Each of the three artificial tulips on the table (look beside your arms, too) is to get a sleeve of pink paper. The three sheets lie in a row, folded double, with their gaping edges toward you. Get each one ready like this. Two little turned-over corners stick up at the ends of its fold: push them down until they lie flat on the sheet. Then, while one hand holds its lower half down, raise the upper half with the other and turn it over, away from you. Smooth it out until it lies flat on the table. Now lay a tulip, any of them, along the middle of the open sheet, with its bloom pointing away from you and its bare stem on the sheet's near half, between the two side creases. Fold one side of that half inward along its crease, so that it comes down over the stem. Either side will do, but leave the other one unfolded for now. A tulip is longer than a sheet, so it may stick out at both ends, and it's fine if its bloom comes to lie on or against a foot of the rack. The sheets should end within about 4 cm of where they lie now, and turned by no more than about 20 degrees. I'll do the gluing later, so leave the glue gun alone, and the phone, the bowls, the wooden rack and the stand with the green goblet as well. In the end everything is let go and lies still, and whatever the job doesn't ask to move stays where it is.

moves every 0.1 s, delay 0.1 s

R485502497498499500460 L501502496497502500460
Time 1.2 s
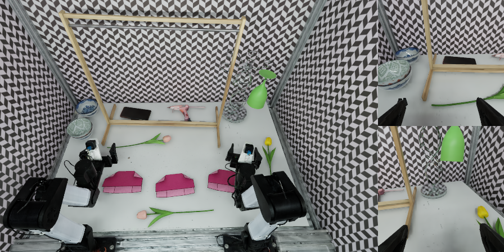C553 R567698371521509597598499479094 L411700373495516599600500505095

R471504493495497501460 L502504493495504500460
R460505490493497501460 L502504490493506500460
R461505488493498502460 L502505488492507500460
R465509488491501502460 L503508487490508500460
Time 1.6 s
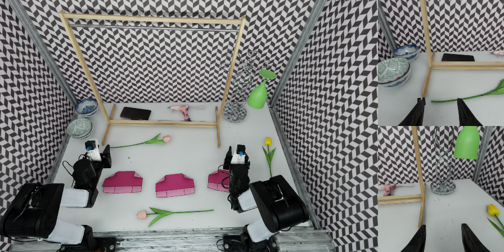C553 R556699369515513598599498486037 L411700372498519598600499502036

R466511489490502502472 L505512486489509501474
R466507490491502502489 L505514486488509501491
R466505491492502502500 L506515486488510501500
R466506490492503502500 L506514486489510501500
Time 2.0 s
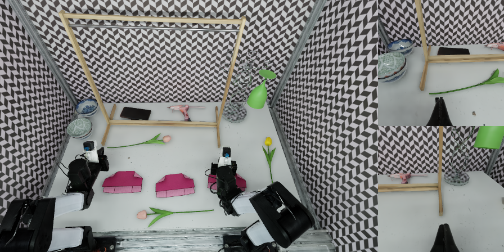C553 R541702365509522597600497491000 L412701368504527596600498496000

R465506490492503502500 L506511486489510501500
R465505490492502502500 L506509486490510501500
R466506490492502502500 L506506487491510501500
R466508490492502501500 L506505489491510501500
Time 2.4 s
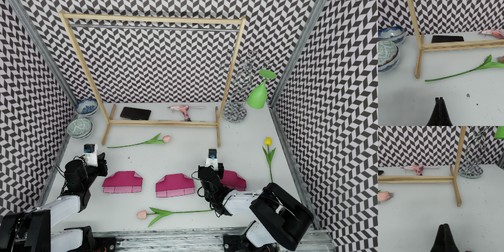C553 R527703361505530595600498496000 L413706363512538592599496489000

R464510490491502501500 L506503490492510501500
R464510489491502500500 L505500491492510501500
R464509489491502501500 L505499491493510501500
R464509488492501500500 L506499490493510501500
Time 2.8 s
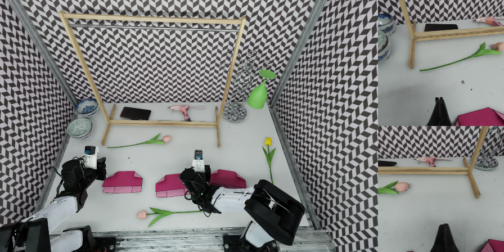C553 R513705358500538593600499500000 L413708360518547586598495482000

R465510488492501500500 L506500490493510501500
R464509488492501500500 L506500489492510500500
R464508489492501500500 L505499490493510500500
R463507489492500500500 L505498489493511500500
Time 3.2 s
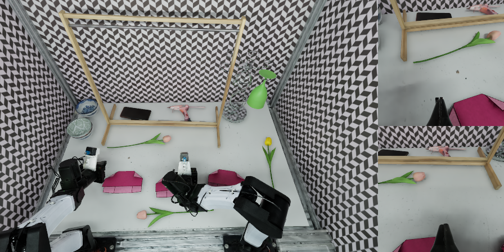C553 R501707354497545589600500503000 L414710357524554581597492476000

R463508489492500500500 L506499489493511500500
R463509488492499499500 L506498489493511500500
R461510487491499500500 L506498489494511500500
R460510486491498500500 L506499488493511500500
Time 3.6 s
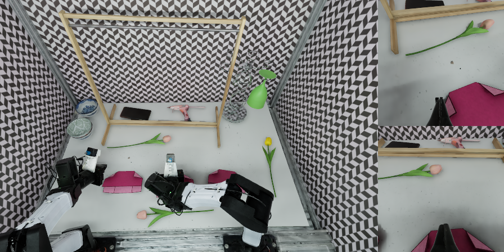C553 R485709351494552585600502506000 L415712353531561573594489469000

R459510486491497500500 L506500487493510500500
R460511485490497499500 L506501487492510500500
R460511485490497499500 L506502487492510499500
R460511485490497499500 L505501488492510499500
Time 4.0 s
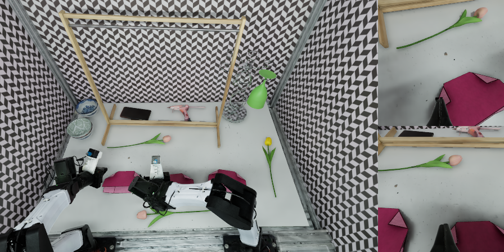C553 R471711347490558581599504510000 L416713349536567565592486463000

R463511485491497499500 L505500488493510499500
R475510488493498499500 L505498491495509499500
R480510489494499498500 L505498492496508499500
R483509491494499498500 L504498493496507498500
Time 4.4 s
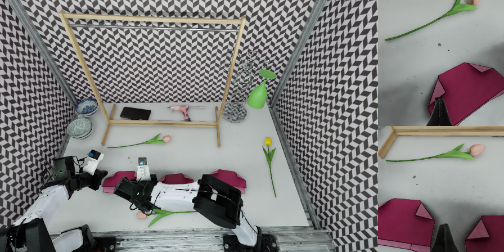C553 R459713344486564576599506513000 L417715346540572557589483458000

R480507492495499498500 L504497494497506498500
R483506491495499499500 L503496496497505498500
R486506492496499498500 L504495497498505498500
R490507493497499498500 L503495498499504498500
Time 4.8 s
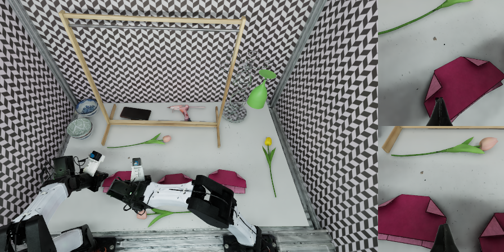C553 R453714342485567572599507514000 L418716344542575551587481455000

R490506494497499498500 L503494498499504498500
R491506494497499498500 L502494498499504498500
R490505494 L502494499500504498500
R490505494 L502494499500504498500
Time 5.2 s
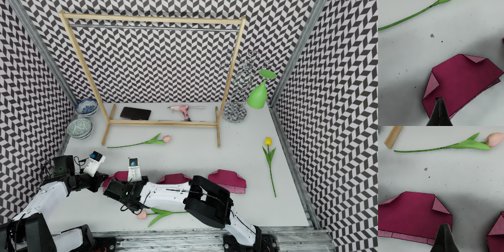C553 R450714341484569571599507515000 L418716343544576549587480454000

R493505494 L503494500500503498500
R496504495 L503494500500503498500
R498503496 L503493501
R498503497 L503493502
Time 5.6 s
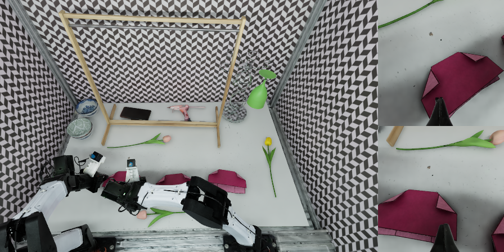C553 R449715340484570570599507516000 L418716342544576547586479453000

R498503497 L502494502
R498503497 L501497501
R498502497
R499501498
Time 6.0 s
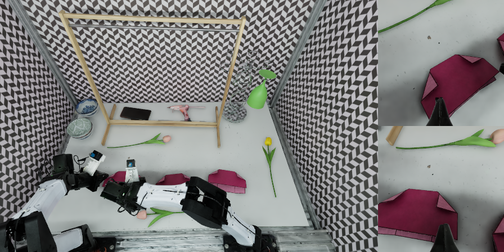C553 R448715340484570570599507515000 L418715343546575547585479451000

hold
hold
hold
hold
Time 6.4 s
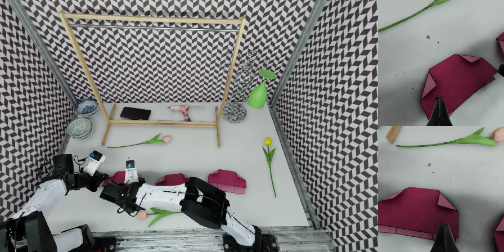C553 R448716339485570569599506515000 L418715343547575547584478451000

hold
R495513504 L503509507
R490527507500502500500 L505518514501499500500
R491525507 L505517513
R492525505 L504515510
R493520503501501503500 L503513507501497501500
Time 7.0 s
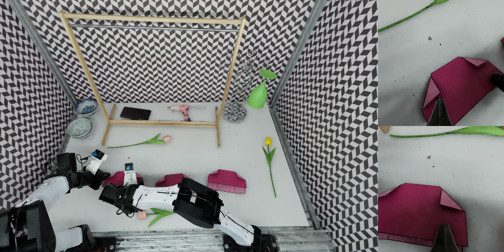C553 R446724340487572569599503515000 L419718346547574547584477451000

R493519502502501504500 L503518504
R496523499502501503500 L503522501
R500522497 L502525499
R503521496 L501526499
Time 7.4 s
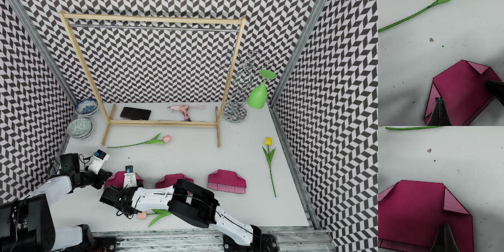C553 R444729340486571569599506514000 L420721348547574548584478451000

R504516497 L500526497
R504516497 L500525496
R504517496 L499522494
R505519496 L498520492
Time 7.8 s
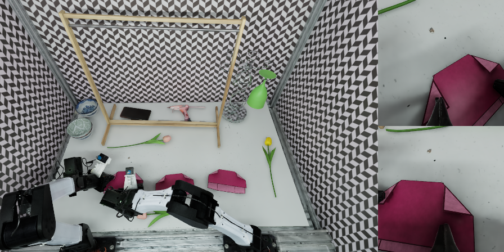C553 R444730340486568571599507513000 L420729347547574547584477452000

R505504497 L498515493
R504489499497499499500 L500512493
R504482500497499499500 L500512493498499503500
R505476510497499499500 L499512492497499503500
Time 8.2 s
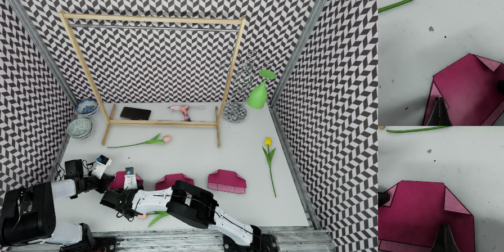C553 R444730340486569571599506513000 L420730347548572549584478451000

R506470520 L498512492497499503500
R504475527 L498513491497499503500
R504482533 L498514491497499503500
R501495524500499503500 L498515490496499503500
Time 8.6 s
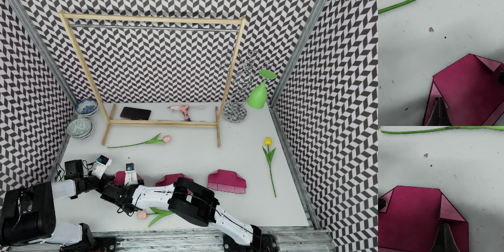C553 R446728344488571570599504513000 L420730347548572550584478451000

R495505513500498503500 L498516489496499503500
R495512505500498503500 L499515487495499503500
R498520501500498502500 L499515487494499503500
R501521499 L499514488494499503500
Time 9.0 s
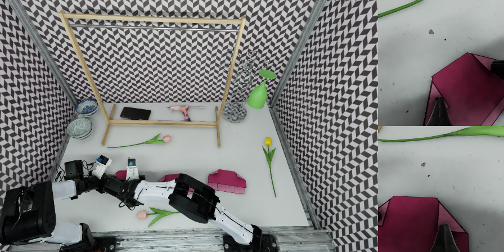C553 R445729348487570570599506513000 L421730348549571551584479450000

R504520499 L498513488494498503500
R505517500 L498512489494498503500
R506517499498498499500 L498511489494498503500
R506517499497498498500 L498510490494498503500
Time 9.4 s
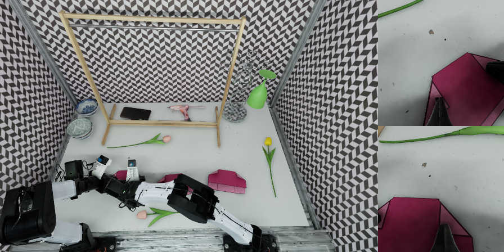C553 R445730349486568572599508512000 L421730348549571551584479450000

R506517498497498498500 L498509491494498503500
R503496498496498498500 L499491492494498503500
R500475499496498498500 L501472494494498503500
R498461485496498498500 L505460481494498503500
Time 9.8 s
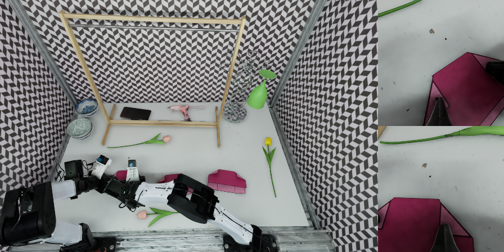C553 R445730348486568572599508513000 L420729347547572551584479451000

R496448472497498499500 L510454470496499501500
R499456462 L513476455494499500500
R500465454 L515498449491498499500
R503477456501501503500 L515514448489498498500
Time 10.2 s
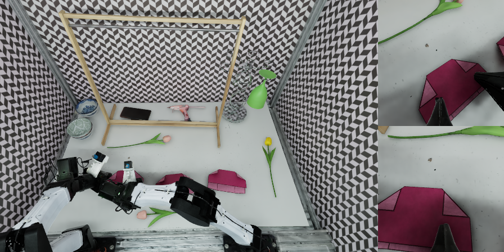C553 R444723340486572568599504515000 L422714342545571554585485450000

R509486471502503501500 L511518458489498498500
R510496484502504501500 L507520472492498499500
R508499493503504502500 L506523482495498500500
R506499496503504502500 L505523486496498500500
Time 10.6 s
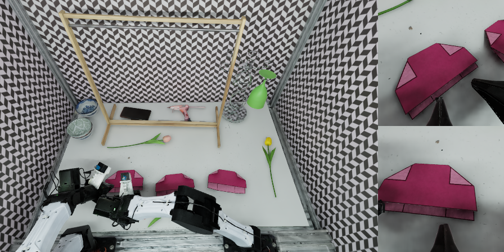C553 R444724329486573567599505516000 L426718331546574549585480451000

R502498499504503503500 L503518494
R500499502504502503500 L501512503
R502501505503502502500 L501511505
R503503506503502501500 L501511505
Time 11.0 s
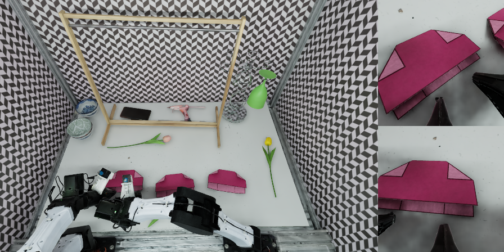C553 R444726328485572568599506515000 L427724328546575547585478452000

R503503506503502500500 L501508504
R504504507503502500500 L501507505
R505505509503502499500 L501506507
R506504510503501499500 L501508507
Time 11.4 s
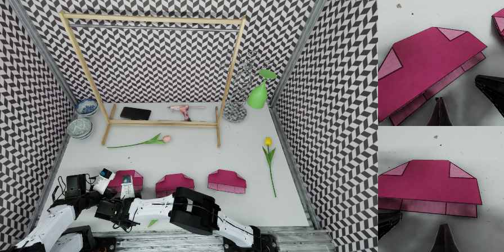C553 R444727328484572568599508515000 L428727329546575547585478452000

R505502509503501499500 L501506504
R506501508503501499500 L501503503
R505499508 L501501502
R506499508502501498500
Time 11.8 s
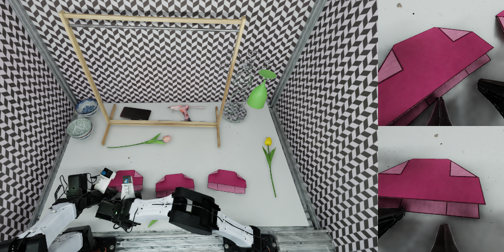C553 R443728329483571568598508515000 L428728331546575547585479452000

R506499507502501498500 L501502499
R506499507502501498500 L501502498
R505499506 L500502499
R504499504
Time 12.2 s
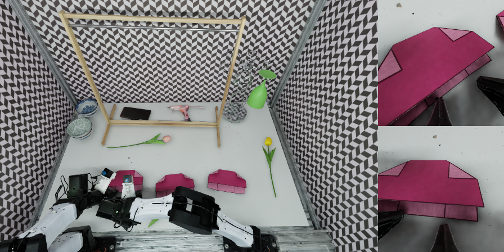C553 R444728330484571568599508515000 L428729331545575548585479452000

R502498502
hold
hold
R499498500
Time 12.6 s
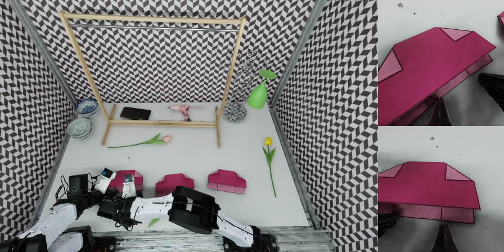C553 R445728331486571569599506515000 L428729331545575548586479453000

R499498500
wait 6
R502498502 L501503506
R505498504 L502506512
R505499506 L502509513
R502497508 L500508513
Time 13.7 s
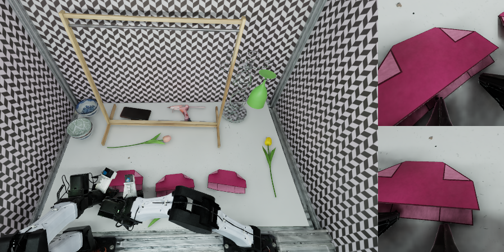C553 R446729331486571570599505514000 L428730332546575547585478452000

R498493508 L498509507
R496494507 L497513500
R496495506 L496515495
R496496506 L495518491497499502500
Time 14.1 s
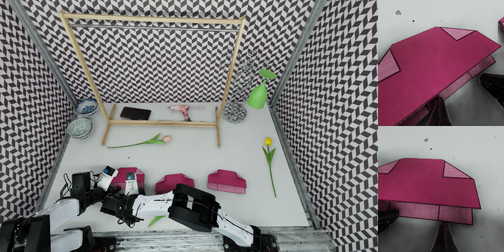C553 R447730334487570570599504514000 L429731335548572550584478450000

R496497507 L494517490495498503500
R496498508 L495516489494499503500
R496498511 L494516488493498503500
R495499513 L494517487493498504500
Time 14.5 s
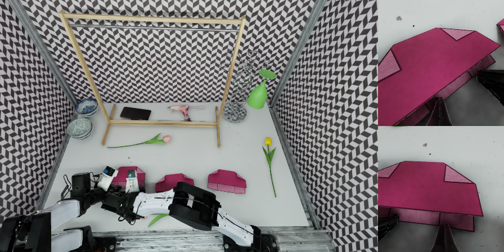C553 R447729337487570571599504513000 L430731336549570552584479449000

R494497517 L494516487493498504500
R492495519498498502500 L494516487492498504500
R490490523498498503500 L494518486491498504500
R490486525498498503500 L494518486491498504500
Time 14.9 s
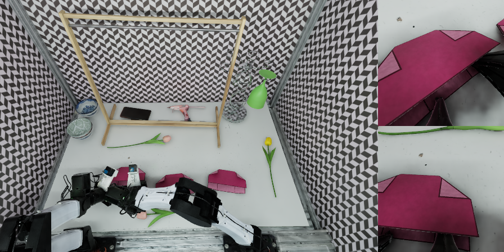C553 R448728343488569571599504512000 L430731336549569553584480449000

R491481527498498502500 L494517487491498504500
R492477529498497501500 L494516487491498504500
R494484519497497500500 L494516487491498504500
R495488521496496499500 L494515488491498504500
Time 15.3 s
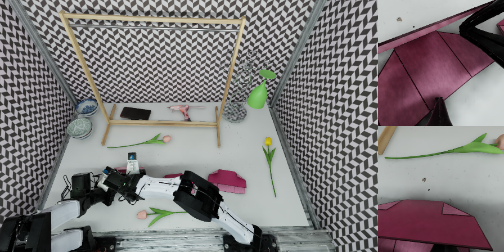C553 R446720353487568572599507511000 L430731336549569553584480449000

R496490524496496498500 L494515488491498504500
R494492521496496499500 L494514488491498504500
R496504528497497499500 L493514489491498504500
R496516530496496498500 L493513489491498504500
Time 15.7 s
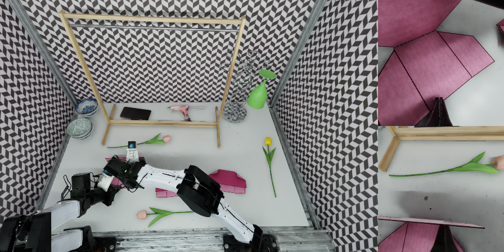C553 R446714362486568572599508511000 L430731336549569553584480449000

R494521525496496498500 L494513489491498504500
R494531520496496499500 L494512489491498504500
R492536514497496500500 L494511490491498504500
R489530508498496502500 L493511490492498504500
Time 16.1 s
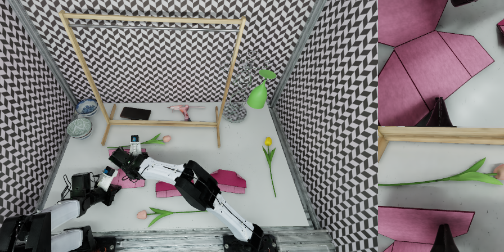C553 R448719371489569571599505511000 L430731336549569553584480449000

R488531503498496503500 L494510491492498504500
R489531500498497504500 L494509492493498504500
R493527503498497504500 L494509492493498504500
R498527506498497502500 L494508493493498503500
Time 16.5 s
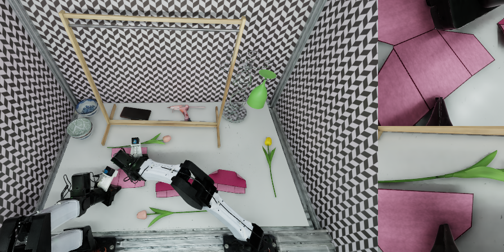C553 R446727373488569571599505512000 L430731336549570552584479450000

R501521510497497501500 L496496497493498503500
R502515514498498501500 L497485501493498503500
R499501511498498501500 L497486501494498503500
R495490507497498501500 L498491501496499501500
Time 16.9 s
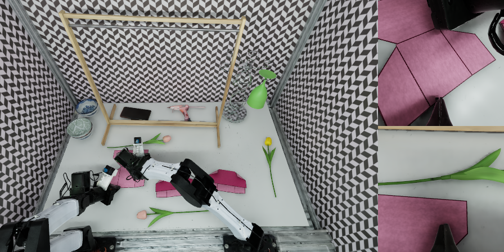C553 R448730377488569571599505512000 L429728336546573551585480451000

R493475499497497502500 L498500497495499501500
R493465493497497502500 L499501497496499500500
R496466489497497501500
R507465483498496503500 L506489502
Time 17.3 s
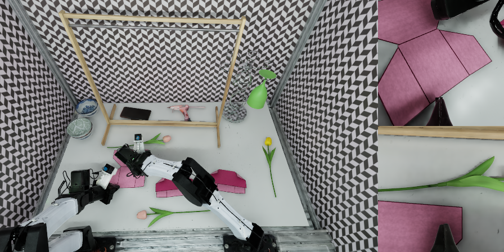C553 R449728378490571570599503511000 L429728335546574549585479452000

R516463479499495506500 L513479504499498500500
R524468473500493507500 L519471506
R511475482501494508500 L512479505500497500500
R508481484501493509500 L513486502498495500500
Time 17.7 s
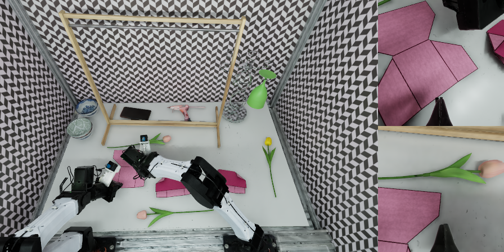C553 R459721371490572568599501514000 L434721336547574549584480450000

R510485482501493509500 L518490501497495501500
R521487475500492508500 L525485503498495500500
R509482484501494509500 L516485508500494500500
R506479486501494511500 L515489509501492500500
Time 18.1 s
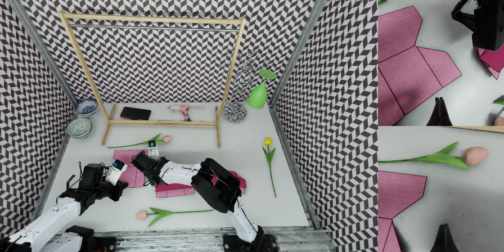C553 R469722364487573567598501518000 L441719335546576546584479450000

R509481485501493511500 L520493508501493500500
R522487477500493509500 L529492509501494500500
R512487485500494508500 L520491513503494499500
R509485486501494509500 L520489517504493498500
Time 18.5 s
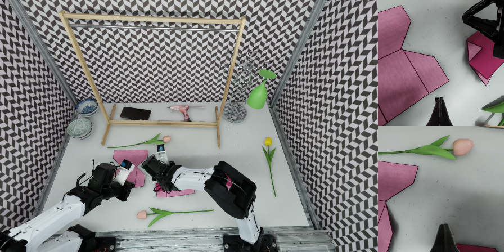C553 R477720358482573566598504521000 L448719334544578545585479452000

R511486484501493509500 L524490516505493498500
R523489476500492508500 L532491515504494499500
R513487484500494507500 L524490514505494498500
R510486485501494508500 L523489516505493497500
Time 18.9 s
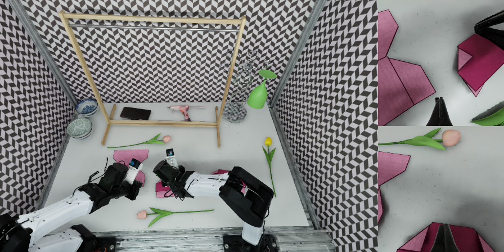C553 R485720353479573565597506524000 L455719335543578545586479453000

R512488482501493508500 L526491516505493497500
R521493476500492507500 L532492514504495498500
R514492483500493507500 L525491514504495497500
R507490488500494508500 L521491514505494497500
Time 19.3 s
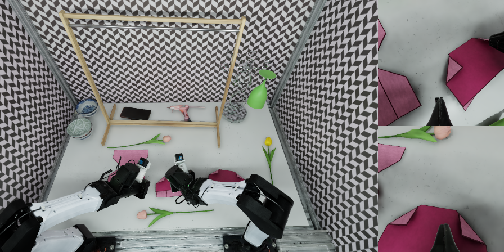C553 R495719346475573564596509528000 L464719337542578546587480455000

R503492489500494507500 L518493513505494497500
R505494487500494506500 L519495511504496498500
R504494488500494506500 L517494512504496498500
R502493491500495506500 L515493512504496498500
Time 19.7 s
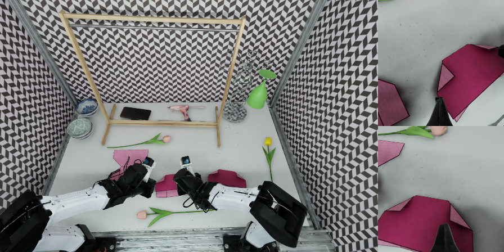C553 R500718343471572563595511531000 L469719338541578548588480457000

R500493493500495506500 L513493510504497498500
R498494493500495505500 L511494509504497498500
R498495493500496505500 L510494509503497498500
R498495493500496505500 L511495509503498498500
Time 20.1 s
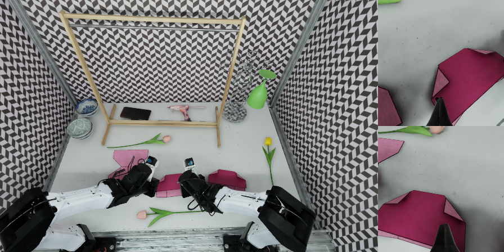C553 R503718341470572563594512532000 L472719339540578549589480458000

R499495493499496505500 L511494509503498498500
R496494495499496505500 L509495508503498498500
R494494496500496505500 L507494508503498498500
R494496496499496504500 L506494508503498498500
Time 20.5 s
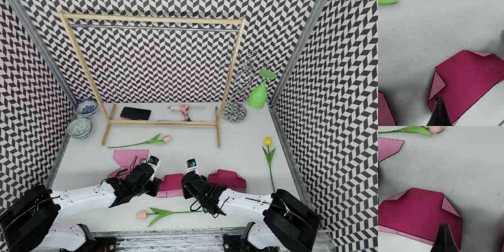C553 R505717340469571563594513533000 L473719339540578549589480458000

R494497496499497504500 L505494507503498498500
R493496497499497504500 L505494507503498498500
R493496497499497504500 L505495507503499499500
R494496498500497503500 L504495506503499499500
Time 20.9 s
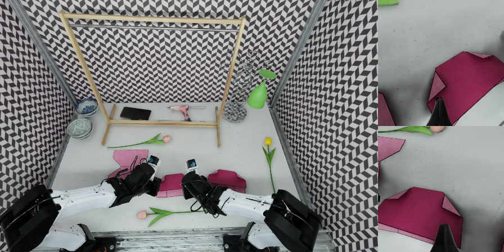C553 R505717339467572562593513534000 L474719340540577550589480459000

R496497499500498502500 L503496504
R497498500 L501498502
hold
hold
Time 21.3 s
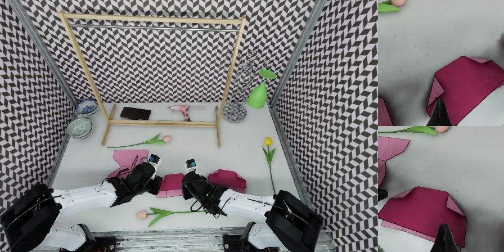C553 R503717339465571561592515535000 L475718341540575552589480459000

hold
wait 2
R499512499499497502500 L504504501
R498525497498494504500 L508508502500499500500
R496534496497495504500 L509512504
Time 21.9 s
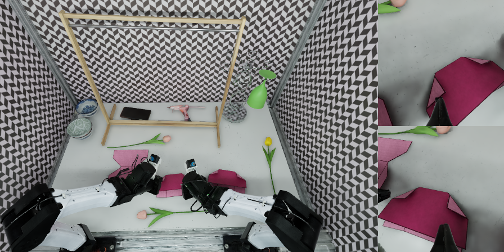C553 R503716339463570561592516536000 L475718341540575552589480459000

R491536495498496502500 L507512505
R489526496500497503500 L504511506
R491522497502499504500 L503512505
R496518494501499503500 L501516503
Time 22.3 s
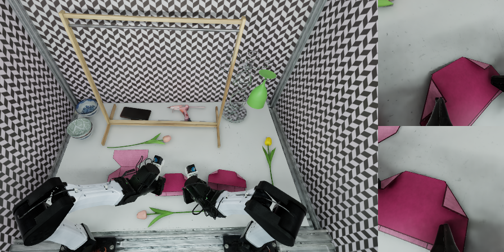C553 R504729338461572557591518538000 L478723342540576551589481459000

R499518493 L498520501
R502516492 L495523498
R503515491497500498500 L493525495
R506517490496500497500 L492523493
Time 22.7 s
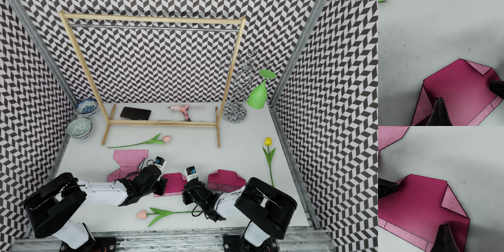C553 R502730338457567560589521540000 L479727343541575552589480459000

R507519489495500496500 L490522493
R506504492495500496500 L489517493
R505490495494500495500 L489514493
R504482496494500495500 L489513493497499503500
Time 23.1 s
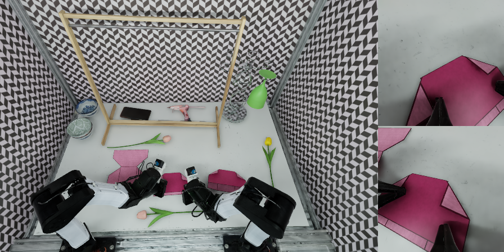C553 R502730338456567560589522540000 L479730343542573554589479459000

R501478509496500496500 L489513493497499503500
R502484517496500496500 L489513493497499503500
R505501522495500495500 L488514492497500504500
R503511522496499496500 L488515492497500504500
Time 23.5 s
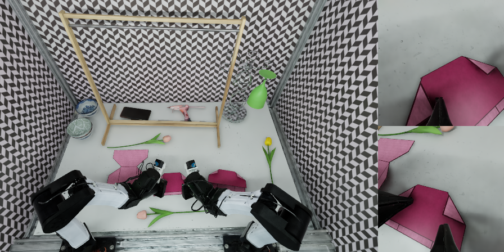C553 R502721342457567560589522539000 L479730343543572554589478459000

R499524513496497496500 L489515492496500504500
R496529505497497498500 L489516491496500505500
R495525500 L490516491496500505500
R497522498 L490516491495500506500
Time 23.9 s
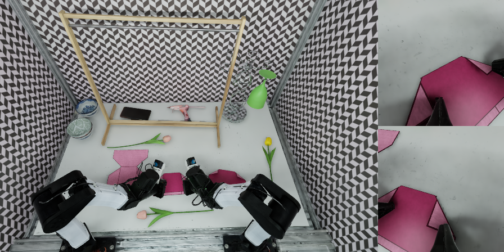C553 R503728346460572557590519538000 L479730343544571555588477459000

R500518496 L489515492495500506500
R502517494 L490514492495500506500
R504517492497499498500 L490513492495500506500
R505517491496499496500 L491512492495501506500
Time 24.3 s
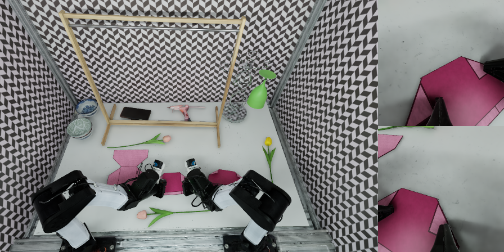C553 R502730347457567560589522540000 L479730344544570556588477459000

R505517491495499495500 L491511492495501506500
R505517491495499495500 L492510493495501506500
R502496493495499495500 L496490493495501505500
R499475495495499495500 L499472495495501505500
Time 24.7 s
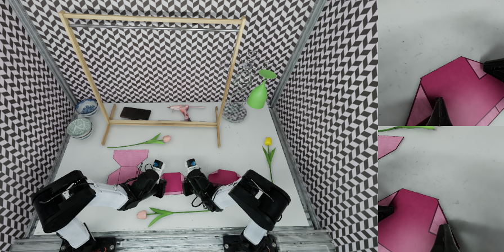C553 R502730347456566561589522540000 L479730343543571556589478459000

R499461482495500496500 L504458482496501505500
R496452471497500498500 L513447474
R497474458497500497500 L519460466
R502499454495502495500 L516479466
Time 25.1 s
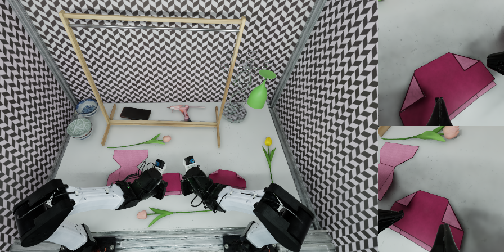C553 R499716342454566559587523543000 L481721337541576551588481458000

R505515457495504494500 L511494469500496500500
R509516469496506495500 L509494480501495498500
R509516482499507497500 L508500490502495497500
R506514492501507500500 L507506498502495496500
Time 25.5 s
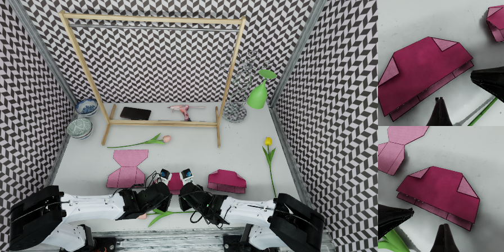C553 R499719328456571554587520544000 L485720326539578549589482457000

R504514494501506500500 L507508499502496496500
R501513500502505501500 L508506502503498495500
R498508505502504502500 L512500505504498493500
R498506507503503503500 L513498507504499493500
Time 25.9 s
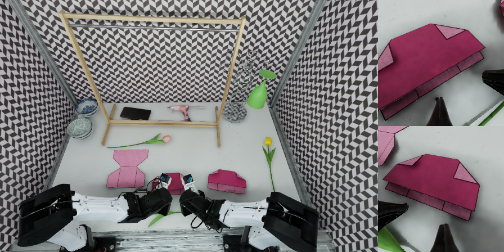C553 R501725325459573555589518542000 L484727324536579550590484460000

R498504507503503503500 L513497507503499493500
R498502506502503503500 L512494507503500493500
R497501507502502502500 L511494508503500494500
R498501508502502502500 L510495509503500494500
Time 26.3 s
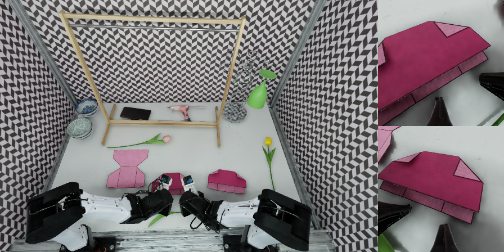C553 R500728325459572555589519542000 L485729324536578550590484460000

R499503509502502502500 L510496509503500495500
R499502507 L509494509503500495500
R499500505 L509491508503500495500
R498498503 L508491506502501495500
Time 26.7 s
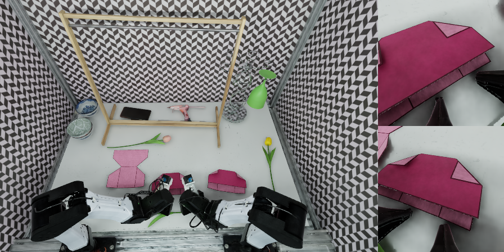C553 R500729327459571557589519540000 L485731325537578551590483460000

R499499502 L507491506502501496500
L507491505502501496500
L507491505502501496500
L507492504502501496500
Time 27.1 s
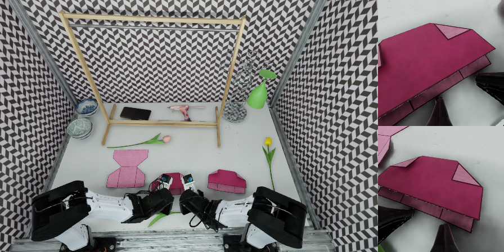C553 R500728328458570557589520540000 L486731326537577551590482461000

L506493503502501497500
L505494501
L503496501
L502497500
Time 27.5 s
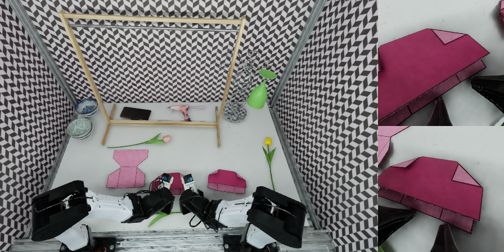C553 R500728328458570557589520540000 L487730327539576552590481460000

L502497500
L501497500
L501497500
L501497500
L501498500
hold
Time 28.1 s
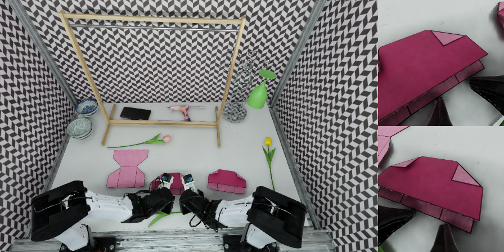C553 R500728328458570557589520540000 L487729327540575552589481460000

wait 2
R491497495500503500500 L488496498500501500500
R482494491500505500500 L476493497500503500500
R485482493500505500500 L475485496
R491469499501505500500 L480481496499502503500
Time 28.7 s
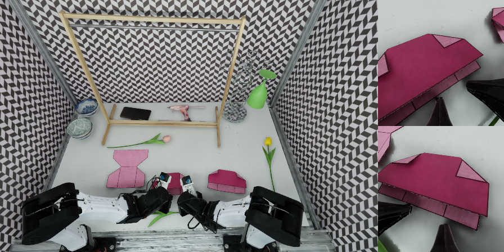C553 R499729326459571557590519540000 L486726327542574553588479458000

R503463504501505500500 L488478497498502504500
R507460505501504500500 L489477499497501505500
R508469508500503498500 L490481505497501504500
R508478511499503497500 L489488508497501505500
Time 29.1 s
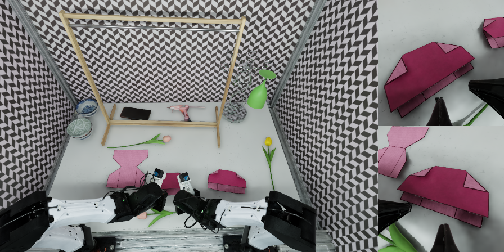C553 R495718326458569559590522538000 L481716327544572553588478457000

R507493523499502497500 L483500514497501505500
R504502532 L480506518498501505500
R499503528 L485505516499502503500
R492508520501496501500 L489509521499503502500
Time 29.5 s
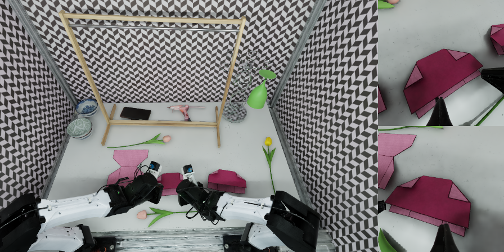C553 R500718334465572559593518532000 L476713333541574553589479460000

R487509514502496504500 L491513527499504501500
R487509511503496505500 L493514528499503501500
R491514507502498504500 L500520521499504501500
R493518503502498504500 L508522516500505499500
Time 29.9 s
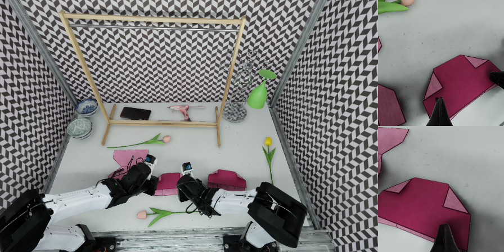C553 R499724338464573558592518534000 L471717341539576552590481461000

R494520500502498503500 L510522512501504498500
R496521497502499503500 L508520509501502498500
R498516496502499503500 L506519504501502498500
R502516494 L502523501
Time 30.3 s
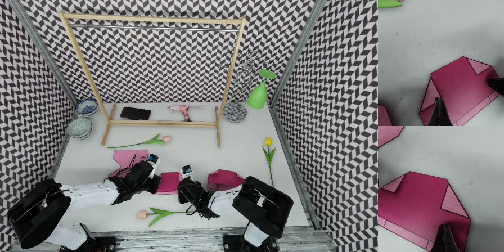C553 R498730339461570560591520535000 L473723344541576551589480458000

R505516492 L499526498
R506516491496499496500 L498527497
R508518489495499494500 L497523496
R509519488494499494500 L496521496
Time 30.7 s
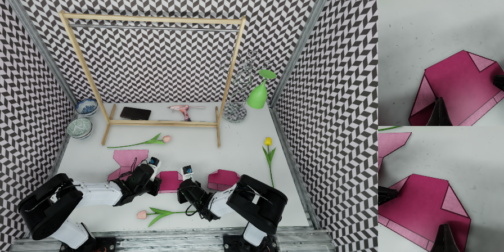C553 R497730340458565563590523536000 L473728344541576550588480458000

R509520488494499494500 L496517496
R510521487494499493500 L496517495
R510520488494499493500 L494517494
R509519488494499493500 L493517493497500503500
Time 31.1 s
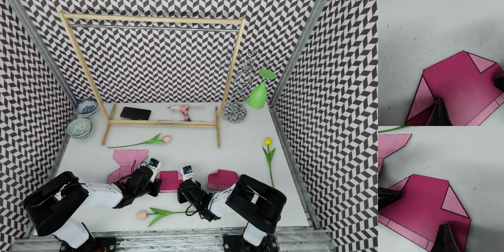C553 R497730340457564563590524536000 L474730344544573553588479457000

R509518488493499493500 L492517492496500504500
R509517488493499493500 L492517492496500504500
R505498490493499493500 L496496494496500504500
R502480492493499493500 L500475496496500504500
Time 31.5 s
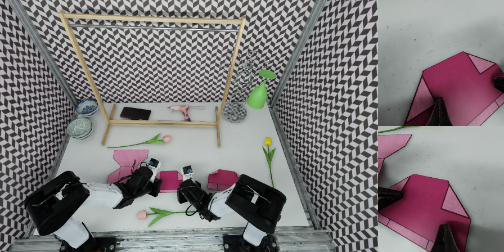C553 R497730340458565563590524536000 L474730344544572554588478457000

R499468488494499493500 L504462483496500504500
R493459486496499496500 L511451474
R495476477497499497500 L514468462
R501494471496501496500 L511491459497497502500
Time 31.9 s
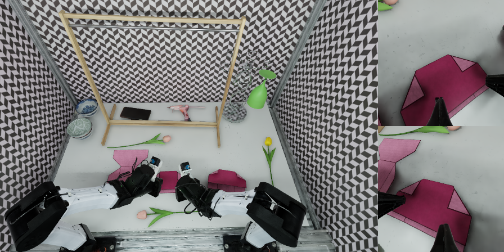C553 R495719337458567561590522538000 L477719339545573551586479454000

R506505470497502495500 L506506464497495503500
R507505480498503496500 L501505479498493502500
R507509486500504498500 L498510489500493501500
R504511491501504500500 L498513496500493500500
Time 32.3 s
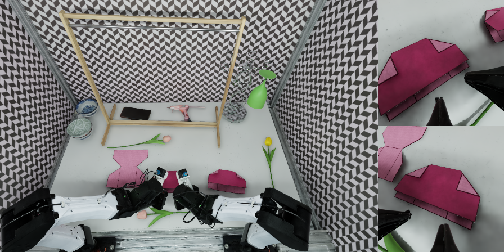C553 R495720329460571557590520539000 L481719327544576549586480453000

R502512491501503500500 L500515496501495499500
R499511498501503501500 L503513500501496498500
R497507503502503502500 L506507504502496496500
R497505505502503503500 L507504506502497496500
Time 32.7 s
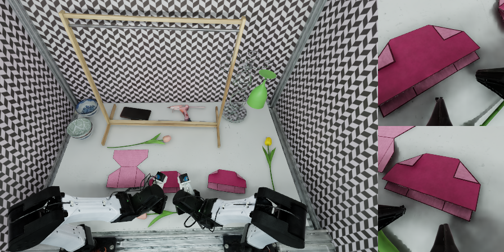C553 R496726327462573557591518538000 L480726325540578549588483456000

R498504505502502503500 L506503506502497496500
R498501505502502503500 L505501505502497496500
R498501505502502502500 L504501507502498497500
R498501507 L503502508502498497500
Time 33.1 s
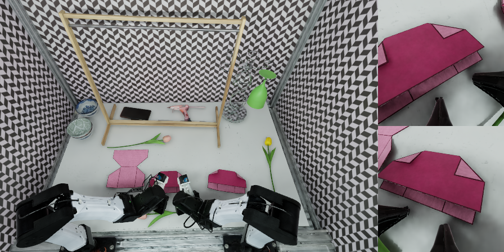C553 R496728327461572558591519538000 L481728326541577549588482456000

R499502508 L503503509502498497500
R499500507 L502502507501498498500
R498498504 L502499506
R498497502 L503496505
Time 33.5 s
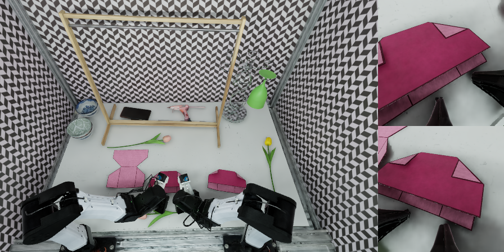C553 R496729329462571559591519536000 L481730327540577550588481457000

R498498502 L503496504
R498498501 L503496504
R499499501 L503496504
L503496503
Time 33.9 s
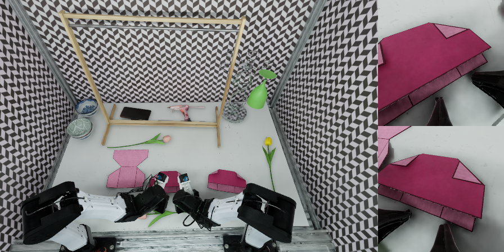C553 R496729329461571559591520536000 L481730327540576550588481457000

L503497502
L502497502
L502498501
L502498501
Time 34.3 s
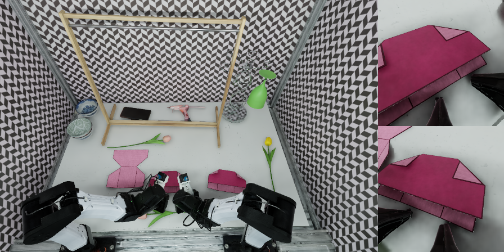C553 R495729329461571559591520536000 L482729328541576551588481457000

L502498501
L501498501
L501499501
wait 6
R501499499 L496490500500503500500
R503498497 L491481499500505500500
R505498495 L486468501500505500500
R507498494 L482461501500504500500
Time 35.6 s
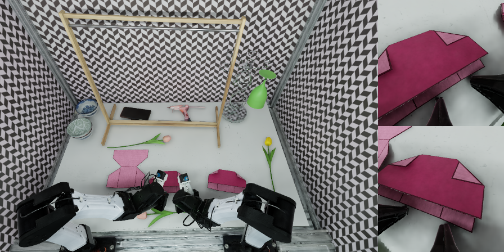C553 R496729329462571559591519536000 L481726329543575551588480456000

R507499494 L485475498499503502500
R507499493 L481489507497503504500
R507500492 L476500516496503506500
R507499491 L474500524497502505500
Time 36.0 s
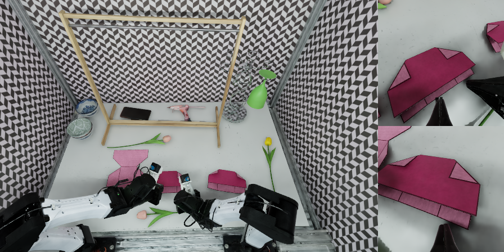C553 R497729329462570560591519536000 L476716333545573552587478455000

R507499492 L480502526498504502500
R507500492 L485506526499506501500
R508501491 L486512529499506501500
R507501492 L494510520499506500500
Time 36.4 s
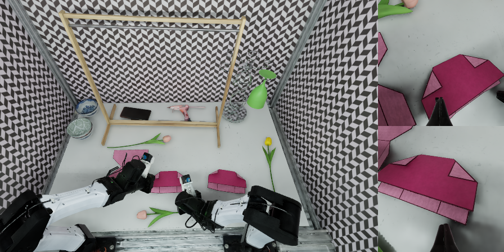C553 R498728328461570560591519536000 L467718344540576551589481459000

R508501492 L500511521501506498500
R508501492 L503514524502506497500
R509501491 L501516525502505497500
R507501492 L504517519502504497500
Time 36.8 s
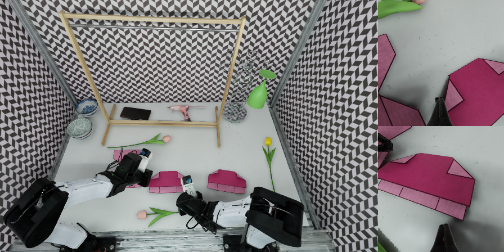C553 R499728327461570560591519536000 L463724351540578549589481458000

R506501493 L509514513503504497500
R505502494 L512511507503504497500
R505503494 L510509504503503497500
R505502495 L511503500503502497500
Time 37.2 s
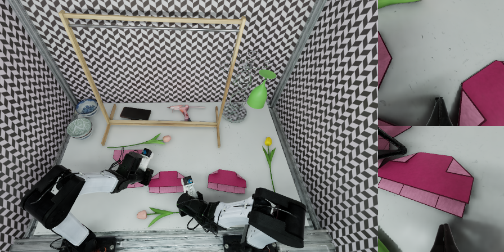C553 R499727326461570560591519536000 L463731355541577548588481456000

R505502495 L512503494
R504502496 L514503488
R502501497 L516504484
R501501498 L516506482
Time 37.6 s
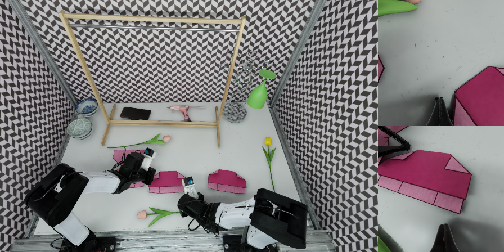C553 R500728325462570560591519536000 L467730355544574550586481453000

L513506482498498500500
L513507482497497500500
L513507482497497500500
L507507486497497500500
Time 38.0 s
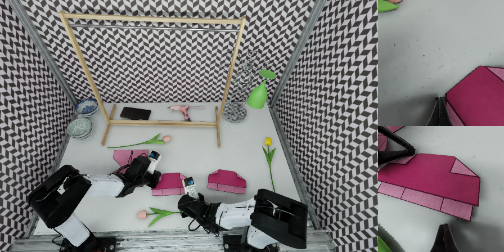C553 R501728325462571560591519536000 L473730352545574550585480451000

L502505491498497500500
L496498497498497501500
L493491500
L497478496
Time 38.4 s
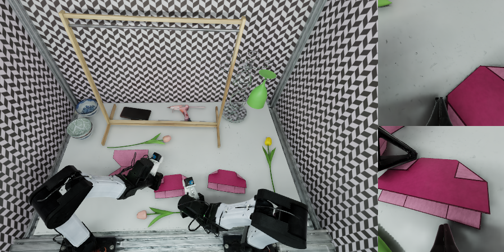C553 R501728325462571560591519536000 L474730350544575549586480453000

L503463492
L509463479
L510473466
L510486454496499502500
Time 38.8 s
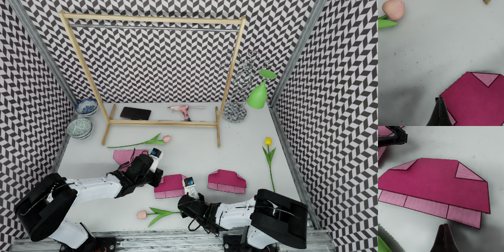C553 R501728325462571560591519536000 L477719349546573551585480452000

L502496464495497503500
L499504465496494503500
L500510463497492503500
L498511469497493502500
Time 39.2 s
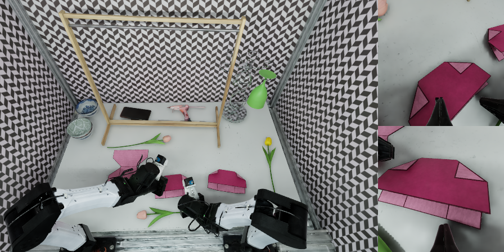C553 R501728325462571560591519536000 L482715338546573550585480451000

L498512468497492502500
L497510470498490501500
L497508473499491501500
L495516479499493501500
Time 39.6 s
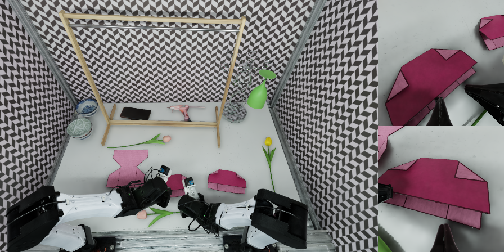C553 R501728325462571560591519536000 L486717328545574550586480453000

L491522490499493502500
L491523493499494502500
L494523495499496502500
L496518497500497500500
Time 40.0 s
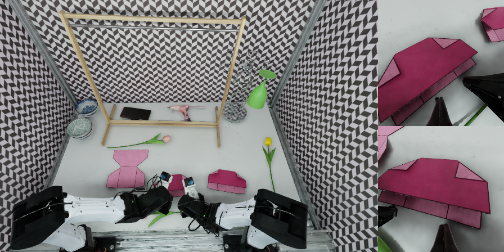C553 R501728325462571560591519536000 L486722324542575551588480456000

L497516499
L496515499
L495512499
L494512500
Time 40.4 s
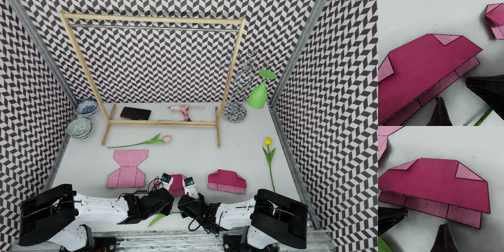C553 R501728325462571560591519536000 L487725324542575551588480457000

L494512502
L493514502
L493512501
L492510500
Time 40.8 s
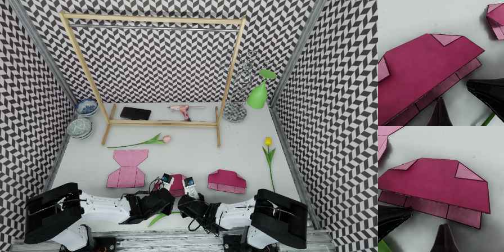C553 R501728325462571560591519536000 L488727325543574552588479457000

L492508498
L492508497
L491509496499500503500
L491509496499500503500
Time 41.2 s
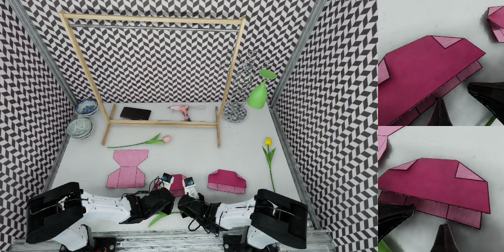C553 R501728325462571560591519536000 L488727326543573552588478458000

L492508497499500503500
L496505498
L498502499
hold
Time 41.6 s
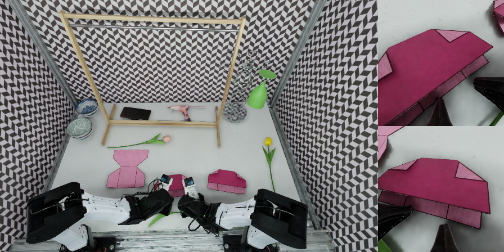C553 R501728325462571560591519536000 L486729325542575552588480458000

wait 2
R496500502 L496502507
R493501505 L494504514
R493501507 L494507513
R493502509 L499509508
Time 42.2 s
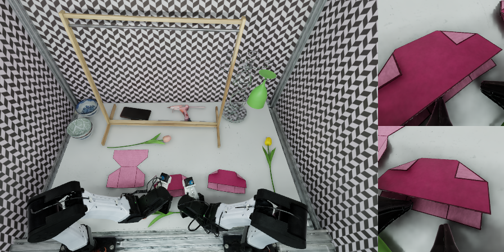C553 R500728325462571559591519536000 L484730328540576552589481459000

R492500511 L502510500
R492499511 L500512497
R492500511 L496515495
R492501511 L493517493498501502500
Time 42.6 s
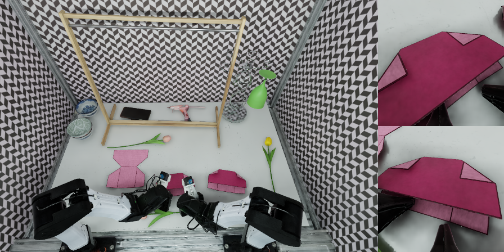C553 R500729327463571560592518535000 L485731330542573554589479459000

R492501512499498501500 L492517492497501504500
R491500513499497502500 L490517492496502505500
R490499515499497502500 L489517491495502506500
R490499517499497502500 L489517491495502506500
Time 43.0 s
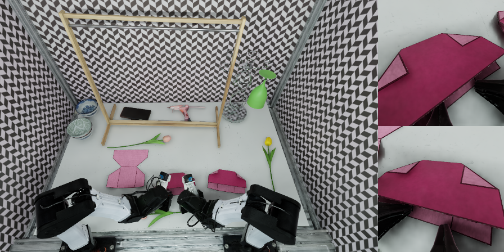C553 R500730329463571560592518535000 L486730330545570556588477458000

R489497520499497501500 L489517491495502507500
R489495523499497501500 L489517491495502507500
R489488526499497501500 L489517492495501507500
R490484528499497501500 L489516492496501506500
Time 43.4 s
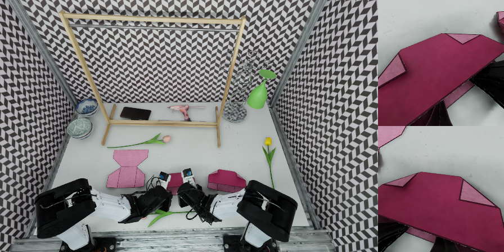C553 R499728336463570561592519534000 L486730330545570556588477458000

R492479530498496500500 L490514493496501506500
R493476530497496499500 L490514493496501506500
R495482520497496499500 L490514493495501507500
R495484522497495499500 L491513493495501507500
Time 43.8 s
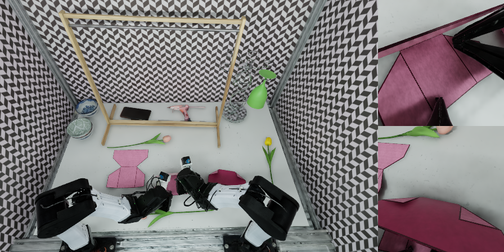C553 R497721347462569562592520533000 L486730330545570556588477458000

R496487527497495498500 L491512493495501507500
R496488527497496499500 L491512493496501506500
R494498532498496499500 L491511493496501506500
R494513532496496498500 L491510493496501506500
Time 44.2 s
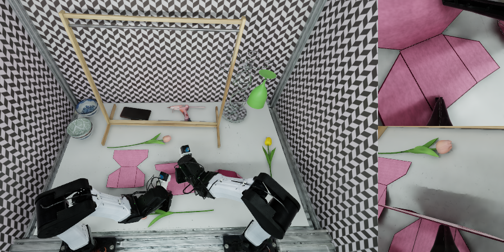C553 R496715355462568562592521534000 L486731330545570556588477458000

R495517528496496498500 L491510494496501506500
R494524524497496500500 L492510494496501506500
R492529519499496501500 L492509494496501506500
R492525516500497502500 L492509494496501506500
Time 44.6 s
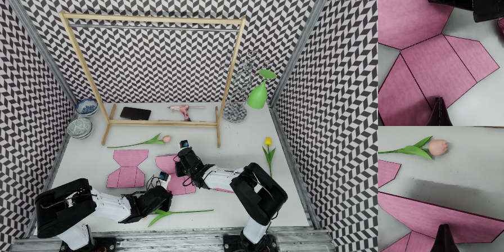C553 R496722363464572559592518534000 L486730330545570556588477458000

R493524511501497503500 L492508494496501506500
R493521509502497504500 L493507494496501506500
R497520510501498503500 L493506494496501506500
R503520510 L493506495496501506500
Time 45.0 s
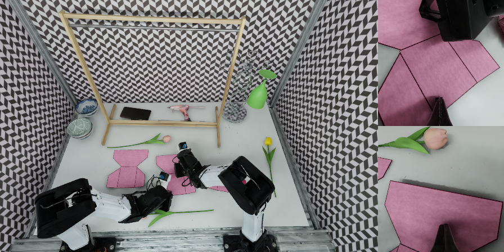C553 R494729365463571559592519535000 L486731330545570556588477458000

R505513514 L496494497496501505500
R506513515 L499483499496501505500
R504502513497498499500 L499483499497501504500
R501490510496498499500 L501486500
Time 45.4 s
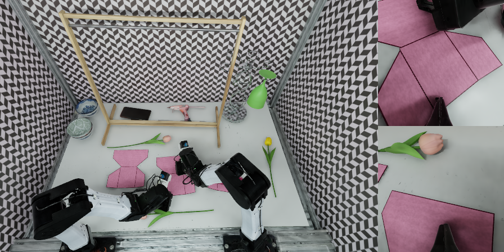C553 R495730369461569561591520535000 L485730330542574553588479458000

R501477502496497499500 L506485503
R501463497497497500500 L508484505502500497500
R501459496 L508484505502499496500
R514470493 L516475507503499496500
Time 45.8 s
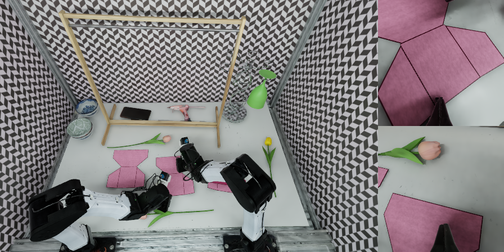C553 R496724370463571560592519535000 L483731328539578550589483458000

R527485488497498500500 L524467509504499495500
R540496482496498499500 L532459512505498494500
R532502484495497499500 L528463512505498493500
R529502484496496500500 L530469511505497494500
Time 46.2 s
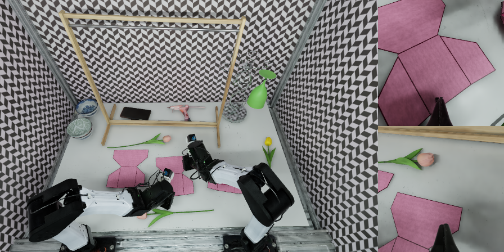C553 R505717368463570561592519533000 L487726330538578549589484458000

R528501484497495500500 L532475511505497495500
R536502480496495500500 L539475512505496495500
R527500485497495500500 L533480511505497495500
R525500485497495501500 L532484511505496495500
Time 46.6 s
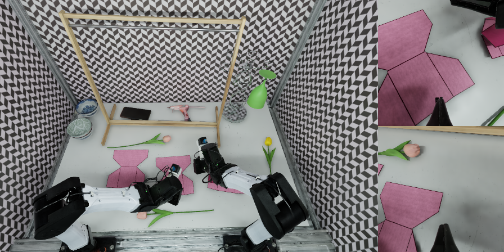C553 R517717364464572560593519533000 L495720333538577551589484457000

R527502482497494501500 L534487512505496495500
R535503478496495501500 L542487514505496495500
R526502483497495501500 L536486512505496494500
R523502483497494501500 L535486512505496494500
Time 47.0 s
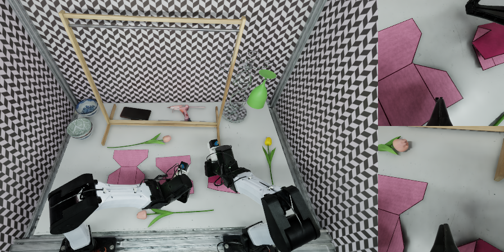C553 R528716360465572560593518532000 L503720335537577552589486458000

R526503480496493501500 L536487512505496494500
R534504477496494501500 L543488513505496494500
R524503481496494502500 L536488510505496494500
R520504480496492502500 L535488510505496494500
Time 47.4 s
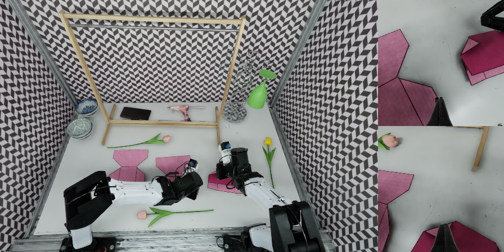C553 R540716357466573560593518531000 L512720338537576553590486458000

R523505478496492502500 L536489511505496494500
R529504476496493503500 L541489512505496494500
R521503479497493503500 L535489510505496494500
R512503480496491504500 L530490508504497495500
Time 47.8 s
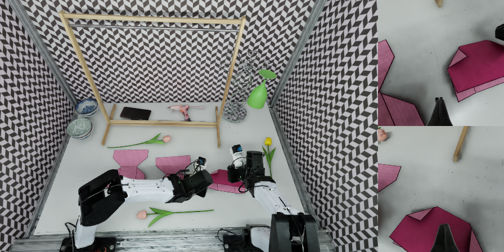C553 R552716353468574559594517530000 L521720341536575555590486459000

R508504481496491504500 L527491507504497495500
R508503483497492504500 L527491508504496495500
R507500486498493504500 L525491506504496494500
R504498489499493504500 L522491505504497494500
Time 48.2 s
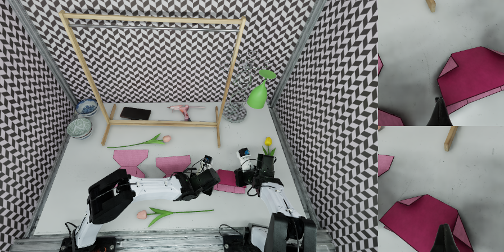C553 R558717349467576556593517532000 L527720343536575555590487459000

R502497491500494505500 L520491505504497494500
R501496493500494505500 L520491505504497494500
R500495495500495505500 L520490505504497494500
R500495496500495505500 L519490505504497494500
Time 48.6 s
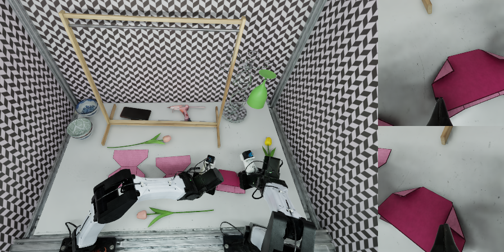C553 R562718346466577554593517534000 L529721344535575556591487460000

R501495497500496505500 L519490504504497494500
R500494499501496505500 L518490504504497494500
R497494500501496505500 L516490503504497494500
R494493501501496506500 L514490503504497494500
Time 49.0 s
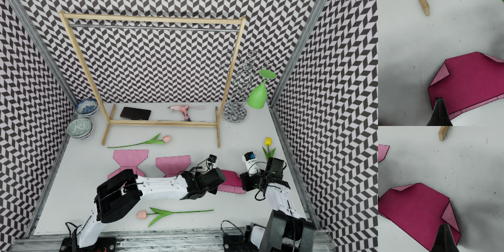C553 R564719345466577554592517535000 L531721344535575556591488460000

R494493501500497506500 L513490502504497494500
R495493502500498506500 L513490502504497494500
R495494502500498506500 L513489502504498494500
R496495501501498505500 L512490503503498494500
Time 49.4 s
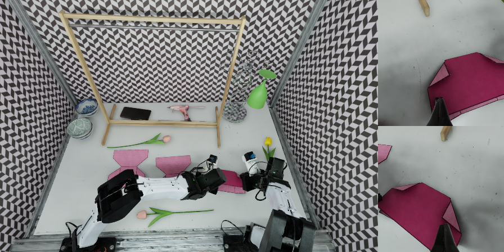C553 R563718345464576553592518536000 L532721344535574557591488460000

R496497500500498503500 L509492503503498495500
R497499499 L506494504502499496500
L503497502
hold
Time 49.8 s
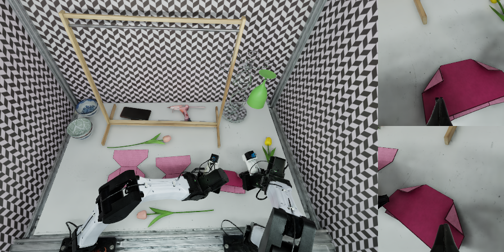C553 R562717345460575553590521537000 L534718345537571560591485462000

hold
L499502499
L499502499
L499502499
L499502499
L499502499
L499502499
L499502499
L498502499
R502506503 L503510495499499501500
R503512505 L507518491
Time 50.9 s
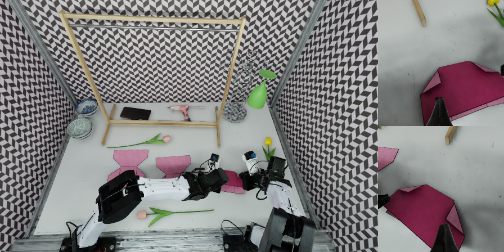C553 R562717345460575553590522538000 L535718345538570560591484462000

R502515507 L509527490
R500514507 L510527492
R499515505 L508521497501498497500
R498518502 L504519499502498497500
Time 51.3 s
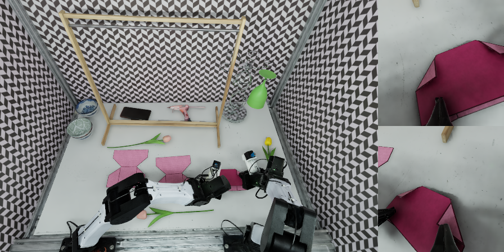C553 R563720348460575553590522538000 L537727342536573558591486461000

R499522500 L500518499501498498500
R500523500 L495520497
R500523499 L494518497
R500522497 L494514497
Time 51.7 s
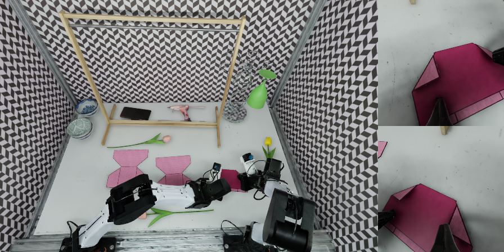C553 R562727348459575552590522538000 L538730342538570560591483462000

R499520495 L493515497
R499518492 L492517496499499503500
R500514493 L493502498499499503500
R500514490498502500500 L493487499498499504500
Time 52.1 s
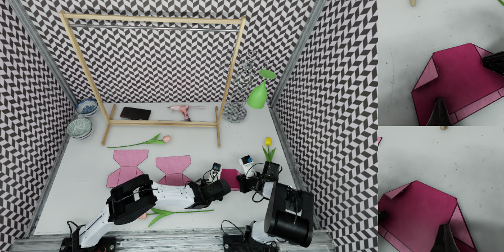C553 R562730348459573555590520539000 L539730342539569561591482462000

R500514488495503500500 L494480499498500504500
R499514487494503500500 L495474509498500504500
R499514486493503500500 L497468520
R500515485493503500500 L500473528
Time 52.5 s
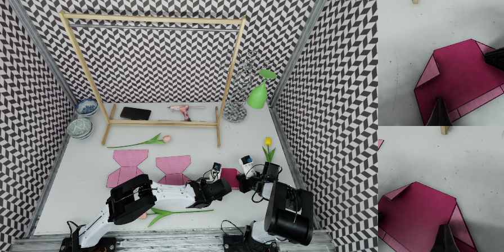C553 R562730349459571557589519541000 L538730342536571560592486462000

R500515485493503500500 L501481533
R499515485493502500500 L500498524
R499516484492502501500 L501512512
R499516484491502501500 L501522502
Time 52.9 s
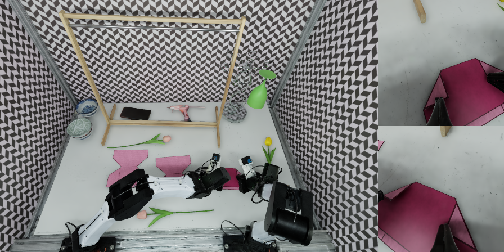C553 R562730349459570559589518541000 L537726351536571561592484464000

R499516484491502501500 L500526498
R499515484491502500500 L498520498
R499514484491502500500 L498515498
R499513484490502500500 L497515497
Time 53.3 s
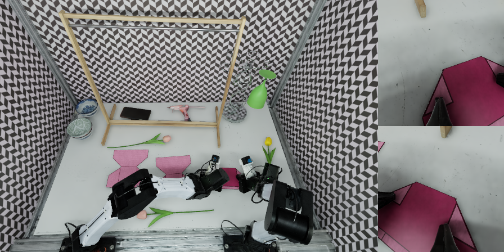C553 R562730350459569559589518541000 L538730351536570561592484464000

R499512485490502500500 L496515497499502502500
R499511486490502500500 L495515497498502503500
R499511486490503500500 L494515496498502504500
R499492488491503500500 L497494496498502504500
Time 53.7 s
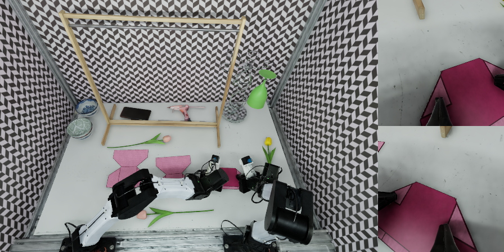C553 R562730350459570559589518541000 L538730352538568562591482464000

R498473491491503500500 L499473496498502504500
R491460481492502500500 L499459483498502504500
R484451475496501501500 L499445471499502503500
R479469464497500502500 L502450460
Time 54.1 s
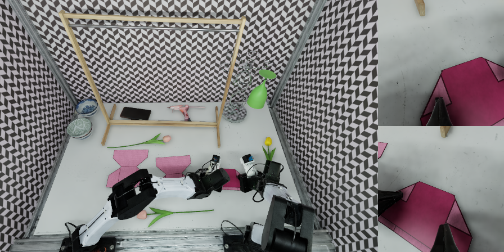C553 R562725347462574555591519537000 L537730351535571560592485464000

R477490458495500503500 L504459457501499496500
R477506458494500503500 L502473461501497496500
R481510466494500503500 L496485474501496497500
R487512479497500502500 L492495485501495498500
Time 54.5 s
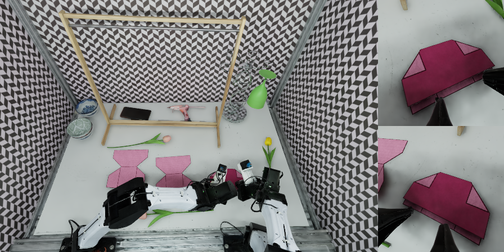C553 R556718335462574555591519537000 L541723334538573557590486459000

R491514489 L493497494502495497500
R493515494 L497494498502495496500
R495510502503500501500 L501494501502496495500
R499504510506500500500 L503495504502497495500
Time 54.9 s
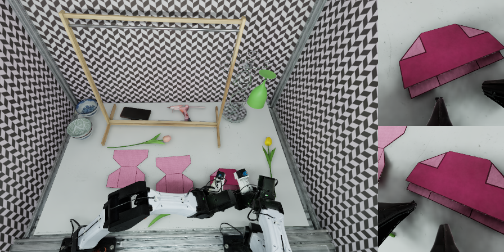C553 R553724328461577550591522536000 L538726330535574558591488460000

R499502513507500500500 L502499506502497496500
R499502512506500499500 L501502506502497497500
R499499512507500499500 L500503507502497498500
R500497514507500499500 L498504508502497499500
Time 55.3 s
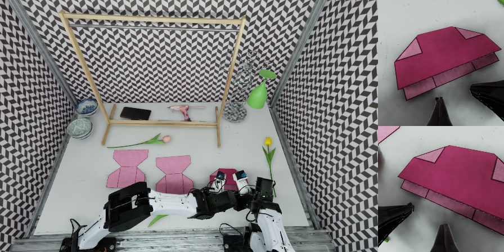C553 R553728328461577550591523535000 L540727330537572558591485461000

R500498515506500500500 L498503510501497499500
R500499515506499500500 L498502511501497499500
R499497514506499500500 L499501509
R499494512507499500500 L499499508
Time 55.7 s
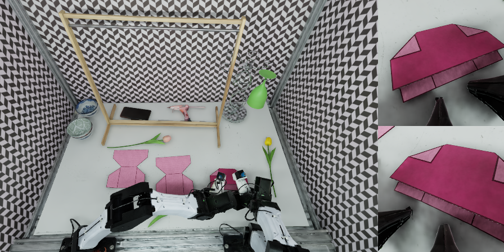C553 R553730330461578550591523535000 L540729330537572558591485461000

R499491511507499500500 L499497508
R499493508505499500500 L499496508501498498500
R499493507505499500500 L499496508501498498500
R499493507505499500500 L499497507
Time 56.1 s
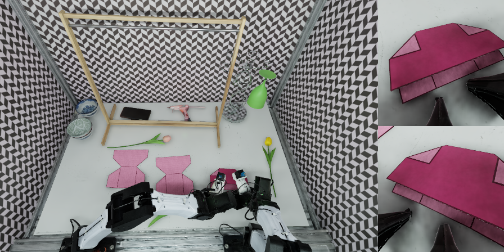C553 R553731331461577551591522535000 L540729331537572559591485461000

R499494507504499500500 L498497504
R498495505503499500500 L498498501
R498496503 L499498500
R499497502 L500497500
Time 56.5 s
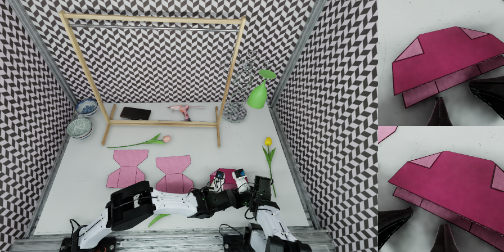C553 R553730332461576553591521536000 L540729332537571559591485462000

R500498501 L500497500
L501497500
L501497500
L501497500
L501497500
L501497500
L501497500
R507501511 L506498502
R515503521 L510499503
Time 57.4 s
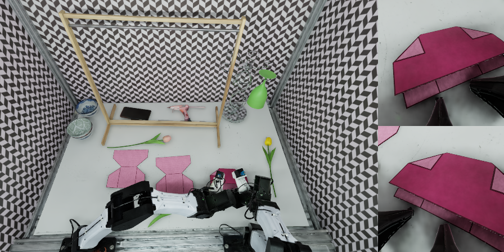C553 R552729332461575553591521537000 L540729332537571560591485462000

R515504522 L510499506
R510504518504499499500 L508503507
R505508506505498497500 L502510507
R503513499503499498500 L500515508500500504500
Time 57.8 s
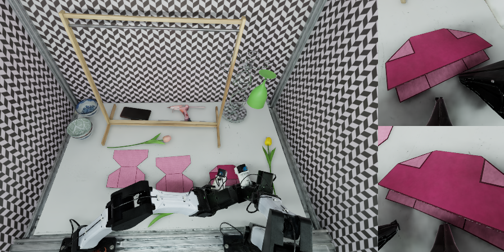C553 R555731338460575553590523536000 L542726333539570560591482462000

R502514493 L501514508500501503500
R502516488 L502512507500501503500
R502516484496500498500 L502510509
R502516483494501498500 L503509510
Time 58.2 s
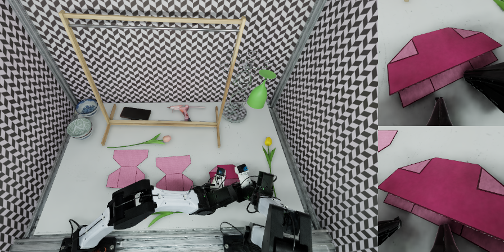C553 R556731340459571557590521539000 L541728336537570561592483463000

R502517482493501498500 L504509514
R502517481492502498500 L505508516
R502517481492502498500 L506506518499503501500
R501517482491502498500 L506505519499503501500
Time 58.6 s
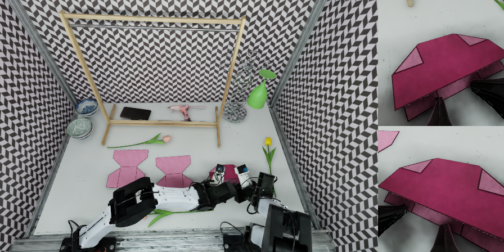C553 R556731339459570558589520540000 L541728340536570562592484465000

R502517482491502499500 L506498522498504501500
R502517483491502499500 L507492525498504502500
R501516483491502499500 L506485528498504502500
R501515484491502499500 L504483529498504503500
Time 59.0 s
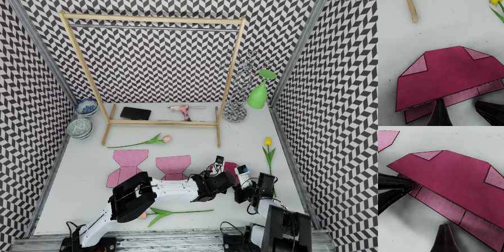C553 R556731339459570559589519540000 L542723349537569563592482465000

R501514485491502499500 L502494517498504504500
R500513486491502499500 L501499519497504505500
R501512487491502499500 L501502523497505506500
R501512487491502499500 L503503522497505505500
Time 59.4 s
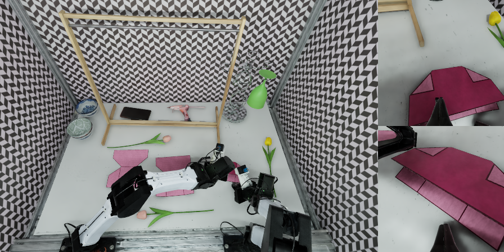C553 R556731339459570559589519541000 L542716358537568563592482465000

R501511488492502499500 L501511529497504504500
R501511488492502499500 L501521532497504505500
R501510489492502499500 L503526525497505505500
R501510489492502499500 L503537518497505504500
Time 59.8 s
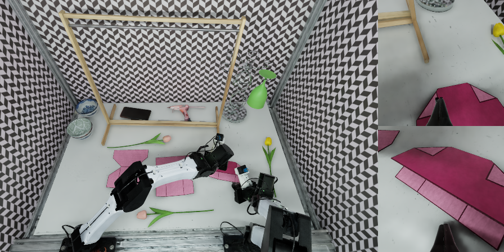C553 R556731339459570559589519540000 L542714369537568563592482466000

R501509490492502499500 L503545511497505504500
R501509491492502499500 L506537506497505502500
R501508491492502499500 L508537502498505500500
R501507492492502499500 L508533501499504499500
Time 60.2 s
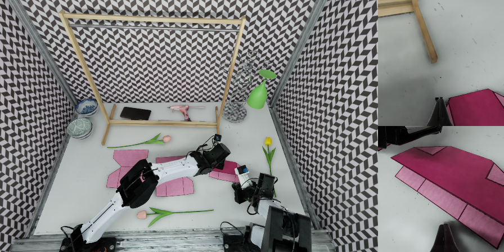C553 R556731339459570558590519540000 L540725373534572561593486465000

R501507493492502499500 L506526505500503498500
R501506494493502499500 L500527507499503499500
R501495499494502500500 L496525511498503501500
R501483504494502500500 L495520515498503501500
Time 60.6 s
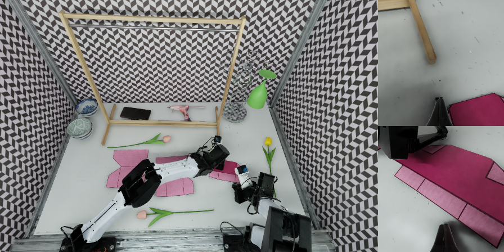C553 R556731339459571557590519540000 L542728375536570562592484464000

R500484505495501500500 L499505511499503501500
R499485507 L505490507499504500500
R499488509 L506476499499504500500
R499487512504500500500 L504466492498504501500
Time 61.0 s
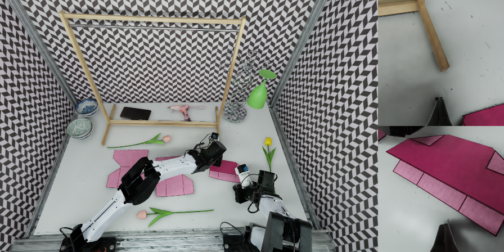C553 R556730336461577550591522535000 L539728379535570562592484465000

R500485516507499500500 L501468489498504501500
R509474520501503496538 L497468482500511501500
R519464522496507492538 L495468477502519500500
R529463522490511489524 L493476469502526501500
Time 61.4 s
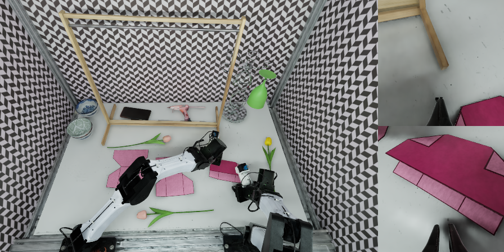C553 R558727338463579550592521534024 L536724377534573559592487463000

R533473514484513489500 L497482467503530501500
R537489506478514489500 L500485467504532500500
R540499504476515489500 L500486467504532500500
R543502505477515488500 L500484467504533499500
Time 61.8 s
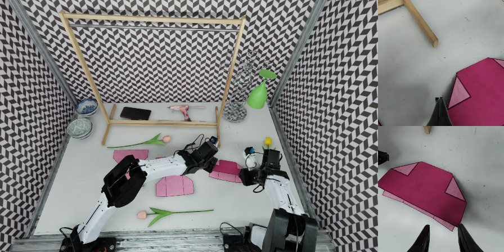C553 R567717347479588543597513522037 L531723366543576549581492441000

R546503507479516487500 L501482467504533498500
R547502509480516487500 L500482467504533498500
R547502510481516487500 L498484467504533499500
R534501505486511490500 L501486477504525498500
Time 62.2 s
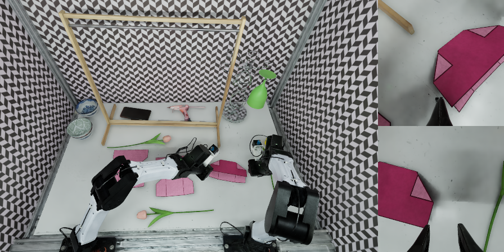C553 R580717351495597525600503506037 L528722356552577536561495421000

R532502503487510491500 L500489478503523498500
R529502502488510491500 L500490479503522498500
R531501506488510491500 L497492478502521498500
R523501504492508493500 L500489484502517497500
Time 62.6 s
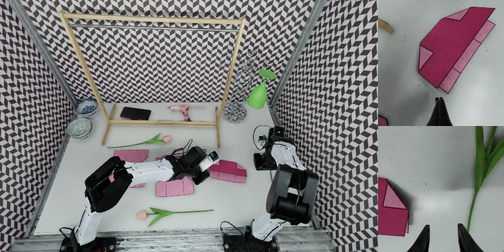C553 R588717355506599513600494498037 L526722350557578527545498411000

R520501501492507495500 L501489486501515497500
R518501500493507495500 L502490487501514497500
R518502502493506496500 L500492486500513497500
R516502502494506496500 L499493486500512498500
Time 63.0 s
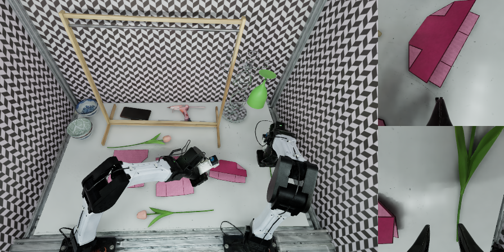C553 R594717357512599505599488493037 L525722347559578521534500406000

R515502502495505496500 L499493488500511498500
R514502501495505496500 L499492489500510498500
R514502501495505496500 L499492488500510498500
R515502502495505497500 L498493488499510498500
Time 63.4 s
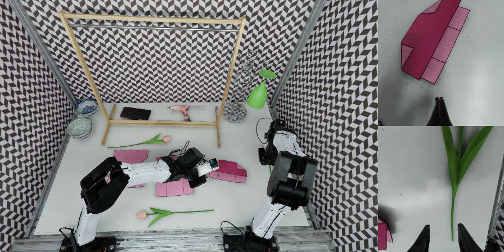C553 R597717358516599500598484490037 L524722344560578518527501404000

R512502501496504497500 L499493490499508498500
R509502499498503498500 L500493491498507498500
R506502498498502499500 L500492493498505498500
R505502499 L501492494498505498500
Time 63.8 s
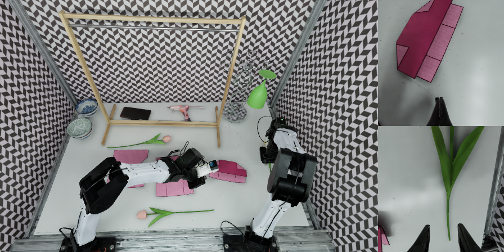C553 R599717359518598497598482489037 L524722343560578515523501403000

R505502499 L501492494498504497500
R505501499 L501491495499504497500
R505501500 L501492496499503497500
R503501500 L501495497499502498500
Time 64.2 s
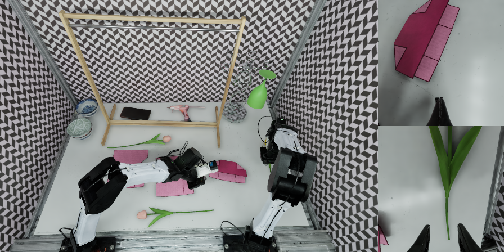C553 R599718358518598496598482488037 L524721342561578514521500402000

L501499498
L500502498
L500502499
L499502500
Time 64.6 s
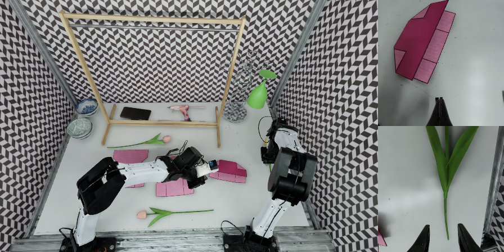C553 R600718358518598496597481487037 L524720342563577512520499402000

hold
L500502500
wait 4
R492500504506496503463 L502500512498494500500
R483501508512492507463 L505499524497487499500
R474501510516488511484 L508497536495482498500
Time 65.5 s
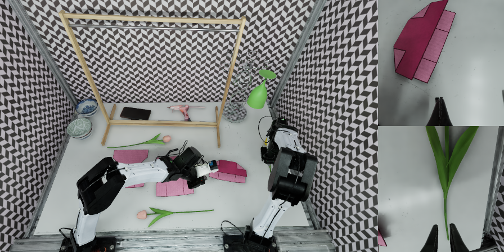C553 R600719358518598497598482488008 L524720342563577512521499402000

R469497513520485513500 L511497543494478497500
R468493519524484513500 L511502543493477497500
R467494520525483514500 L510506540492476498500
R466495520525483514500 L513509538492476498500
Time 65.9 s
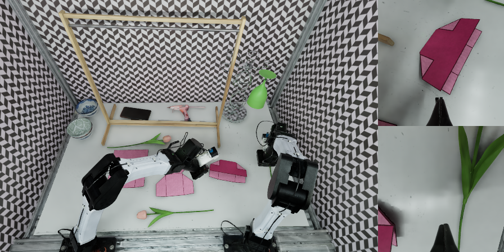C553 R592720359506599511600495496000 L527717354563575521538494408000

R466495521525482514500 L515510539492475498500
R466495521525482514500 L517513537492475498500
R466495521526482514500 L518516536492475498500
R467496520527482515500 L519519534492475498500
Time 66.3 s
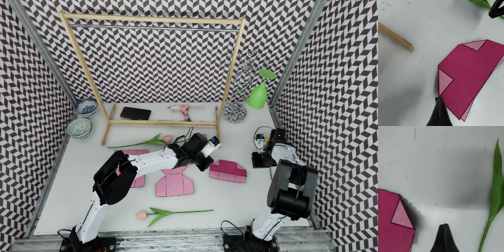C553 R584722361491596526599507508000 L531717363561574529554488417000

R467496520527483515500 L519521533492475498500
R468495520528483514500 L512518523494481500500
R467495520529482514500 L504514513496487501500
R474502520523486510500 L501521507497492502500
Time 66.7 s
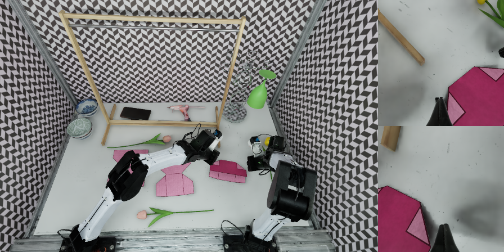C553 R575726364472586542595519524000 L538721373556574536570480432000

R481511520518490507500 L505529508498495501500
R487514515512493504500 L506532506499496501500
R488514508509494503500 L505532503500497500500
R488504497508495502500 L503521495501497499500
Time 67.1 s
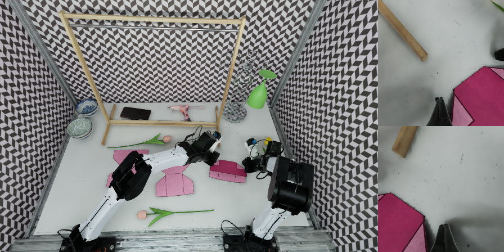C553 R572730368464579549592522532000 L538726374554576536573480434000

R487502487506495502500 L502512488502497499500
R486502476503496502500 L499509482501497499500
R485502469501496502500 L500502477
R484502466500496503500 L498503471
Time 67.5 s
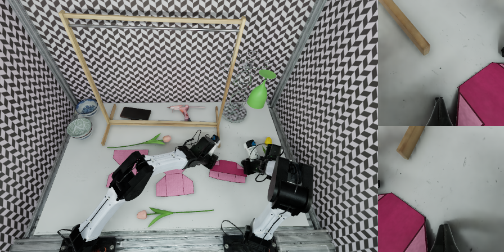C553 R571731367463575554592519535000 L537731372554575538574480436000

R486502467500497503500 L499503469
R487502467499497502500 L498503469
R487503467499497502500 L498503470
R487502467499497502500 L497503471
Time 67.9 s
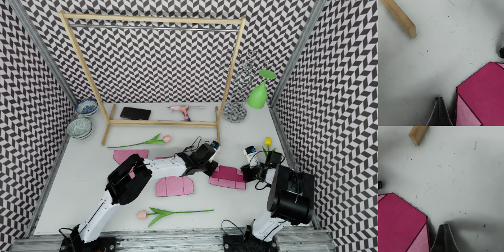C553 R569731360463575555592519535000 L536731365554575538574480435000

R487502467499497502500 L497503471
R488502474499497502500 L498502479
R490502482499496502500 L499502487
R494495491500497502500 L498495497
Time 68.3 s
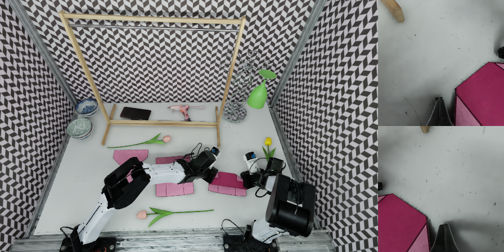C553 R568731352463576554592519535000 L535731357554575538573480435000

R497487495500497502500 L496487503
R495473492500497502500 L496474498
R493460491502497502500 L498460493
R486459481503497501500 L503458487502495499500
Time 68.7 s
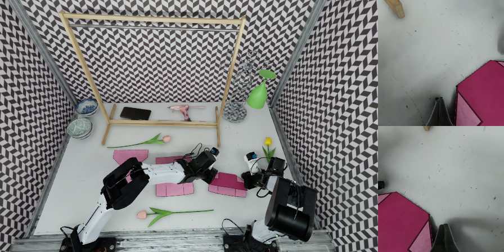C553 R568727351463576552591521535000 L534730355552577537574480436000

R479467469501497502500 L505462485504491498500
R474476459499497503500 L508471480505489499500
R477489464497497504500 L505482485503490500500
R475501460496497505500 L501484487504487500500
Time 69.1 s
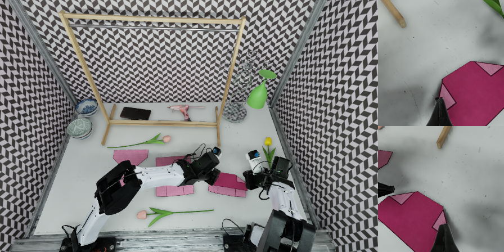C553 R566714345464574557592517536000 L535721350551576540576482438000

R473507458496497504500 L500480488505484500500
R473507459498497504500 L500477489506484499500
R474509468499497503500 L503478482506482498500
R474515475498497503500 L504481481507480498500
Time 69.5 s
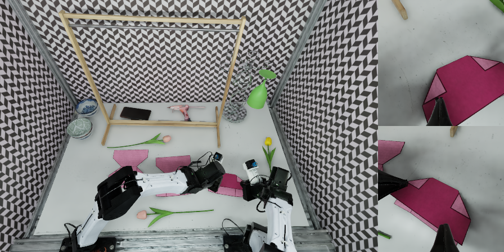C553 R561714334464575556592518536000 L536720344544577547583485446000

R476525480498498503500 L504483481508478498500
R483531483498499503500 L504485480509476498500
R490532494 L501497481507481499500
R495528505 L497511481505486501500
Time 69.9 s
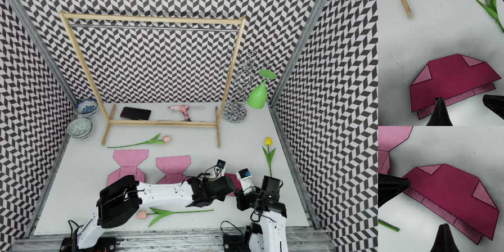C553 R555720327461576552591521537000 L538715336538573556589487457000

R497519512505499500500 L493528486503490503500
R499511515507499499500 L493534490503492503500
R499503516508499499500 L493535493502494503500
R498499513508499499500 L496531498503495502500
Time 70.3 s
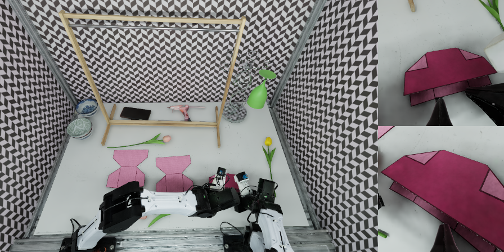C553 R554729327461577550591523535000 L539718330534572561592487464000

R498499508506499499500 L499524502503496501500
R497499504505498500500 L501520504503497500500
R496500502504498500500 L500518504503497501500
R496500501504498500500 L499519505503497501500
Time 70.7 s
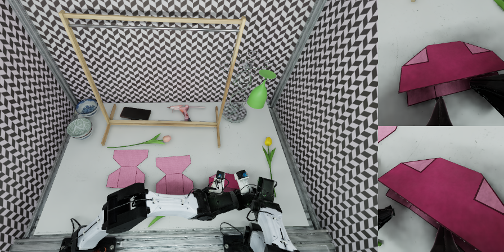C553 R554728330462576552591521535000 L538723329533572561593487465000

R496501500504498501500 L498519507503497502500
R496501500502498501500 L498519508503497502500
R497499501 L498518508502498502500
R497497502 L498515506502498502500
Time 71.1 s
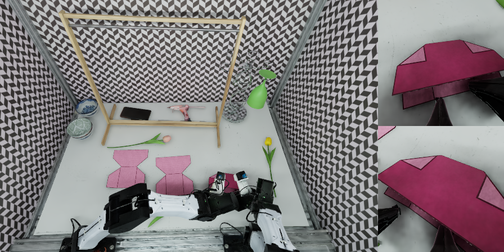C553 R554730329462576553591521536000 L539725329534571561593486465000

R497498501 L497514506502498503500
R497499500 L497513505502498503500
L497514504502498503500
L497513504502498503500
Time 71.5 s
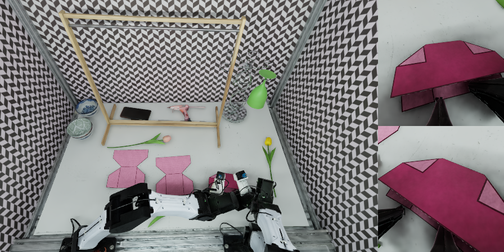C553 R553729330461575554591521537000 L539725330534571562593486466000

L497513504502498503500
L497510504502498503500
L498504504
L500497503
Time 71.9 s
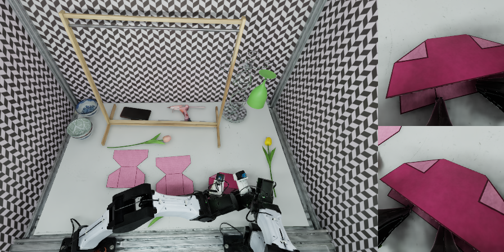C553 R553729330460575554590521537000 L538729330531572562593489466000

L501495503
L502496501
L502496501
L502497500
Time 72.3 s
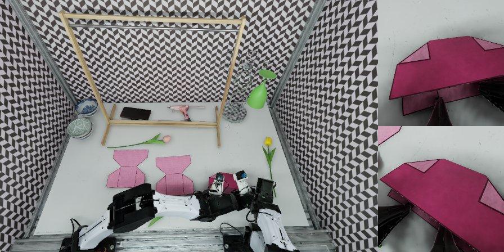C553 R553729330460575553590521537000 L538729331530571563594490467000

hold
hold
hold
hold
R501502505 L500501500
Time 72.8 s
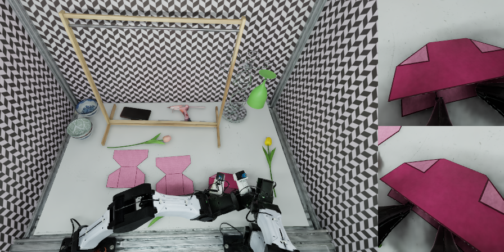C553 R553729330460575553590521537000 L539728331531571564594489467000

R502504510 L502500500
R503506511 L502501500
R503505512 L502502501
R505507507503501498500 L500505501
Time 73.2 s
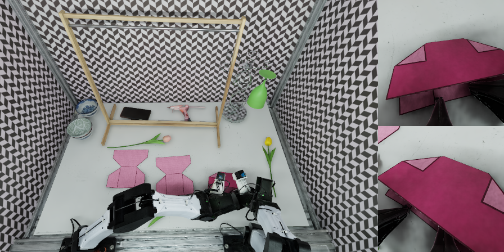C553 R553731331459574553589522539000 L539727331531571564594489467000

R504512500 L499507501
R504514495 L500507501
R505516490497503498500 L500507501
R505516489494503498500 L501506504
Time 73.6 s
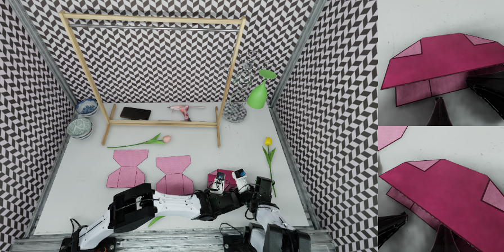C553 R552730334457570557589520542000 L539728332530571564594489467000

R505516487492503498500 L502505507
R505516487491504498500 L504504512
R505516486491504498500 L505503514
R505516486491504498500 L506501517
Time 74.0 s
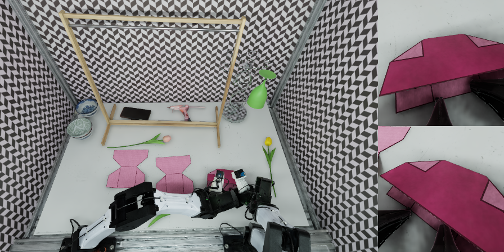C553 R552730335457569558588519543000 L539729334529571564594490469000

R506516486491504498500 L507499518500503499500
R505516486491504498500 L509492520499503499500
R505515487491504498500 L510487522499504499500
R505514487491504498500 L510480526499504500500
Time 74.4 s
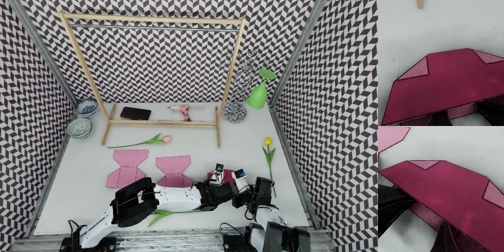C553 R552730335457568559588519543000 L540727342529570565595489470000

R505513487491503498500 L507477527499504501500
R505513487491504498500 L504487518498504503500
R505513487491504498500 L503492519498504504500
R505512488491504498500 L503497522497505504500
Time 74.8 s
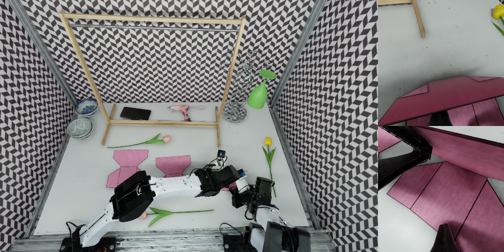C553 R552730335457568559588519543000 L542717352531568566594486470000

R505512488491503498500 L504500519497505504500
R505511488491503498500 L504507526498504503500
R504510489491503498500 L506514530498504503500
R504510489492503498500 L507518524498504503500
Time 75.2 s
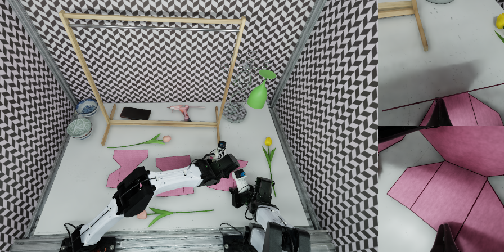C553 R552730335457569558588519543000 L543715361530569566594487470000

R504509490492503498500 L505530518498504503500
R504508491492503498500 L504538511498504503500
R503508491493503499500 L506532504498505501500
R503508492493503499500 L507531501499505499500
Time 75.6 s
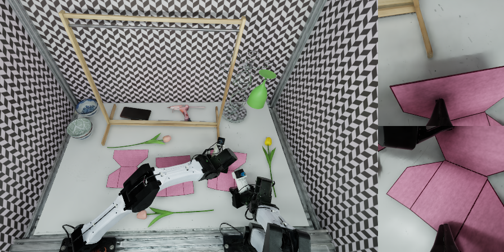C553 R552730334458570558589519542000 L542724369528571565595490470000

R503507492493503499500 L507529499499504498500
R503506493494502499500 L504525502500503498500
R503505493494502499500 L501525505499503499500
R502494497494502499500 L498521510499503500500
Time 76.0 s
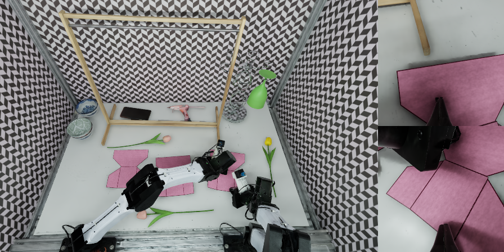C553 R552730334458570557589519542000 L543729370529570565594489469000

R502482502494502499500 L497516514499503500500
R501484500494502499500 L499502511498503500500
R500487500 L502490506498503501500
R498488505 L503476497498504501500
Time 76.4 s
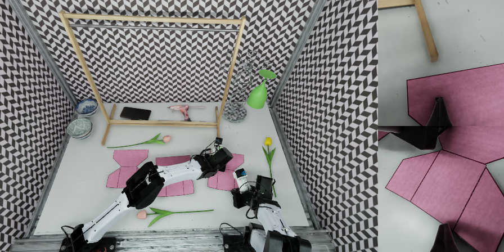C553 R554730331461577551591521536000 L542730375529570565595489470000

R498485511506499501500 L502465490498504501500
R498484513507499501500 L499467487498504501500
R506475517502502498538 L496467483499511500500
R513466521498505495538 L496464479501518498500
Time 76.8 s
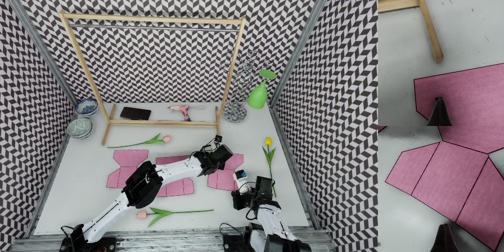C553 R554731330462578549591522535000 L540728375526573563595492470000

R522461526495508492525 L495468474502524498500
R525465523492509492500 L499472475503527497500
R528477518489510492500 L502476475503529496500
R531484517488511491500 L502478475503530496500
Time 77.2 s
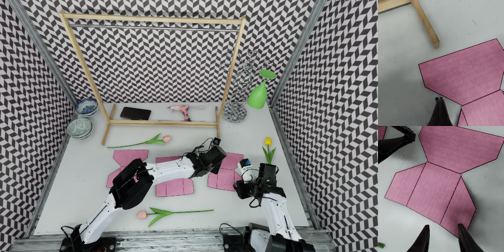C553 R560720337472584546595516527037 L535724367534576556588495453000

R535488519488511491500 L500478476503530495500
R538488522490511490500 L500476476504530495500
R539489525491511490500 L500475476504530495500
R539491525491511489500 L500476474504531495500
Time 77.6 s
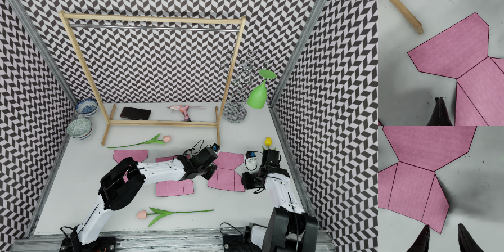C553 R570719340485594531598511515037 L531724359545577545573497432000

R539492525491511489500 L499477473504531495500
R540492525491511489500 L497479472503531496500
R540492525491512489500 L496481472503531496500
R540492524491512489500 L495482471503531496500
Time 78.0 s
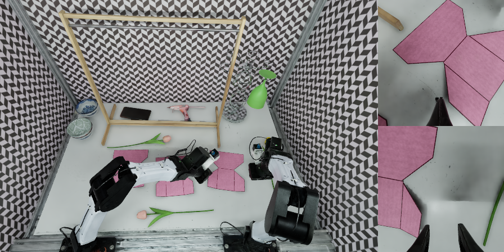C553 R580719347498598518600501505037 L527723353553578532554498416000

R538493522491511490500 L494485471502530496500
R534493519492510491500 L496486473502527496500
R529494516494509492500 L497487476502524496500
R520494511497507494500 L498487480501518496500
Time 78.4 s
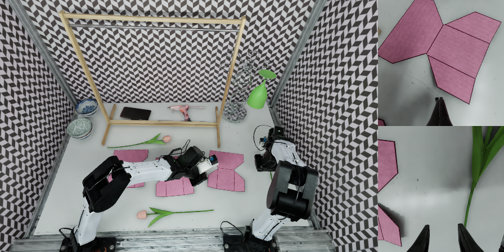C553 R590719353509599506600492496037 L525723347559578520533499406000

R517495510498506495500 L497488482501516496500
R516495511499505496500 L497488483500514496500
R516495514500505496500 L496488484500513496500
R515495514500505496500 L497488484500512497500
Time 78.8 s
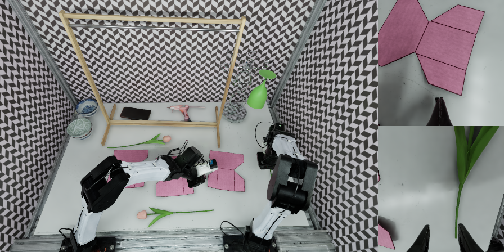C553 R595719354514599499599486492037 L524723344560579513522500402000

R514495513500505497500 L497488485500511497500
R514496513500504497500 L497488485500511496500
R514496513500504497500 L497488485499511496500
R512496511501504497500 L497488487499510496500
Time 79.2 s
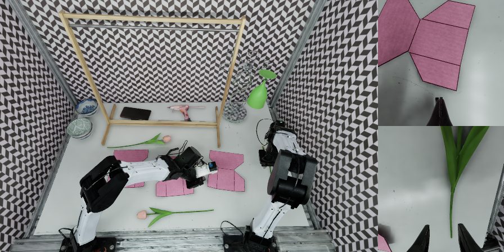C553 R597719356516599495598483490037 L523723342560579509515500401000

R509496510502503498500 L499487489499508496500
R507496509503503498500 L500487490499506496500
R506496509504502499500 L501486490499505495500
R506496510504502499500 L501486491499504495500
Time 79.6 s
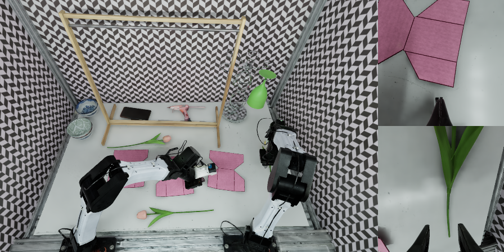C553 R599719356518598493598482489037 L522724341560580507511500401000

R506496511504502499500 L501486491499504495500
R505497510504501499500 L502487493500504495500
R503498507503501500500 L503491496500503496500
R501500504 L502497498
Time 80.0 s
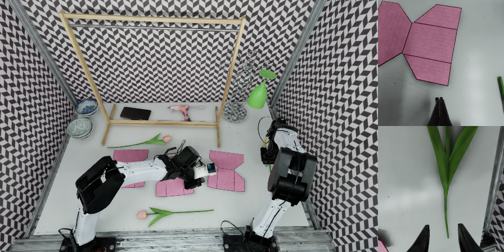C553 R600718357518598494597481488037 L522721339562578504508499400000

R500500503
R500500503
R499500502
hold
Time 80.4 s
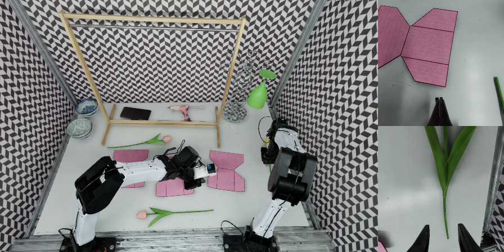C553 R600718358519598495597481487037 L522720339564577503507499400000

hold
hold
hold
R502511500500501500488
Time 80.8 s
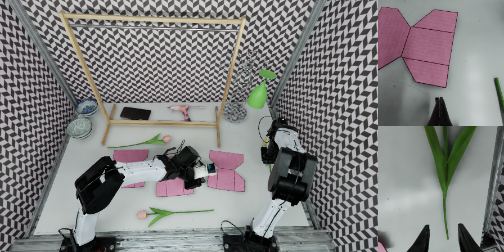C553 R600718358519598495597481487037 L522720339564577504507499400000

R505521500500503500488
R505523499500503500493
R504525496
R502523495
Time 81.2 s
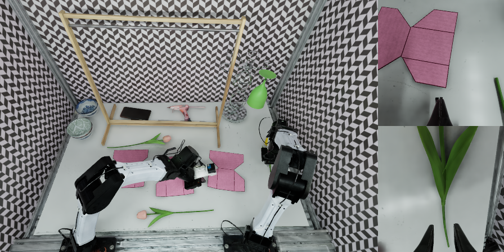C553 R602722359519598496597481485026 L522720339564577504507499400000

R501521496
R500518495
R500515495
R501514495
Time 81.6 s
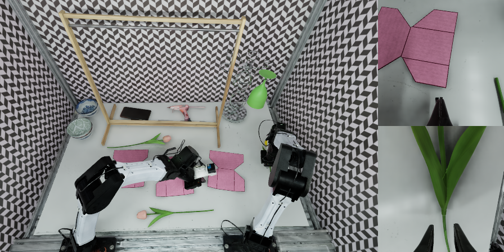C553 R603727359519598496597481484026 L522720339564577504507499400000

R501514494
R500514493
R499513492
R498513493
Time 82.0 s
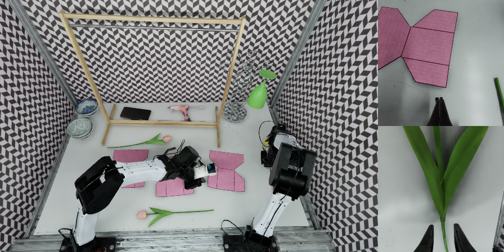C553 R604729360519598497597481483026 L522720339564577504507499400000

R497511493
R497509493497499501500
R497507492497499501500
R497506492497499501500
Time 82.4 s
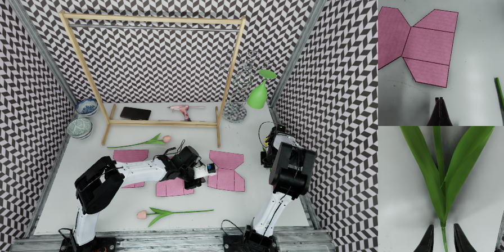C553 R604731360519598497597481483026 L522720339564577504507499400000

R497506493
R497506492
R497505493
R498504494
R498504494
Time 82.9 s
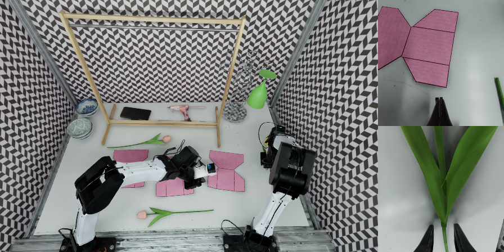C553 R603731359519598496597481483026 L522720339564577504507499400000

R498504494
R498504494
R498504494
R498504494
R498504495
R498504494
R498504494
R498504495
R498502495498500501492
R498500495498500501492
R498500495498500500477
R500500495498500499480
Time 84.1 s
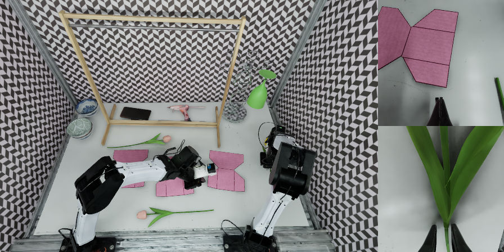C553 R603731359517598497597482483013 L522720339564577504507499400000

R501498497499500499494
R501498497
R501498497
R501498497
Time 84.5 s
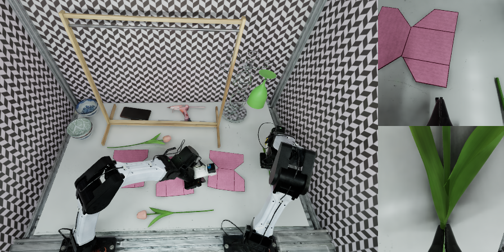C553 R603732359517598496597482484004 L522720339564577504507499400000

R501488497 L500500505
R501478497 L501500511
R501464498 L501500515
R502450500 L504499517
R504454506503501498497 L505501510
R491457508504501499497 L505503503
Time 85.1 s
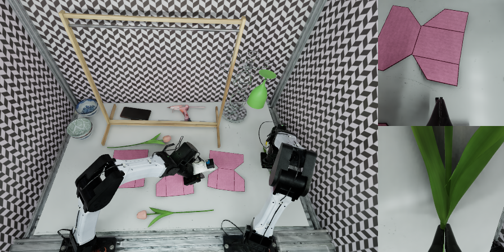C553 R602726357516598492597483485003 L521719344564577506510500400000

R477464507504501500497 L504503498499503500500
R466465508503502502497 L505502498
R457467513505501503497 L505501498
R454471514506502504497 L505501498
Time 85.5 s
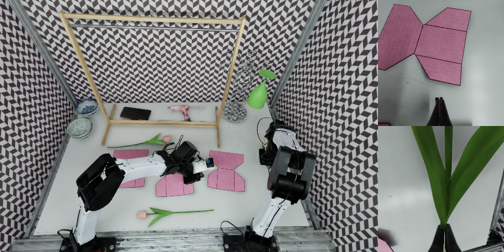C553 R596719356515598491597483485003 L521720345563577506510500400000

R453476513507503504497 L504501498
R467480511506504503497 L503501498
R466483511506504504497 L502500498
R463485511506504504497
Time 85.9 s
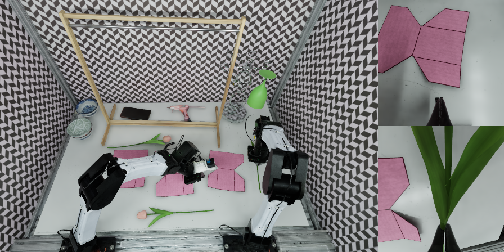C553 R583716358512599492598487484003 L522720345564577504508499400000

R455485513507504505497
R464484512507502504497
R464484511507503504497
R462485511507504505497
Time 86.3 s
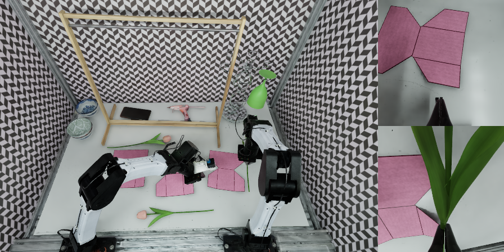C553 R572716359509599492598490483003 L522720344564577504508499400000

R458486511506504505497
R463486511506502505497
R469487511506503504497
R474488512506503504497
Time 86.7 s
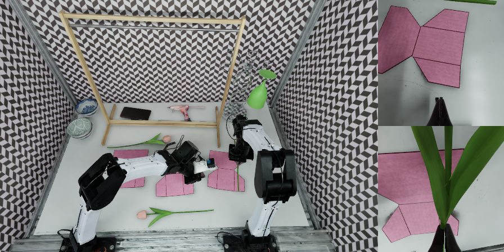C553 R562716359506600493598493482003 L522720344564577504508499400000

R474489512506503504497
R475489513506502504497
R478489514506502504497
R481490514506501503497
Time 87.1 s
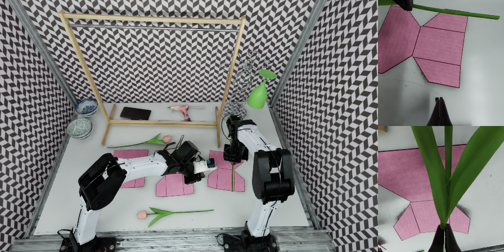C553 R556716359505600493598494480003 L522720344564577504508499400000

R482490515506501503497
R483491514506500503497
R483492514506500503497
R483493514506500503497
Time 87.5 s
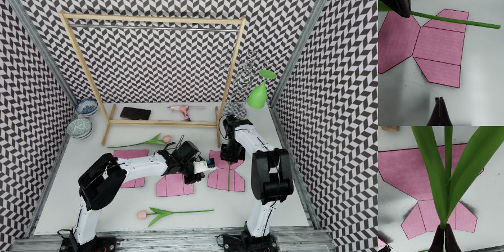C553 R553716359504600494598495479003 L522720344564577504508499400000

R486493514505500503497
R489493513505500503497
R491492513504500502497
R492492513505500502497
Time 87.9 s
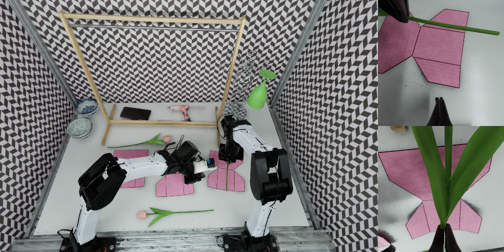C553 R551716359503600495598496479003 L522720344564577504508499400000

R492492512504500502497
R492493511504500502497
R493494510504500502497
R495497506
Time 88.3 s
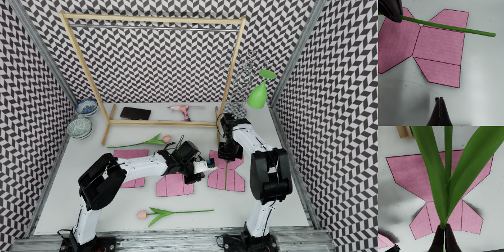C553 R550715361502600497598498478003 L522720344564577504508499400000

R498499503
R499499502
hold
hold
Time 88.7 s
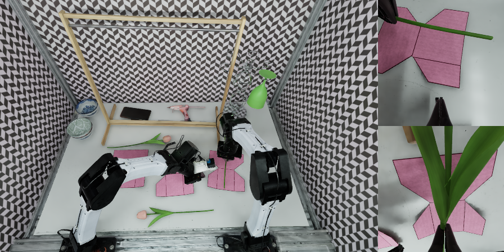C553 R549715362501600498598499478003 L522720344564577504508499400000

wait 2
R500511499500501500497 L500505499500499500500
R501523499500503500497 L501511498500498500500
R501535498 L502516498
R501541495 L501522498
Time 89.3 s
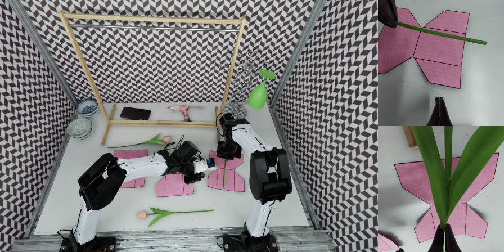C553 R549717363501600500597500477003 L523720345564576505508500400000

R501533497 L500523496
R500526499 L499523494
R500521501 L500520494
R501518498 L500517494
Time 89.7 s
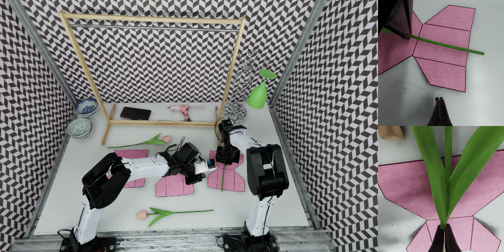C553 R549726362501600499597499476003 L523724346564576506509500400000

R501517496 L500518494
R501516495 L499518494
R501513495498500499537 L499518493
R501510493498500499537 L498518493
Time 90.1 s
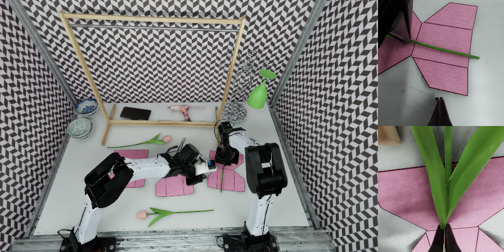C553 R549730363501600500597500476003 L524726346565576506509500400000

R501508493498500499525 L498516493
R502507493 L499514493
R502510491 L498512493
R503512488 L498511493
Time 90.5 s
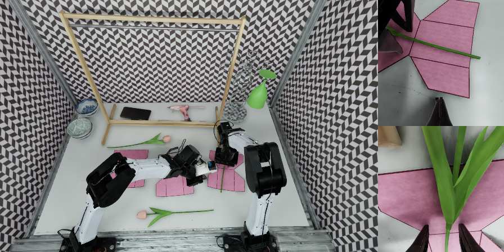C553 R548731364500600501597500476039 L525728346565576506509500400000

R503515487497500500500 L497511494
R503514487497500500500 L497511494
R503513487497500500500 L497510494
R503513487497500499500 L498507496
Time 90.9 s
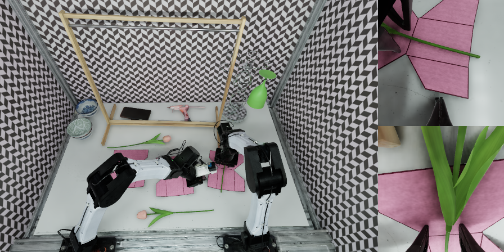C553 R548731364500600501597500476039 L524730345564576506509500400000

R504513487496500499500 L499502499
R504513487496500499500
R503513487496500499500
R503513487496500499500
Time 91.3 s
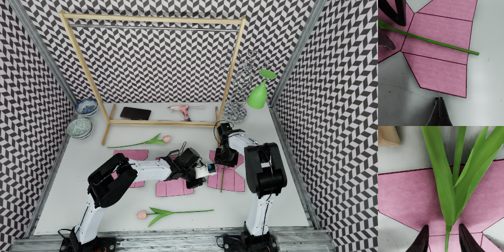C553 R548731364500600502597500476039 L524731344564577505509499400000

R503513487496500499500
R503513487496500499500
R503513487496500499500
R503513487496500499500
R503513487496500499500
R503513487496500499500
R503513487496500500500
R502514490496500500500 L502500500
R501514494496500499500 L505500499
R502514494496500499500 L507500499
R502514494496500499500 L510500499
R502514492496500499500 L512500498
R502514492496500499500 L514500498
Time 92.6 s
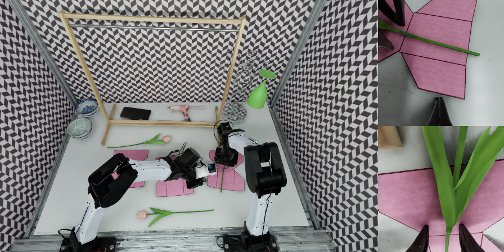C553 R548731364500600502597500476039 L525731344564577506510499400000

R502514492496500499500 L513499498
R502514492496500499500 L512498498
R502514492496500499500 L512495498
R502514492496500499500 L513493497
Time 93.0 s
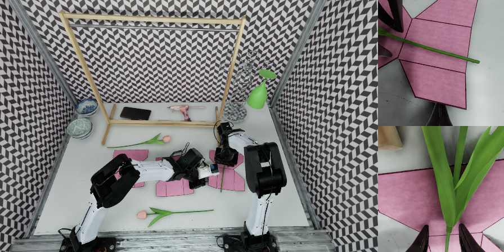C553 R548731364500600502597500476039 L527731344564577506510500400000

R502514492496500499500 L515490497
R502514492496500499500 L516489498
R502514492496500500500 L517488497
R501514492496500500500 L517488497
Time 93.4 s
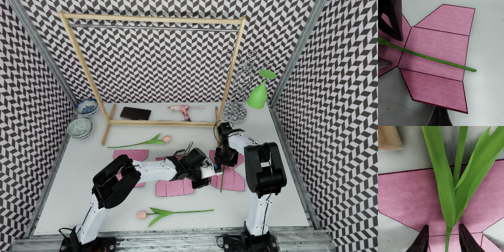C553 R548731364500600502597500476039 L530729343564577506510500400000

R502514492496500499500 L519488496
R502514492496500499500 L521488496
R502514492496500499500 L523491496
R502514492496500499500 L524494495
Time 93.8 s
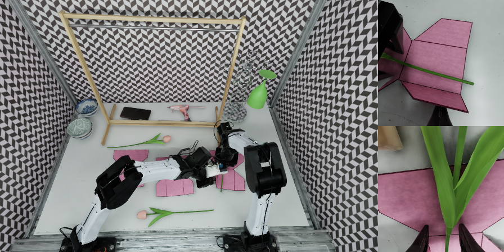C553 R548731364500600502597500476039 L535726343564577506510500400000

R502514492496500499500 L524499495
R502514492496500499500 L524502495
R502514491496500499500 L520507495
R502514491496500499500 L516510496
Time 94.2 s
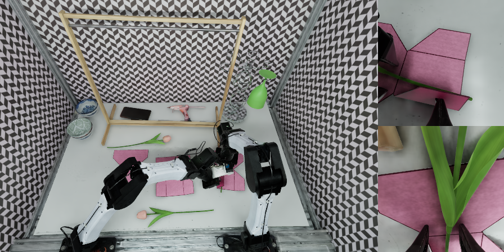C553 R548731364500600502597500476039 L541727343563578506510499400000

R502510493496500499500 L510512497
R501506494496500500500 L507515497
R501495496496500500500 L501497498
R501484497496500500500 L495479499
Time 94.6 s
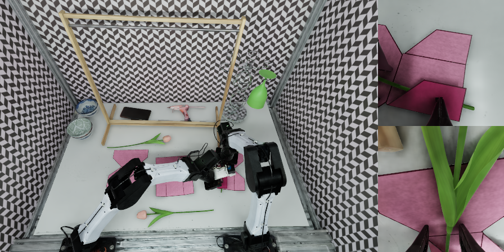C553 R548731365500600502597500476039 L543729342564577506510500400000

R501465497497500499500 L474468502
R501448497 L455457504
R502456495 L450458511501500502538
R502468492 L456463524503499503538
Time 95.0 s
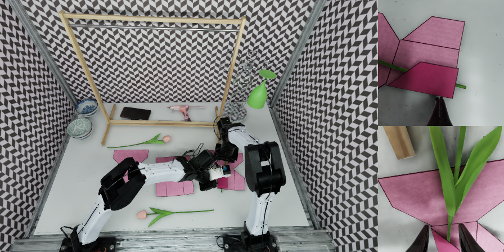C553 R548726366501600499597499476039 L537728340561579504510498401000

R502481489 L462477525503500505524
R502486491500498500461 L459491520502501509500
R502485495503496500461 L457494517502501511500
R501484496505494500482 L456490518502501510500
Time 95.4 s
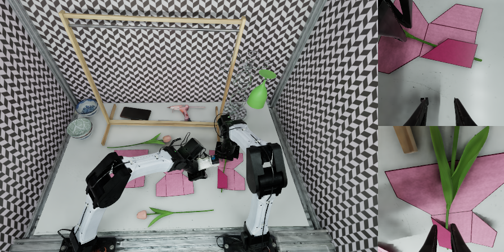C553 R548721365501600498597499476009 L523721349556582508514499401038

R501486497506492500500 L456486521503501510500
R501490496505492499500 L455485522503500510500
R501493498505491499500 L455486522503500510500
R502493499506491499500 L457484522504501510500
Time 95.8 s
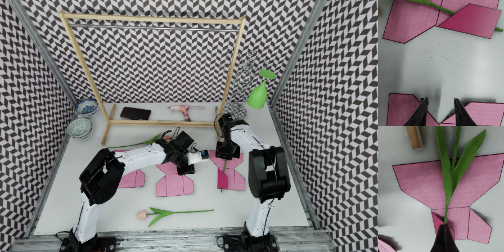C553 R548718364500600501598500481000 L509722356546588508517501401038

R502492500507491498500 L458482523504501510500
R503491501507491498500 L459481523505501510500
R502491502508491498500 L460479525505501509500
R503491502508491498500 L459479525505501509500
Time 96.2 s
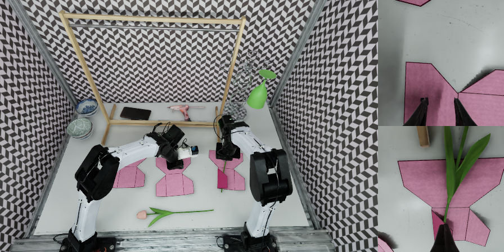C553 R547717364500600505599501488000 L496723362536593509519503402038

R503492501508491498500 L459479525505500509500
R503491502508491498500 L458480525504500510500
R503492502508491498500 L458481524504500510500
R503492503508491497500 L458482524504501510500
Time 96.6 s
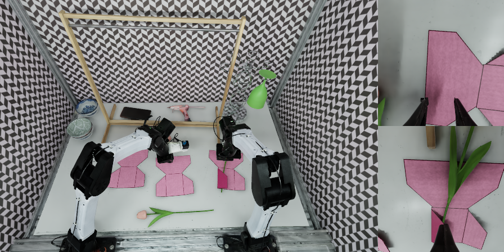C553 R547716364499600509600501495000 L483722369526596512521506402038

R503493502506493497500 L457486523503501511500
R503493503505495498500 L456488522502501512500
R503494502504497498500 L457490522501501512500
R503495502504497498500 L456495521500500512500
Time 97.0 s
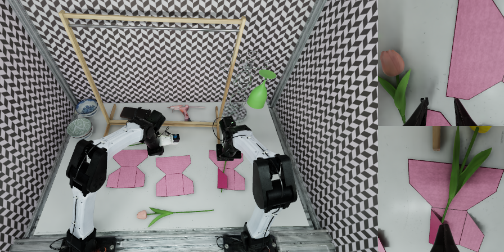C553 R547716364499599512600501501000 L470719377517597516522512403038

R503495501504498498500 L455500519499500513500
R503495501503498498500 L457502517499500513500
R503495501503499499500 L468500511499501510500
R502497501 L474498510499502509500
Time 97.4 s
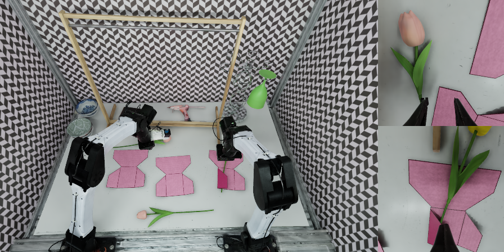C553 R548715364500599514600500502000 L457719384507598517524515404038

L478497508499502508500
L478498509499502507500
L479499507498501506500
L481499506498501505500
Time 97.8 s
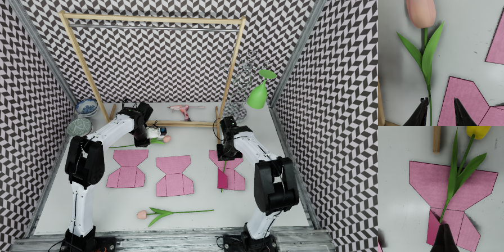C553 R548714364500599516600499503000 L451719387501598518523517404038

L485498505498501505500
L487498504498501505500
L487498503498501504500
L487498503498501504500
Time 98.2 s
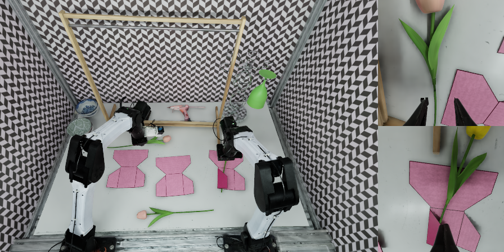C553 R548714364500599516600499503000 L448719389498598518523518404038

L486498503498501504500
L489498502499501503500
L493498500499501502500
L495498499
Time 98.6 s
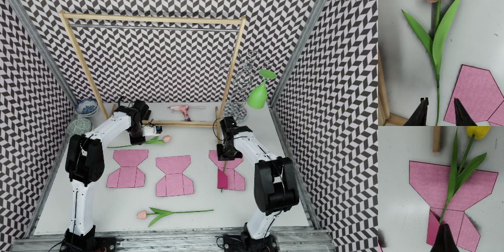C553 R548714364500599516600499503000 L445719390496598518523518404038

L495498499
L495498499
L495498499
L496498499
L497498499
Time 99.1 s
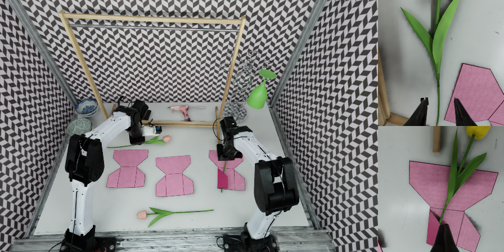C553 R548714364500599516600499503000 L445719390495598518522518404038

L499498500
hold
hold
hold
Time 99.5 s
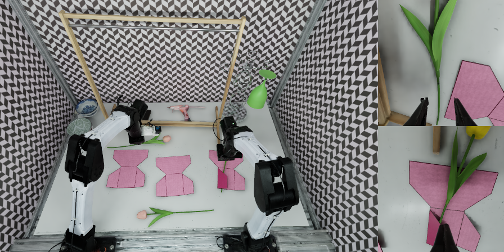C553 R548714364500599516600499503000 L444718390495598517521518404038

hold
hold
L495512502499497500488
L491520504499495500488
L490522504499494500493
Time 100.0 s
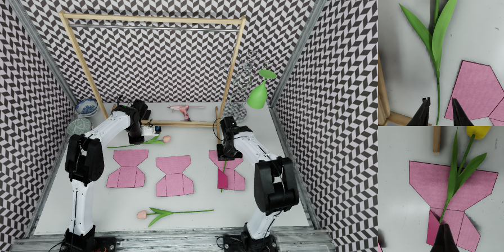C553 R548714364500599516600499503000 L444719390495598516522517404030

L493523503500496500500
L498523501500497500500
L500522501
L501519501
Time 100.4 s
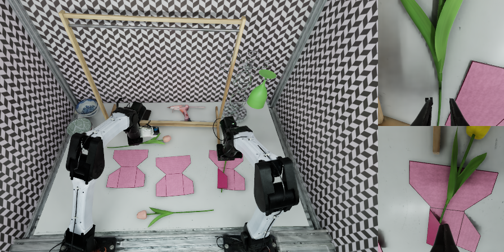C553 R548714364500599516600499503000 L441725392494599516524517404026

L500516500
L500514500
L499514500
L499514499
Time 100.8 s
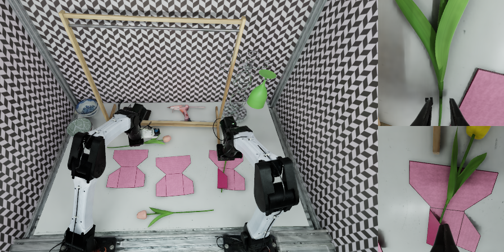C553 R548714364500599516600499503000 L441728393494598516524517405026

L498515498
L499514497
L499512497
L499510496
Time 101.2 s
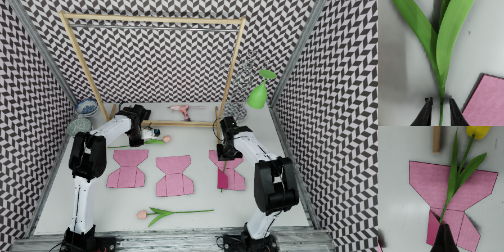C553 R548714364500599516600499503000 L441730393494598517525518405026

L499508496
L499507496
L499507496
L499507496
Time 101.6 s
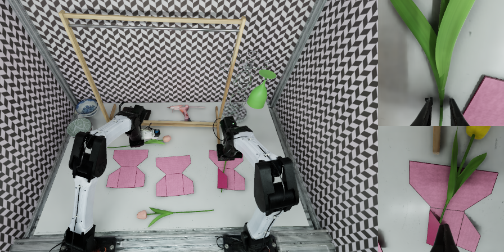C553 R548714364500599516600499503000 L441731393494598517525518405026

L499506497
L499505497
L499505497
L499505497
L499505497
L499505497
L499505497
L499505497
L499505497
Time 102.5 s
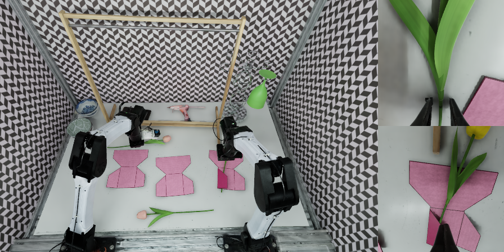C553 R548714364500599516600499503000 L441731393494598516525518405026

L499505497
L499503497499499500492
L499500497499499500492
L500500498500499500477
L500499499500499500481
L500499499500499500495
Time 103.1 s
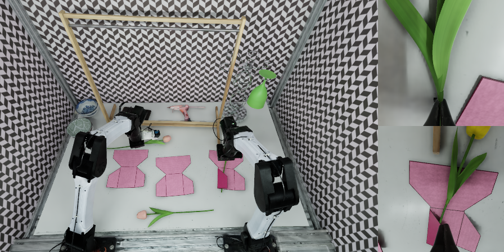C553 R548714364500599516600499503000 L441731392494599515526516405005

L500499499
L500498499
L500499498
R485501498502494502500 L500488499
R471501495504487503500 L500479499
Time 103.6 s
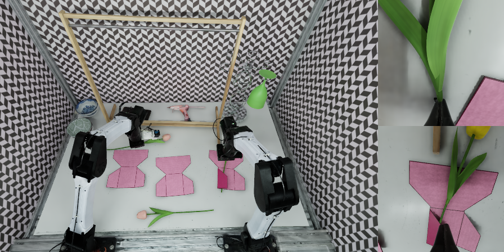C553 R548715364500599516600499503000 L441731393493599516526517405004

R458501493506482505500 L501464500
R452497495509479507500 L501450502
R466494501508485506500 L502456503503501499497
R467494502509485506500 L500463495502493498497
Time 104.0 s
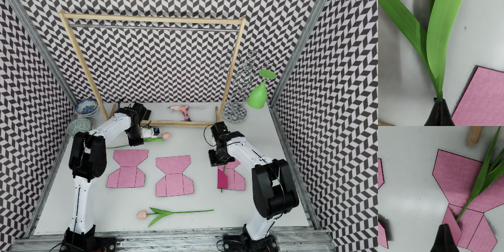C553 R537717360494598517598502519000 L441726393493599514526515405004

R463495502509483506500 L499469487501485497497
R454496498510480507500 L499469484501478497497
R449496497510478508500 L499468483501475496497
R450495498511478509500 L499470481501473496497
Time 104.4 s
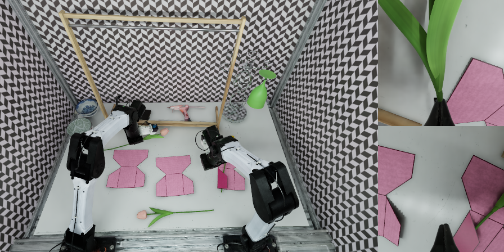C553 R527717358486597521593505536000 L440721390492599512540514409004

R450494499511478509500 L498473479500473496497
R449493499511478509500 L499477477500472496497
R448493499511478509500 L499478477500472496497
R448495498511478509500 L501480477501472495497
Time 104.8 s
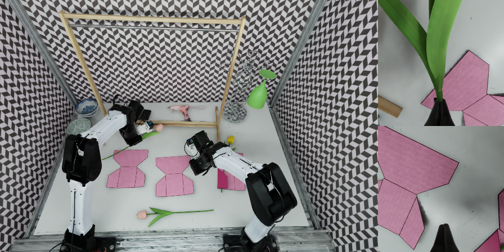C553 R513717355475594523583508555000 L438718384491599508563512423004

R448497497510478509500 L502481477501473495497
R448500496509478509500 L503484477501473495497
R448502496509478508500 L504486479501473495497
R448503495508477508500 L504490479502473495497
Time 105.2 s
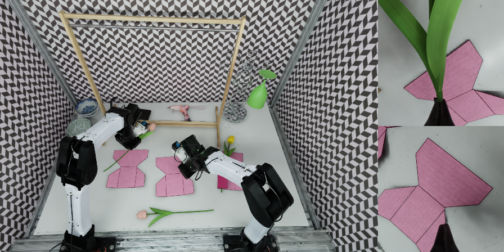C553 R500716352464590525570508571000 L437717378491600504580510440004

R447501496509477509500 L505492480502473495497
R445498497509477510500 L505494483502473495497
R443495499510477510500 L507496487503473494497
R455491503509483509500 L507493494504480495497
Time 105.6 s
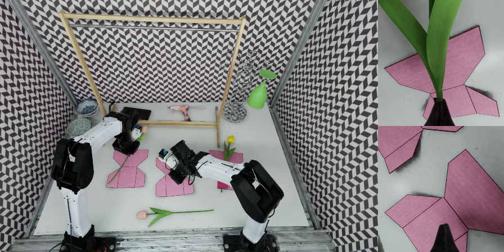C553 R486720348454587519551508586000 L436719370492600498594507467004

R458491503509484509500 L507494494504482495497
R461493502508485509500 L506493497505483496497
R460495500507485508500 L505494495504484496497
R467495500506488507500 L505492498504488496497
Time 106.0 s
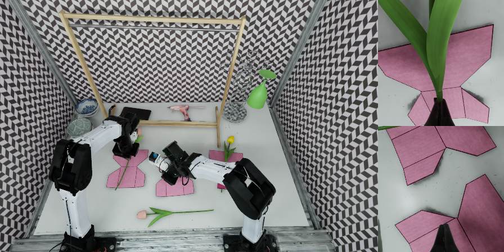C553 R476720347447583517537505593000 L436722366495600496599505486004

R471494501505490507500 L505491500505490496497
R473494502505491507500 L505490500505491497497
R472495502505491506500 L505490499504492497497
R473496501504491506500 L504490500504493497497
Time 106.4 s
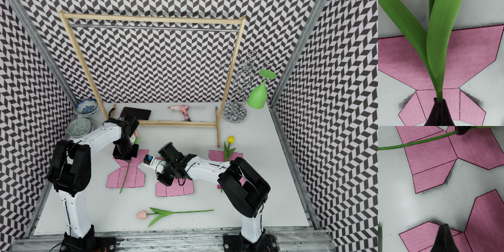C553 R471720345444581515530503595000 L436723365496600495600504497004

R475496501504492506500 L504490500504493497497
R477496502504492506500 L504490500504494498497
R477496502504493505500 L504489500504495498497
R477496501504492505500 L503489501504495498497
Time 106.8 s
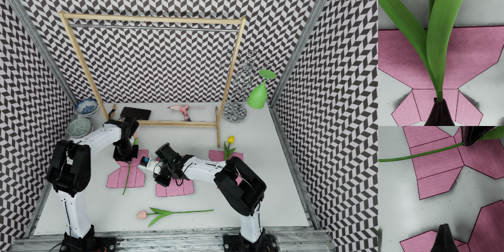C553 R468721345442580513525502597000 L437724364498600495600503503004

R479495501503494505500 L503489501504496498497
R483495502502495505500 L503488502504498498497
R486495502502496504500 L504487502504499498497
R486495503502497504500 L504487502504500498497
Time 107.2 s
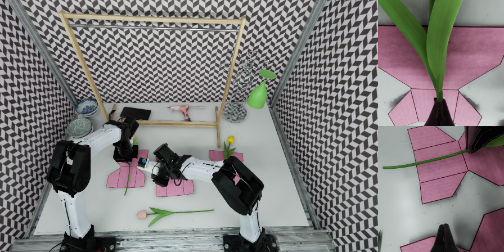C553 R465721344440579512521501598000 L437725363498600495600502508004

R487496503502497504500 L504487502504501498497
R487496503502497504500 L503487502504501498497
R489496502501498504500 L502488502504501498497
R492497500501498502500 L502493501
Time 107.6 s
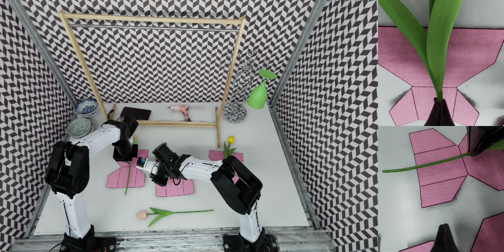C553 R464720345439578511519501598000 L437723364499600497600501508004

R496498500
R498499500 L501502499
L500502499
L500502500
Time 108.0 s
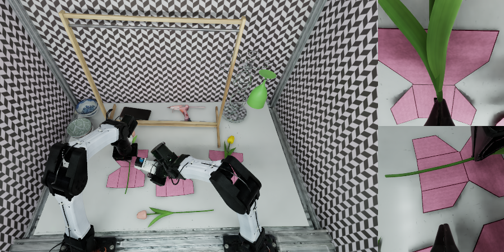C553 R462719345437577511518500598000 L437721364500600499600500509004

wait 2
R499507498500501500500 L497511500
R496513496500502500500 L492520500
R495518496 L493526499
R497523497 L496527501
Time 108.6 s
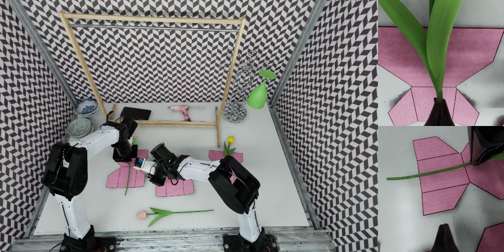C553 R460720345436576511517500599000 L437724363500600499600500508004

R502519499499503498500 L497520504
R504518500499504498500 L497518505
R504517500499503498500 L497517504
R504518500500503498500 L496515502498499501537
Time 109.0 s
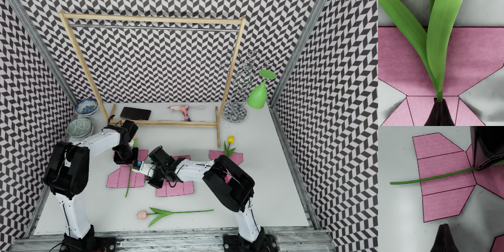C553 R458724344436576511517500599000 L437728363501600500600499507004

R505520499499503498500 L495513500498499501537
R506517498499503498500 L495511499498499501524
R505514498499503498500 L495511499
R505511498500503498500 L495512498
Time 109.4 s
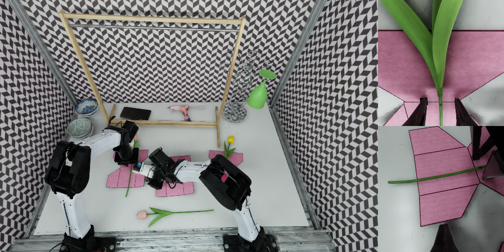C553 R458728344436576511517500599000 L437730364501600501600499507039

R505510499500503498500 L494514497
R506510499499503498500 L494516495497499501500
R507511499499503497500 L494515496497499501500
R507510498499503497500 L495512497
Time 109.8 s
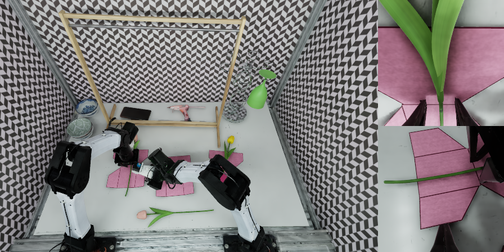C553 R457728344435575511517500599000 L437731363501600501600499507039

R507509498499503497500 L494512496497499501500
R507509498499503497500 L494512496497499501500
R507509499499503497500 L494512496497499502500
R507508498499502498500 L494512496497499501500
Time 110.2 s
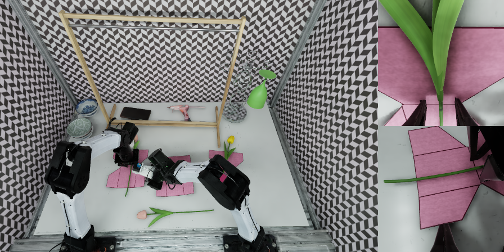C553 R457729344436576512517500598000 L437731363501600501600499507039

R505506499 L494512496497499501500
R503503499 L494512496497499501500
L494512496497499502500
L494512496497499502500
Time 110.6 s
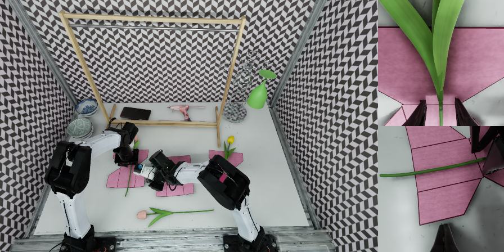C553 R459731344437577512519500598000 L437731363501600501600499507039

L494512496497499502500
L494512496497499502500
L494512496497499502500
L494512496497499502500
R498500500 L496513495497499502500
R496501500 L498514494497499502500
R494501500 L498514494497499502500
R492501500 L498514494497499502500
R490500501 L497514494497499502500
R489501500 L497514494497499502500
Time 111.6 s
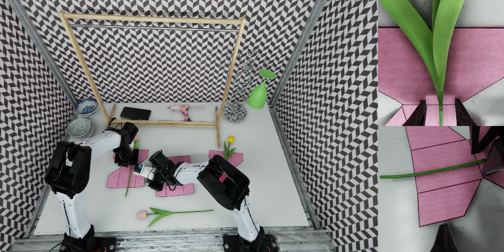C553 R458731344437576512519500598000 L437731363501600501600499507039

R489500501 L497514494497499502500
R489499500 L497514494497499502500
R489496500 L497514494497499502500
R488494500 L497514494497499502500
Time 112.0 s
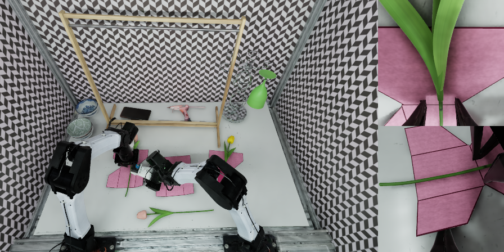C553 R455731344436576513519500598000 L437731363501600501600499507039

R488491500 L497514494497499502500
R486489501 L497514494497499502500
R485486502 L497514494497499502500
R483485502 L497514494497499502500
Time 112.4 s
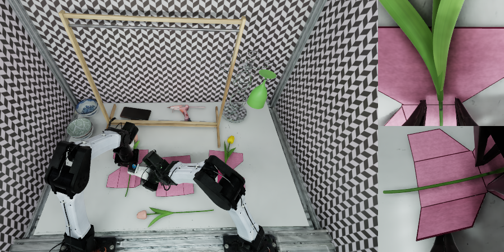C553 R452729344437577512519500598000 L437731363501600501600499507039

R482486502 L497514494497499502500
R480487501 L497514494497499502500
R479490501 L497514494497499502500
R477492501 L497514494497499502500
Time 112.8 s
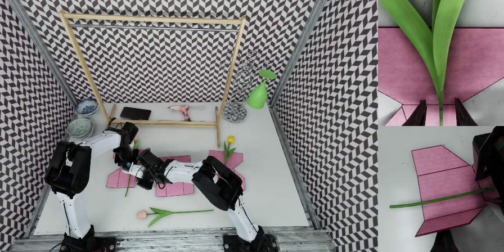C553 R448726344437576512518500598000 L437731363501600501600499507039

R477497501 L497514494497499502500
R478500501 L497514494497499502500
R483506501 L497514494497499502500
R486510502 L497514495497499502500
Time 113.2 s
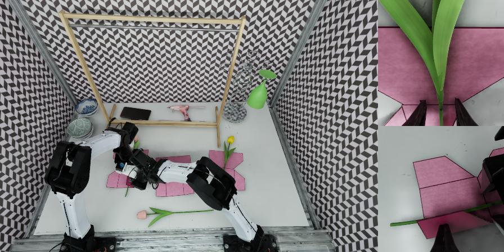C553 R441727344437577512518500598000 L437731363501600501600499507039

R492511501 L497510496497499502500
R495512501 L498507497497499502500
R500494501 L499495499497499502500
R504478502 L499484500497499502500
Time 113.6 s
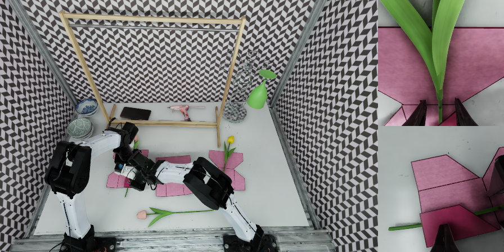C553 R440729343438577512519500598000 L437731363501600501600499507039

R525467501 L499466502
R544456501 L499450502
R549458491500498495538 L499458500
R542464486501495492538 L498470497
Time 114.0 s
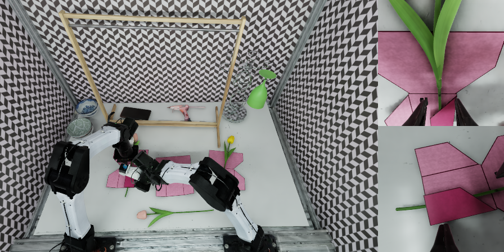C553 R448726342440579511520501598006 L438724365500600499600500507039

R528478482501494491525 L497483495
R532493472499492486500 L498489497
R536497468499492482500 L499489500
R533493472499493484500 L500490502
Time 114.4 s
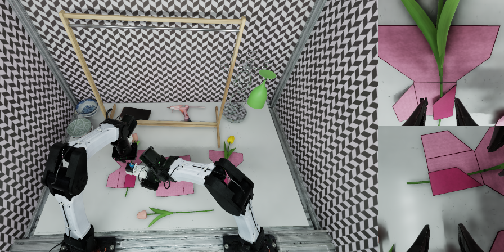C553 R458721338448585509516500599037 L437721363499600497600501507039

R534488472500493485500 L500492503
R537488472500493484500 L500495503
R534490475500493485500 L499497502
R536491473500492484500 L499499502
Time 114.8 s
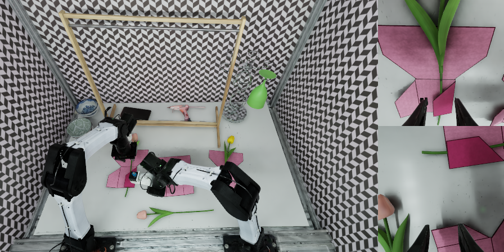C553 R467720330461592505510499599037 L437718363500600498600501508039

R538492471500492483500
R536492473500493484500
R537490472499493484500
R536490474499494484500
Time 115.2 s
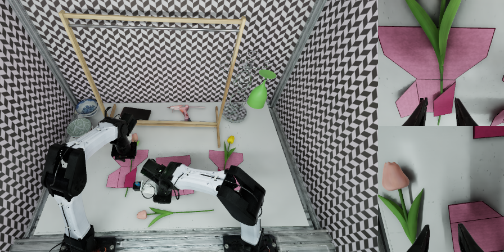C553 R476720322475597502503499600037 L437718364499600498600501508039

R537491475499494485500
R528491482500495489500
R526491485500495490500
R522490487500496491500
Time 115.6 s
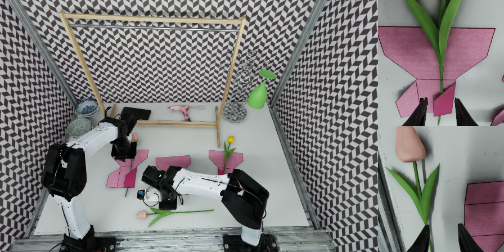C553 R484720316488599501499499600037 L437718364499600498600501508039

R521490486500496492500
R520490487500496493500
R519490488500497493500
R517490490500497494500
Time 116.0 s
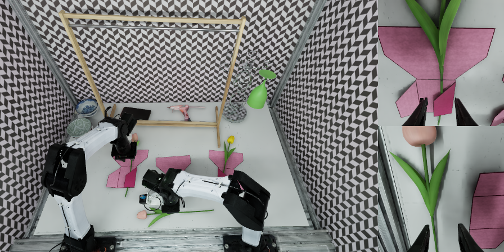C553 R488720313494600500496500600037 L437718364499600498600501508039

R516490490500497495500
R516490490499497495500
R515490491499497495500
R513490493500498496500
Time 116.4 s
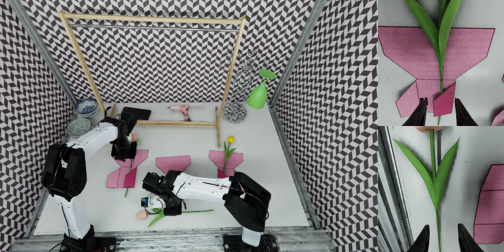C553 R490720311498600500494500600037 L437718364499600498600501508039

R510490494500498497500
R509490495
R508490496
R508490497
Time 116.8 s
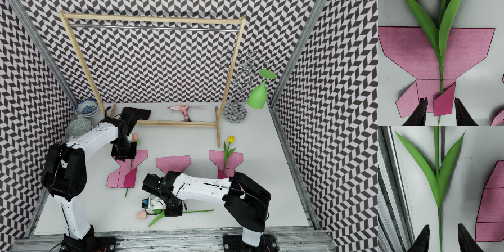C553 R491720311500600500494500600037 L437718364499600498600501508039

R508490497
R506491497
R504495498
R502498499
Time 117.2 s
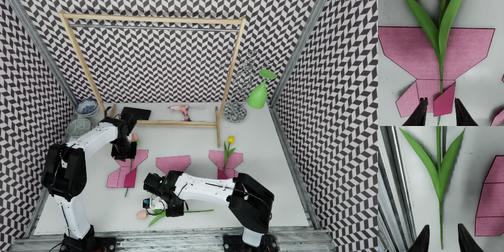C553 R493718310501600500493500600037 L437718364499600498600501508039

hold
hold
hold
R498500501
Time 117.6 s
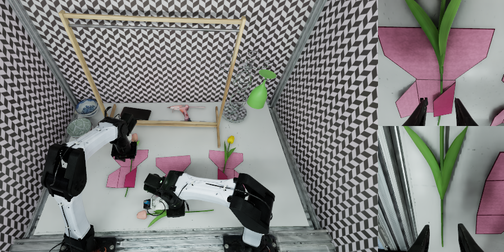C553 R494718310502600499492501600037 L437718364499600498600501508039

R498500501
R498500501
R498500501
R498500501
hold
R498500501
R502512499500503501488
R505521497500505501488
R509526495500506500493
R507525497500505500500
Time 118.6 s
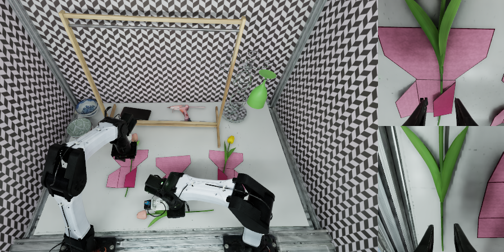C553 R494720310501600500493500600027 L437718364499600498600501508039

R501521499500504501500
R499519500
R500518500
R502519499
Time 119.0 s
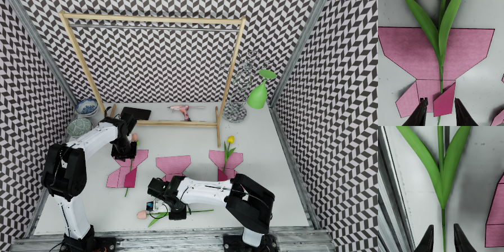C553 R495725309499600501496499600026 L437718364499600498600501508039

R504519498499502497500
R505519498499502497500
R506517497499502497500
R506517497499502497500
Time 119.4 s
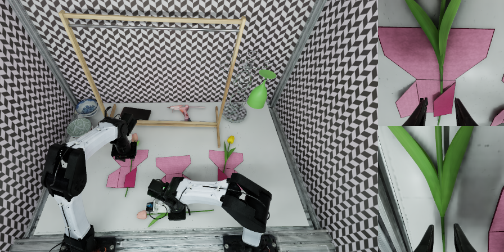C553 R494728309499600501496499600026 L437718364499600498600501508039

R506517497499502497500
R506515497498501497500
R506513497498501497500
R506511496498501497500
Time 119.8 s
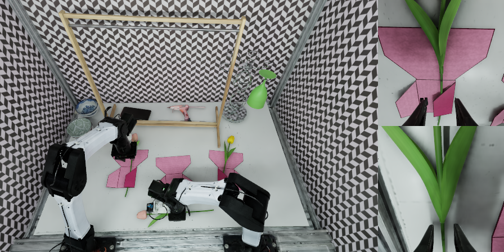C553 R494730309499600501496499600026 L437718364499600498600501508039

R507510496499501497500
R508510496499501497500
R508510496498501497500
R506508497498501497500
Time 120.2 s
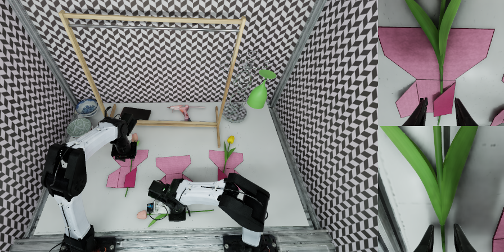C553 R494731309499600501496499600026 L437718364499600498600501508039

R503505498
R503504499
R503504499
R502504499
R502504499
R503504499
R502504499
R502504499
R502504499
R502504499
R502504499
R502502499500501499492
R502499499500501499492
R502499500500501499477
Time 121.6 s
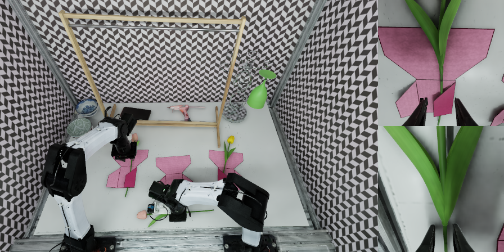C553 R495732309500600500497500600021 L437718364499600498600501508039

R502499500500500499480
R502499500500500499494
R502499500
R502499500
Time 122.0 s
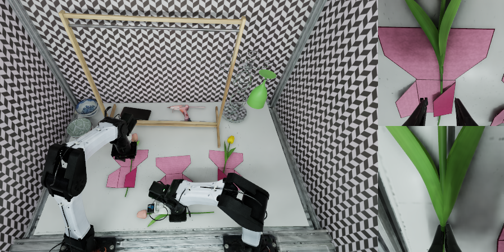C553 R495732309500600500497500600004 L437718364499600498600501508039

R502499500
R502489500 L501500492503506498460
R502479500 L502499484505512496460
R502465500 L502500476507516494484
R500452501 L505502474507519493500
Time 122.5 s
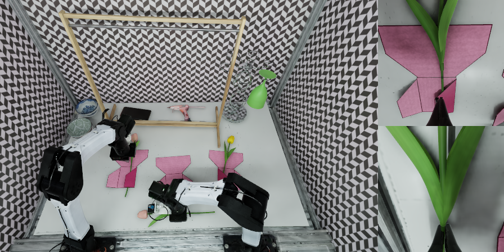C553 R496730308503600499497501600004 L436717361501600502600499504000

R496452509501508502497 L508504476508521493500
R495459516501516503497 L510506477508522493500
R498470521500523501497 L510506478509522492500
R500477525500527500497 L510506478509523492500
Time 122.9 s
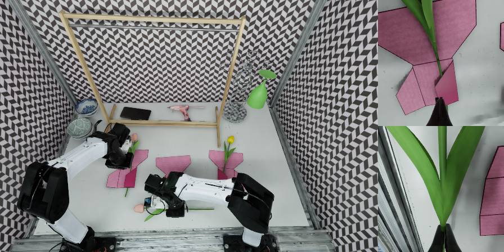C553 R494719311502600500504500600004 L436716352507599510599494486000

R499482527500528500497 L510505478509523492500
R497487528500528500497 L510505478509523492500
R497491529500528500497 L511505477509523492500
R496492530500528501497 L511505476509523492500
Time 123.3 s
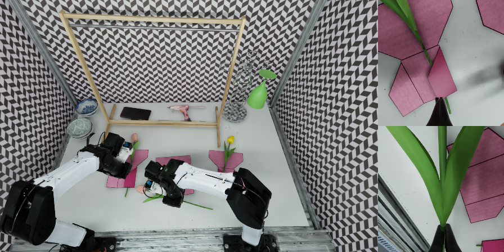C553 R493714319502600499530500595004 L438716345516597518594491466000

R495493531501528501497 L514505476509523492500
R495493531501528501497 L515505477508523492500
R494494531501528501497 L518505478508523492500
R495494532501529502497 L520505479508523492500
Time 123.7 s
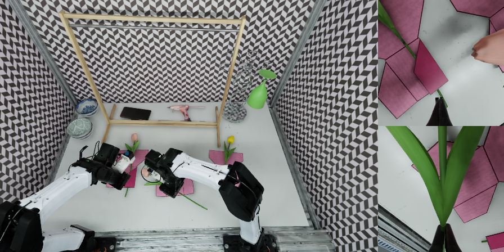C553 R491714328503600499555499584004 L440716337526594523585489448000

R495495532501529502497 L525505482509523492500
R495495532501529501497 L528505485509523492500
R494497532501529501497 L531505491509523491500
R494498531501529501497 L532505495509522491500
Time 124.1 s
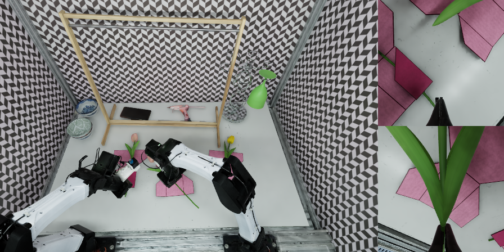C553 R489714337502600499576499566004 L446716332536590525571490431000

R496501530501529501497 L532505498509522491500
R497502530501529501497 L533505498509523491500
R497505528501527501497 L531508498508522492500
R497506525501524501497 L528510497507520493500
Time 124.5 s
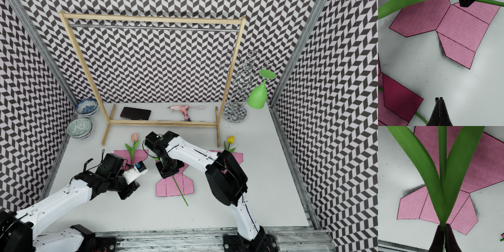C553 R487716346503600499590498543004 L454716332547585525556494417000

R498506520501521502497 L524510496506517493500
R498502514501515502497 L517508496504512494500
R497500513502513502497 L515508496503511495500
R495500514502511503497 L514509496502510496500
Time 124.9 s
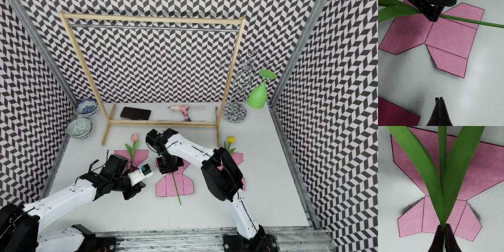C553 R488719350504600497597497526004 L459717333554581524545497411000

R495501515502511503497 L514511495502511496500
R497502515502511502497 L513511494502510496500
R496502516502511503497 L512511493502510496500
R495502516502511503497 L513511493502510496500
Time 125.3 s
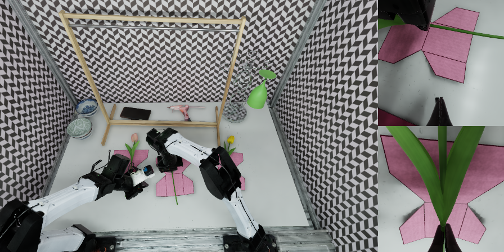C553 R487721352504600497599496517004 L462718333557579523539499408000

R495500514503508503497 L510510494501508497500
R496498512503506503497 L508509494500507497500
R496496510502503503497 L506508494499505498500
R497496509502502503497 L505509493498505498500
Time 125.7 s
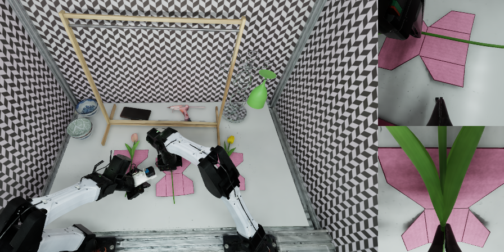C553 R487722353504600497599496510004 L463718333559577523535502406000

R497496509502502503497 L504509493498504498500
R498496508502502503497 L504509493498504498500
R497496507502502503497 L503507494498503499500
R497496505 L503503496
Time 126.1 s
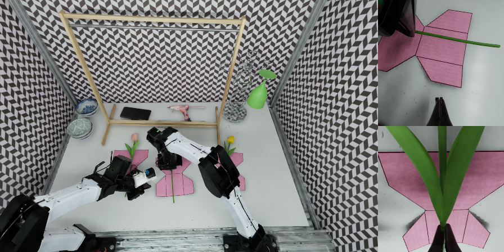C553 R487722354503600498600497509004 L464720332560577521533500405000

R497497503 L502501498
R498498501
hold
hold
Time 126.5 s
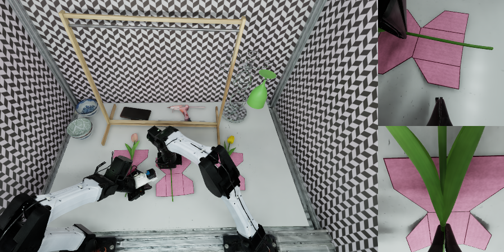C553 R486722355501600499600499508004 L465720332561576520531500405000

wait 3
R503508500 L499506500
R505518500 L499512500500498500500
R506525499 L501517500
R505527499 L503516502
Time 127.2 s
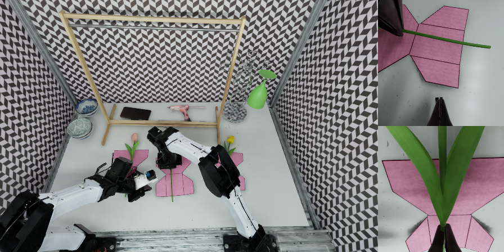C553 R486724356501600499600499508004 L464723331561577518531498405000

R502519500 L505508506
R500517500 L505505509503498499500
R501517498 L505506509502497499500
R503516497498499498537 L503508507502497500500
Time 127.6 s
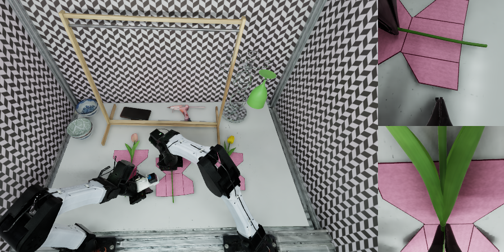C553 R486728356500600500600500507004 L465727330561577518530498405000

R504515496498499497537 L502509505501497500500
R504514495498499497525 L501506505502497500500
R504514495498499497500 L502504506502497500500
R505516494498499497500 L502502506501497500500
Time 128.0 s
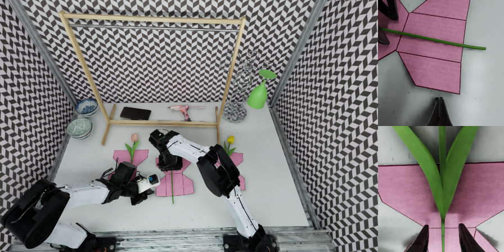C553 R486729357499600501600501507039 L466730330561577518530498404000

R507519493497499497500 L501501506501497500500
R508521492497499497500 L500500506501497500500
R507518493497499497500 L500500505501497500500
R505516494498499497500 L500500504500497500500
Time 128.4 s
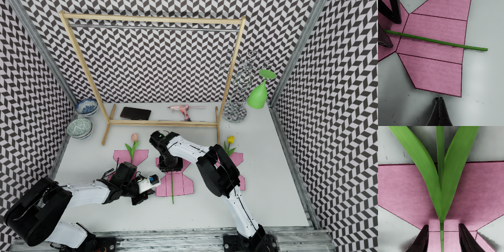C553 R487731356499600501600501507039 L467731331562577518529499404000

R505513495498499498500 L499500504500497501500
R505513495498499498500 L499500503
R505512494498499497500 L499500503
R505512494498499497500 L500500502
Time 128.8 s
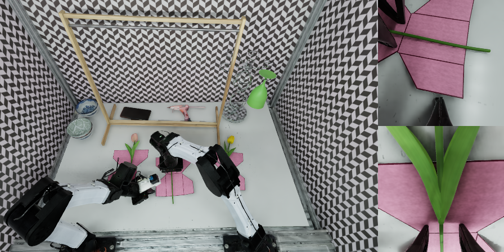C553 R487731356499600501600501507039 L467731331561577519531499405000

R505512495498499497500
R505512495498499497500
R505512495498499497500
R505512495498499497500
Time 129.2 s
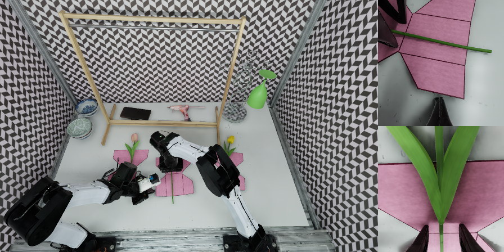C553 R487731356499600501600501507039 L467731331561577520532499405000

R505512495498499497500
R505512495498499497500
R505512495498499497500
R505512495498499497500
R504513496498499497500 L502500500
R504515497498499497500 L504500500
R504515497498499497500 L506500500
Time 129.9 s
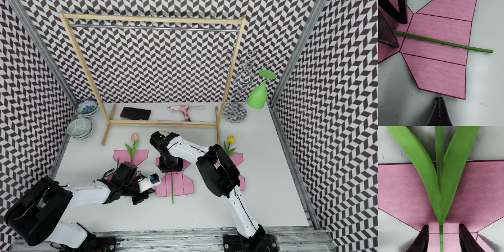C553 R487731356499600501600501507039 L467731332560577521532500405000

R504515497498499498500 L507500499
R504515497498499497500 L508500499
R504515497498499497500 L508500499
R504515497498499497500 L508499500
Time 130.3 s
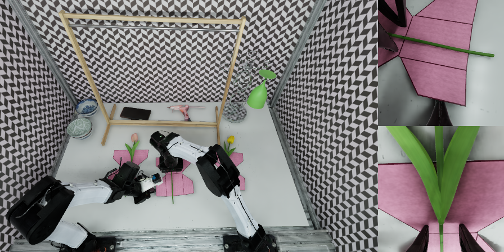C553 R487731356499600501600501507039 L469731332560577521532501405000

R504514497498499498500 L509498500
R504514497498499497500 L510496500
R504515497498499497500 L511494500
R504515497498499497500 L512491500
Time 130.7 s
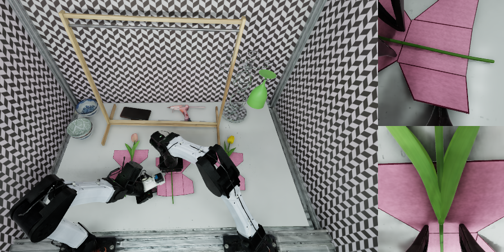C553 R487731356499600501600501507039 L471731332559578521532501405000

R504515497498499497500 L512489501
R504515497498499497500 L514487502
R503514497498499498500 L514486502
R504515497498499497500 L517486502
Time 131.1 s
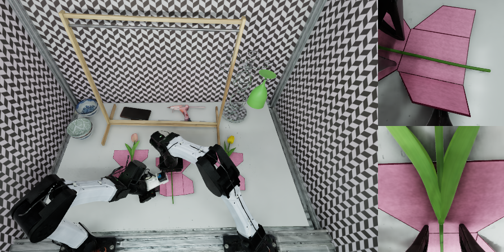C553 R487731356499600501600501507039 L474729333559578520532501405000

R504515497498499497500 L518486502
R504514497498499497500 L521489501
R504514497498499498500 L522493501
R504515497498499497500 L523498501
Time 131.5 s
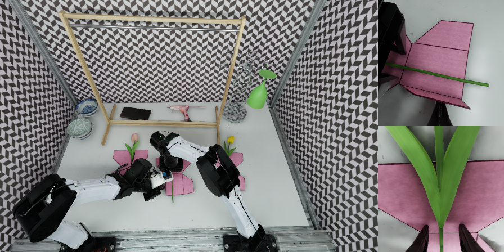C553 R487731356499600501600501507039 L479726334559578521532501405000

R504515497498499497500 L522502502
R504515497498499497500 L519506503500500497500
R504515497498499497500 L516508504501500496500
R503511497498499497500 L510509503502500495500
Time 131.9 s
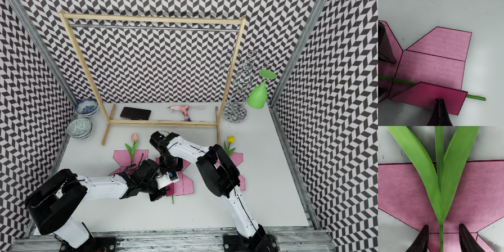C553 R487731356499600501600501507039 L484728334558580519532500405000

R502507498498499497500 L505510501502500496500
R501496498497499498500 L498493501501500497500
R500484499497499498500 L491478499
R499466499497499498500 L470467496
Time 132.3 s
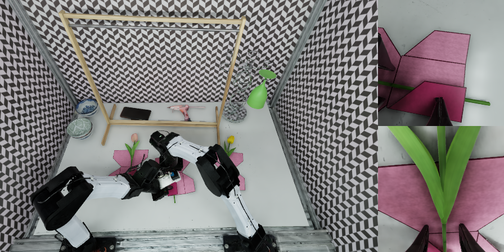C553 R487731356500600501600500508039 L486729335560577520532500405000

R500449499 L454457495
R513439495 L451449494500501498540
R527436489498499498500 L454452485498504500540
R535446486497499498500 L464468478495506502525
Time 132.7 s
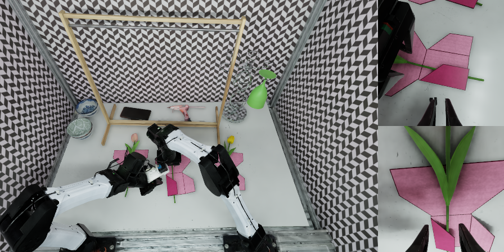C553 R486720358501600500600499508039 L474714337560575526537503407027

R532453489 L472479481495506501500
R525466490 L479487485496506500500
R521478489 L484490487497506499500
R516484490 L489488490499505498500
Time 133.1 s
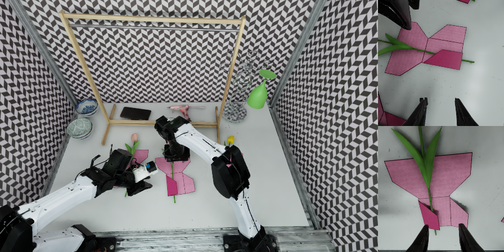C553 R495709357501600500600499507039 L465708333558578522536500407040

R514483492 L492486493501505497500
R512481493 L494484495501504496500
R511480494 L495484496502504496500
R511480494 L495484497502504496500
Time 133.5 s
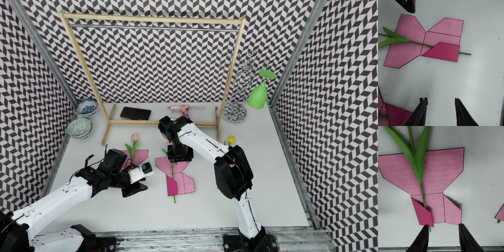C553 R498708356502600498600498507039 L461707331557579520535499406040

R511481494 L496485497502504496500
R509483494 L498486498502503496500
R506485494 L501488497502503496500
R504486494 L502488498502503495500
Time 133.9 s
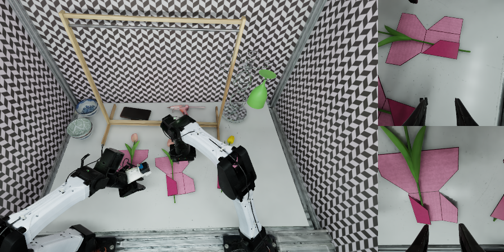C553 R500706356502600498600498507039 L459706330557580520534499406040

R504486494 L503489499502503495500
R504486495 L503489499502503495500
R504486495 L503489499502503495500
R503487496 L503490500502503496500
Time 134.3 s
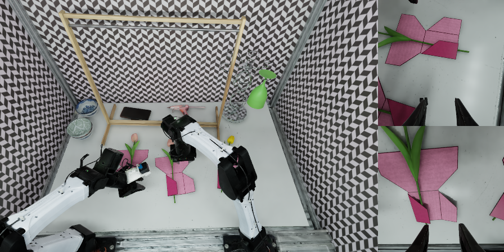C553 R501705355502600498600498508039 L459705330558579519533499406040

R502492497 L502493500501502497500
R501498498 L502497500
hold
hold
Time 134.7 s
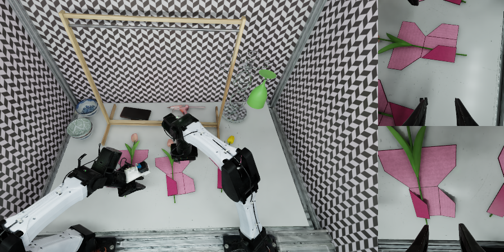C553 R501702354501600499600499509039 L460703330561577519531499405040

hold
hold
hold
hold
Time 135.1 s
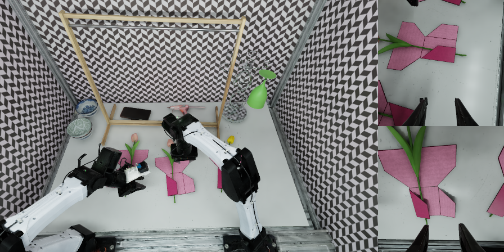C553 R501702354501600499600499509039 L460703330562576519531499405040

hold
hold
hold
hold
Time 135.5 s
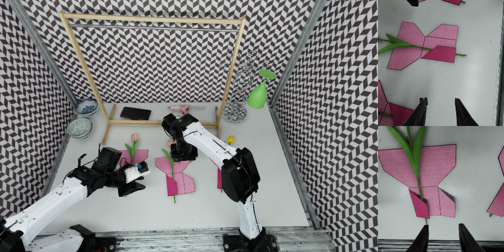C553 R501703354501600498600499509039 L460703330562576519531499405040

hold
hold
hold
hold
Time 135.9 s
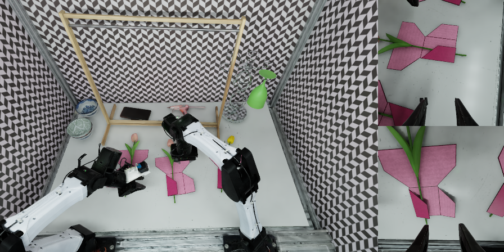C553 R501703354501600498600499509039 L460703330562576519531499405040

done
